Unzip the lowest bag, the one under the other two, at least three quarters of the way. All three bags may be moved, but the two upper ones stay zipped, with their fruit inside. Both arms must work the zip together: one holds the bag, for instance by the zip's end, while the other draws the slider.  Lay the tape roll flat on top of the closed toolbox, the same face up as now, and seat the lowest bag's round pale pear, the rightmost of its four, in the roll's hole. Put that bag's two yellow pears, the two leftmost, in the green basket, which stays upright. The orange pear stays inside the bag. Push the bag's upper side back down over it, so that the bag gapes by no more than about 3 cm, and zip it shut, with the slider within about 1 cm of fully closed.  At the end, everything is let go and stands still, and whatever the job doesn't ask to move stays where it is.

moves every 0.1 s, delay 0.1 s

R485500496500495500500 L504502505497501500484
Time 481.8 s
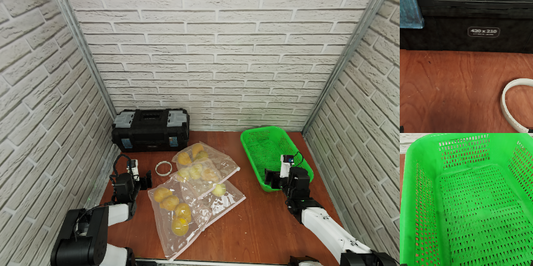C547 R582688364501551586600502497092 L424695372499542591600501500092

R470500492500491500500 L509503511494503500484
R459500488500487500500 L511504516492504500491
R469499489500490500500 L510502514494503500500
R472499489500491500500 L510504513493503500483
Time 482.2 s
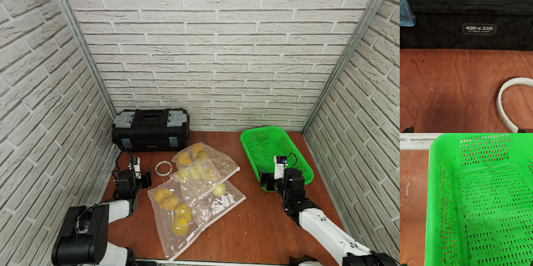C547 R573688363493551586600502507092 L426696375501546589600501498076

R468501487500489500500 L511507512492503501483
R458502485499486500500 L513506517491504501491
R469501488499490500500 L510504513493503501500
R471500489499491500500 L509505512492503501484
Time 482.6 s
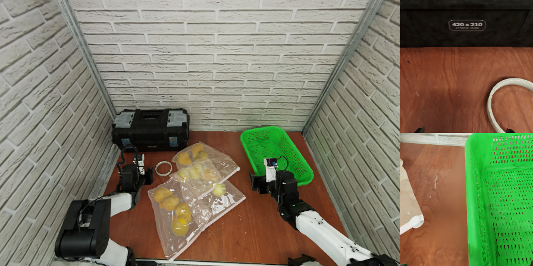C547 R562688360483551584598502519092 L430697379504552585600501495059

R468500487499490501500 L511507513491504501484
R462499486499488501500 L513507516491505501491
R461500484497487503500 L516507518489506501483
R461501484495487504500 L518508519488506501483
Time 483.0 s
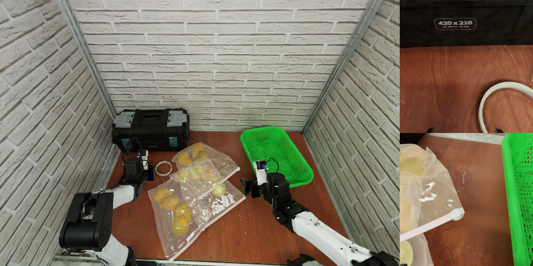C547 R551688357472552581595502531092 L433699384507559581600500492039

R469501488495490504500 L515507515489506502491
R468501487492489506495 L510507507492504502500
R466499486490489508495 L504507499495503502500
R465500483487488511492 L502505498497502501500
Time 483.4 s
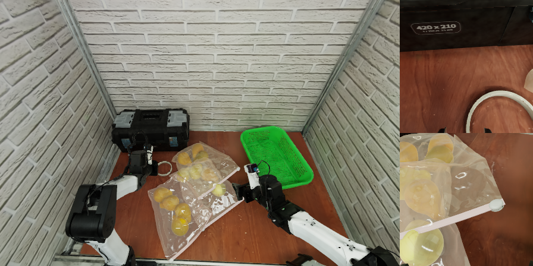C547 R543691353463555575591506540090 L437700389509565576599500488027

R466502480484488513495 L502502500
R471505479481489514493 L502501501
R473505477479489515495 L503501501
R473505477478489516493 L502501502
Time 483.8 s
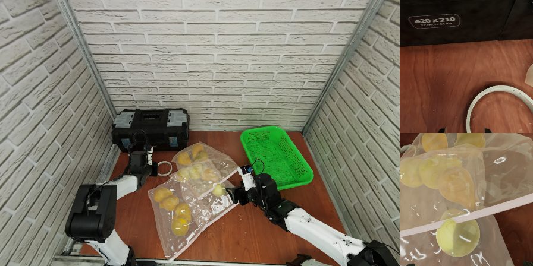C547 R532693347448560561584524548079 L437701388509567574599500488027

R473504476478489516495 L502499502
R473504476478489516493 L502498503
R474503476478489516495 L502497503
R474501477478489517492 L502497502
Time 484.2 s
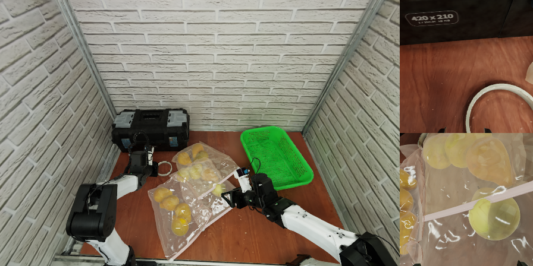C547 R525697340434563542575546548070 L437701388510567574599501487027

R474500478478489517494
R479495485485492513500
R480493487487492513495
R481491488489493513495
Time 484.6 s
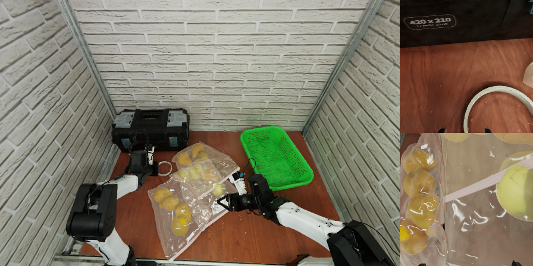C547 R519701333424561524564565541063 L437701389510567574599501486027

R481493489489493512500
R485493492492494510500
R487493491493494509495
R488494491493494508495
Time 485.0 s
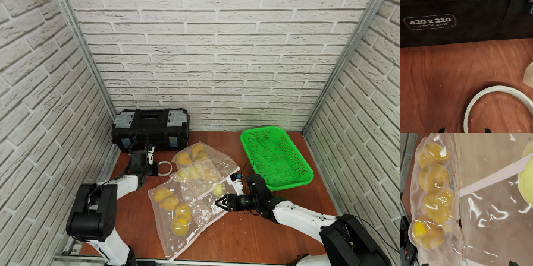C547 R516701330419556516557573537059 L437701389510567574599501486027

R488496491493494507500
R488498490493494507500
R488497490493495507500
R489497491493495507500
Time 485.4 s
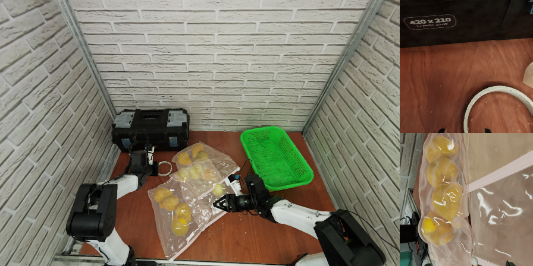C547 R513701328415551509551579533055 L437701389510567574599501486027

R492497492495496506500
R494498493496496504500
R496498494498497503500
R497499494498497502500
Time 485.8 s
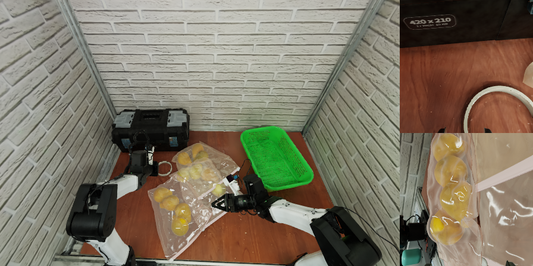C547 R511700328412548506547583531055 L437701389510567574599501486027

R497500495498497501500
R498501494498497501500
R498501495
R499500497
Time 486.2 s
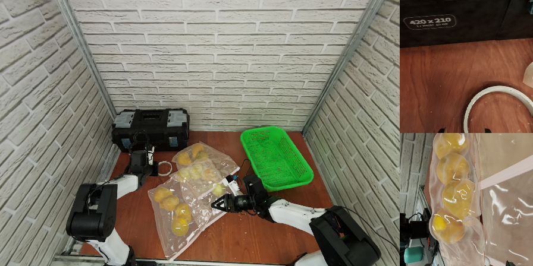C547 R510700327412547504546583531055 L437701389510567574599501486027

hold
hold
hold
hold
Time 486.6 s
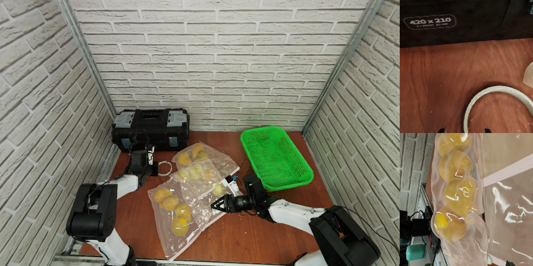C547 R510700326411546502545584531055 L437701389510567574599501486027

R489506500 L500511504
R481510500 L501519508
R476511502 L501525510
R482505507502504500500 L501519509
R484500512504505501500 L501511509
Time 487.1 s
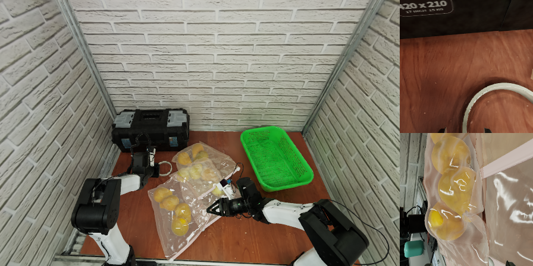C547 R505705323412548497545584529055 L438708390510569572599500486027

R485497514505505502500 L501506510503500500500
R485499513504504501500 L501508510
R487497513504504501500 L500508508
R488495513504504502500 L500507507
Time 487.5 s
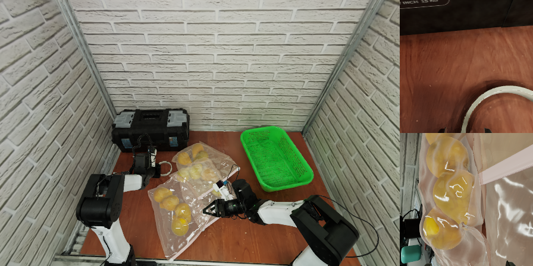C547 R502707323412548498546584529055 L438711392510568572599500486027

R489495512504504502500 L500506507
R488497511504503501500 L500506507
R489497511504503501500 L500506506
R490495511504503501500 L500505505
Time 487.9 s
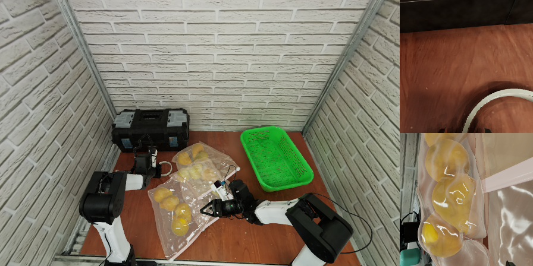C547 R499708324412548499545584530055 L438714393510568572599500486027

R494495511503503501495 L500503504502500500495
R495494511503503501495 L500501504502500500495
R496494510503503501492 L500501503502500500492
R497494510503503501492 L500501502501500500492
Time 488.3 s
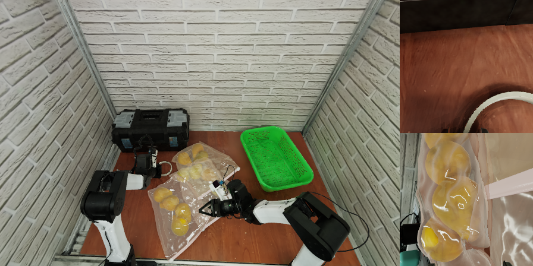C547 R498708324412548499545584530049 L438714393510568573599500486021

R497495509503503501492 L500502501501500500492
R497495508503502501492 L500502501500500500493
R498497506502502501492 L500502500500500500495
R499498503501501501492 L500503499499500500495
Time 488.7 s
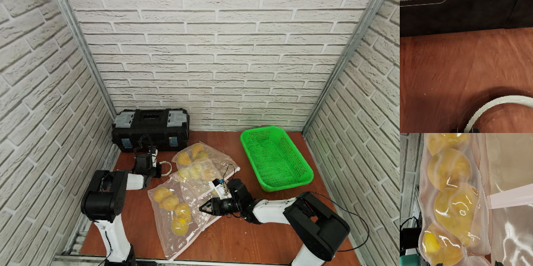C547 R497707326412547502546584531037 L438714394510567574599500486009

R499499501500500501492 L500503499499500500495
R500499500500500500492 L500503499499500500495
R500499500500500500492 L500503499499500500495
R500499499500500500492 L500503499499500500506
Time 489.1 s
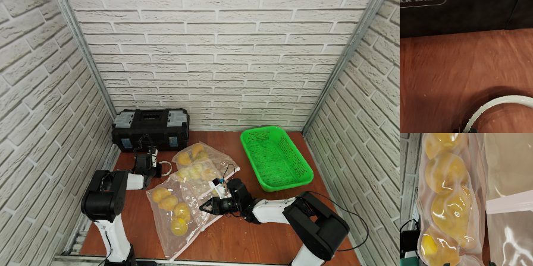C547 R497707327412547503546583531028 L438714394510566574599501486007

R500499499500499500492 L500503499
R500499499500499501495 L500503498
R500499499500499500495 L500502498
R500499499500499500506 L500503498
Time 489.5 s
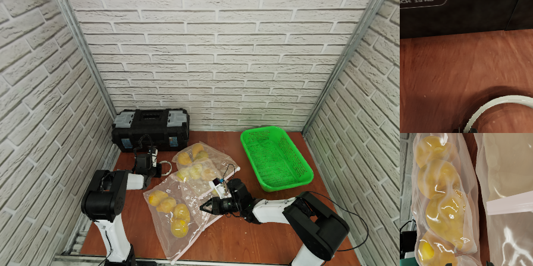C547 R497707327412547504546583530025 L438714394510566574599501486007

L500503498
L500502498
L500502498
R499498499 L500502498
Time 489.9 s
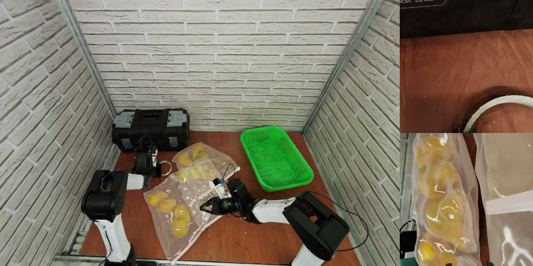C547 R497707327412548503546583530025 L438714394510566574599501486007

R499498499 L500502498
R499498500 L500502498
L500502498
L500502498
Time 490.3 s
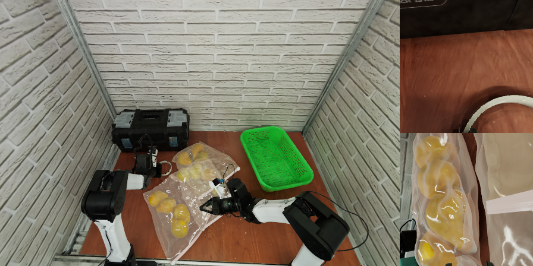C547 R497707327412548503546583530025 L438714394510566574599501486007

L500502498
L500502498
L500502498
L500502498
R498495500500501501500 L497487498499499500500
R495491500500503501500 L494473498
R493487499499504502500 L492459497499498500500
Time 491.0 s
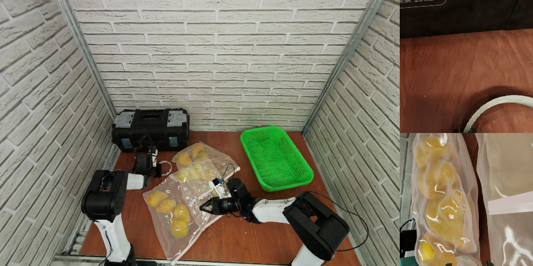C547 R497707326412547503546583531025 L438714394510567573599500486007

R489484500499506502500 L490445500502497500500
R488484503500508502500 L489433506506497500500
R487485505500509502500 L486429509507496500500
R484487507500512502500 L485431507506496500500
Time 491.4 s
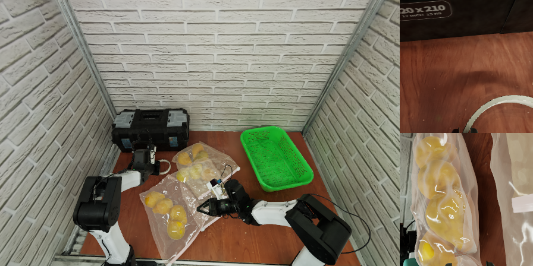C547 R493705324412547503546584529025 L437704392510571570599500486007

R480489508501514502500 L485434505505496500500
R478489508501515502500 L485436503505496500500
R476490510502516502500 L485435502505496501500
R476494512501518502500 L485433502506496501500
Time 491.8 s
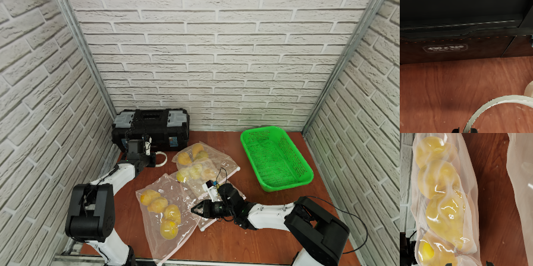C547 R487702323412547509548584526025 L434690393508571570599500489007

R476497512501519502500 L486432501506496501500
R476501512500519501500 L485431503507496500500
R475501513500520501500 L483431505507496500500
R477498514500519502500 L484437505507496500500
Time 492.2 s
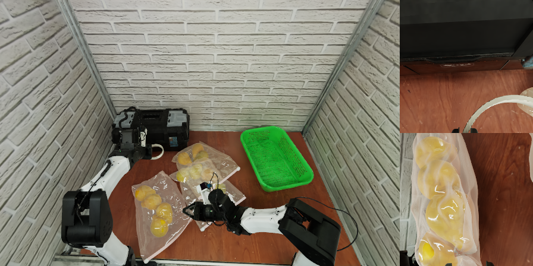C547 R478702322414547519550584521025 L432676395507571570600500491007

R475497514501519502500 L482441511507496501500
R474498514501519502500 L481446517507496501500
R479499513501516502500 L483457517507496501500
R480501512500515501500 L481467524507495501500
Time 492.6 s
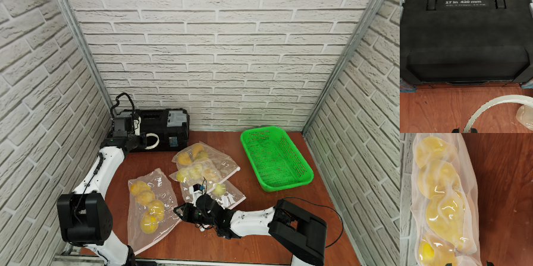C547 R468701322416546528552584516025 L428661399504568573600500494007

R480502513500514501500 L480474529506495501500
R481502512500513500500 L480473532507495501500
R481504509500511500500 L478472536509495501500
R483506509499510499500 L478472537510495501500
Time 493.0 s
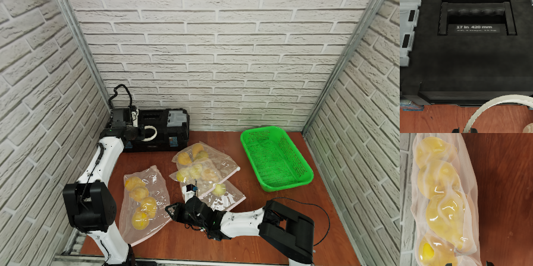C547 R460700323417545534551585514025 L425658408503568573600500496007

R481508509499509499500 L477472542511495501500
R481509509499509499500 L476475544511494501500
R481510508499508498500 L476478544510494501500
R485511507499508498500 L478478537510494501500
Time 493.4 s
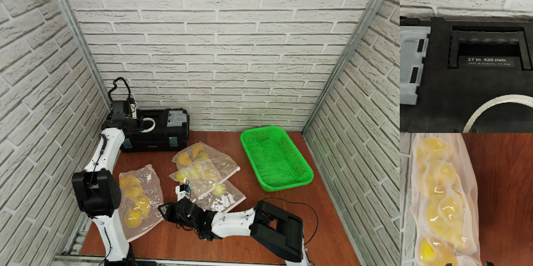C547 R452700324418545537552585512025 L420657421500565576600501499007

R487514507500508498500 L481487530507495501500
R489518507500507497500 L483496523505496501500
R490521507500507497500 L485504518503496500500
R493520507500506497500 L487507513502497500500
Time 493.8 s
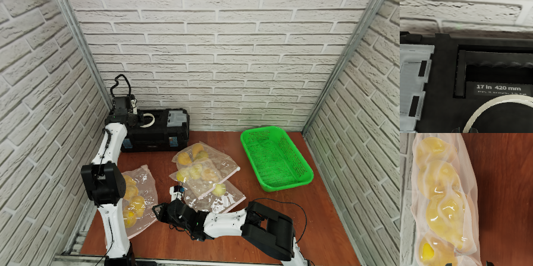C547 R447702324420546538553584511025 L418660430499565576600501501007

R496517507500506498500 L488505510502497500500
R498512507500506499500 L489493508504497501500
R500508507501506499500 L489487508506497501500
R501506507501506500500 L489485509506497501500
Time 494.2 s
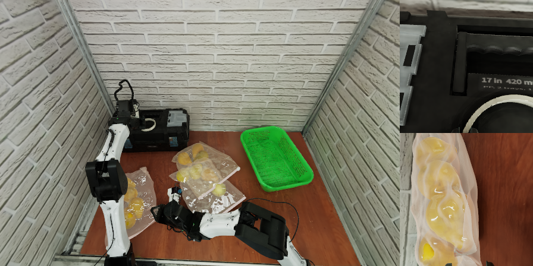C547 R445706324421547538555583511025 L417669431499569572600500502007

R501505507500506500500 L489486509506497501500
R501506507500506500500 L489489509506497501500
R501506507500506500500 L489491508505498501500
R502506505500505499500 L489494508504498501500
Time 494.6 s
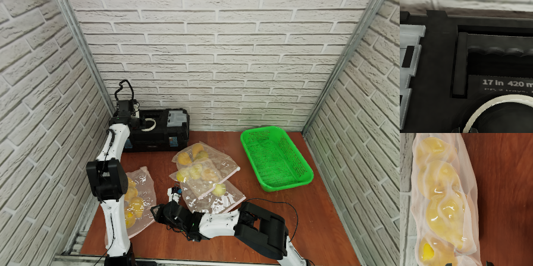C547 R445706325421547540555583510025 L417670432499569572600500502007

R502503503500503500500 L489497509504498501500
R502502503 L489498508504497501500
R501503502 L490498507503498501500
R501503501 L490498506503498501500
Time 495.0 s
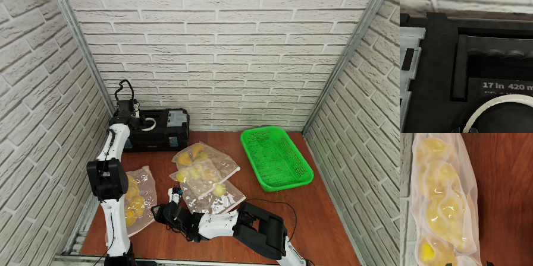C547 R445707326423547542555583508025 L417670433499569572600500502007

R501502501 L490498506503498501500
R501502501 L490498506503498501500
R501502500 L490498505503498501500
R501502500 L490498505503498500500
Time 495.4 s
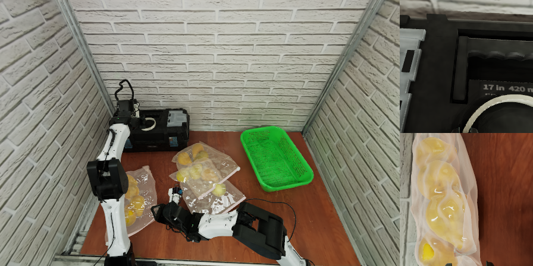C547 R445707326423547542555583508025 L417669433498568573600500502007

R501502500 L492498503
R501502500 L494498502
R501502500 L497498501
L498498500
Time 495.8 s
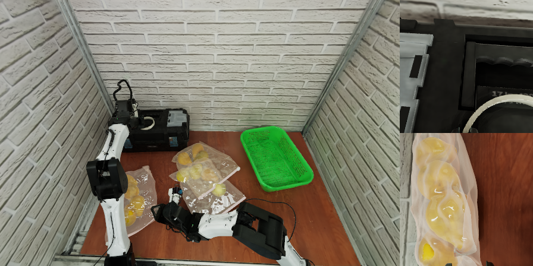C547 R445707326423547542555583508025 L415669434498567574600500503007

L499498500
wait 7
R501501500501500499536 L500499500500500501530
R501501500500500499536 L500499500500500500530
R501501500500500499520 L502499500500500500517
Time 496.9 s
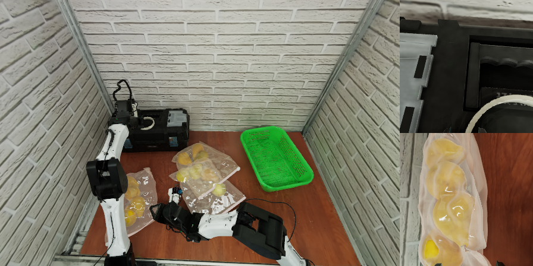C547 R445707326423547542555583509040 L414669435497567574600500504019

L504497500
L505495500
L505495500
R507498496 L505485498502501500500
R514494492 L503475496504501500500
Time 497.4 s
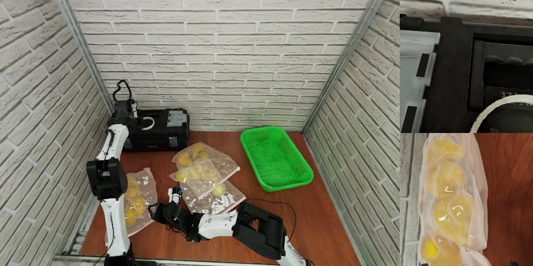C547 R445707326423547543556583509060 L413670435496568574600501505036

R523488488 L503465494507501501500
R527474485 L503456493508501501500
R523454495501500506500 L504450492510501501500
R520447506501500506500 L504449491510501501500
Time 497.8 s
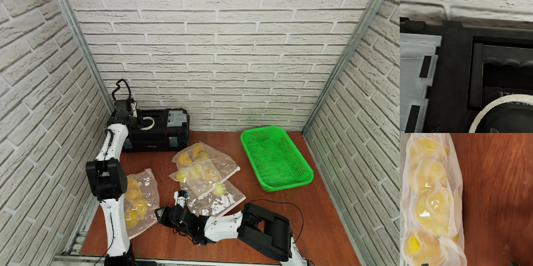C547 R453709323425551542560580508060 L413668434496567574600501505036

R519448516500500505500 L504450491510501501500
R515464512 L504461493508501501500
R518469513 L503470495506501501500
R519470511 L503477496505501501500
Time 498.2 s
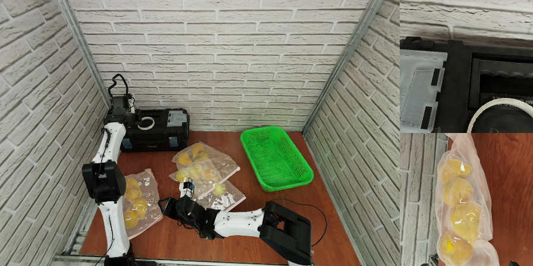C547 R458696328424547545555583508060 L413659433495563578600501505036

R522464513499497500500 L503479496505501500500
R517466509500497501500 L503479496504501500500
R518465511500497502500 L503479496504501500500
R518466512499496501500 L503480497504501501500
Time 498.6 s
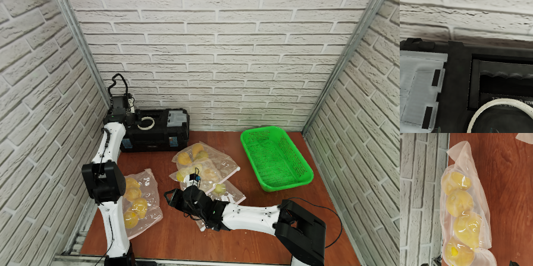C547 R464689333425549544557582507060 L413658432495562578600501505036

R521462515499496502500 L502484497504500501500
R524457521499497503500 L501490499
R525456521499496504500
R524461518498495504500 L501506502
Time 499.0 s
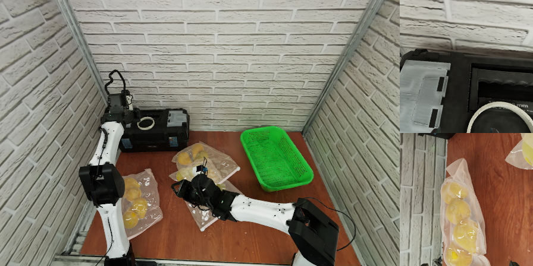C547 R471684338426551543558581505060 L414652431495559581600501505036

R526468518497494503500 L501509502
R527473518496493503500 L501509502
R527474519496493503500 L501507502
R528475519496493504506 L501505502
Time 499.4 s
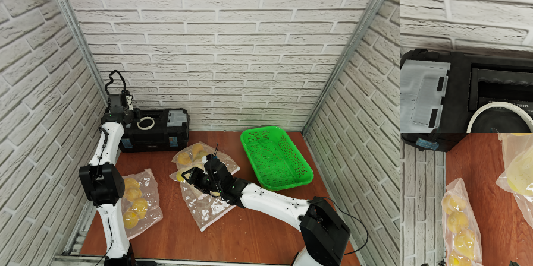C547 R482679349426553541558581500060 L414652431495559581600501505036

R528476518496492504506 L501504502
R528477518496492505500 L501505501
R517478508497492504500 L500505501
R516481508497492504500 L500505501
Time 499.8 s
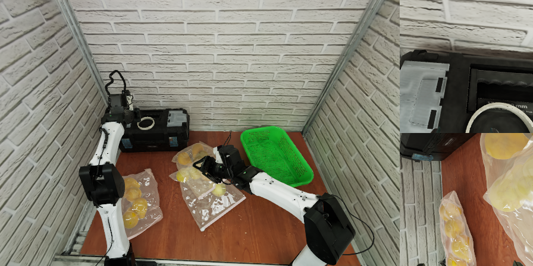C547 R494676359425554538557582496065 L414652431495558581600501505036

R519484511496492503500 L499504501
R524487518495492503500 L499504501
R520491514496494502500 L499503501
R519494512495494502505 L499503501
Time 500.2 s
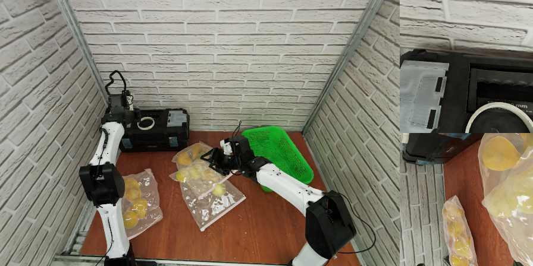C547 R502673365423554534556583494065 L414652431495558581600501505036

R520494511494493502505 L499503501
R523491518494492503500 L499503501
R519491513495494503500
R520493512495493503500
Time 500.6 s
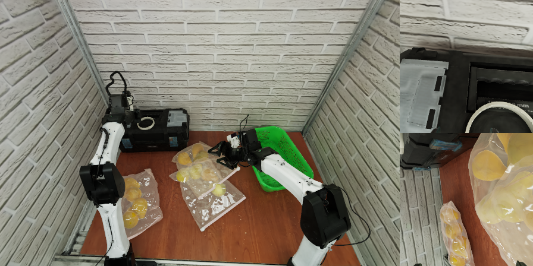C547 R510673373422556530556583491070 L414654432495559581600501505036

R520493510494492503500 L499498499
R523492517493492503500 L500498499
R519493510495494503500 L500498499
R521497509494493502505 L500498499
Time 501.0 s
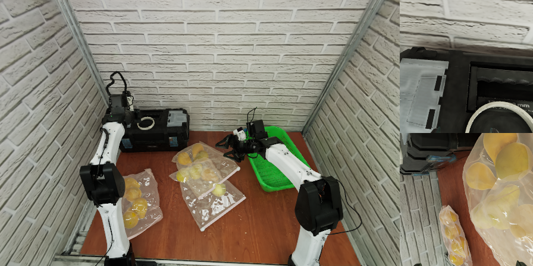C547 R519673380422556526555582488070 L414654432495559581600501505036

R520499508493492503505 L500498499
R516497511494491503500 L500498499
R515505508494490503500 L500498499
R512509503494490503500 L500498499
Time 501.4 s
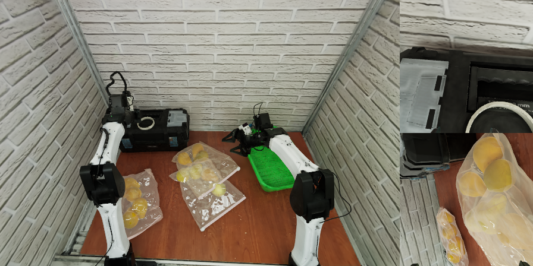C547 R526674387421558521556582487075 L414654432495559581600501505036

R507509500495489503500 L500498499
R502505495496491504500 L500498499
R500502494497492504500 L500498499
R499500494498493505500 L500498500
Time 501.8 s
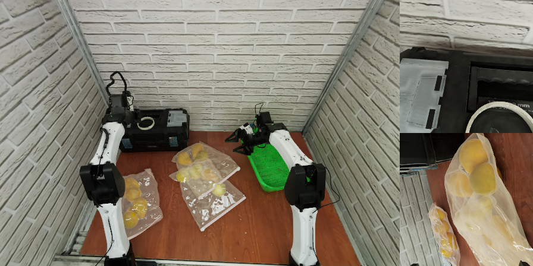C547 R530679390420559513558581488075 L414654432495559581600501505036

R499499498499493505500
R500500498499494505500 L500498500
R500501498498494504500 L500498500
R499500497498495504500 L500498500
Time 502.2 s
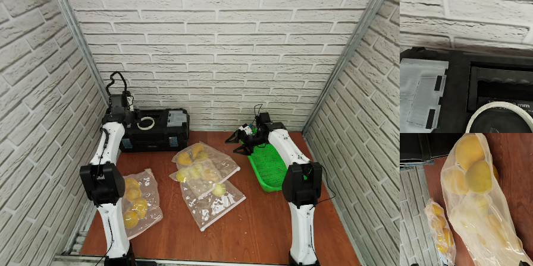C547 R531682391420559509558581491075 L414654432495559581600501505036

R499499498499495504500
R499498496498496505500
R499495496498497505500
R498493496498497505500
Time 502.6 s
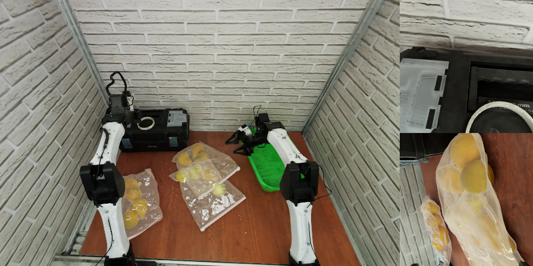C547 R531684392420559507559581492075 L414654432495559580600501505036

R497491496498498505500
R497491496499498505500
R498492495498498505500
R498493496498499504500
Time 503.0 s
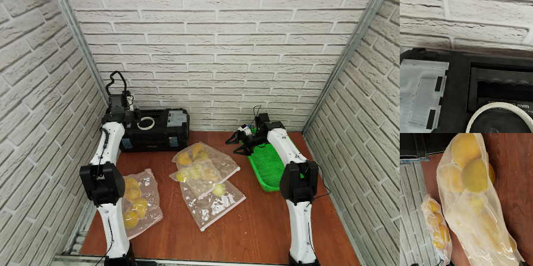C547 R531684392419559506558581493075 L414653432495559581600502505036

R499495497499499503500
R499497499
hold
hold
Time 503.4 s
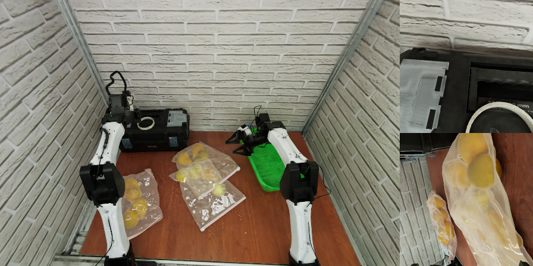C547 R531682390417556504555583492075 L414653432495559581600502505036

hold
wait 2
R500513501
R500526501
R496535499500499500500
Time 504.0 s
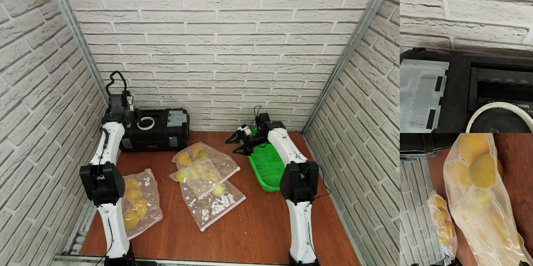C547 R530683390417555504555583493075 L414653432495559581600502505036

R492534496500498501500
R491520498502498502500
R488514498502497505500
R484510496501497507500
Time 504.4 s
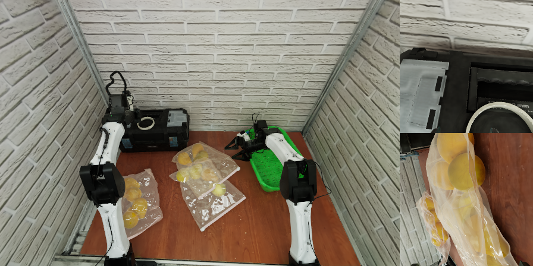C547 R530692390416555503554584491075 L414653432495559581600502505036

R483512493499497507500
R483512493498497506500
R484508495498498507500
R486507496497499508500
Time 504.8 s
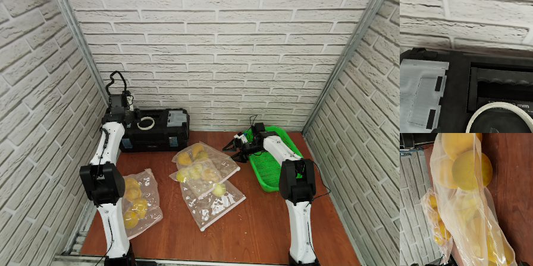C547 R527694389413549501549587494075 L414653432495559581600502505036

R487509495495499508500
R486508495494500508500
R488507495495500506500
R488506495495499507500
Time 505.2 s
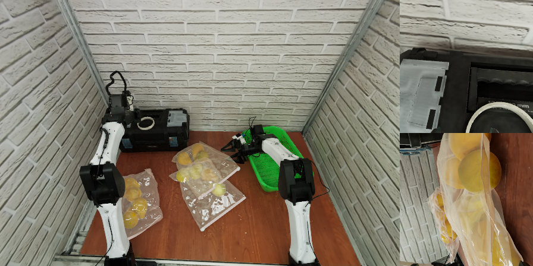C547 R524696389410543500543590493075 L414653432495559581600502505036

R489504497495498508500
R491504497496498507460
R492505497496499505460
R494503497497499503460
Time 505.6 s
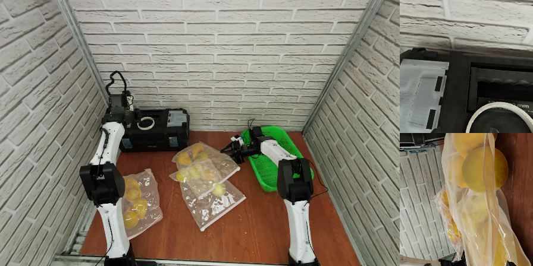C547 R523696389407537499537592491045 L414653432495559581600502505036

R494501496498499502465
R495502495497499501475
R496505496497500499493
R498511498497502495495
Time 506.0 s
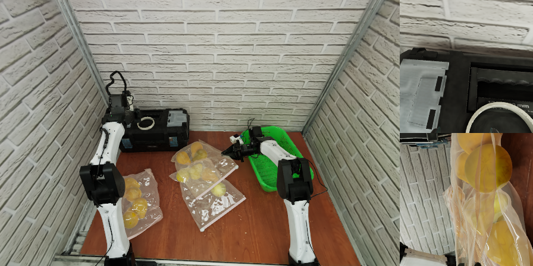C547 R521694389405531497531595493007 L414653432495559581600502505036

R499512498497501495495
R499511498497501495495
R499510498498501495495
R499509499498501495495
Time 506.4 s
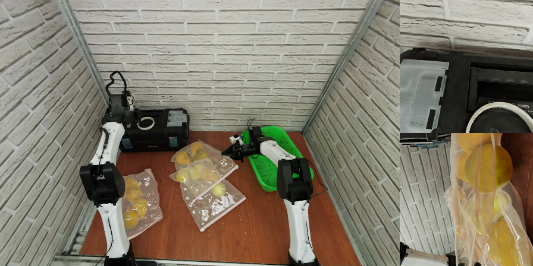C547 R521694389405531497531595491006 L414653432495559581600502505036

R499509499499501496495
R500509499499501496495
R501508500499501496495
R501508500499501496495
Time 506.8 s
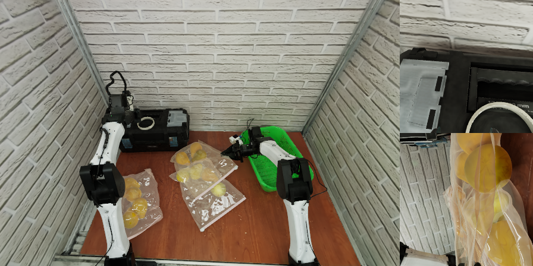C547 R521694388405531496531595491006 L414653432495559581600502505036

R501508500499501496495
R502508500499502496495
R503507501499502497495
R503507501499502497495
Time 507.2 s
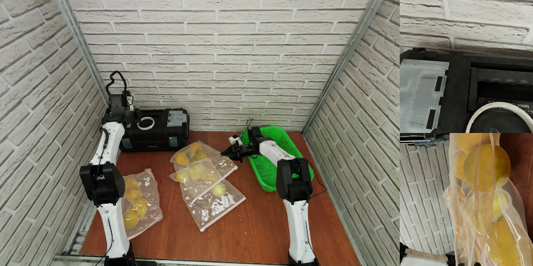C547 R520695388405531496532594491006 L414653432495559581600502505036

R502505501499501497495
R503505501499502497495
R502504502499501497495
R502504501499501497495
R502504502499501497495
R502504502500501497495
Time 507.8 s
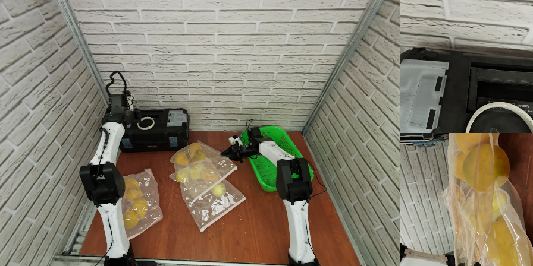C547 R520695388405532496532594491006 L414653432495559581600502505036

R502504502
R503505502
R502505502
R502505502
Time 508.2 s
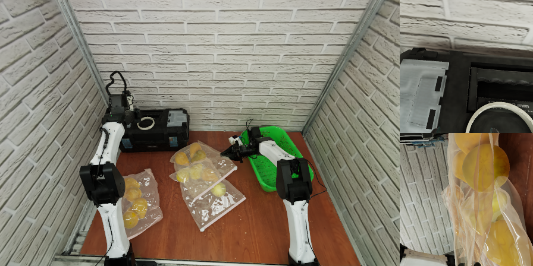C547 R520695388405532496532594491006 L414653432495559581600502505036

R503505502
R503505502
R508491499498503500495 L502500488497505498510
R513477495497504502495 L504499477495509497510
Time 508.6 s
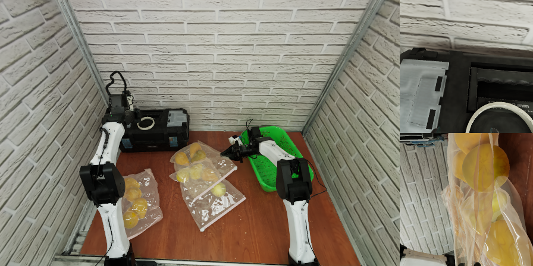C547 R520695388406532496533594491006 L414653432495559581600501505038

R514475495497504502495 L505499475494510497505
R516463493497504504495 L505495467494512497509
R519453493497504507495 L505491463494514497509
R518454494498503509495 L505494467495512498505
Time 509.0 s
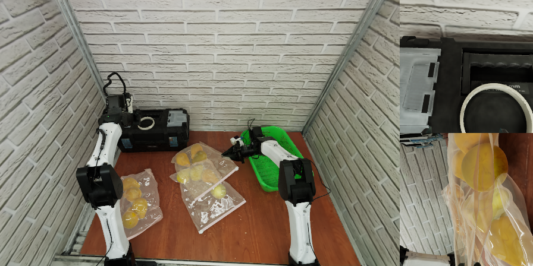C547 R522692385406534497534593486006 L415654426503564577600499497052

R518444494500503511495 L507495465494514497510
R518435493502503514495 L509498463493515497510
R513436493504502515495 L509500467493514497505
R520432497506503516495 L509499463493515496510
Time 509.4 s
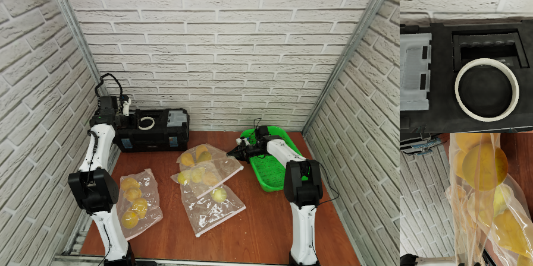C547 R528688383407537500536590475006 L416653417513567573599496486063

R525429500508505518495 L511499459492516496510
R533432503509507518495 L511499455491517495514
R535435505512508518495 L511498456492517495509
R531436508515506518495 L511499461493515495505
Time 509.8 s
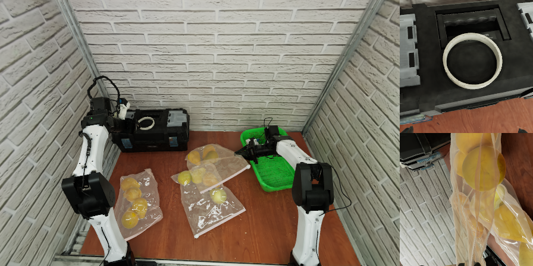C547 R537684383409540509534586463006 L417652408524571566596492475079

R516439505517501518495 L510499471495512496500
R510439504518498518495 L510499474495510496510
R507439502518497517495 L509498476496509497510
R509438501518497517495 L507495477497508497505
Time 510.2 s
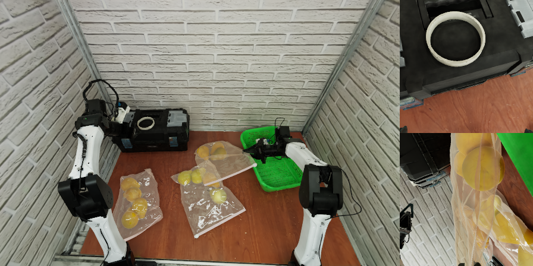C547 R545684385411540519530586458006 L419653401531574559593487466089

R510438501518497516495 L506493479498508497500
R508439500519496516495 L506491481499507497500
R505439499519495516495 L506489483500506497500
R503439498519494516495 L505489484500506497500
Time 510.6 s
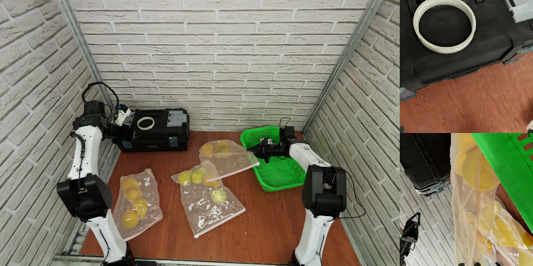C547 R550683387412541525527586456006 L420654398535576554591485462091

R503439498519494516495 L505488484500505498500
R504439498520494516495 L504488484501505498500
R501439497520493515495 L504490486501504498500
R499439496520492515495 L504490488501504497500
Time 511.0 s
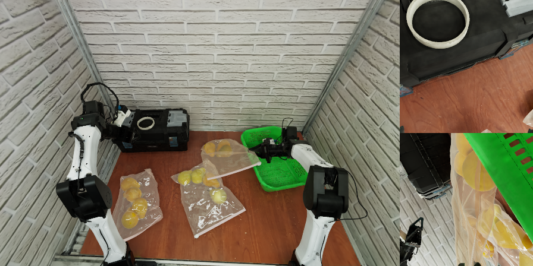C547 R552683388413541527526585455006 L420654396537577552590484460091

R497439496520491515495 L504492489501503497500
R496439496520491515495 L504493490501503497500
R496439496520491515495 L503493491501502498500
R496439496520491515495 L503493491
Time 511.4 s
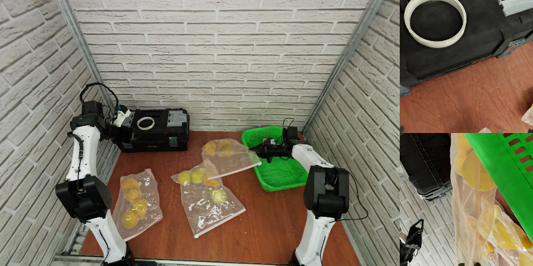C547 R553683388413541528526585455006 L420653395538576552589484458091

R494441495519490516495 L503494492
R491446494518489516495 L503498494
R487456493514488516495 L502503497
R486467492510488515495 L500505499
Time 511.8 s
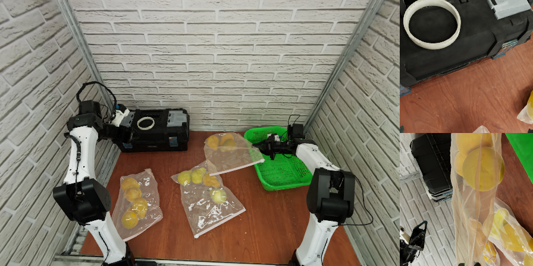C547 R555676389414538533525589463006 L421650393540575553589484457091

R487474491507489514495 L499504500
R488478490505490512495 L499503501
R489482490503491511495 L499503502
R491486490501492509495 L499502502
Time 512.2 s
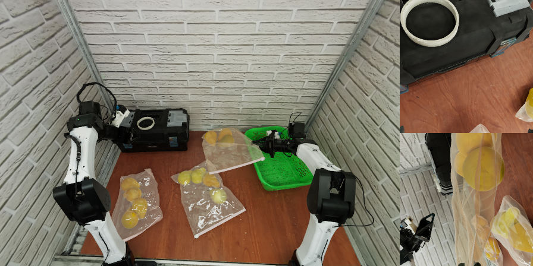C547 R554672390411532533522593470006 L421650392540575552588483457091

R493489491500494508495 L499502502
R495491493500495506495 L499502502
R497495494499496505495 L499502502
R498498496499498503495 L499502502
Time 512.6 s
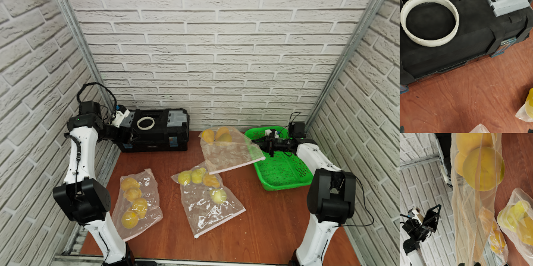C547 R552669388408526529518594472006 L421650392540575552588483457091

R499500498 L499502502
L499502502
R500502500 L500502502
R500502500 L499501501
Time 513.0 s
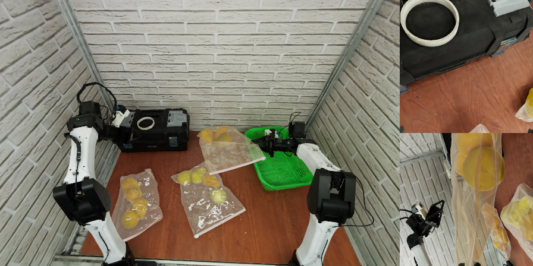C547 R552668387407524527516595473006 L421651392540575552588483457091

R500503500 L500501501
R501503500
R501502500
R501502500
R500502500
R500502500
R492498504500505498495
R485493509500510496495
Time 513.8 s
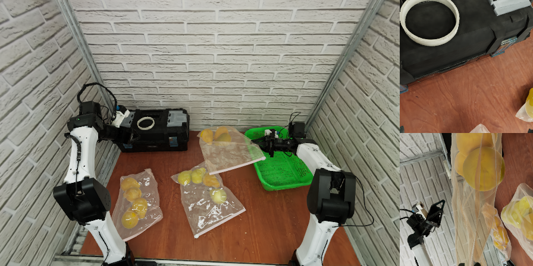C547 R552668387407524528516595472006 L421651393540575552588482457091

R478488514500516494495 L512508498498505499500
R475481521503520493495 L525516495496509498500
R484482520504518495495 L523517494495509498500
R491489524504521495495 L532522492494512497500
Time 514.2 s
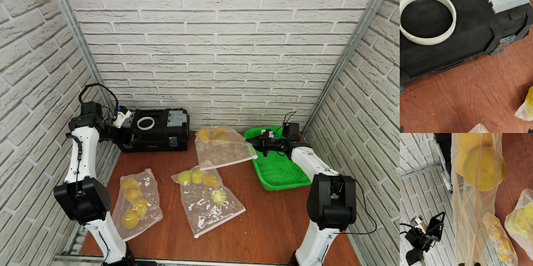C547 R544666389411529536517593467006 L423653392542576550587481455091

R494496526503523494495 L535522491495514497500
R498500523502520494495 L530520491495512497500
R496499522503520494495 L533520490495514497500
R496498522504522494495 L535520490495515496500
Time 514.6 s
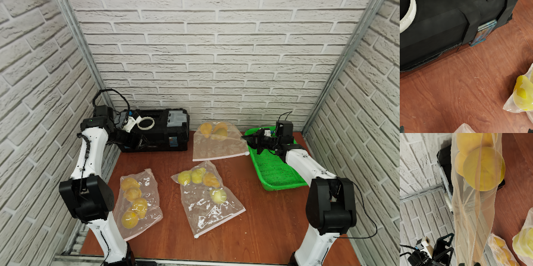C547 R540667394420534549517592464006 L432659390547578541582478447091

R499497519505519495495 L530519490494512496500
R498498519505519494495 L534524488493514496500
R498500521506521494495 L536525487492514495500
R499498518506518495495 L530521487493512496500
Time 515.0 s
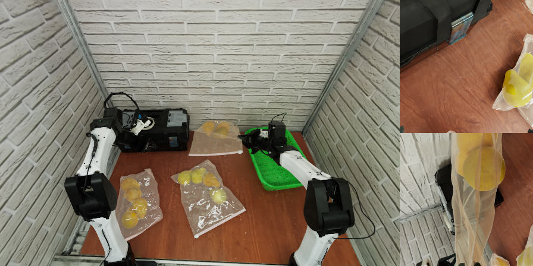C547 R537669397429538558516590460006 L439663389552579534576476440091

R498501517506517495495 L533522487493513495500
R499502517506517496495 L535524485492514495500
R502500516506515496495 L530520487493512496500
R502512515505512497495 L534522486492514495500
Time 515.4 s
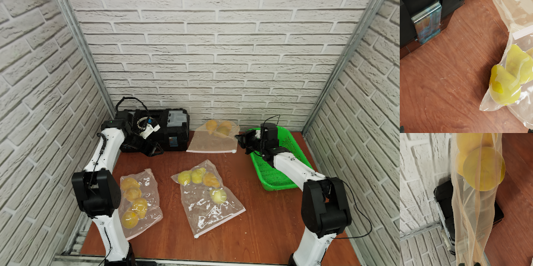C547 R534672400440542568516590459006 L449670386557579522567470432091

R502522515505509498495 L535523484492515495500
R503522514504508498495 L529519485493512495500
R502529514503506499495 L532520484492513495500
R501531513503505499495 L535521483491514495500
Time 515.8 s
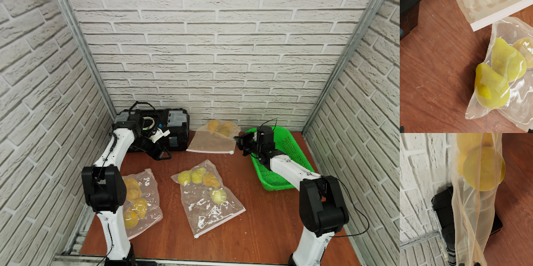C547 R534676402444542572515590459006 L458677384560579511558466426091

R501523512504504499495 L529518485492512496500
R501521511504504499495 L530517485492512496500
R501516511504503499495 L528512487494511495500
R500515510505503499495 L527510488494511495500
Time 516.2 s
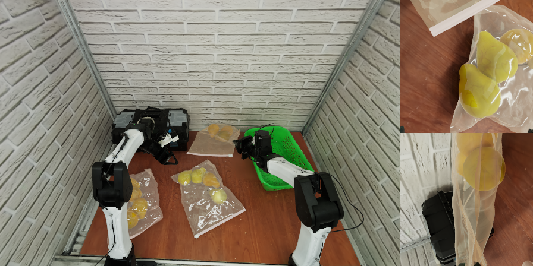C547 R534683403445542572515590458006 L466684381562578499550460423091

R500514509504503499495 L522506489495509495500
R501514508503503499495 L519505489495508496500
R501511508503503499495 L517503489496507496500
R501510507503503499495 L517502490496507496500
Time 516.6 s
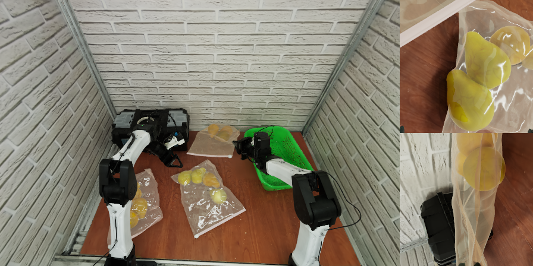C547 R534686404445541573514590460006 L472688380563577492543457420091

R501511507503503499495 L516503489495506496500
R501512507502503499495 L515502490495506496500
R501512507502503499495 L513502490495505496500
R501512506502503499495 L513501490495505496500
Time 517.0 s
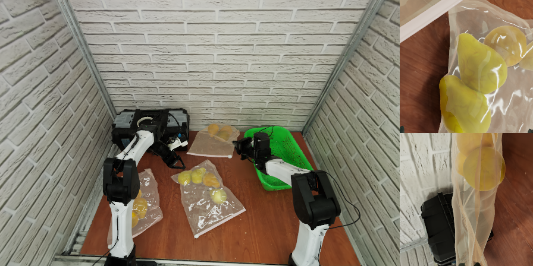C547 R534686404445541573514591460006 L475690379563577489539456419091

R501512506502503499495 L513501489495505497500
R501511506502503499495 L512500490495505497500
R501511506501503499495 L510499490496504497500
R501510506501503499495 L507498491496503497500
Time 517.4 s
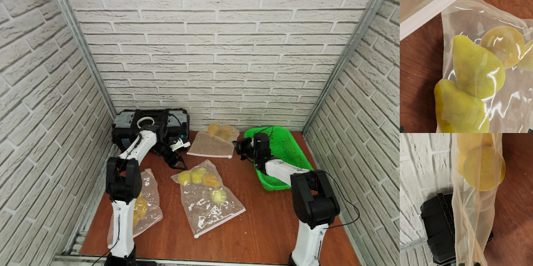C547 R534687404445540573514591461006 L477691379563576486536455419091

R501510505501503499495 L505497491496502497500
R501509504501503499495 L505497491496502497500
R502507503 L505497491496502497500
R502505501 L505498492497502497500
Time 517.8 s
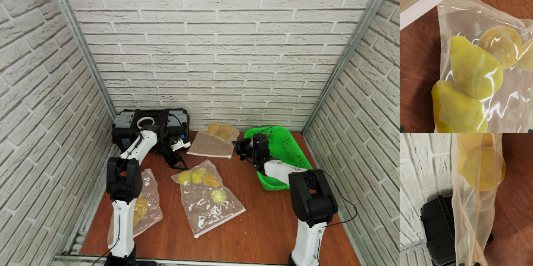C547 R533688405446539575514592462006 L478691378564576485535454419091

R502504501 L504499494498501498500
R502503500 L502499497
R501503499 L501500498
R501503499
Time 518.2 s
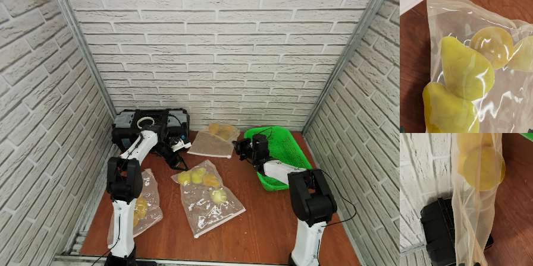C547 R534689406447539575514592463006 L479690377565574482533452419091

R501503499
R501503499
R501503499
R501503499
R501503499
R501503499
R501502499
R501502499
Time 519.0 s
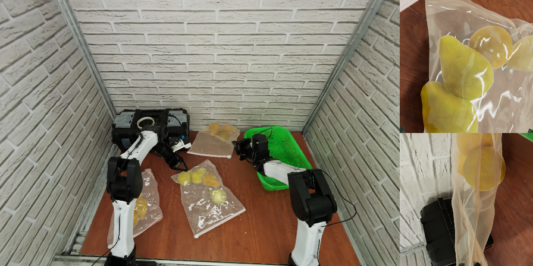C547 R534689406447539576514592463006 L479690376565574482533451419091

R500502499
R500502499
R501498499499500499540 L503513497500501500500
R501493499500500500540 L506527492
R500490499501500500540 L506526492
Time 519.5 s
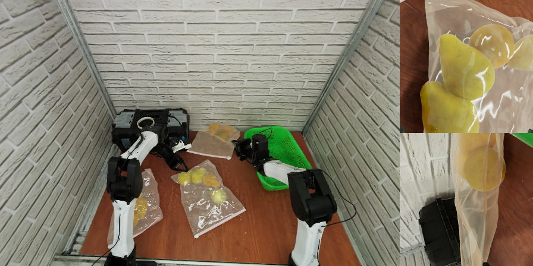C547 R534690405448541575514591461031 L479693375565574480533450420091

R500481498504499501526 L506519497503501500500
R501474497505499501519 L505510504506500499500
R504469491506499502507 L503509504506499500500
R505462486508499502500 L502507502505499500500
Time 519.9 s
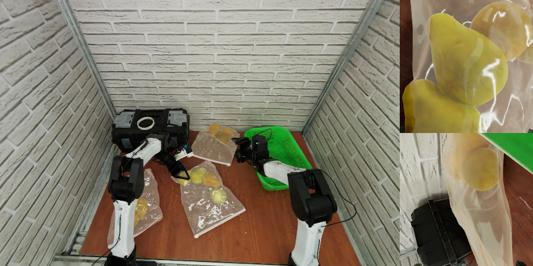C547 R534692404448544574515589457070 L481703371564573477532448421091

R507456481510499502500 L502500504505499500500
R508454479510498502500 L502495505505499500500
R511453476511498502500 L501495505504499500495
R514453474511498502500 L500495504504499500495
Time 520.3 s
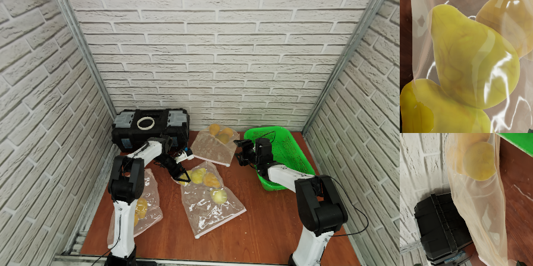C547 R536689398448543574515589458070 L481706370565573478532448421091

R508452469510498502500 L500495504504499500492
R500451466510498502500 L499495504504499501492
R495455469508497501500 L499496504503500501492
R494460467507496499500 L498497504503500502492
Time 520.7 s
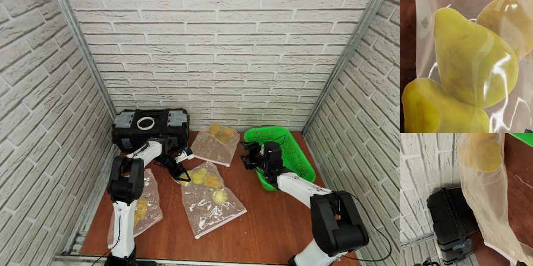C547 R540679387449539577513592462070 L482705371566572479532449420086

R492465463505495497500 L498498503503500502492
R494474469504496497500 L498499503502500502492
R495480468505493492500 L498500502502500502492
R496487467505491487500 L498502501501500502492
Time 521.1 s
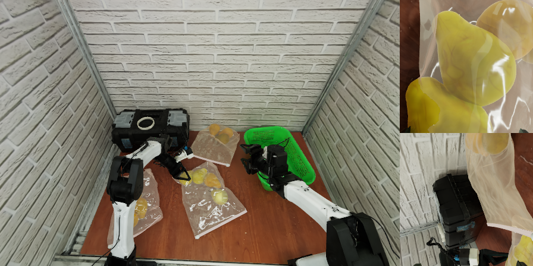C547 R538671377447539575516592464070 L482704371566573480532450420077

R496493461505488481500 L498502501500500502492
R495493459506485478500 L497503501500500502492
R496496459506484477500 L497503502500500502492
R497500459505484476500 L498503502500500501495
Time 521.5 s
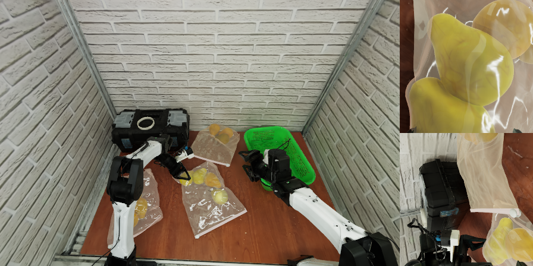C547 R538671365446547570534588467070 L482703371566573480531450420069

R497503458504484475500 L497503502501500501492
R498503458504484475500 L497503503501500502495
R499502458505484475500 L498503503501500502495
R501501459505484475500 L498504503501500502506
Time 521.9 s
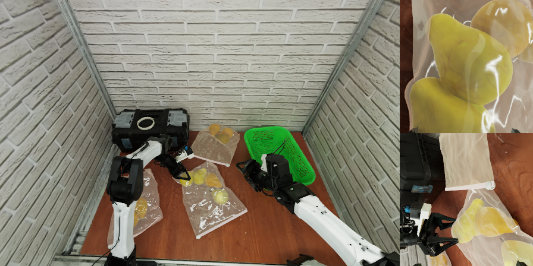C547 R537674352448559562558577475070 L482703370566572479531449420067

R501500460505484476500 L498503503
R502499461505484476500 L498503503
R502497462505484476500 L498503503
R502495463506485476500 L498503503
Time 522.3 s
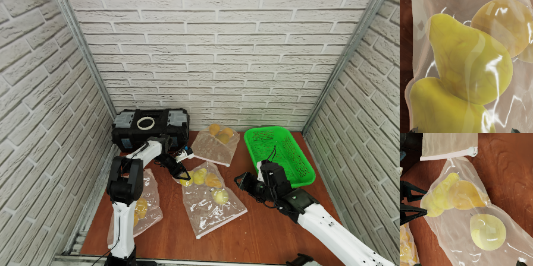C547 R536679339455572553579560486070 L482703370566572479531449420067

R502492464507485477500 L498503503
R503491466507486478500 L499503502
R500492467506487480500 L497502495501499501500
R497494468506487481500 L496501488500498500500
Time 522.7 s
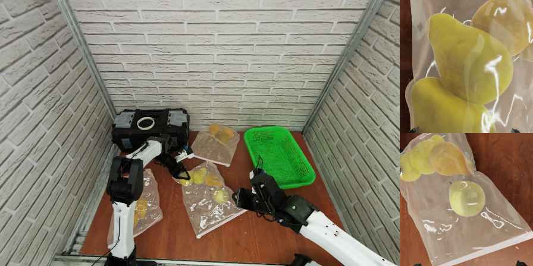C547 R536681326465581546592539501070 L482703371565573480532450420067

R490498470505488483500 L494500482500497500500
R486501472504489485500 L493500476499497500500
R489497484504494491500 L494500479498498501500
R485498486503496494495 L494500479497498500500
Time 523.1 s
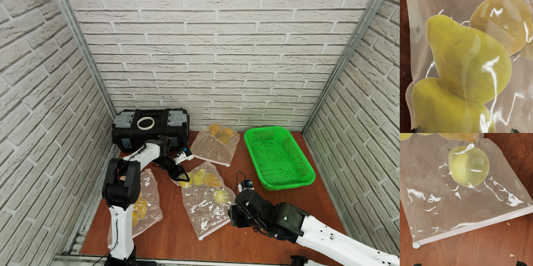C547 R533684315473587541596521517070 L481703368566573483533452419066

R479498486502496496495 L494499478497497500500
R476498486502496497500 L494499477497498500500
R472500484501496498500 L495499480497499500500
R470500483501496499500 L497499486
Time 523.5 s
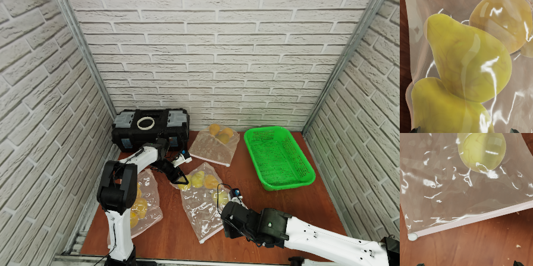C547 R527689309480590538596511526066 L480703365566574486536452420066

R470499484501496500500 L498498487
R468501483500495500495 L498498488
R465501483500495500495 L498498488
R465500484500495501500 L498499488497501499500
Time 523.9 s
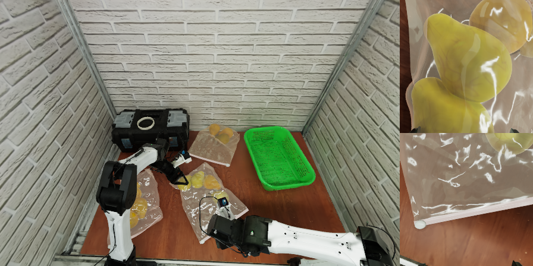C547 R519695301485593534594503534063 L480703364565574486537452420065

R463501483500495501500 L498499489497501499500
R465501483499495501500 L499499491
R465501483499495501500 L500499493
R474497488500497502500 L500499494
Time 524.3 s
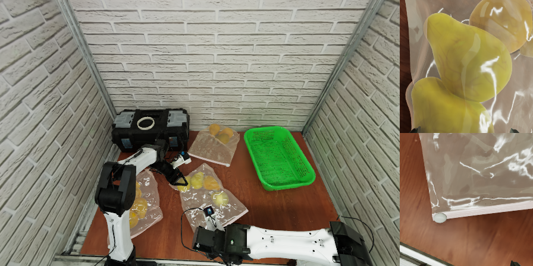C547 R511699296487594532591499541062 L479703363565574486537452420065

R478495490499498502495 L501499495
R479494491499498502495 L501499496499500498506
R479495490499498502495 L501499497
R482496489499497501500 L501499498
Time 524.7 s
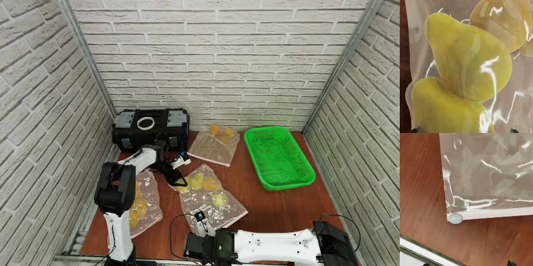C547 R505701293488595531590497544057 L479703362565574485537452420065

R485496490499498502500 L502499500
R485494492499498502500 L502499501
R485494493498499502500 L502499501
R485494493498499502500 L502499501
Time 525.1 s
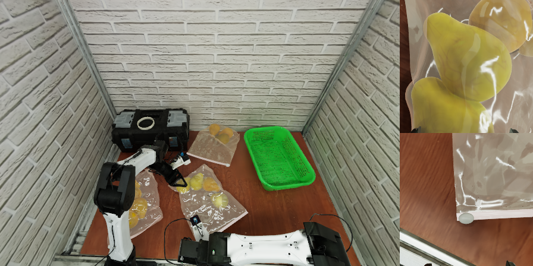C547 R502703291489595530588495547055 L478703361565574485536451421065

R486494492498498502500 L502499501
R488494492498498502500
R490492493498499503500
R492491495499499503500
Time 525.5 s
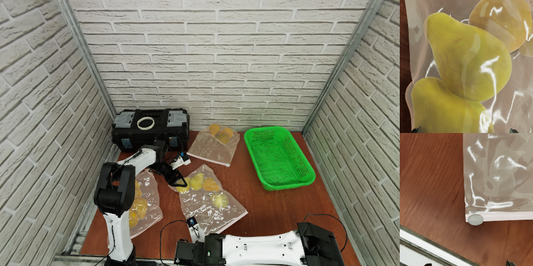C547 R500704290490595529587495548055 L478703361565574485536451421065

R492491496499500503500
R492491496499500503500
R493491497499500503500
R494493497
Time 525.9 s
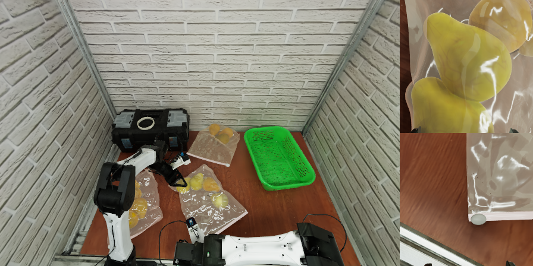C547 R499704289489595529587495549055 L478703361565574485536451421065

R498496498
R499497498
R500498499
hold
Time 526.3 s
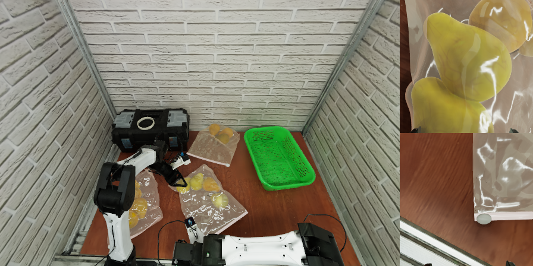C547 R498702289487595528587497549055 L478703361565574485537451421065

hold
hold
R509508507500496501500
R518517512500493501500
R518517511500493500500
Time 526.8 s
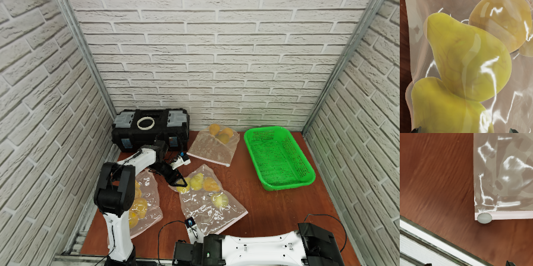C547 R499704289487595528587497550055 L478703361566574485537451421064

R507518512500495501500
R493518510501496503500
R493523510501497502500
R497522508
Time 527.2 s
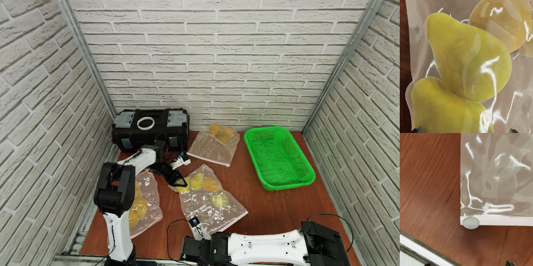C547 R502708291486595527585497553055 L478703361566574485537451421064

R499522507
R499519506
R500519507
R501519507
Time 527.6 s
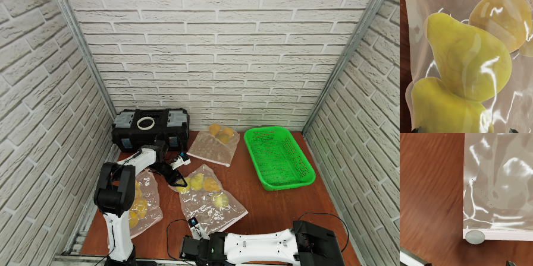C547 R500713293485595527585498553055 L478703361566574485537451421064

R502518506
R502517506
R503517506
R504515505
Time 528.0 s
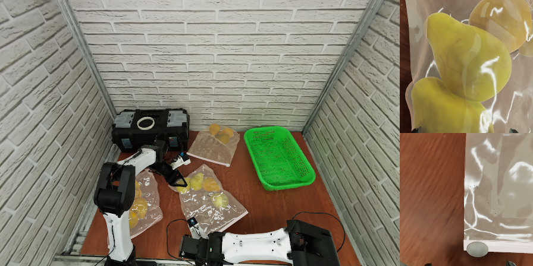C547 R499716294485595527584498553055 L478703361566574485537451421064

R504514504
R504513504
R505512504500499498495
R506511504500499498495
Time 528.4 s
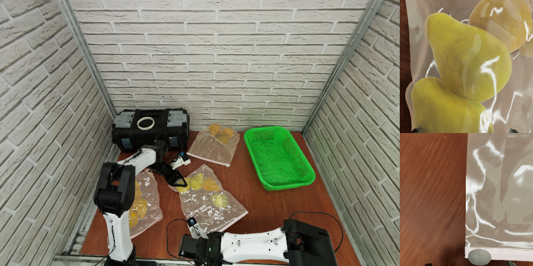C547 R499717294485595527584498554055 L478703361566574485537451421064

R507510503500499498492
R507510503500499498492
R507509503500499498492
R506509503500499498492
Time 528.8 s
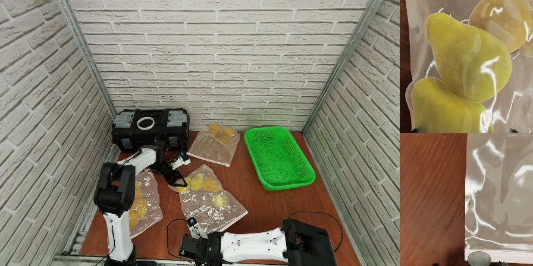C547 R499718294484595527584498554043 L478703361566574485537451421064

R505507502500499498492
R502504501500499499492
R501503500500499499492
R501501500500500500492
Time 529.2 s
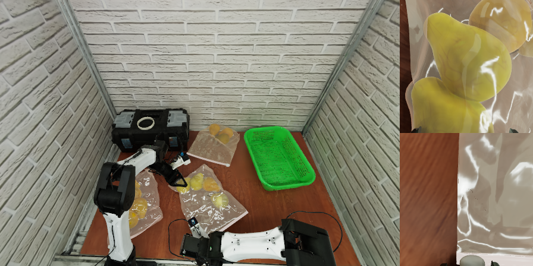C547 R500720295486595527584497554031 L478703361566574485537451421064

R501501500500500500492
R501500500500500500492
R500500500500500500492
R499499501500500500492
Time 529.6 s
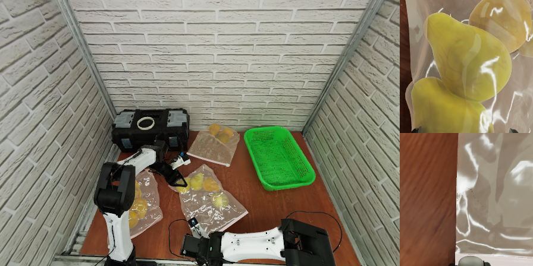C547 R500720295486595527584497555020 L478703361566574485537451421064

R499499500500500500493
R499499500500500500493
R499499500500500500495
R499499500500500500495
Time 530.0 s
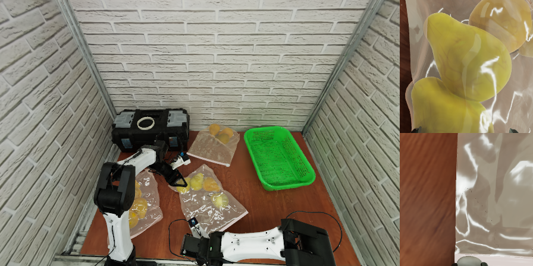C547 R500720295486595527584497555016 L478703361566574485537451421064

R499499500500500500506
hold
hold
hold
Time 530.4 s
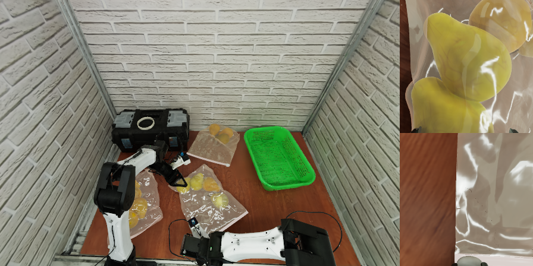C547 R501720295486595527584497555016 L479703361566574485537451421064

R512497508 L499500498
R525495515 L499500496
R531495517 L499500495
R538493520 L499500493
R538492520 L498500491
R535493518 L497500490
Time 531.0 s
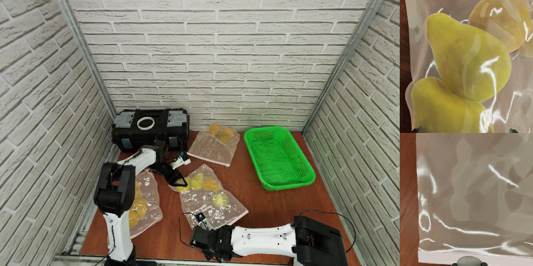C547 R509719300486595526583497556016 L479703362566573485537450421064

R536492519 L496500489
R538492519 L495500488501501503506
R535493517 L494500488500501503500
R536492517 L493500487500502504500
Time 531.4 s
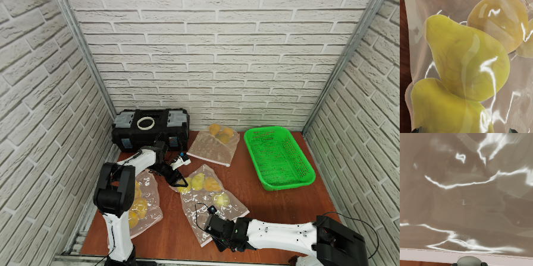C547 R520717306486596526583497556016 L479702361568572485536450422063

R535493517 L493500488501502504500
R534493516 L492500487501502504500
R524495510 L492500487501502504500
R519496508 L492501488501502504500
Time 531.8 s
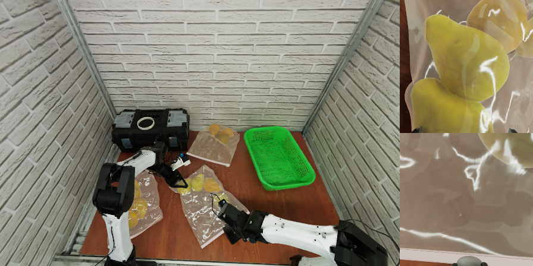C547 R531715311486596526583497555016 L479702360568571485536449422063

R517496507 L492500489501502504500
R517496507 L492500489501502504500
R516497506 L492500489501502504500
R513497504 L492500489501502504500
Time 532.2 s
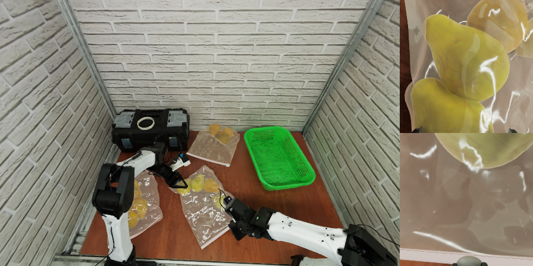C547 R536714314486596525583497555016 L479702359568571485536449422063

R511497504 L492500489501502504500
R510497503 L492500489501501504500
R510498503 L494500491501502504500
R510497504 L496500494502502503500
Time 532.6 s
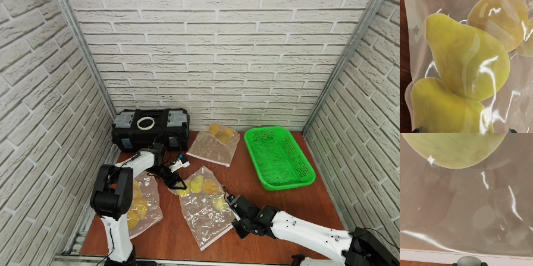C547 R539714315487596525583497556016 L478702358568572485537449422063

R507497503 L498500497502502502500
R504498502
R502498501
R501498501502502502500 L501500502
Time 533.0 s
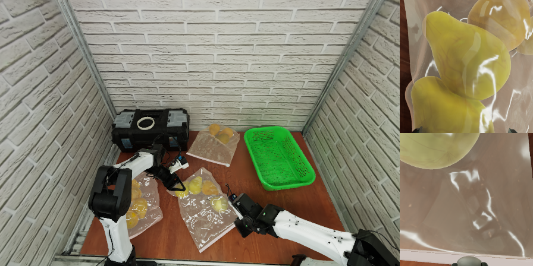C547 R541714316487596524583497556016 L477703356566574484538449422063

R501498501502502502500 L501499502
R501498501502502502500 L501499502
R501498502 L501500502
R500498502 L501500503
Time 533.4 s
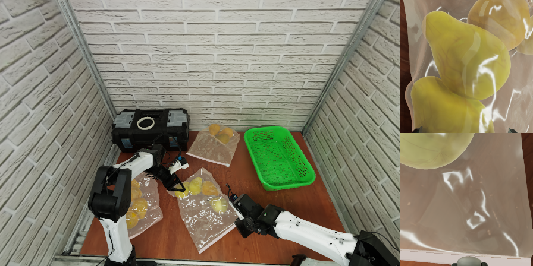C547 R541714315487596525583497555016 L477702355566574483537450422063

R498499502 L501500503
R498499502 L501500503
R498499502 L501500503
R498499502 L501500503
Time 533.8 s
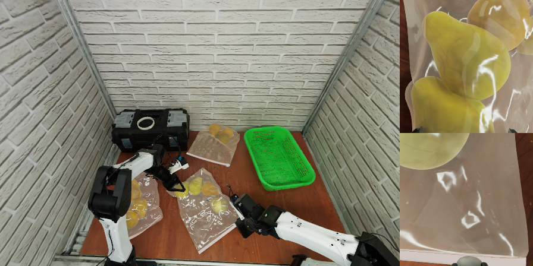C547 R542714315486596525583497555016 L477702355566574483537450422062

R498499502 L501500503
R498499502 L501500503
R498498502501500501490 L501497503501499499524
R498498502 L501494503502499499524
R498499502500500501515 L501480501504498498518
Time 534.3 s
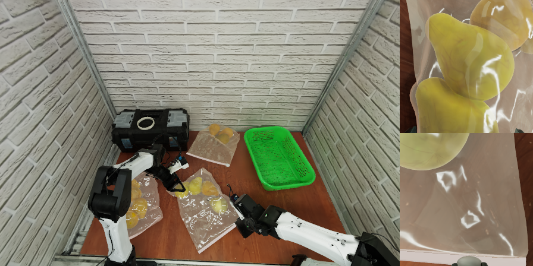C547 R542714316486596526584497554016 L476703357565575486536454419079

R499499500500499500515 L502465496505498497505
R500489493500499500512 L502452496507497496500
R504480484 L503447496508496495500
R498478477502500501496 L498458502504495497472
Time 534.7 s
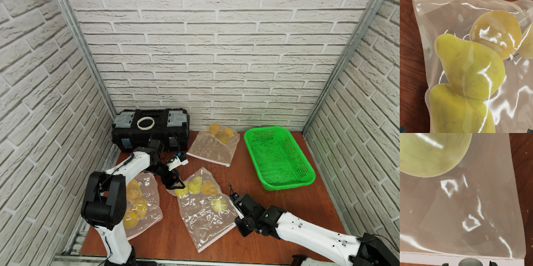C547 R541712316484594529584498554030 L476693359564576497534468412090

R490481472505501502500 L493470508500493500472
R482493469509503504489 L487485516495491503460
R479502470512506505491 L483495520492489505460
R487508479511508503495 L484502516489489504472
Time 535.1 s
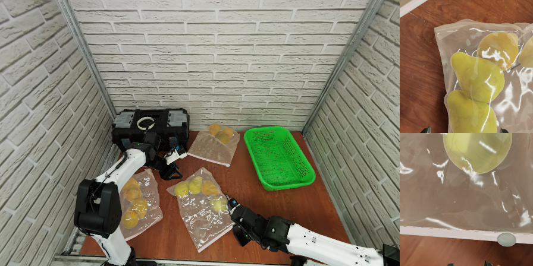C547 R533705308475590536582500557020 L474684364562578508537480409041

R485506485513510505492 L486516511487489503470
R479503487516511508492 L489524506486490502477
R482504489515510507500 L492521504487491501494
R481505489516510507500 L496528502489491499500
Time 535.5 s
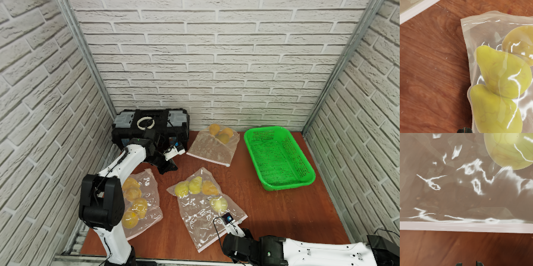C547 R524707299470583547583498556010 L471688369556583509542481411000

R481504492517511509500 L500533501491492497500
R484504494515509507500 L501531498491492496500
R487507497512507506491 L503535495490492496500
R490509502510507505491 L505531494491493496500
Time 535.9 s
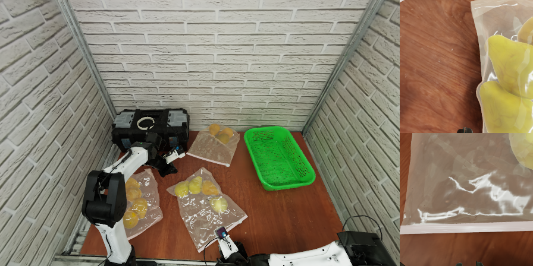C547 R517709294467574559586498551005 L470696370553584509543482412000

R492512502509505502500 L506529493491493495500
R496511501507503500500 L505523494491493495500
R498511502505502499500 L506520494491493495500
R500511503504502499500 L506517493491494495500
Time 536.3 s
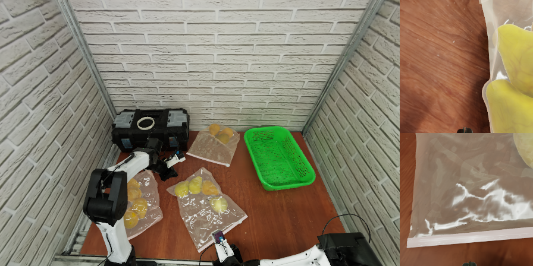C547 R513712294466569564588500547000 L469703370553584510545482412000

R502514502504501497500 L507517491490494495500
R504515502504500496500 L507517490489494495500
R505514502504500495500 L507517490489494495500
R505514502503500495500 L507516489489494495500
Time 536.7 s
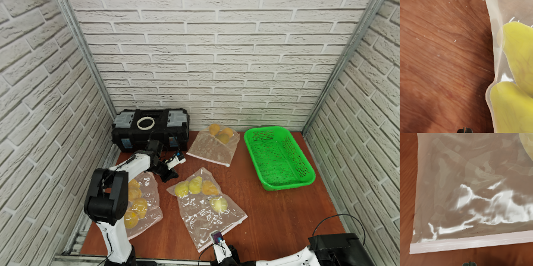C547 R511715294465568565589502546000 L470705370553584511545483412000

R505514502503500495500 L506516489489494495500
R506513502503500495500 L506515489489494496500
R507511502503500494500 L506512490489495496500
R508508503503500494500 L505510490489495495500
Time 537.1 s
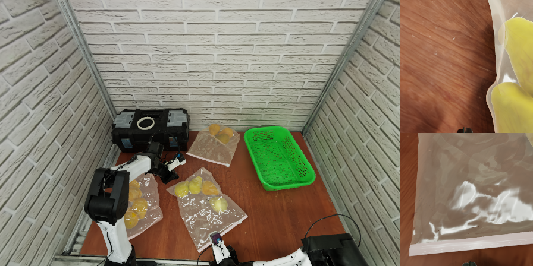C547 R510717294465567565589502546000 L470708370553584512545484412000

R509507503503500494500 L505509490489495495500
R509507503504500494500 L505509490489494495500
R509507502504500494500 L505509489488494495500
R509507502503500494500 L504508489489495495500
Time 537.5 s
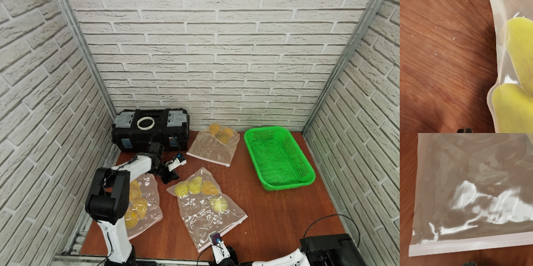C547 R510718294465567565589502546000 L470709369553584511546482413000

R507504501502499496500 L504504491491496496500
R505502501502499497500 L503500493494498497500
R503501500 L502499496497499498500
L501499499
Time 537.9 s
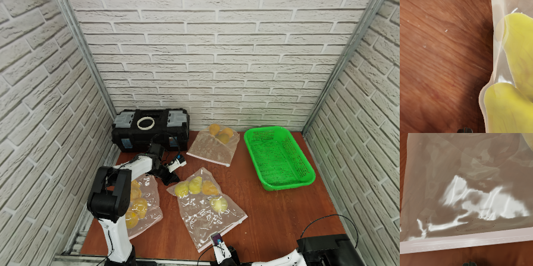C547 R512719295468567567589498546000 L471710367555583507549474417000

hold
hold
hold
L499499502
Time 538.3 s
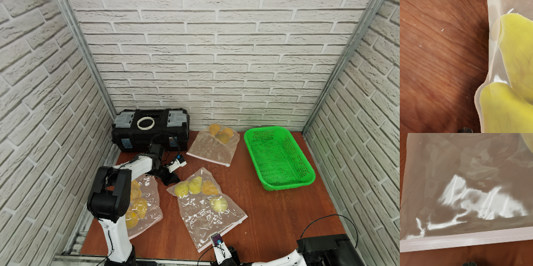C547 R512719295468567567589497546000 L472710367556582506549473417000

L499499502
L499499502
L500499502
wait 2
R496502505
R492504511 L499499502
R488504516499499501500 L499499502
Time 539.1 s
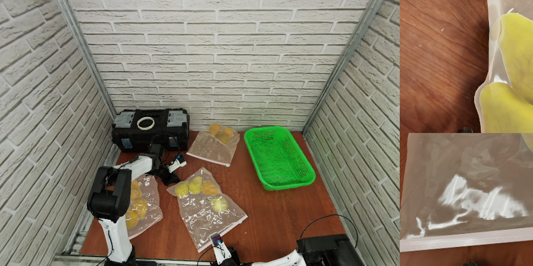C547 R512719295468567567588495547000 L472710367556582506549472417000

R484503519
R480501518498498502500
R478500517498497503500
R479498510497497503500
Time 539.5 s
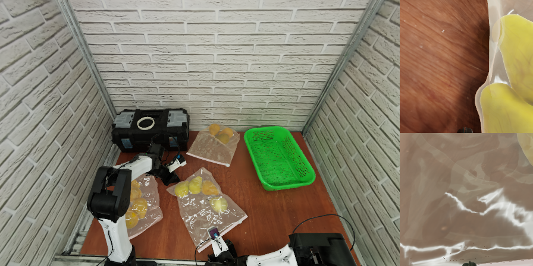C547 R511721302470567569589493545000 L472710367556582506549473417000

R484497504497497504500
R487495500497497504500
R489492499497498504500 L500501498
R489488499497499504500 L500501498
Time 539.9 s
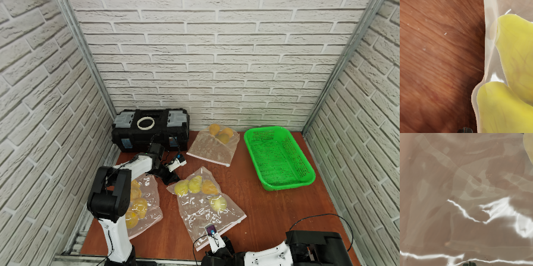C547 R509721304470567568588492547000 L472710368556582507548474416000

R490484499497499505500 L500501498
R491477499497499505500 L500501498
R492473499498500505500 L500501498
R491470499498500505500 L500501498
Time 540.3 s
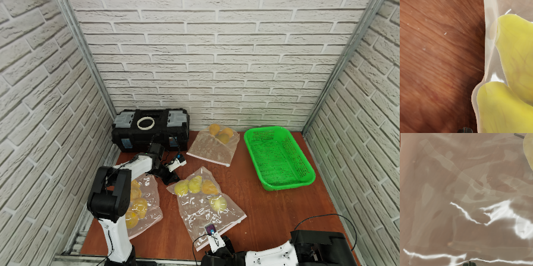C547 R508718303469567567588493548000 L471710368556582507548474416000

R494470499498500503500 L500501498
R497470500498500502500
R498469500498500502500
R503473494499500503500
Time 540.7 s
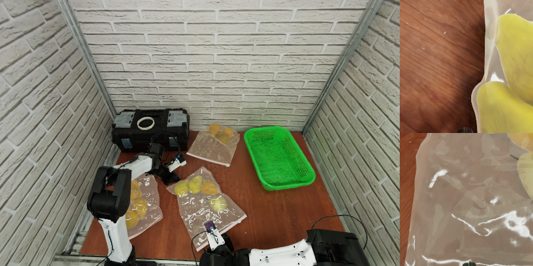C547 R507710304468566567588494548000 L471710368556583506548474417000

R507478487501500503500
R514489479505500505500
R517497477508502507500
R518502484508503507500
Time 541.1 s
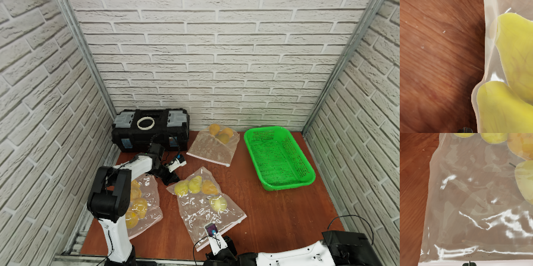C547 R508704298464564568586494551000 L471710367556583506548473417000

R513507495506505507500
R505508503505506508500
R500510504503505508500
R498510502502503508500
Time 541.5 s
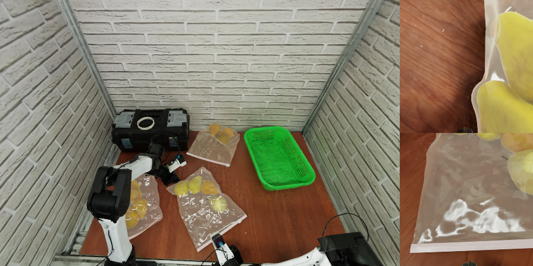C547 R512708295464558573587491549000 L471710367556583506548473417000

R497507501502502508500
R496505501501502508500
R496505501501502507500
R496505501501502507500
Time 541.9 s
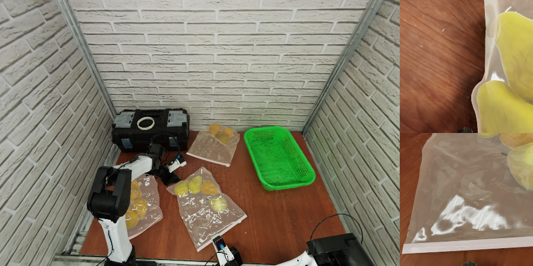C547 R513712296463555575587492548000 L471710367556583506548473417000

R497506500501501506500
R498504500501501505500
R498500500500501505500
R498498500500501504500
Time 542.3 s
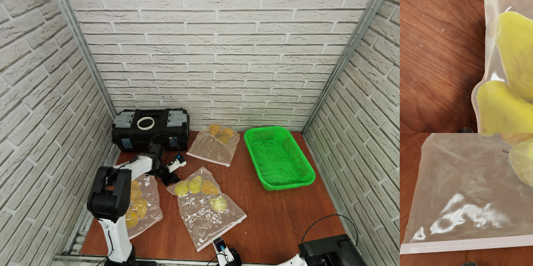C547 R512714296462553576588494548000 L471710367556583506548473417000

R499498500499501504500
R499499501499501503500
hold
R500507500494502499500
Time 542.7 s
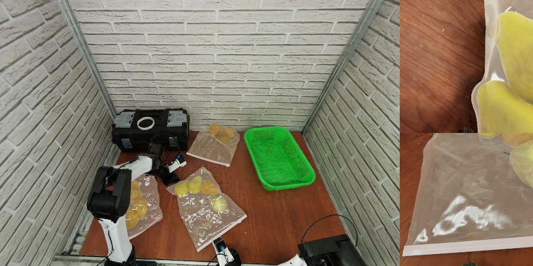C547 R512714296461552576588495548000 L471710367556583506548473417000

R500515500489502495500
R499520500486501493500
R497521499485501493500
R496517498487500494500
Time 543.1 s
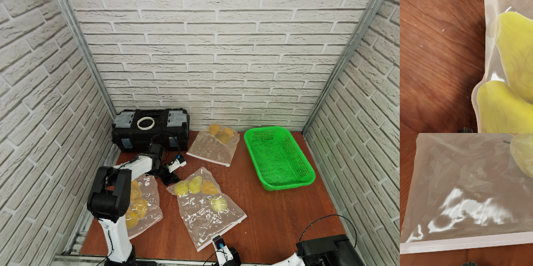C547 R512717296465558573588495546000 L471710367556583506548473417000

R494513498489499496500
R492508502492499498500
R491505505494499499500
R486503508496498499500
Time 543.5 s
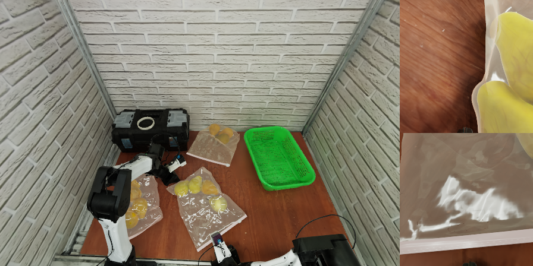C547 R512720297468564569589496546000 L471710367556583506548473417000

R482501511497498500500
R478500514497497501500
R477499516497497501500
R481499510497497501500
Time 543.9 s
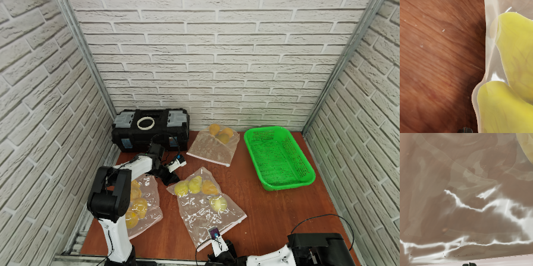C547 R510721302470566569590495544000 L471710367556583506548473417000

R485499503498496500500
R488497499498496501500
R489494499497497501500 L500500497
R489490498497498502500 L500500497
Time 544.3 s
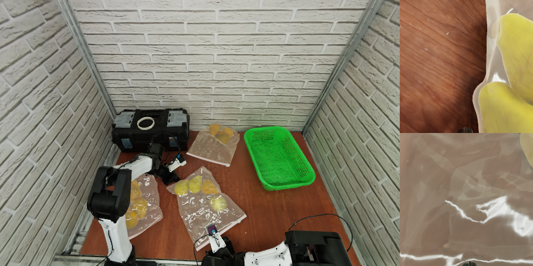C547 R509721304470566569589494545000 L471710368556583508549475416000

R489486498497498502500 L500500497
R490479498497498503500
R491474498498499504500
R491469498498499504500
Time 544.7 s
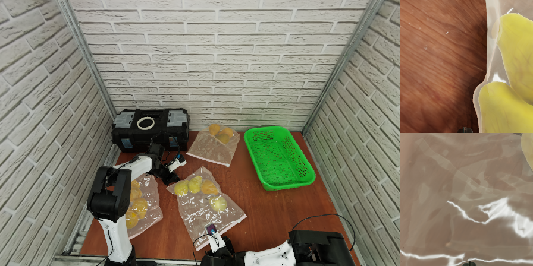C547 R509719304470567568589493546000 L471710368556583507549475416000

R490467499498499503500
R490464500498499503500
R489461500498499504500
R493464494501499505500
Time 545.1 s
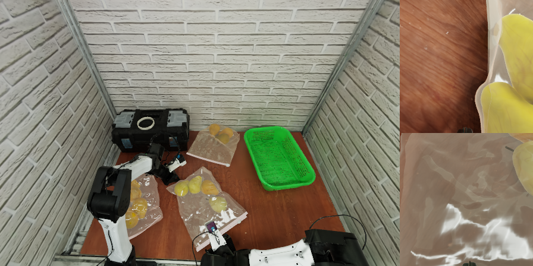C547 R509712303470568567588493546000 L471710368556583507549475416000

R498469488503499506500
R505482481507500508500
R511492479509501508500 L501499502
R514500485508503506500 L501499505
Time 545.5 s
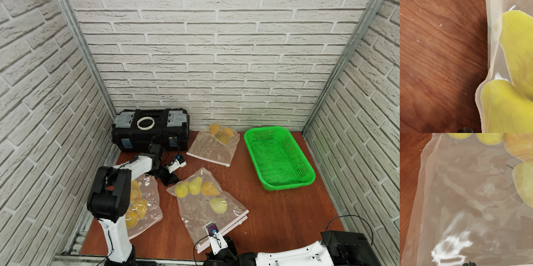C547 R508705300466565568587495548000 L471710366556583504549472417000

R510506496506504506500 L501499505
R503507502505504507500 L501499505
R501511503504503506500 L501499505
R498511501503502505500 L500499504
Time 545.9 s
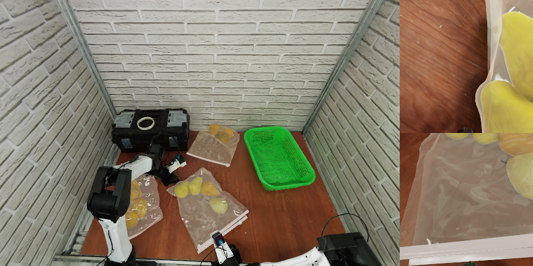C547 R512708296464557574588494548000 L471710366556583505548472417000

R496507501502501505500 L500499503
R495505500502501505500
R496506500502501504500
R497507500502500503500
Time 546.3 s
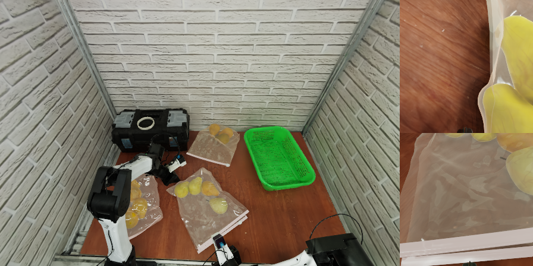C547 R512711297463554576588495547000 L471710367556583506548473417000

R498507500502500503500
R498504500501500503500
R497501499
R497499499
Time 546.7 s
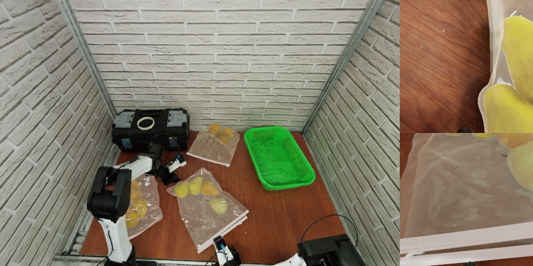C547 R512714297462552577589496546000 L471710367556583506548473417000

hold
hold
hold
hold
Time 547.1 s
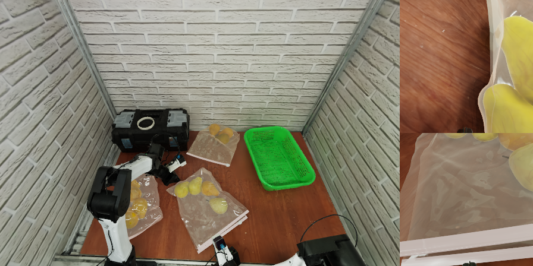C547 R511713297462552577589497546000 L471710367556583506548473417000

R494499510 L495488502
R487497519 L491477503
R483493524 L486464502
R481489523500498499500 L481456499
R480488513500495499500 L482464494
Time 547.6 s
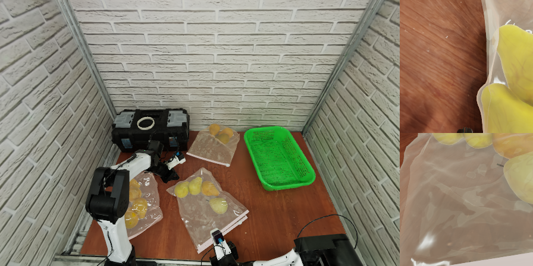C547 R510713302464551578590496544000 L471706368556583506549473417000

R480475510501493499500 L479461486
R483463510502492497500 L476457480497501500500
R485449513504492497500 L471455478499497501500
R487441513505491496500 L470455477501494501500
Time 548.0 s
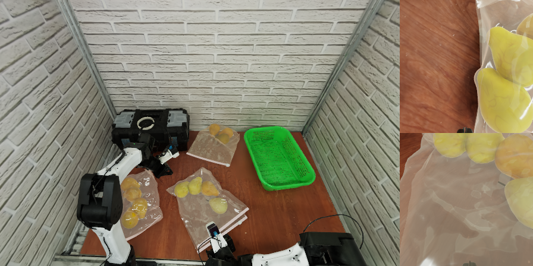C547 R507706307464550579588491546000 L463691367556583509550475417000

R490448515506490492500 L475469477502491501500
R491456518507489488500 L479483479501489502500
R491462519508489487500 L481496482500487502500
R489463521509487487500 L481502486500485503500
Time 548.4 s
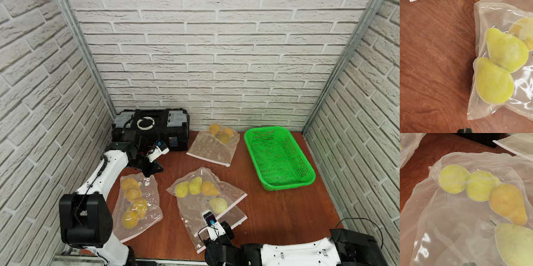C547 R505690314462546580585484550000 L456678362554582519557480420000

R487460522509486488500 L479502491502483504500
R485457525510486489500 L478499493504482504500
R485465516507488493500 L482500498503486504500
R484465516507487494500 L481499499504486504500
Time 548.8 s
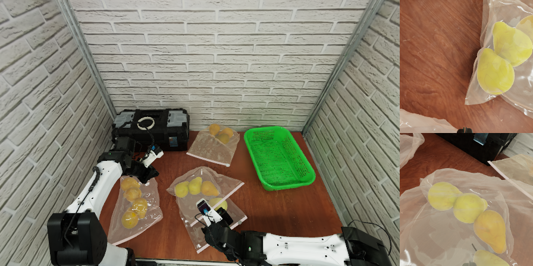C547 R503681323462544581578468554000 L452677357550582528568483429000

R484464519508486493500 L480501498504485504500
R483457527510486493500 L477501494504482504500
R484464519508488496500 L481500497503486504500
R482468518508487494500 L481498499504485504500
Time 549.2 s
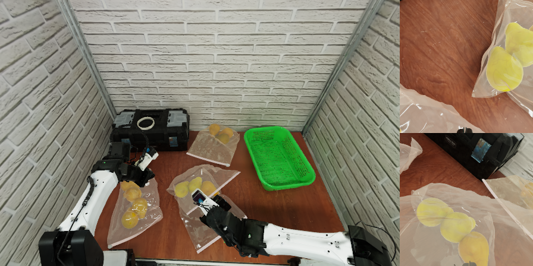C547 R501672331460541582570457556000 L448675355544582537577487437000

R480470521509486493500 L479501499504484504500
R478465528510486492500 L476502495504482504500
R477462533511485492500 L476498493504481503500
R475463532512484492500 L477497493504481502500
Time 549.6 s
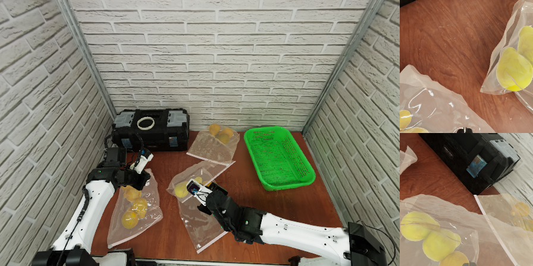C547 R498665340457539581561446558000 L444674352537581546584492447000

R475466532512483491500 L478498492503481501500
R475471533512483491500 L479501490502482499518
R474471534512483491500 L480501488502482497518
R474472534512483492500 L481502487502482496513
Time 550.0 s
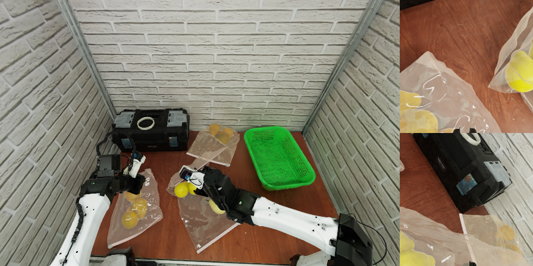C547 R493658353454537581548434558000 L439672349530578555592493460012

R473474534513483492500 L484502485501483494524
R473477535513483492500 L486502484500484492523
R473479536513483492500 L488503482499485490512
R475486529512482489514 L491504475497484486523
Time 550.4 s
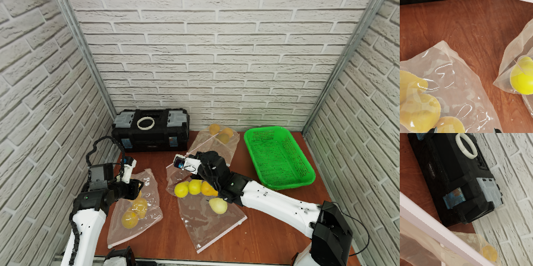C547 R488654365450534579536425555000 L435670344526575561596489473041

R478493521510481486508 L492505469497484483523
R484507501506481483515 L493505465496483480535
R490518486502481480508 L496506463496483479523
R494526475499482478518 L501507474496490483512
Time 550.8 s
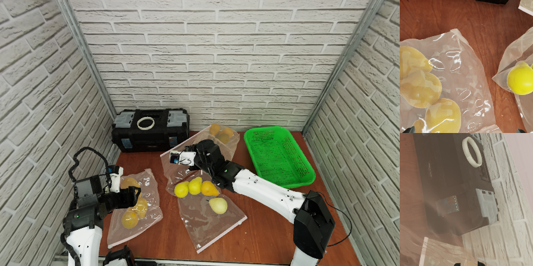C547 R483654374445536576517417552012 L430668336524570567597476491075

R496530473497482477512 L505508485496496489500
R496531471497482477518 L506509495496500493500
R495531470496482478512 L503508498497500496500
R495532471496483478518 L501507500497500497500
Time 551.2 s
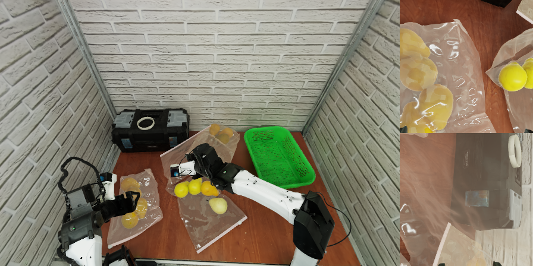C547 R483665368448554566486418556038 L429668330526568569594465499086

R495532471495483478512 L500507500497500498500
R496532471495484477518 L499506501
R498532472495484477512 L499504501
R499520480496488484506 L499502500
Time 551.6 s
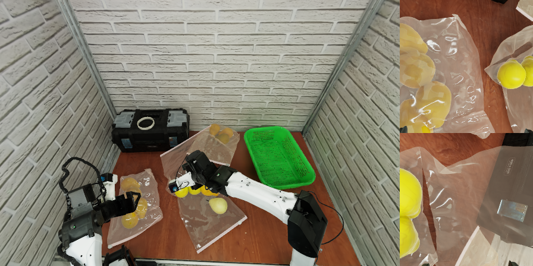C547 R481676359454569556460428556061 L429669330528569567593463500086

R501519482497490485512
R501517484497491487512
R499516484497490487507
R497511487497492491500
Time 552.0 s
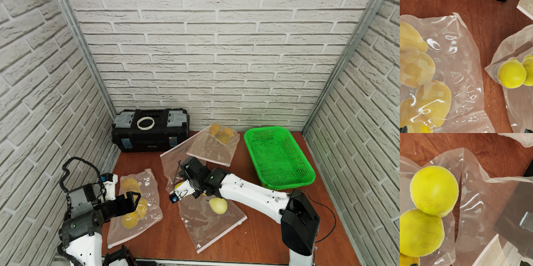C547 R482684354462578550444438554076 L429669330528569567593462500086

R498509489497493492512
R498507490497494494512
R497506490497494494507
R497506490497494495500
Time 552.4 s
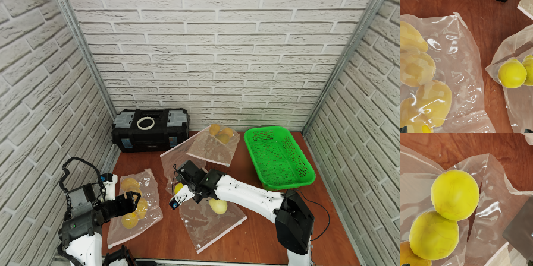C547 R482688351468582547435445552088 L429669330528569567593462500086

R497505491497494495500
R497505491497495496500
R497505492497495496500
R496504492497495496500
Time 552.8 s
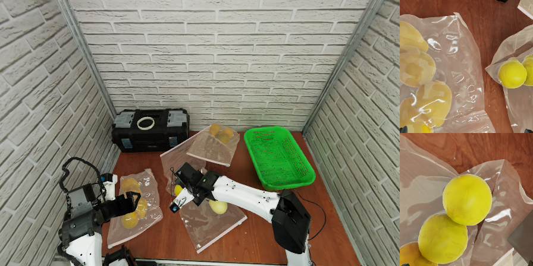C547 R482691350471585545430449551088 L429669330528569567593462501086

R496502493497496498500
R496499495497497499500
R496498496498497500500
R496497496498497501500
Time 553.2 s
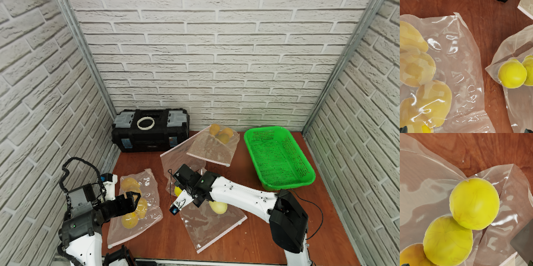C547 R482692349474586544428452550088 L429669330528569567593462501086

R496498496498497501500
R496498496497497501500
R496497496497498501500
R496498497498498501500
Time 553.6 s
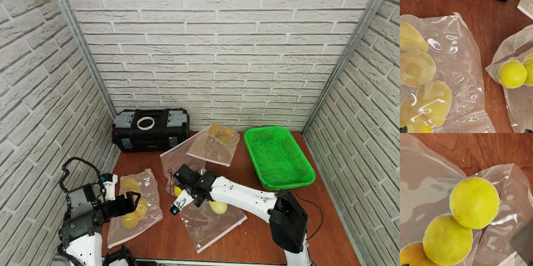C547 R482692349474586544427452549088 L429669330528569567593463500086

R498500497
R499502498
R500502498
hold
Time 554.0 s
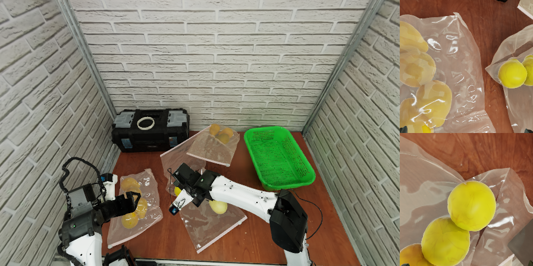C547 R481691348472586543427452549088 L429669330528569567593463500086

hold
hold
R494513507
R488525514
R487526515
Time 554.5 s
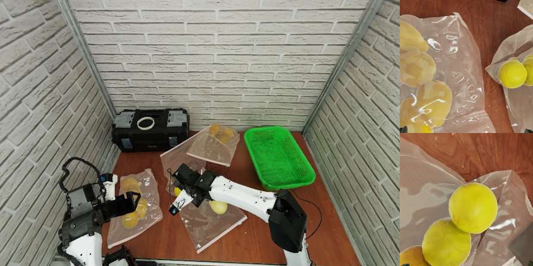C547 R480693348473587542427453549088 L429669330528569567593463500086

R486525518
R486516519502500503500
R484512520503500505500
R488509519502500504500
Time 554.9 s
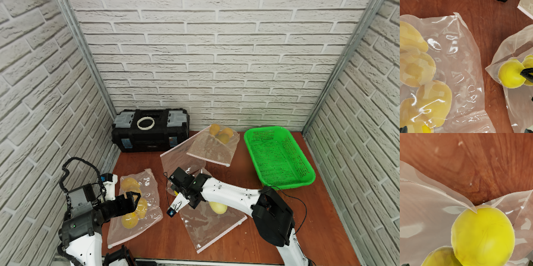C547 R476704350474588540425456549088 L429669330528569567593463500086

R491509517502500503500
R492506515502501503500
R493505514502501503500
R494504512502501503500
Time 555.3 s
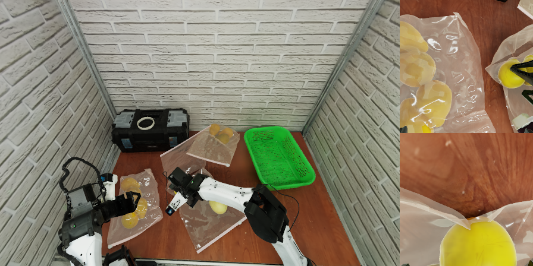C547 R474708353473588540425455548088 L429669330528569567593463500086

R495504512502501503500
R496504512501501502500
R496504512
R497504512
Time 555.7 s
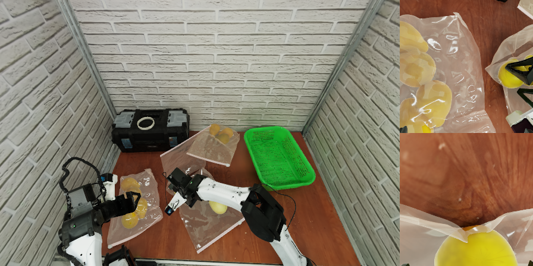C547 R473711355472587540425454548088 L429669330528569567593463500086

R498503510
R499501508501501502495
R499500507501501502495
R500499507501501502494
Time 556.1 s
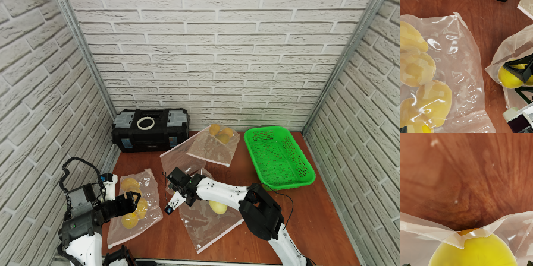C547 R472712356472587540425454548085 L429669330528569567593463500086

R500500507501501501494
R501500506501501501494
R501500505501501501494
R501500504501501501494
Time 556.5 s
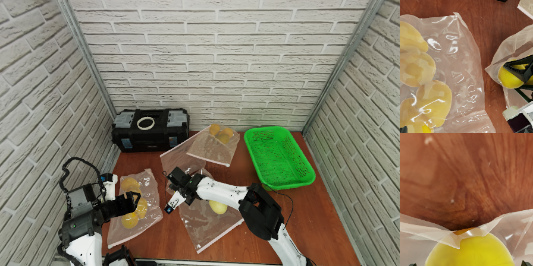C547 R472712357471587541426453548077 L429669330528569567593463500086

R501500502500501500494
R501501500500501500494
R502502499500500499494
R502502499500500499494
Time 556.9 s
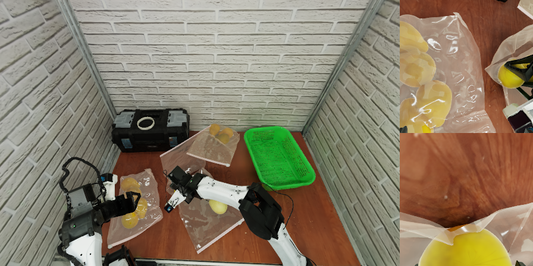C547 R472711358471586542426452548069 L429669330528569567593463500086

R502502499500500499494
R502502500500500499494
R502502499500500499494
R501501500500500499494
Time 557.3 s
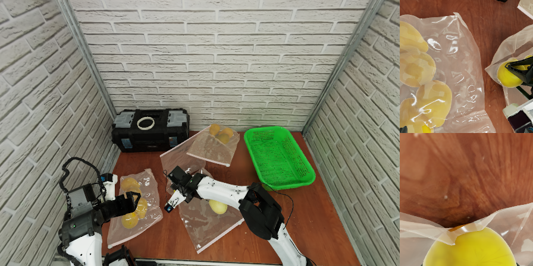C547 R472711358471586542426452548059 L429669330528569567593463500086

R502501500500500499494
R501501499500500499494
R501501499500500500494
R501501499500500500494
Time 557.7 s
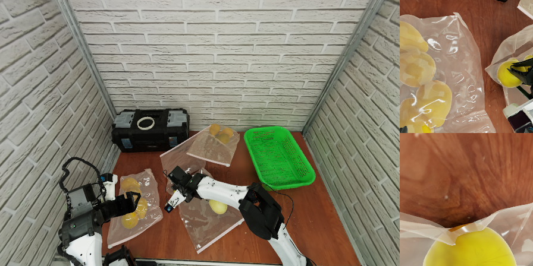C547 R472711357471586542426452548053 L429669330528569567593463500086

R501501499499500500495
R501500499499500500495
R501500499500500500507
hold
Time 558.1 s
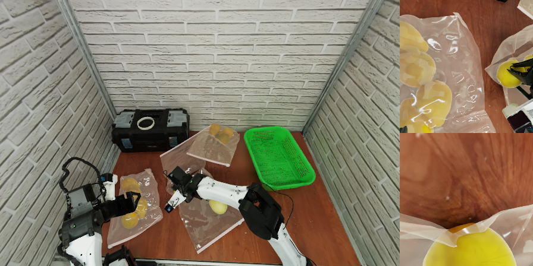C547 R472712357471586542426452548052 L429669330528569567593463500086

hold
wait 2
R500484497
R499469495
R498459494
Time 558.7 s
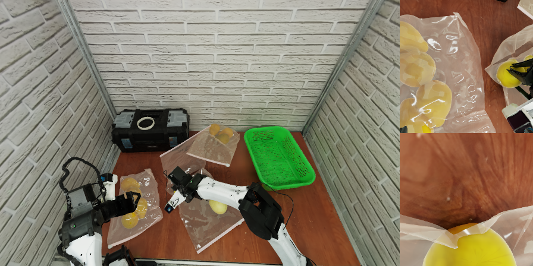C547 R472712357471586542426452548052 L429669330528569567593463500086

R498445495
R497435496502501503500
R496434495502502505500
R506437499503505506500
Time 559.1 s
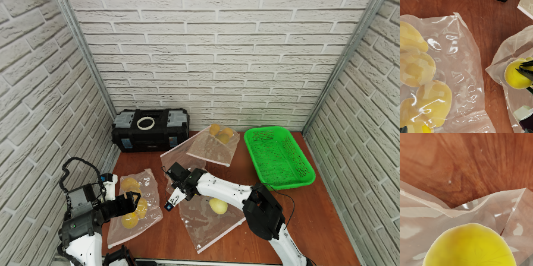C547 R473704356475588539425456549052 L429669330528569567593463500086

R518444501502508507500
R521453503502509506500
R527461507502511508500
R535468512502513508500
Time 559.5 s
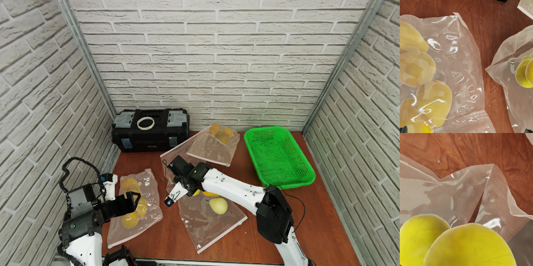C547 R477691355473587542428453552052 L429669330528569567593463500086

R540471515502515508500
R525471515503512509500
R521468515504511511500
R524468515504512512500
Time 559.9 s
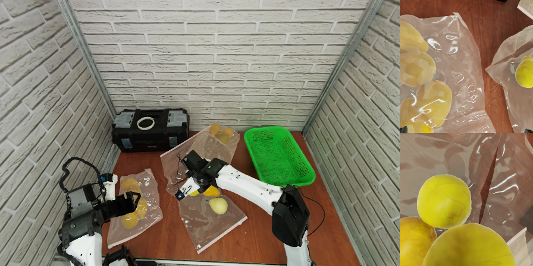C547 R491687358477587544436453561052 L429669330528569567593463500086

R532468515504513511500
R523469515504511510500
R521469516505511511500
R523471516504512512500
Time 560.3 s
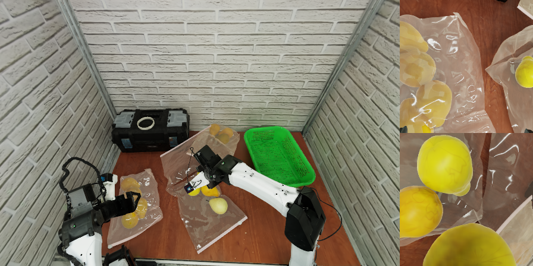C547 R502683362479586547446450567052 L429669330528569567593463500086

R531473517504514512500
R534470521504516513500
R533469524505516513500
R529471522505515513500
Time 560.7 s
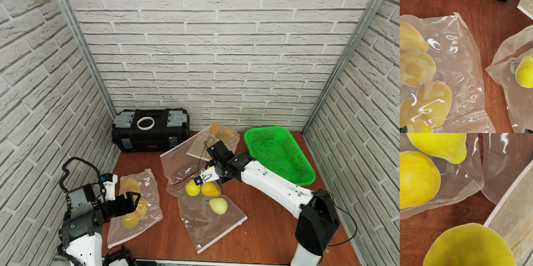C547 R515680366482584551459447574052 L429669330528569567593463500086

R529474522504515513500
R530475523504515513500
R528475524505515513500
R528476525505516513500
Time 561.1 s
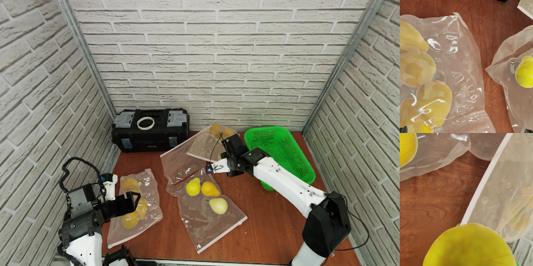C547 R528677372486583554475444579052 L429669330528569567593463500086

R527477526505516513500
R526477526506515513500
R527476528506516513500
R527476529507516514500
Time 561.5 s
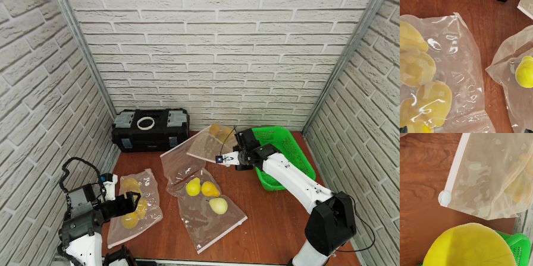C547 R539676378490582556490443582052 L429669330528569567593463500086

R525476529507516513500
R524476531507515513500 L515501499499497499500
R523476532507515513500 L530502497497494498500
R524477535507515513500 L540504496495491497500
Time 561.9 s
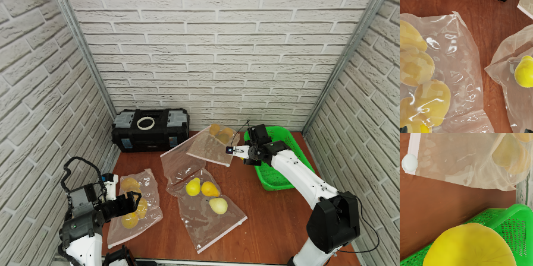C547 R553675384495581559511442581052 L433669329529570565593462499086

R514481527506511510500 L519505499495486498500
R515484527506511509500 L510507503494479498500
R518485529506512510500 L511508505494476499500
R525485533507514510500 L527508503494480498500
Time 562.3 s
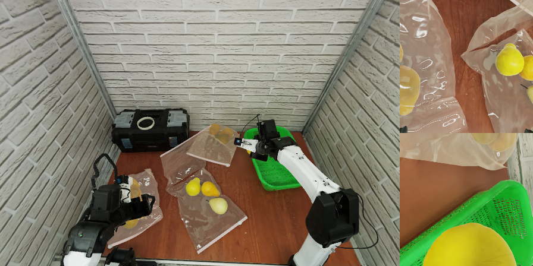C547 R562674389498580560525442578052 L446670326531572563592461500086

R520484528507511509500 L513506506496480499500
R521485528507510509500 L510502509498476499500
R521485530507510509500 L515497509500476499500
R526487535508512510500 L531496505499480498500
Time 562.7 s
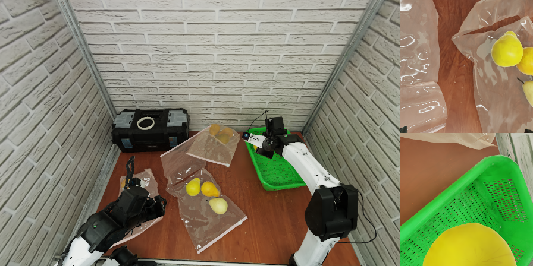C547 R572676394502580560537444574052 L455674324526577558591461510086

R519487529507510508500 L518495508501481498500
R521489528507510508500 L516496508501480498500
R523488530508510508500 L519495506501481497500
R528489534508512509500 L532493502500484497500
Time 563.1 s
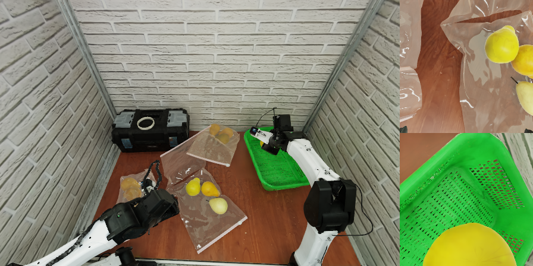C547 R581677399505580560548445569052 L465675324521580556590462522086

R522489529508510507500 L522496503501486498500
R522491528507509507500 L521500502500485499500
R520493527507509507500 L524500501499485499500
R524495531508510507500 L534496500499485498500
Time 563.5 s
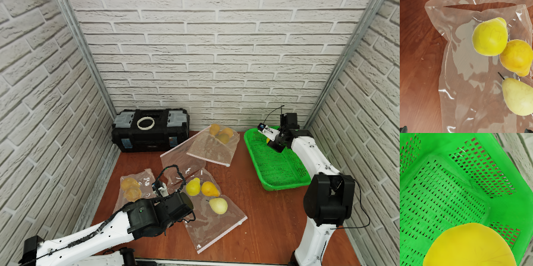C547 R590680404508580560558447562052 L476676323517582555587461531086

R517494525507507506500 L523498501500488499500
R515498522507506505500 L520500500500488500500
R510500522508505505500 L523499499499487500500
R510504524509505505500 L534500499498487501500
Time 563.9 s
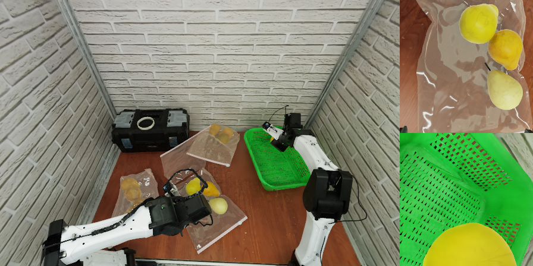C547 R597684407511580559564449558052 L487676322515584552582460541086

R508515522508504504500 L537505500498487501500
R506525517507503503500 L534509501498487501500
R502526514506502503500 L526509502498489501500
R500527514506502503500 L522513506498491502500
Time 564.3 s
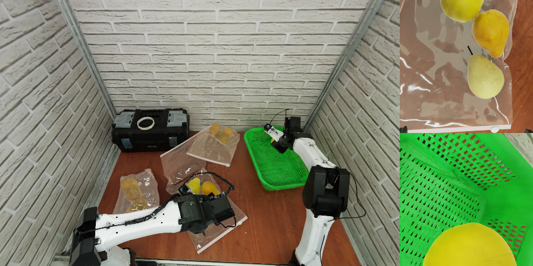C547 R600692409511580559567450555052 L501678322513586550576459550086

R500522516508501503500 L518516507499492502500
R500520516508501502500 L516518508499494503500
R500510515508501502500 L510514506499495502500
R500507515508501502500 L508511507500496502500
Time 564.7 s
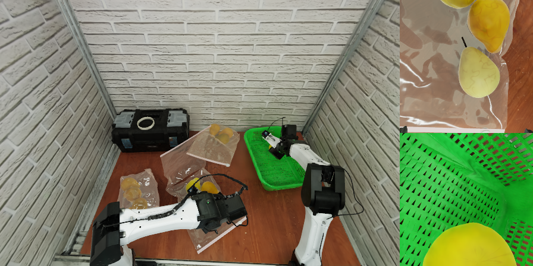C547 R600703409511580559567451555052 L508683324509587548574462556086

R500504515508501502500 L507509508501497501500
R500506514507501502500 L506511510501497502500
R499507513506501502500 L505512509501497502500
R499506511505501502500 L504510508501497502500
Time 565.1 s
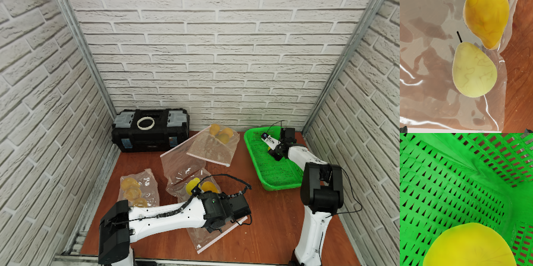C547 R600707410511579560567449554052 L511685325509588547572461557086

R499505510505501502500 L504508507501498502500
R499508509504501502500 L503508508501498503500
R499510508504501502500 L502509508501497503500
R499511507503501502500 L501509507500497503500
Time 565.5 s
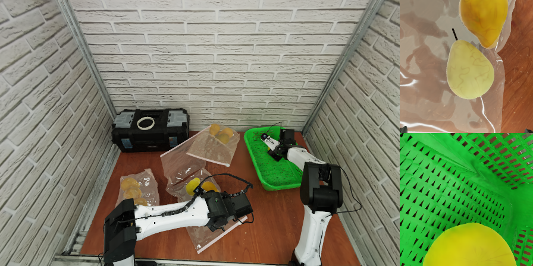C547 R600708411512577562567448552052 L513687327510588547572461558086

R499511506502501502500 L499507505500498503500
R499511504 L498505504501498503500
R499511503 L497504503501498503500
R499511502 L497504503501498503500
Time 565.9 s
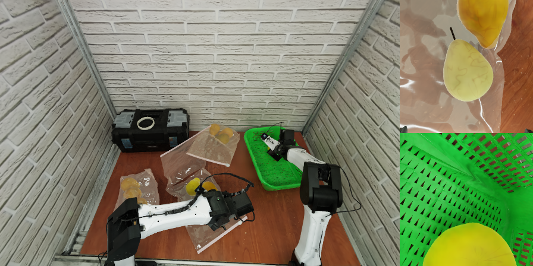C547 R600708412512576564567446551052 L514688328510588547571461559086

R499511502 L497504503501498504500
R499511502 L497504503501498504500
R498511501 L496503502501499503500
R498511499498500502500 L494502502502499503500
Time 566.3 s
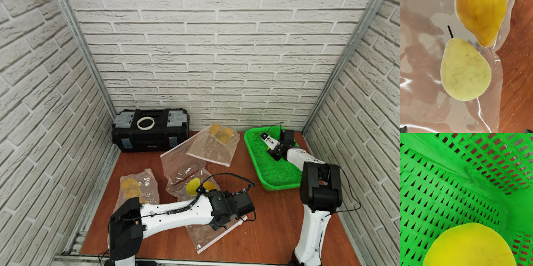C547 R600708413512575566567445550052 L515689328509588547571461559086

R498511497497500502500 L494500502502499503500
R498510496497500502500 L495500501
R498510495496500502500 L496501500
R498510495496499501500 L498501500
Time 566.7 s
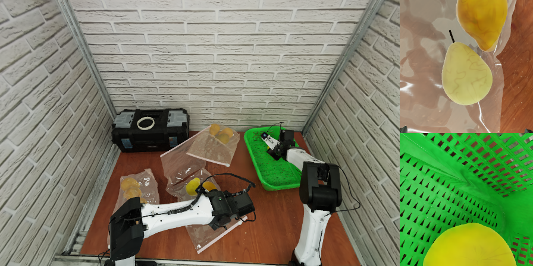C547 R600708414512574567568445548052 L514689328507587548571462559086

R498510495496499501500
R498510495496499501500
R498510495496499501500
R498510495496499501500
R499506494496499501529 L502514505
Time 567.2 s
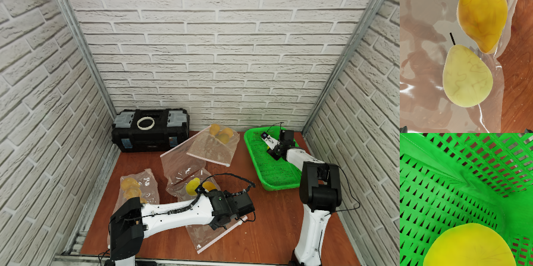C547 R600708414512573567568445548052 L514689329507587548571462559086

R499502494496499501529 L504528512
R500499495496500500516 L504527512
R501483496 L505531515
R501467502 L510531517500502497500
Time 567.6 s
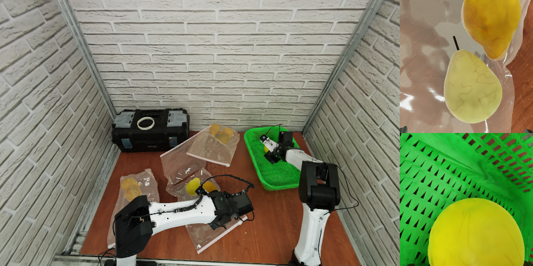C547 R599713412510578562569450552080 L513696331504588548571464561086

R502463504504500499500 L509524514500502497500
R502448507506499498500 L508522512500502498500
R502433509508499498500 L508518510500503497500
R502431511509499498500 L507513507500503497500
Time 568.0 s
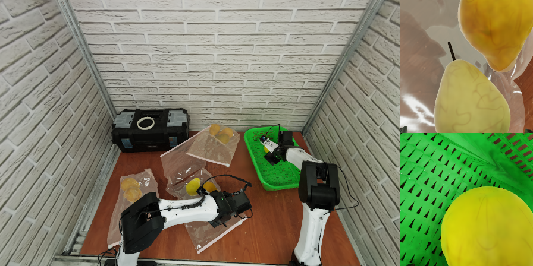C547 R599714410509582557570454555080 L514704335504587549570463561086

R502419513511499498500 L505513506499503498500
R502426511511499498500 L505508504499503498500
R502420510512499498500 L505508503499503498500
R502428509512499498500 L504507501498503499500
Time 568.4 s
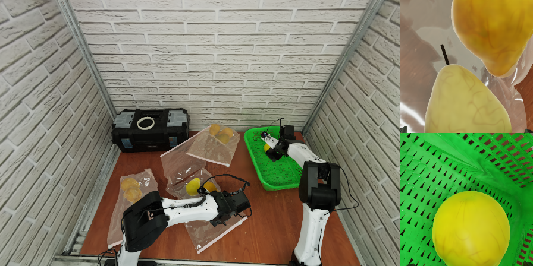C547 R599708410509583555570455556080 L515706337504587549570462560086

R502425509512499498500 L503508501498502499500
R502431509512499498500 L502508501498502499500
R503428509513499497500 L503507501498502499500
R503427508513500497500 L502506500498502499500
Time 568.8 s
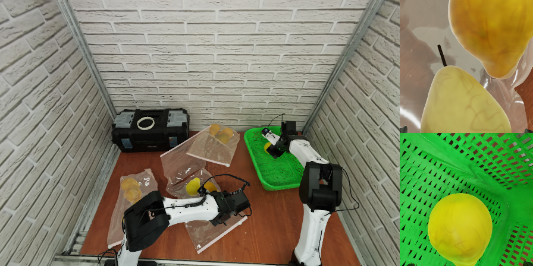C547 R599701411509583555570456556080 L515707338505587550570462560086

R503426508513500497500 L502506499498502499500
R503430509514499497500 L502505499498502499500
R503432508514500497500 L502505499498502499500
R503435507513500497500 L502505499498502499500
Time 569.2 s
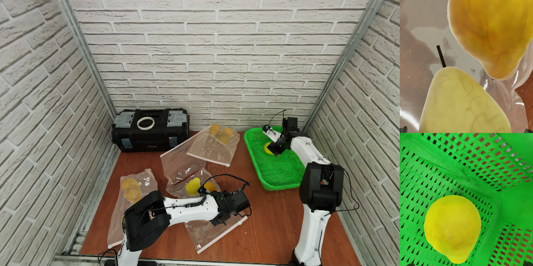C547 R599697411509583555570456556080 L515708338505587549570462560086

R503434507513500497500 L502505499
R503433508514500497500 L501504500
R503435507513500497500 L501502500
R503435506513499497500
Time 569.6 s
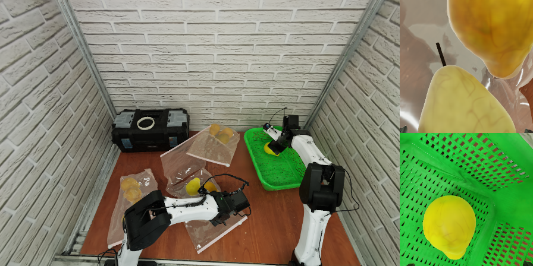C547 R599694411509583555570456556080 L516709338506588548571462560086

R503436507513500497500
R503441507513500497500 L500500500500500500495
R503446506513500497500 L500500500500500501495
R503448506513500497500 L500500500500500501494
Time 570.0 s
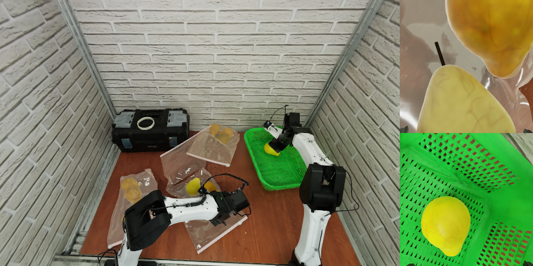C547 R599690412509583555570456556080 L516709338507588548571462559085

R503448506513499497500 L500500500500500500494
R503448506513500497500 L500499501500500500494
R503450506512500497500 L501498501500500500494
R503457505511500498500 L500498501500500500494
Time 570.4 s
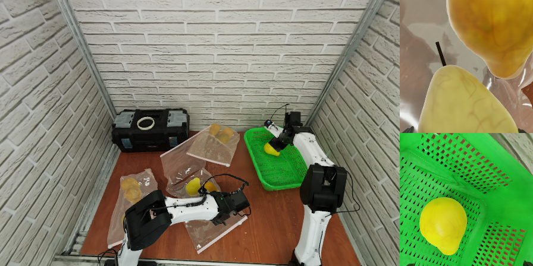C547 R599686412509581557570454554080 L516710338506588548571463559075

R502473504507499498500 L501498501500500500494
R502492502 L501498501501500499494
R501505502 L501498501501500499494
R500510500 L501498501501500499494
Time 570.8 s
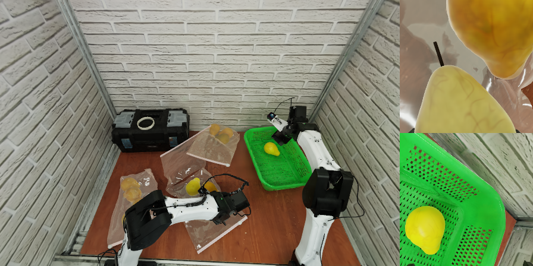C547 R600675413510575565569447550080 L516710338506588548571463559066

R500509500 L501498500500500500494
R500509500 L500498500500500500494
R500509500 L501498500500500500494
R500509500 L501498501500500499494
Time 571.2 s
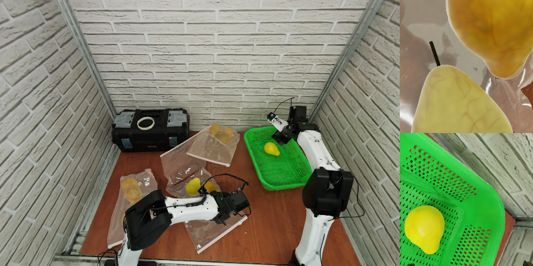C547 R600675413511575565568447550080 L516710338506588548571463559057

R500509500 L501498501501500499494
R500509500 L501498501500500499494
R500508500 L501498500500500500494
R500506500 L500499500500500500494
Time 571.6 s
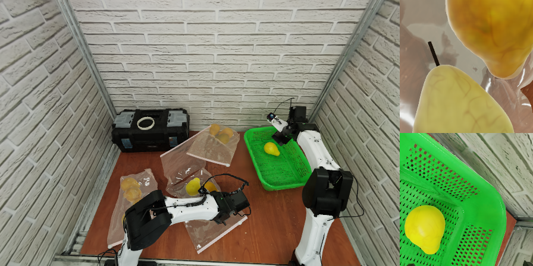C547 R600676413511576564568447551080 L516710338506588548571463559050

R500503500 L501499500500500500494
L500499500500500500494
L500499500500500500495
L500500500500500500507
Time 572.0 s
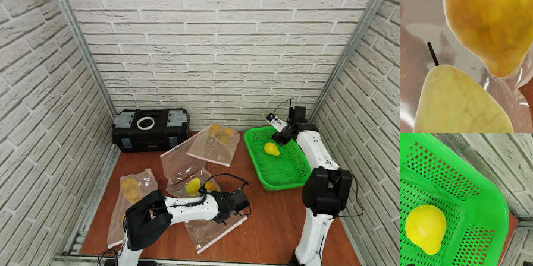C547 R600677413510576564568448551080 L516709338507588548571462559047

hold
hold
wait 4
L500485498
L499470496
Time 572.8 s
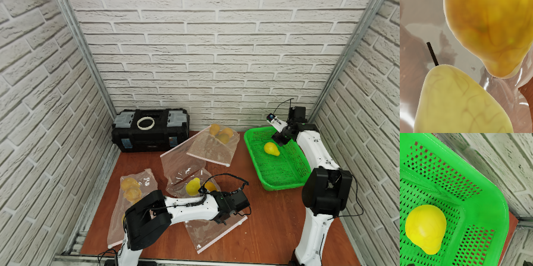C547 R600677413510576564569448551080 L516709338507588548571462559047

L499467495
L494459492
L489456490
L488463491
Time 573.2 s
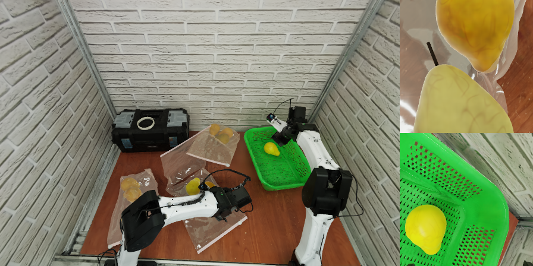C547 R600677413510576564569448551080 L516700338507588548571462559046

L481466490
L473469490
L471472490
L464475489
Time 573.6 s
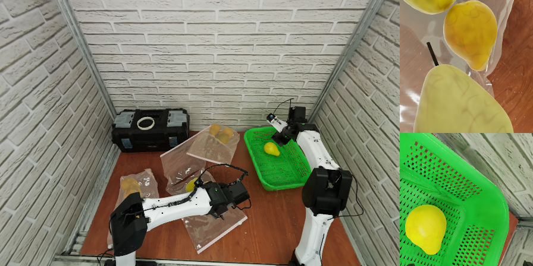C547 R600677413510576564569448551080 L512689336508587548571461559046

L458481490
L453484490498500503500
L466489492
L468489492
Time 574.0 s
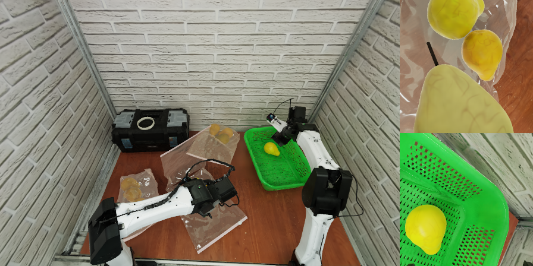C547 R600677413510576564569448551080 L500681335508587549570460560046

L465490491499502502500
L458487490499501502500
L467488492
L468487492
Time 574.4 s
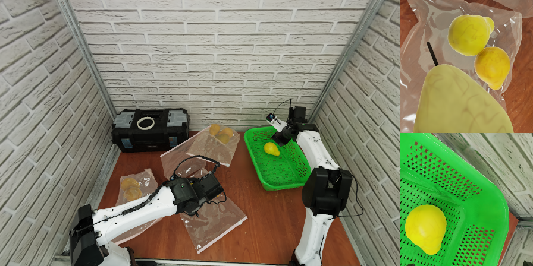C547 R600677413510576564569448551080 L490675334508587549569460560046

L466490491498502503500
L459489490497502503500
L467491491498502502500
L467491490498502503500
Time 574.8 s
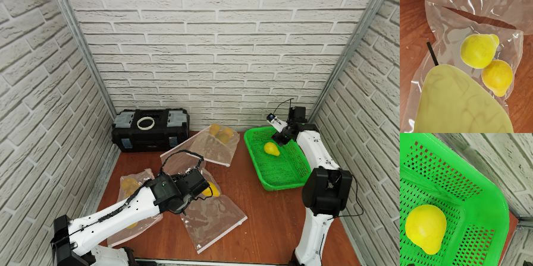C547 R600677413510576564569448551080 L480669333508587549569460560046

L467492490498503503500
L460490491498503504500
L470493492498503503500
L470492493499504504500
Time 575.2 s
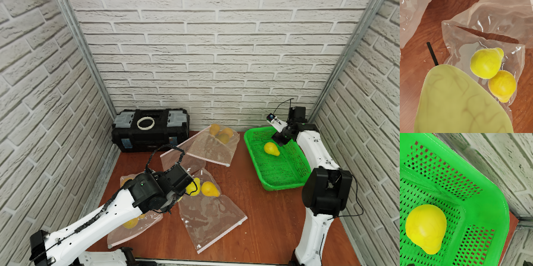C547 R600677413510576564569448551080 L470664332507586550569460560046

L469492495500505505500
L467490497501505505500
L464486499505508506500
L464485502507510508500
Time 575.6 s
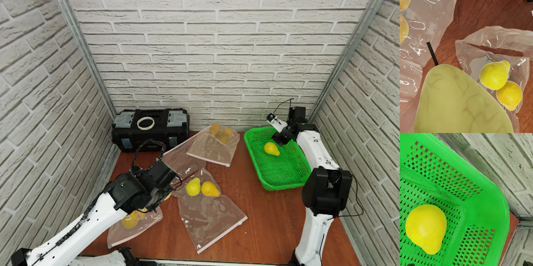C547 R600677413510576564569448551080 L460660332505586551571461559046

L472489503506510507500
L473491508508512510500
L472492512510515512500
L479494512509513510500
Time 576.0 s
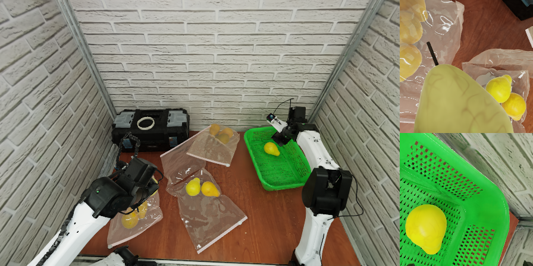C547 R600677413510576564569448551080 L448654333503582557576461552046

L480490516512515510500
L480487520515517511500
L484490519513514509500
R489496490500496499500 L485486520514515510500
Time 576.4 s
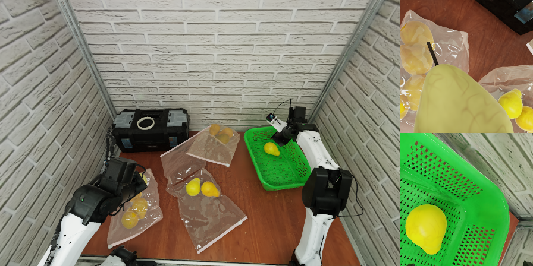C547 R600677413510576564569448551080 L437651336499576565584466542046

R478493480499493498500 L485484523516517510500
R475490478499492498500 L485486522515515509500
R469473476503490497500 L484485524515516510500
R464462475505487496500 L486480527517519511500
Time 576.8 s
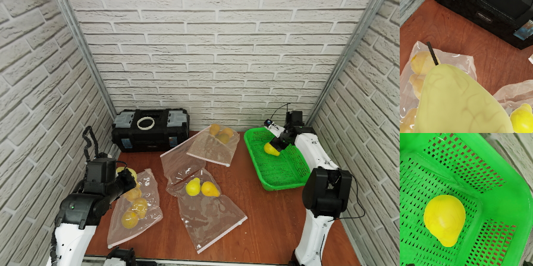C547 R597682408508580559566451557080 L429649340498570572590470531046

R470465477505489497500 L488481525516517509500
R469469476504488497500 L491481530516516509500
R469476472502488497500 L494481536516517508500
R471481473501489497500 L496482535515515507500
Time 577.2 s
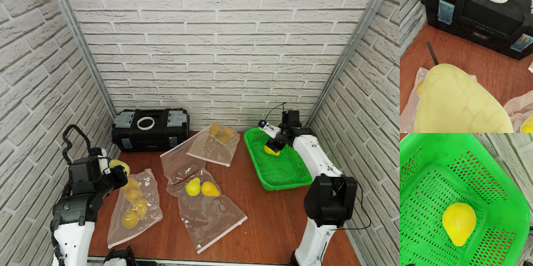C547 R587676403504579561558448563080 L423645344500562579595475519046

R467481471501488496500 L495485541513512506500
R466480470501488496500 L499486545512511505500
R468482470501488496500 L499485544511509505500
R467484470501488496500 L500482547511506504500
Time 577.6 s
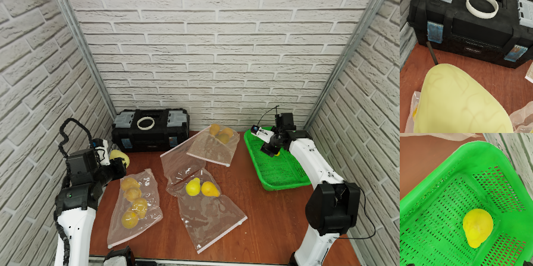C547 R577674396499580559548448571080 L421645354505559581597478510046

R468487469501488496500 L502478551511504503500
R467490468501488496500 L503471554513503503500
R477489476502492497500 L503474541512503503500
R477489476502492496500 L502478540511501502500
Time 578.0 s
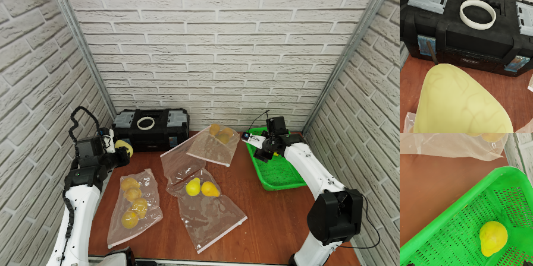C547 R565673388493582557537449578080 L421645368508558581598480506046

R475490475502491496500 L503479542510500501500
R469492469501489495500 L505478552510501500500
R475491475502491496500 L504481542509500500500
R477491475502491496500 L503482541509500500500
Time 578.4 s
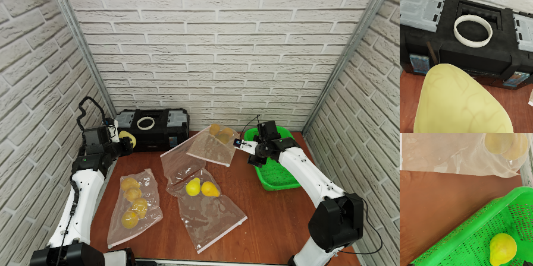C547 R557674383490583555529449581080 L421644378508557582598481504046

R476492474502491496500 L504480543509500500500
R471494469501489495500 L505478552509500499500
R476492475502491497500 L505482541508500499500
R477492475502491497505 L505485540507500499500
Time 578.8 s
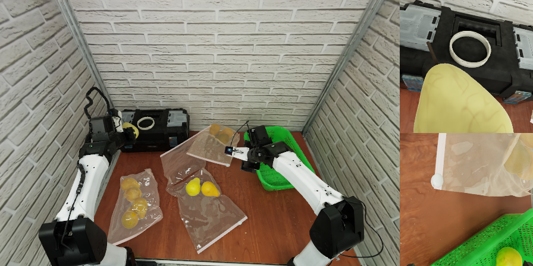C547 R546675375486584552516450585080 L422643391507556582598482504046

R477493474501491496505 L506485541507500499500
R473494470501489495500 L507483550508500499500
R478493475501491497500 L507489539506500499500
R479494474501492497500 L506491538505500498500
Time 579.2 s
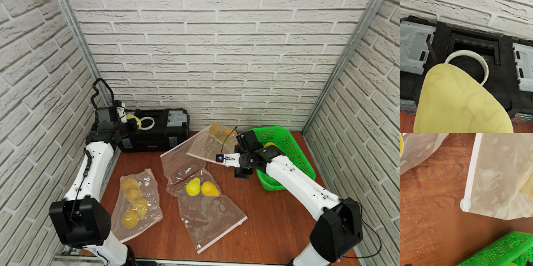C547 R536676369483585549505451587085 L422642403507555583598482503046

R478494473501491496500 L506490539505500498500
R473495469501490496500 L506489546506500498500
R478494474502491497500 L508495534504500498500
R479495476501492497500 L508505526501500498500
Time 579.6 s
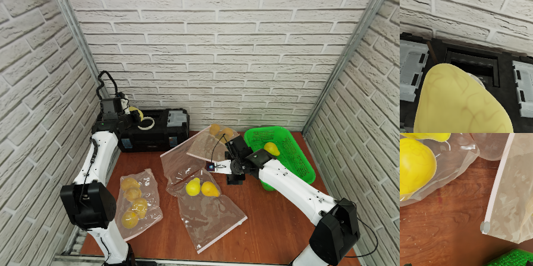C547 R526677362480587546494452588085 L422641415507553584598482503046

R478496476501492496500 L507510522500500498500
R473497472501490496500 L506511525500500498500
R478496478501492497500 L507509520
R476501484501493497500 L507517517499500498500
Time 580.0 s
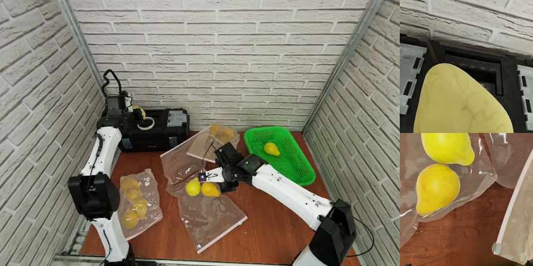C547 R517678354478588543483453587085 L422645421507556583598482504046

R473504487501493497500 L507522515498501498500
R473504488501493497500 L507521515498501498500
R470509491501494498500 L507525516498501498500
R473510499502497500500 L507523514498500498500
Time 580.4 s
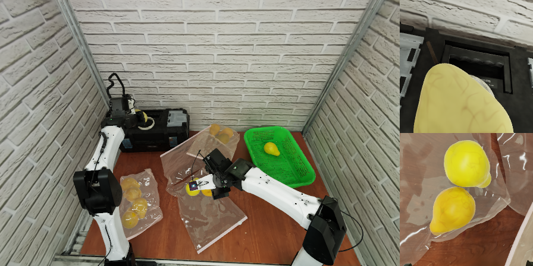C547 R508682350478590539474456586085 L422653423507561579598482505046

R476511504 L507519514499500498500
R479509507503500502500 L507515513
R481504508504501502500 L507511512501501498500
R483501508504501503500 L507507511
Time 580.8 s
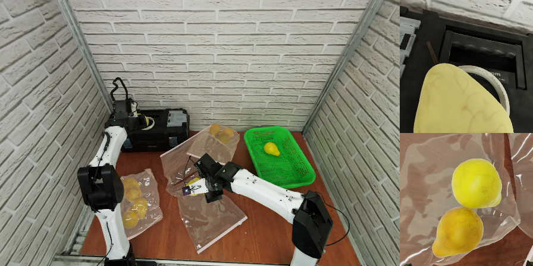C547 R503688349478591536470458586085 L422660425507565576598482507046

R485498507504501503500 L507505510502501498500
R487497506504501503500 L507506511
R488496505503501503500 L507506511502500498500
R488497505503501502500 L507507511
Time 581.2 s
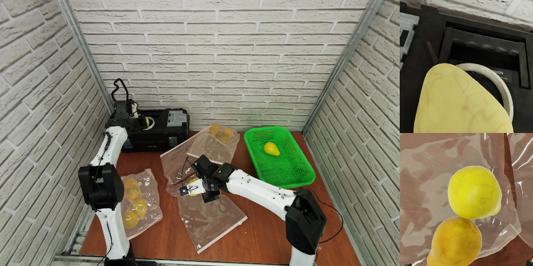C547 R500692351478590537470458585085 L422662425507566575598482507046

R488497505503501502500 L507509511501500498500
R488497505503501502500 L507510511
R490495503503501502500 L507510510
R492492503503501502500 L508510509
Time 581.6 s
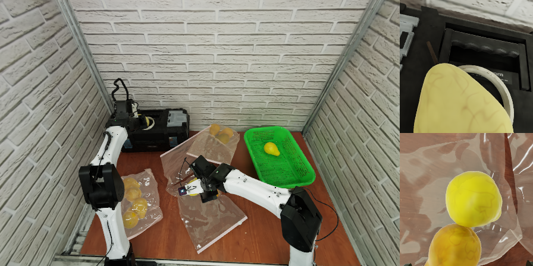C547 R498694352478590537470458585085 L422662426507565575598482507046

R493491502503501502500 L507510509
R493490502503501503500 L508510509
R494491502503502502500 L507510509
R494491501503501502500 L507510507
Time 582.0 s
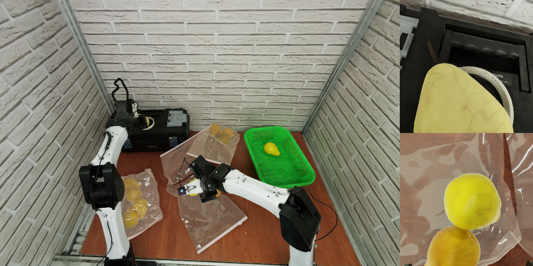C547 R498694352478590537470458585085 L422662426507565576598482507046

R495492501503501502500 L505507504
R497494501 L503503501
R500496502 L502503499
R501496501 L502503499
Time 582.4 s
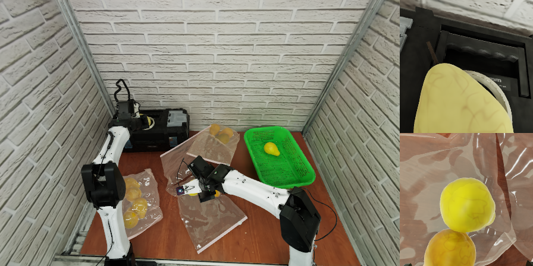C547 R496693353477589539471455585085 L423664428507564576598480507046

R500497500 L501503499
R500497500 L502503499
R500497500 L501503499
R501497500 L501503499
R501497500 L501503499
R501497500 L501503499
R500497500 L501503499
R501498500 L501503499
R501498500 L501503499
R501498500 L501503499
L501503499
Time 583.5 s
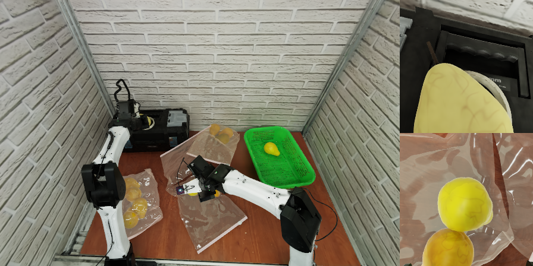C547 R496692353477589540472454584085 L423664428507564576598480507046

L501503499
L501503499
L501503499
R495515503501495497500 L501503499499501500537
R489529507502491495500 L501503499499501500537
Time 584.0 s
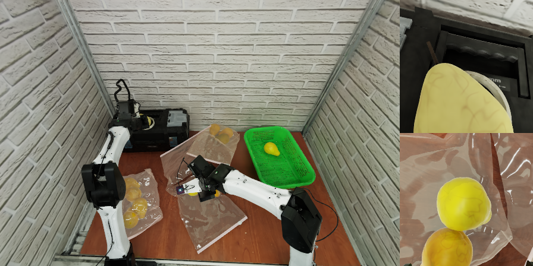C547 R496692353476588540472454584085 L423664428507564576598480507054

R490529507502491495500 L499499500500500500520
R487543508502489493500 L493502498
R486548509502487492500 L493501498
R489542506502489493500 L495502498
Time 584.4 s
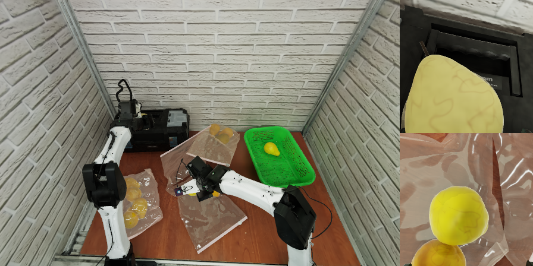C547 R493695355475587541466452581085 L426664428509564577598480505082

R492540506501492494500 L495492490
R493534506500495496500 L495482482
R494532506500497497500 L497476474499501500500
R495533505499498496500 L499469467500503501500
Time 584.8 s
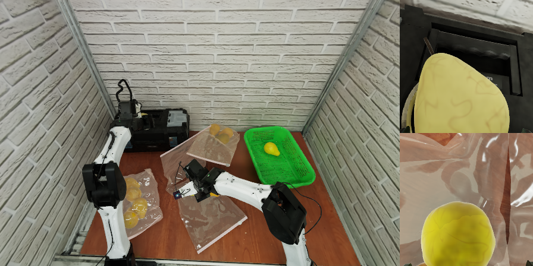C547 R489704358474587542458451576085 L425664427509565575598480505082

R497528503498498496500 L506467467504508502495
R499524502498498497500 L513457472511513504495
R499519502498499497495 L520454475516519505494
R499516501499499498495 L525454479520524505494
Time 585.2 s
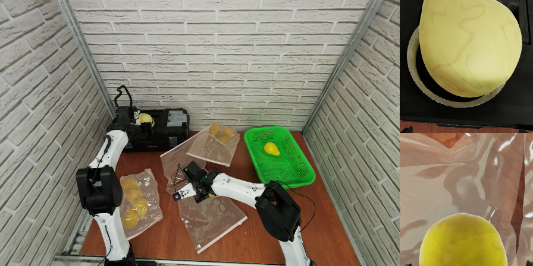C547 R488708359475587541456452576084 L427669415514573567598480502077

R499516500498499497494 L528456482523527506494
R500516500498499497494 L529458484524528506494
R500516500498499497494 L530458485525529506494
R500516499498499497494 L530457486526529506494
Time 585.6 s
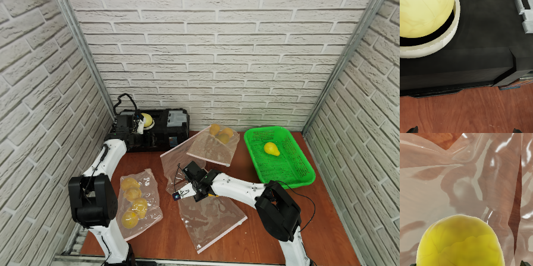C547 R488708359475587542456451575075 L435672404528572564596481478069

R500514499498499497494 L529456487526528505494
R500507500499499499494 L527457489525526505494
R499500501500499500494 L524456492524523504494
R500499500500500500494 L518456498522517503494
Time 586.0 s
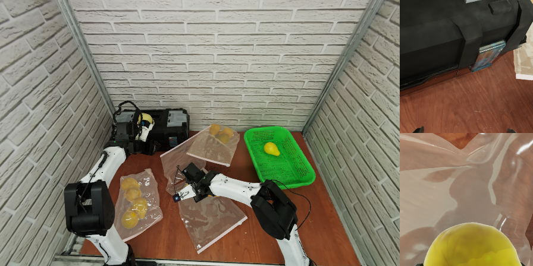C547 R488712359476589540454454576067 L443673396543567560588485455060

R500499499500500500494 L515457499521514503494
R501500499500500500494 L514459499520513503494
R501500499500500500494 L513460498519512502494
R501500499500500500494 L512460499519511502494
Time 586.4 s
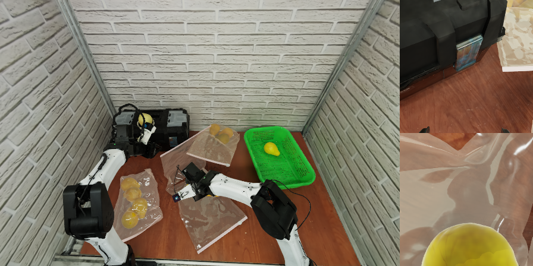C547 R488712359476588540454453576058 L446673393549565558582488445051

R501500499500500500494 L512460499518510502494
R501500499500500500494 L512460499518510502494
R501500499500500500494 L512460499518510502494
R501500499500500500494 L512461499517509501494
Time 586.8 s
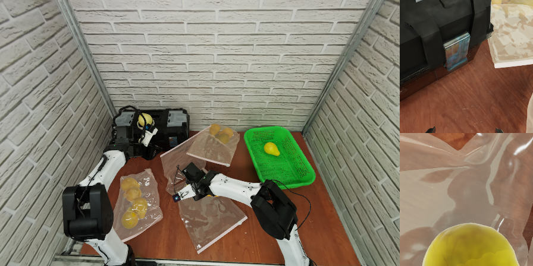C547 R488712359476588540454453576054 L448673391552564556578490439042

R501500499500500500495 L510462501517507501494
R501500499500500500507 L509462503516506500494
L508461504516505500494
L507460505516504500494
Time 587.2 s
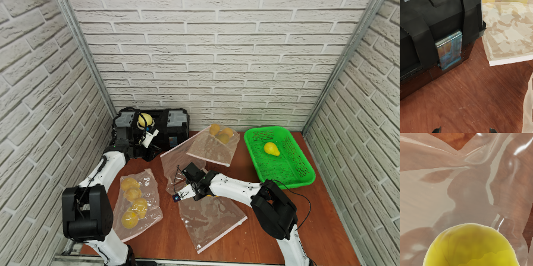C547 R488712359476588540454453576053 L449673389554564555576490436033

L507461505516504501494
L506465505514503501494
L504475505510503500494
L501488505505501500494
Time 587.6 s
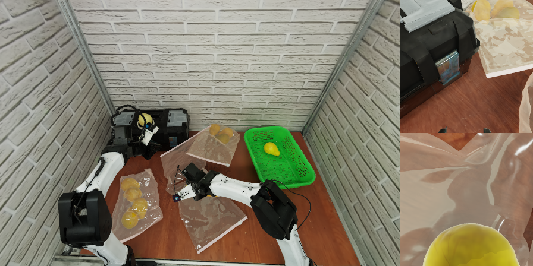C547 R488712359476588540454453576053 L450665389556558560574497433024

L499496504502500500494
L498498503501499500494
L498499503500499500494
L498500502500499500494
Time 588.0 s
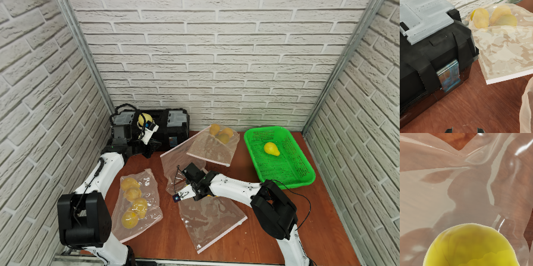C547 R488712359476588540454453576053 L451663390557555561574500432016

L498500502499499500495
L499501501499499500495
L499502501499499500495
L499505500498500500495
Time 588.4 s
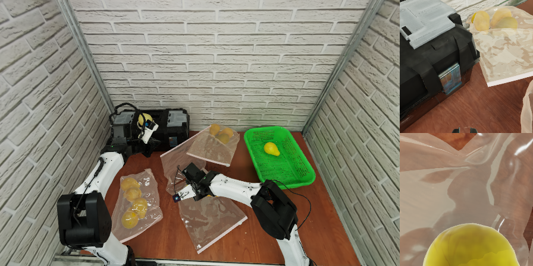C547 R488712359476588540454453576053 L451662390557555562574500432007

L499505500
L499505500
L500505499
L500504499
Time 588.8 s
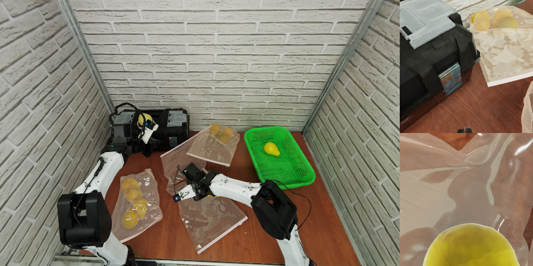C547 R488712359476588540454453576053 L451662390557555562574500432000

L500502499
hold
hold
hold
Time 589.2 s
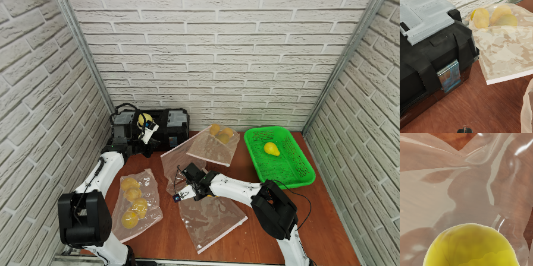C547 R488712359476588540454453576053 L451663390557556561574499432000

hold
R499485498
R498470496
R497461496
R495450498
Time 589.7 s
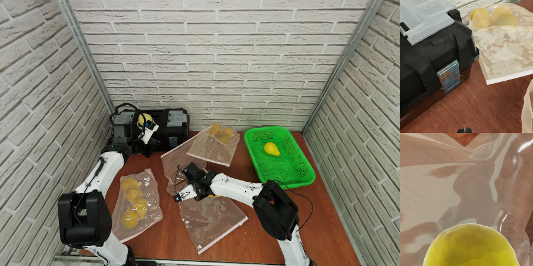C547 R489710358478590539453456577053 L451663390557556561573499432000

R494446497502501503500
R495451496
R506457498500505502500
R518462499499508502500
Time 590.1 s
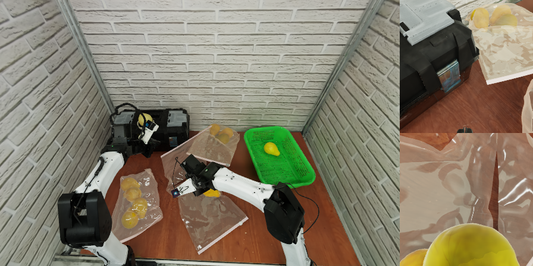C547 R489695357477589539454454576053 L451663390557556561573499432000

R521469501499509502500
R527471505500511503500
R533475509500514504500
R539479510499516504500
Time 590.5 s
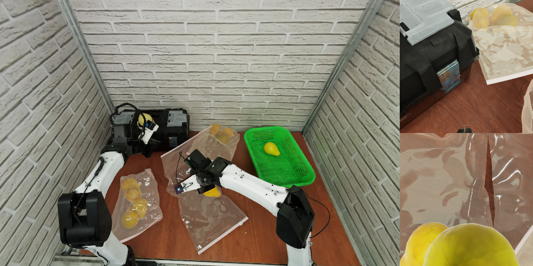C547 R495686356478589539459455580053 L451663390557556561573499432000

R529487508499512503500
R528488508499512503500
R530488508499512503500
R537486508499514503500
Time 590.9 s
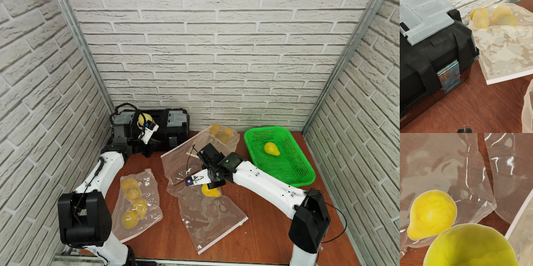C547 R507681357482590541470456584053 L451663390557556561573499432000

R527487508500512504500
R524487509500512504500 L507493489500502500500
R525489510499512504500 L515486477500505500500
R531491511498514504500 L520480467501507500500
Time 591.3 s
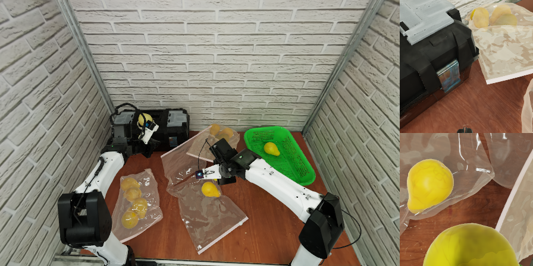C547 R518677359485589542482456588053 L451663389557556560573499432000

R526492509498512504500 L520479469502506500500
R525491510498512504500 L522483464501507500500
R524492511498512505500 L522491461498507500500
R528491513498514505500 L525496456496508500500
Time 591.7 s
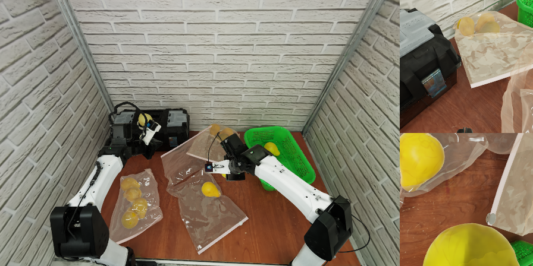C547 R528675361489590542492457590053 L456656383560554559569502428000

R522490512499512505500 L519498464497507500500
R521489513500512505500 L520498463498506500500
R521489515500513506500 L521502461497506500500
R525488519500515506500 L526503455497507501500
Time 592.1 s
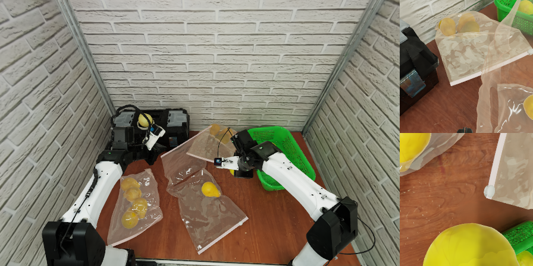C547 R539675363494592540505461592053 L463653371564555554563501423000

R519487518501513506500 L519501465497505501500
R518487519502513506500 L517504467497503501500
R519489519501513506500 L517510466496501502500
R524490522500515506500 L522514459495502503500
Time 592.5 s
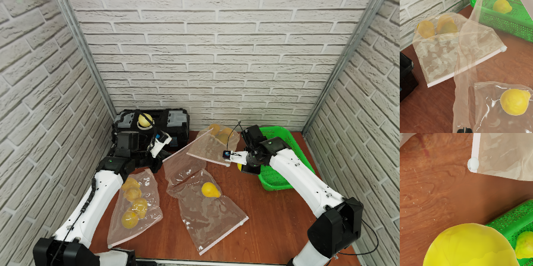C547 R548673366496592539518462591053 L469651362568554549557502418000

R518491520500512505500 L515510468496500503500
R519496521499512505500 L512512471496498503500
R520502521498513505500 L513518470494496504500
R525503523497515505500 L518523464493497505500
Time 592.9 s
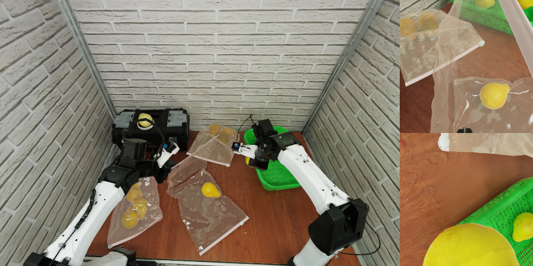C547 R557670369499592540532463587053 L477653350569557544552502415000

R520502521498513504500 L512517473495496504500
R520502521499512504500 L508519477496494504500
R522504521499512504500 L509524476495494505500
R528506524498514505500 L514529471495495506500
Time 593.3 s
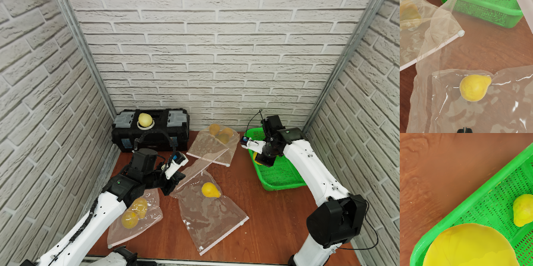C547 R566670373502593538544466583053 L484657340568562540550501413000

R522505522499512504500 L509521479497494504500
R523507522499512504500 L506522484498493504500
R525508522499512504500 L507524485498493504500
R531510525499513505500 L512530480498494504500
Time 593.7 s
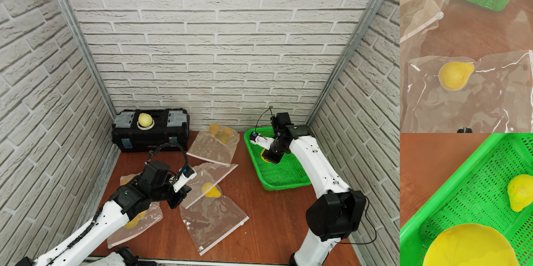C547 R575671376505593535555468577053 L489664332565567536549499413000

R525509522499511504500 L508523486499494503500
R524512520499511504500 L506524489500493502500
R522513521500510504500 L507525491500493502500
R526516523500511504500 L511533486499494503500
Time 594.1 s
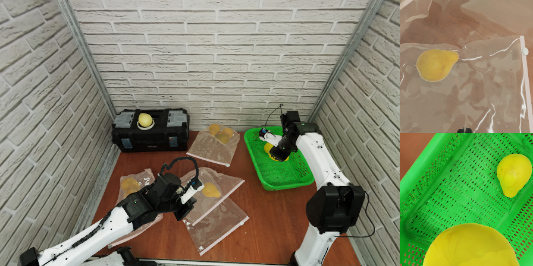C547 R586674379506594533565471570053 L495673323561572533548499412000

R521513521500509504500 L508526491499494502500
R519516521501508503500 L506529495500494502500
R514519521502507503500 L506532496500494502500
R515524521502507503500 L509539492499495503500
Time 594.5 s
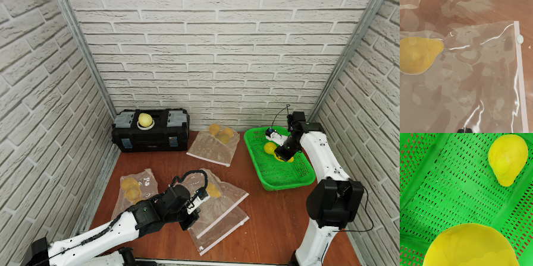C547 R593678381508595529571474565053 L498681318559575530547499412000

R512536519502506503500 L509544492499495504500
R510546516501505502500 L507543496500495503500
R505542515501504502500 L504533500501494501500
R502541517503502502500 L504531502501495500500
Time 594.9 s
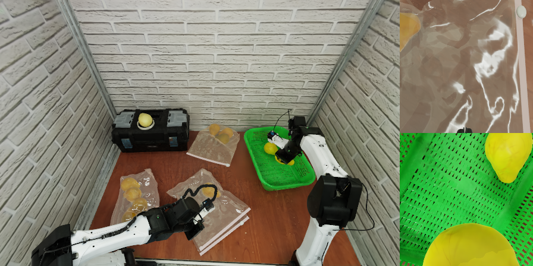C547 R597687382508596528575476562053 L502697313553580527546499411000

R502543518504502502500 L506532502501495500500
R501539515504502502500 L504529501501496500500
R501539515504502501500 L501521501501496500500
R501539517504502501500 L500510503502496498500
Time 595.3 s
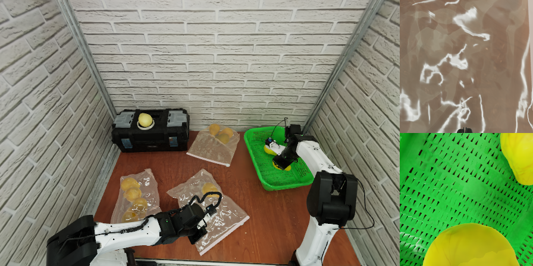C547 R597698382508596527575476562053 L503707312551582525547498412000

R501534516504502501500 L497490509503496498500
R501529514503501501500 L491477512502496499500
R501520513503501501500 L488470514502496500500
R501513513503501501500 L485462520501497499506
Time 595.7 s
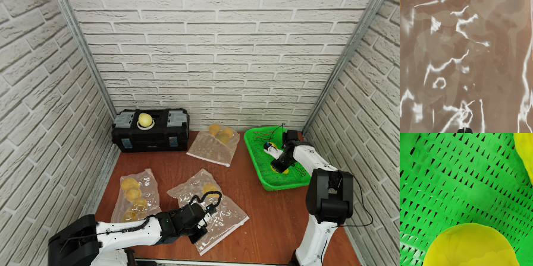C547 R597706383508596529575476561053 L504705314552581527548498412000

R501511511 L481465522498499500506
R500512509 L479477516496500502506
R500513507 L476486517493502501522
R500513507 L474493519490504500522
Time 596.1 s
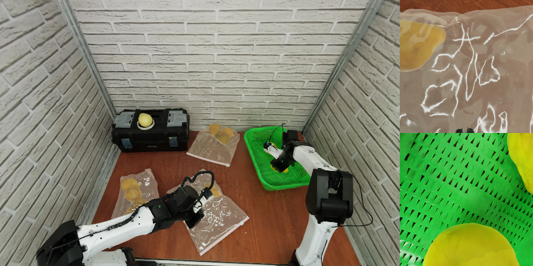C547 R597707384508595531575474561053 L501693324554579529551496414007

R500510505 L473495523489504499511
R500505504 L476498524488505497523
R500502503 L478501521486507496523
R500502503 L477502522485507495512
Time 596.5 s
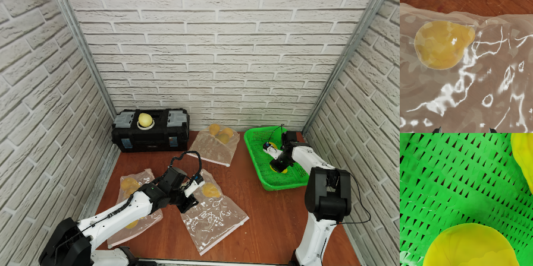C547 R597709385508595530576475560053 L492690335555581521552486416040

R500502502 L484501512489507496500
L485500511489508495523
L483500513487507495523
L480500521486506495512
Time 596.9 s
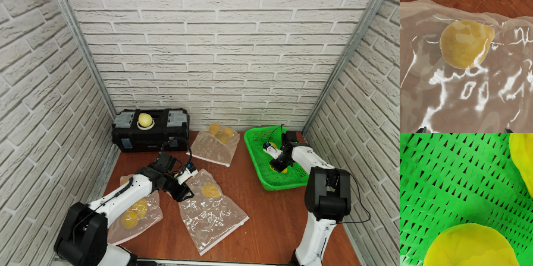C547 R597709386507595531576474560053 L486690345559580510549474417062

L482502514488505496500
L486502505488506496523
L488501500489505496523
L489500502489504496512
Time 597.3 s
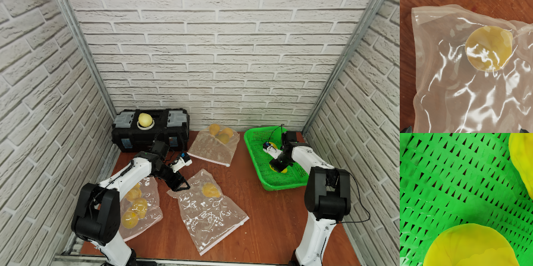C547 R597710386507595531576475560053 L481690354562579502547466419079

L488501501490503497500
R501500498 L491501499491503497500
R501500498 L493501496492502497500
R501500498 L494500495492502498500
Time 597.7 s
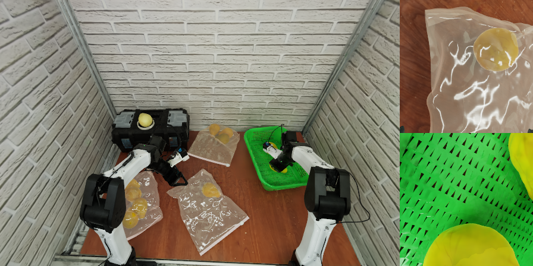C547 R597710386507595531576475560053 L478690360564576495543459420091

R501500498 L494500496492501498500
R501500498 L494500497492501498500
R501500498 L493502497492501498500
L494502494493501498500
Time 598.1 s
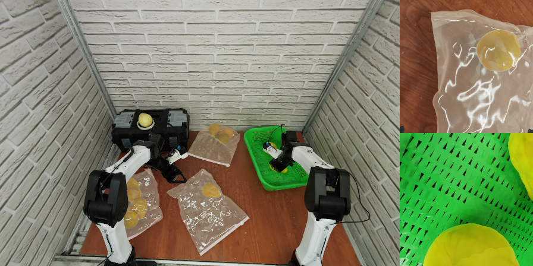C547 R597710386507595531576475560053 L477690362565575493542456420091

L497501492494500499500
L498501490495500499500
L499500491495500499500
L499500491495500499500
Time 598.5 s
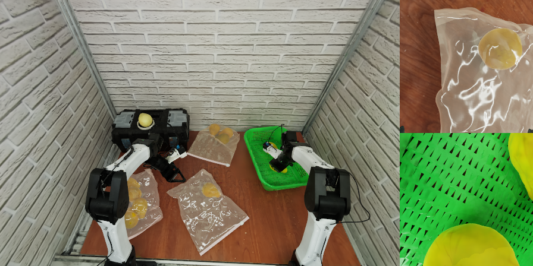C547 R597710386507595531576475560053 L476690363565575491541455421091

L499500491495500499500
L499500493496500499500
L499501495
L499501497
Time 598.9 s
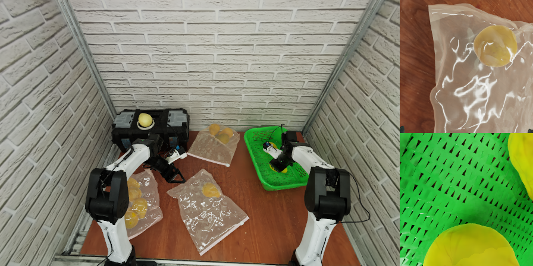C547 R597710386507595531576475560053 L476690361566574489541452422091

hold
hold
hold
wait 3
R499500500500500500530 L502509495500499500500
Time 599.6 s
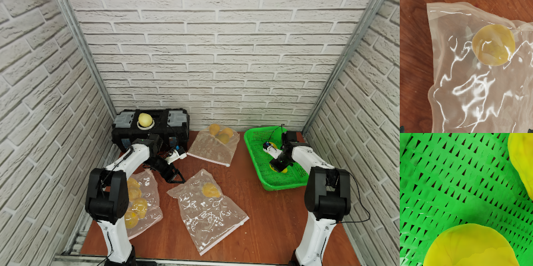C547 R597710386507595531576475560053 L475690361566574488541451423091

R499500500500500500530 L504516490500498500500
R499491501500500500516 L506521487500497500500
R498482503 L508516489503496500500
R498467504502500502500 L509509497506497500500
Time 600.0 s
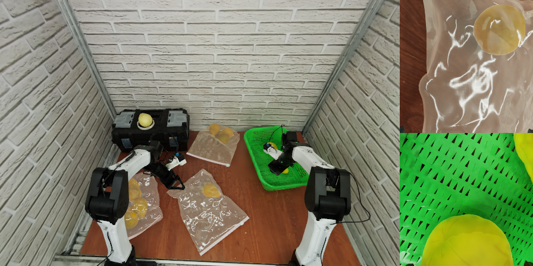C547 R598710385507596529576476560082 L475698356566574485542447427091

R498456505502500503500 L510505501507498500500
R497454503502500503500 L509503505507498500500
R495451500501500504500 L507503504506498500500
R493450495500499505500 L506502502505499500500
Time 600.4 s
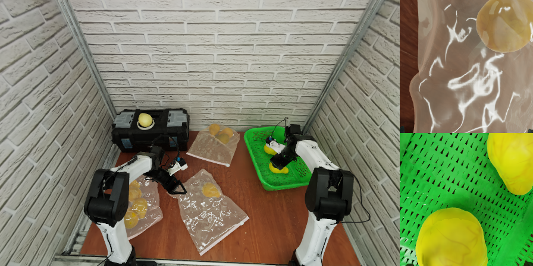C547 R599700387507595529577476559082 L476703354566574487543448426091

R492448494500499506500 L506500502505499500500
R489450488500500506500 L505498502505499500500
R485453480499500507500 L505497502504500500500
R484466480498500506500 L505495503504500500500
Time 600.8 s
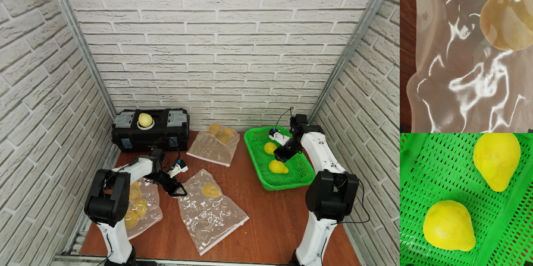C547 R598686387504596529578478559082 L477706353566574488544448427091

R479468473500500506500 L505494503504500500495
R474468468502500506500 L505494502504500500495
R475470470503500505500 L504494502503500501492
R471477468504499505495 L504494502503500501492
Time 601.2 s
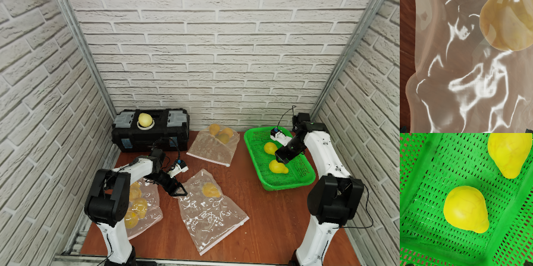C547 R595681379502597525579484559082 L477705353567573488543448426087

R469486466503499505495 L503495502503500501492
R467493462502500506495 L502497502503500502492
R475490477505500505500 L500498502502499502492
R475488479506501505495 L499500501502499502492
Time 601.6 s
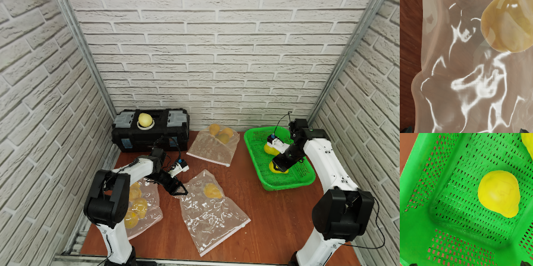C547 R588679366499598522579487560076 L478704353567573489543449425078

R474489477506501505500 L498501500501499502492
R469492468505500505500 L498503500500500502492
R475490477505500505500 L497503501500500501492
R476489478506501505500 L497503501500500501492
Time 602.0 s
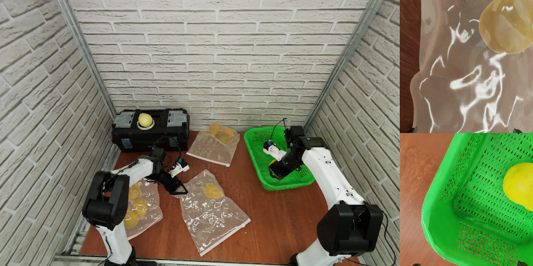C547 R581679357497597522580489560072 L479703353568573490543450425069

R475492475505501505500 L497503501500500502492
R471495466504501505500 L497504502500500502492
R477492475504501504500 L497504502501500502495
R479492477505502504495 L497504503501500502495
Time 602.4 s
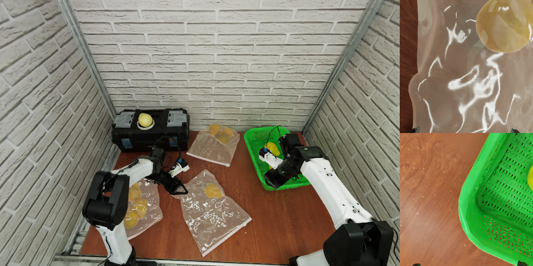C547 R574679348494597523580491560072 L479703353568572489542449425066

R478495474504502504495 L498504503501500502506
R473498464502501505495 L498504503
R479495475503501504500 L498504503
R481494475503503504495 L498503503
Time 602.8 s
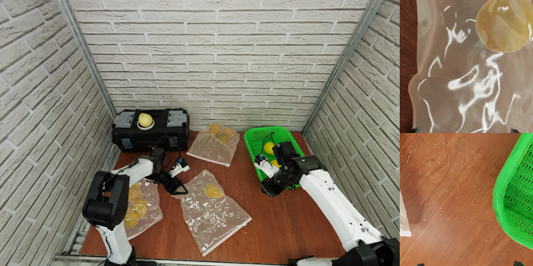C547 R567679339492597524580492560066 L479703353568572489543449425066

R480497471503503504500 L498503502
R475499463502502504500 L498503502
R482496473503502504500 L498503502
R483496474502504504500 L499503502
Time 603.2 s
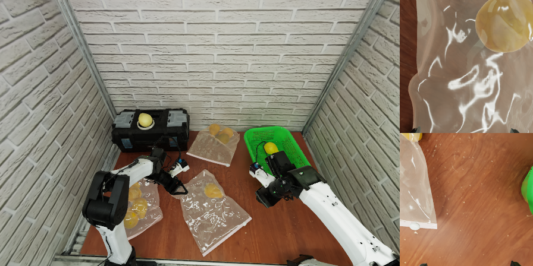C547 R560679330489596524579494561062 L479703353568572489543449425066

R482500471501504504500 L499503502
R477502463501503504500 L499503502
R477505461501503504495 L498503502
R479508464502505505495 L498502502
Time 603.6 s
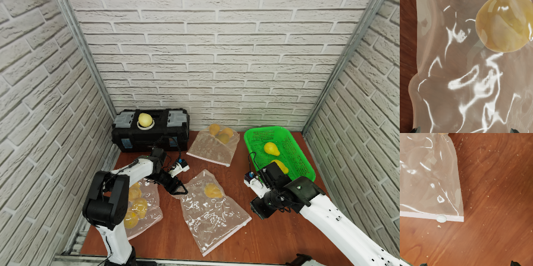C547 R553680320487596523579496561061 L479703353568572489543449425066

R486508476502506504495 L499502502
R491514487502506504500 L499503502
R493517496503506504500 L499503502
R493519497504504504500 L498503502
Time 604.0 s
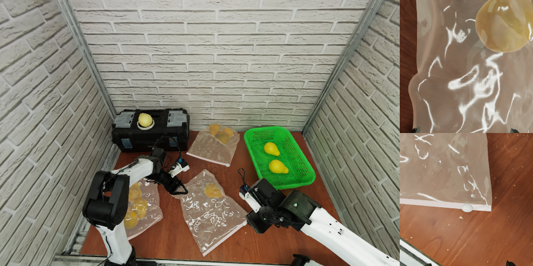C547 R549684311487597522580497560055 L479703353568572489543449425066

R492515500505503504500 L498503501
R491510503506502505500 L499503501
R492508506506502505500 L499502501
R493506505505501505500 L499503501
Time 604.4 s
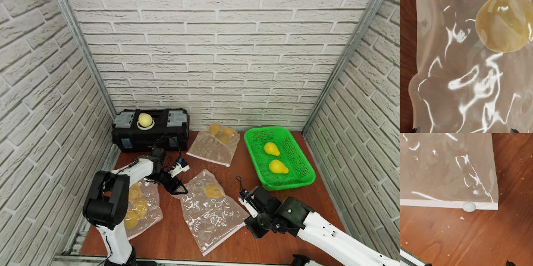C547 R548691309489597521582497558055 L479703353568572489543449425066

R494505505505500505500 L498503501
R494504504505500505500 L498502501
R494504504504500505500 L498503501
R494504503504500504500 L499503501
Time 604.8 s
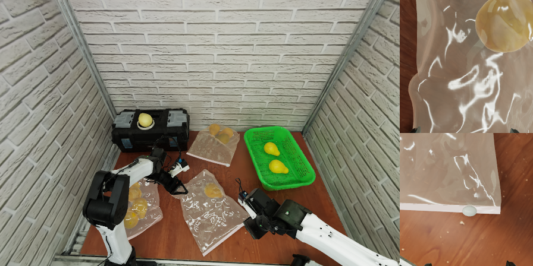C547 R548695309488597522582497557055 L479703353568572489543449425066

R494502503504500504500 L499503501
R494500503504499504500 L499503501
R495498503504500504500 L498503501
R495497503504500504500 L498502501
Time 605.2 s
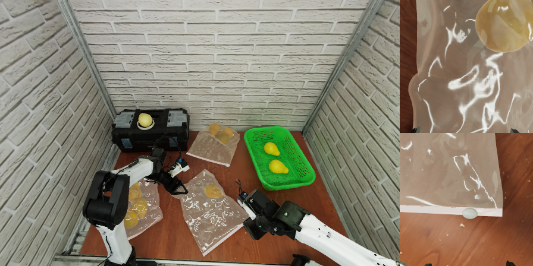C547 R548696310488597523582497557055 L479703353568572489543449425066

R495497502504500504500 L498503501
R496497502503500503500 L499503501
R496497502503500503500 L499503501
R497498502 L499503501
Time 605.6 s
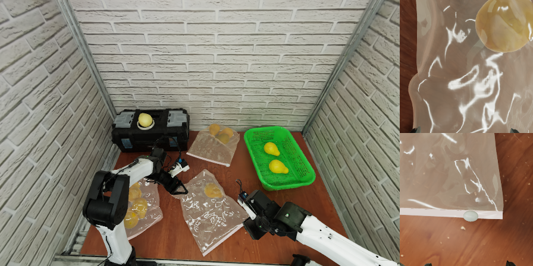C547 R547696310486596524582498557055 L479703353568572489543449425066

R498499501 L498503501
L498503501
L498503501
L499502501
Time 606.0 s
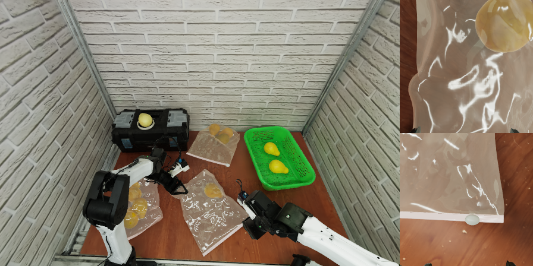C547 R547696310484595526582498557055 L479703353568572489543449425066

L499502501
L499503501
R500511503 L498502501
R499522506 L498503501
R499530508 L498503501
R496529510500501500500 L499503501
R494520511 L499503501
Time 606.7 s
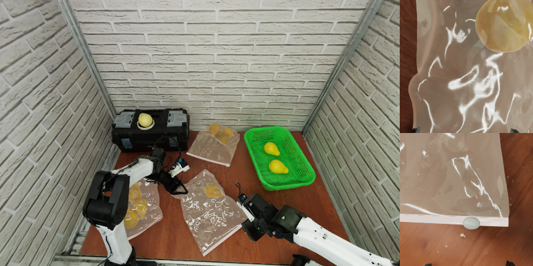C547 R547703310486596525582497556055 L479703353568572489543449425066

R492515511502500502500 L499503501
R493512511502500502500 L498503501
R495512509 L498503501
R496510507 L498503501
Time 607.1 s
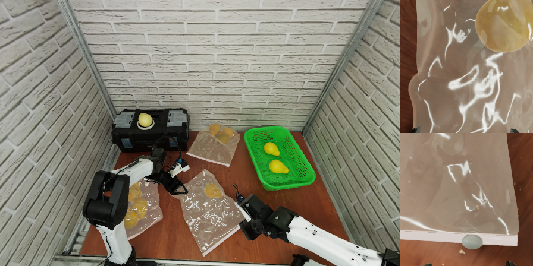C547 R546709312486596525583497556055 L479703353568572489543449425066

R497508506 L499502501
R497508506 L499502501
R498509506 L499503501
R499507504 L498503501
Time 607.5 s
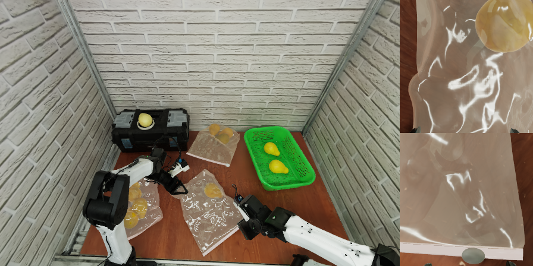C547 R545711314485595526583498555055 L479703353568572489543449425066

R499506504 L498503501
R499505503 L498503501
R500505502500498500495 L499503501
R501504502499498500495 L499503501
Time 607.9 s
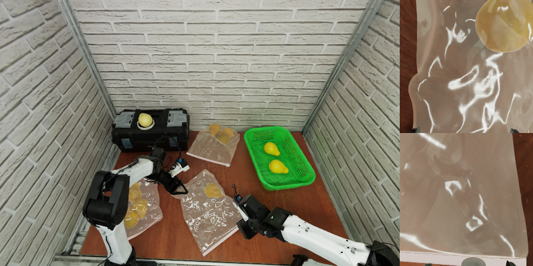C547 R545713314485595527583498555054 L479703353568572489543449425066

R501502502499499500492 L499503501
R500501501499499500492 L498503501
R499501500499498500492 L498502501
R499501500499498500492 L498503501
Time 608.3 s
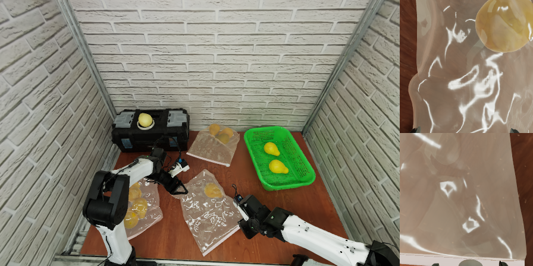C547 R545713315485595527583497555043 L479703353568572489543449425066

R499501500499499500492 L499503501
R499501500499499500492 L499503501
R499500500500500500492 L499503501
R499499501500500500492 L498503501
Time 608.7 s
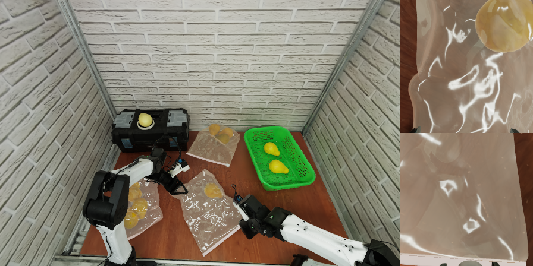C547 R545714315486595526583497556031 L479703353568572490543449425066

R499499501500500501492 L498503501
R499499501500500501492 L498502501
R499499501500500500492 L499503501
R499499501501500500492 L499503501
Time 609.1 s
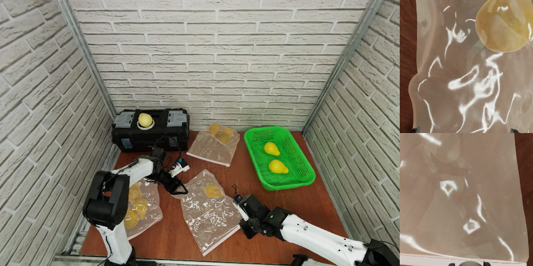C547 R545714315485596526583498556019 L479703353568572489543449425066

R500499501501500500493 L499503501
R499499500500500500493 L498502501
R499499500500500500495 L498503501
R499499500500500500495 L498503501
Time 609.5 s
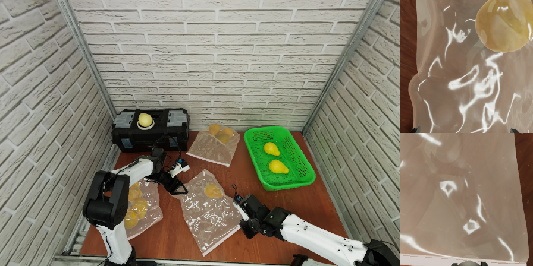C547 R545714315485596526583498556016 L479703353568572489543449425066

R499499501500500500506 L499503501
R500499501 L499503501
L499502501
L498503501
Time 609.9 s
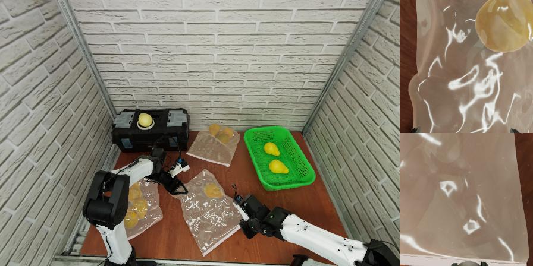C547 R545714315485596526583498556016 L479703353568572490543449425065

L498503501
L498503501
L499503501
L499503501
L499503501
L498503501
L498503501
L498503501
L499503501
R487500492 L499503501
R475502483 L499503501
R473502482 L498503501
R470502480 L498503501
R467502479500503503500 L498503501
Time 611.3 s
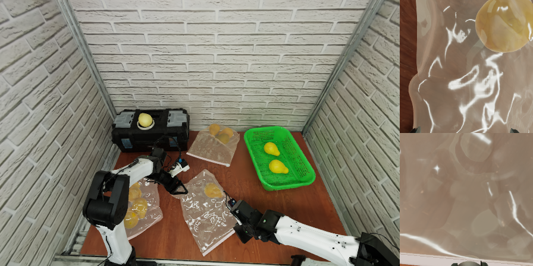C547 R539714311487596526582496558016 L479703353568572490542449425065

R470502481500503503500 L499503501
R468501481500503503500 L499503501
R466501479500503503500 L498503501
R468501481500503503500 L498503501
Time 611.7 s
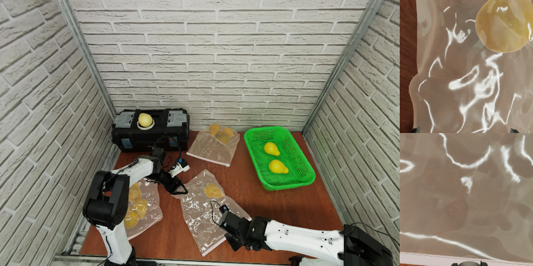C547 R531716306487596526582495557016 L479703353568572489542450424065

R466501480501503503500 L498503501
R464501479501503504500 L498503501
R468500481500502504500 L499503501
R467500480500502504500 L498503501
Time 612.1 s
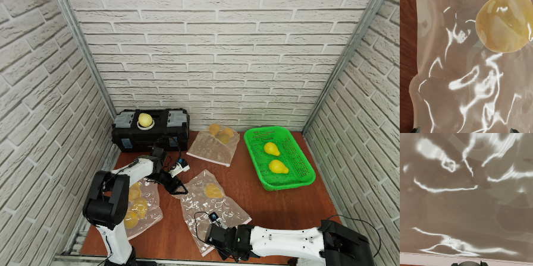C547 R520717298488596526582494557016 L479703353568572489541450424065

R468499480500502504500 L498503501
R467499480500502504500 L498503501
R476498486500502504500 L498503501
R480498488500502504500 L498503501
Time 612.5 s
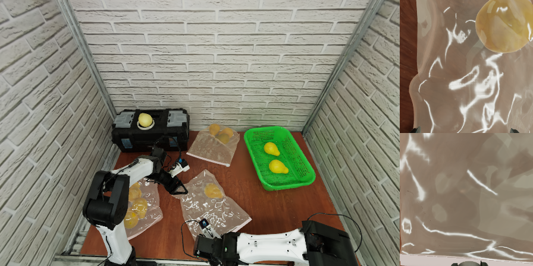C547 R512718293488596526582495557016 L479703353568572489541450424065

R481497489501502504500 L498503501
R480498489501502504500 L498503501
R482497490501502504500 L498503501
R484497491501502503500 L498503501
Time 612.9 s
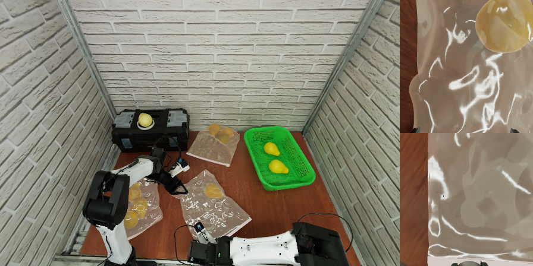C547 R507719290488596526582495557016 L479703353568572489541450424065

R486497492501502503500 L499503501
R486497493501502503500 L498503501
R487497494501502503500 L498503501
R488497494501502503500 L498503501
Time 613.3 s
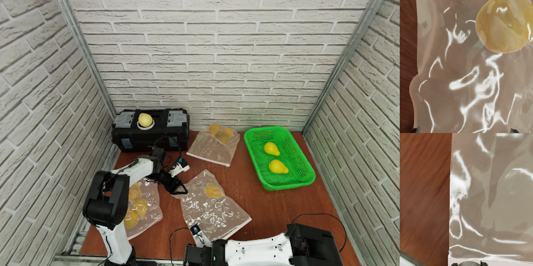C547 R504719288488596526582495557016 L479703353568572489541450424065

R491497496501502503500 L498504500
R493497497501501503500 L498504500
R493496497501501503500 L498504500
R493497497501501503500 L498504500
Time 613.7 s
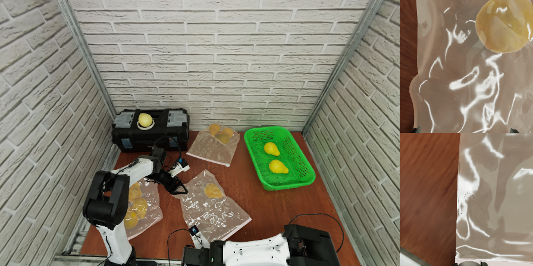C547 R503719288488596526582495557016 L479703353568572489541450424065

R493497497501501503500 L498504500
R493497497501501504500 L498504500
R493497497501501503500 L498504500
R494497498500500503500 L498504500
R494497498500500503500 L498504500
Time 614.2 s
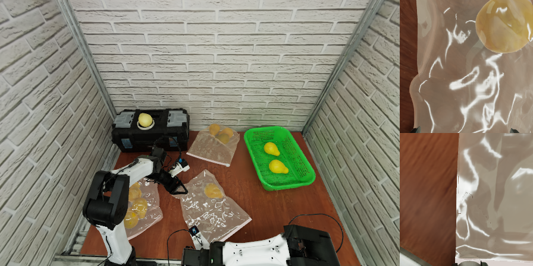C547 R503719288488595527583494556016 L479703353568572489541450424065

R494497498499500503500 L498504500
R494497498499500503500 L498504501
R494497498499500503500 L498504500
R495498498 L498504500
R495498498 L498504500
R495498499 L498504501
R495498499 L498504500
R496498499 L498504500
R496498499 L498504500
R496498500 L498504500
R497498500 L498504500
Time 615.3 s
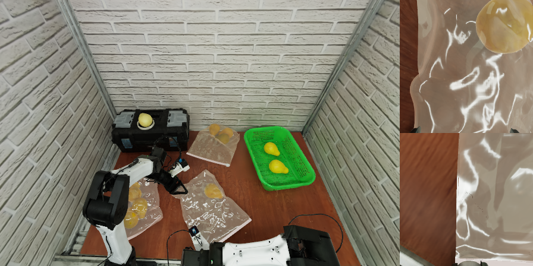C547 R502719287488595528583495555016 L479702353568572489541450423065

R497498500 L498504500499498502500
R498498500 L498504500499498502500
R498498500 L498504500498498502500
R499498500 L498504500498498502500
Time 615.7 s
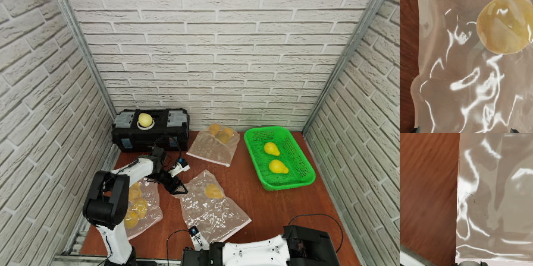C547 R502719287487595528583496555016 L479702353568572490541451423065

L498504500498498502500
L498504499498498502500
L498505499498498502500
R500498500500499500520 L498505499498498502500
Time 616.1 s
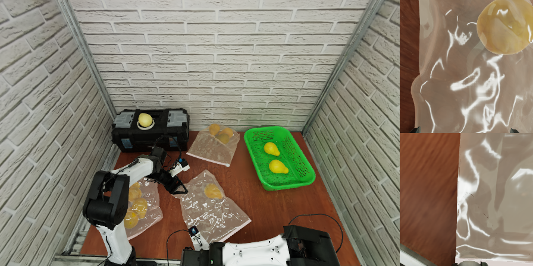C547 R501719287486595528583496555016 L479702353568573490541451423065

R500498500500499500520 L498505499498498501500
R504497501501499498517 L498504499498497501500
R519504506502501491505 L499504499498497501500
R528503507502502486500 L499500498498498501524
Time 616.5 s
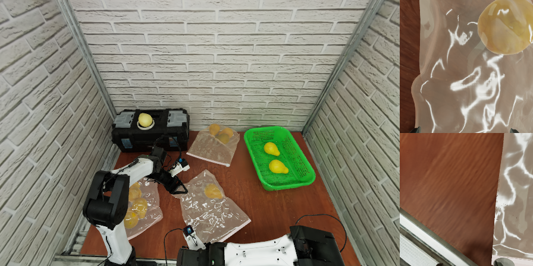C547 R493714285474593525582508557039 L479703354568573490541451423065

R529494507502502486500 L499496498498498501524
R530481508503502486500 L500489495497499500515
R533474508503502486500 L503481491496499497500
R535487508503502484500 L504481491496499496500
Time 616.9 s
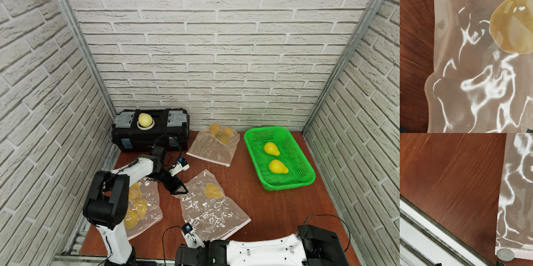C547 R492706285472593525581510557040 L478704356564577493545456422090

R541484509503502483500 L506468491502500493500
R546479509503502481500 L507455492507500491500
R543487509503502482500 L508450491509501490500
R538498509503502483500 L512452489508502488500
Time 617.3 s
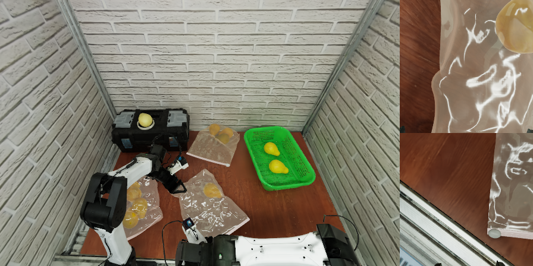C547 R494693285471592525581511557040 L476701357560580499548463420090

R536516509503502482500 L514460487504502487500
R534524509503502481500 L515467485502503486500
R530523509503502482500 L515469484501503486500
R529523509503502483500 L515468484501503486500
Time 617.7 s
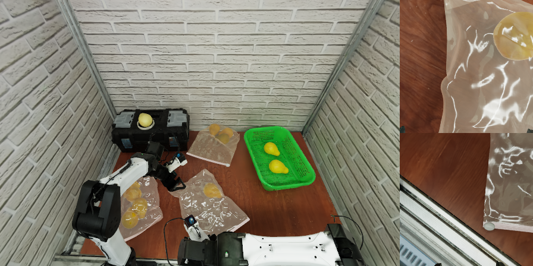C547 R496689285472593525581510558040 L475695358560580507548471417090

R526521508503502485500 L515466485501503485500
R522518506502502487500 L515466485501504485500
R517513505502502491500 L516469484500504485500
R510507504501501494500 L516472483499504486500
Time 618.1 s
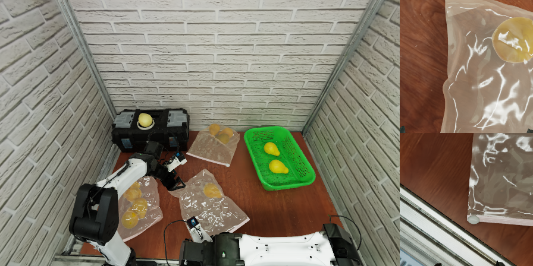C547 R501693286482595526582500557040 L475692358560579510548474416090

R505503502 L516474483498504486500
L516475483498504486500
L516476483498504486500
R498499500 L516475483498504486500
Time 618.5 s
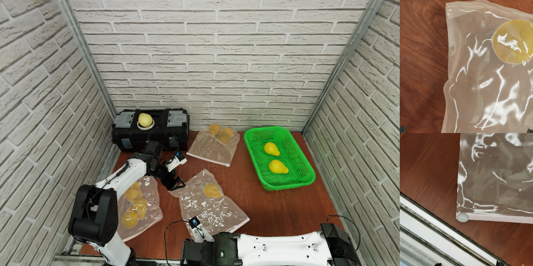C547 R503694287486595527582497557040 L475691358560579511548475416090

R497499500 L516476485497504486500
R498499500 L515482487496504487500
R498499500 L514489489495504488500
L512491492496503490500
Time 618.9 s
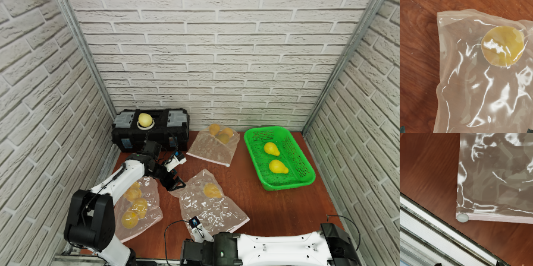C547 R503694287486595527582496557040 L476687356564576511546473415090

L510493494497502492500
L508494496498502494500
L505496498499501496500
L502498500
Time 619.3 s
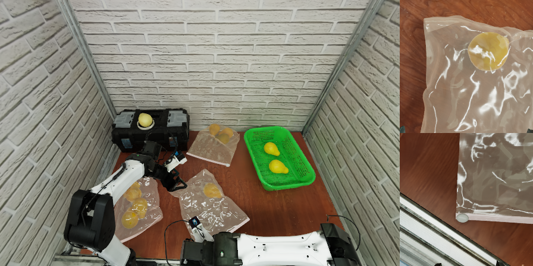C547 R503694287486595527582496557040 L478685354569572507543468416090

hold
hold
hold
hold
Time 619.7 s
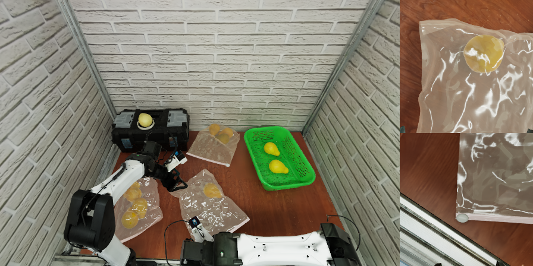C547 R503694287486595527582496557040 L479685354570571506542466415090

hold
hold
hold
hold
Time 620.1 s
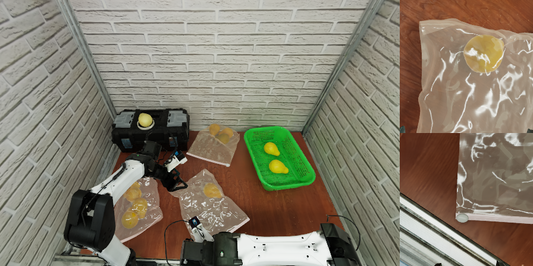C547 R503694287486595527582496557040 L479685354570571506542466415090

hold
hold
hold
hold
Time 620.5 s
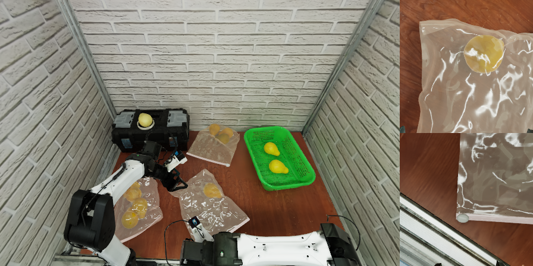C547 R503694287486595527582497557040 L479685354570571506542467415090

hold
hold
hold
hold
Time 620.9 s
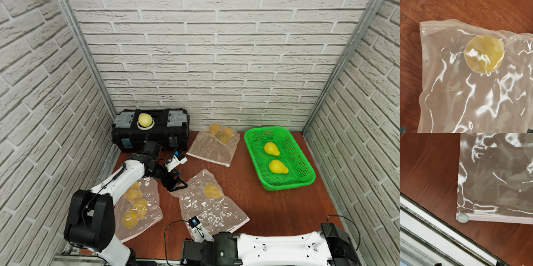C547 R503694287486595527582497557040 L479685354570571507542467415090

done
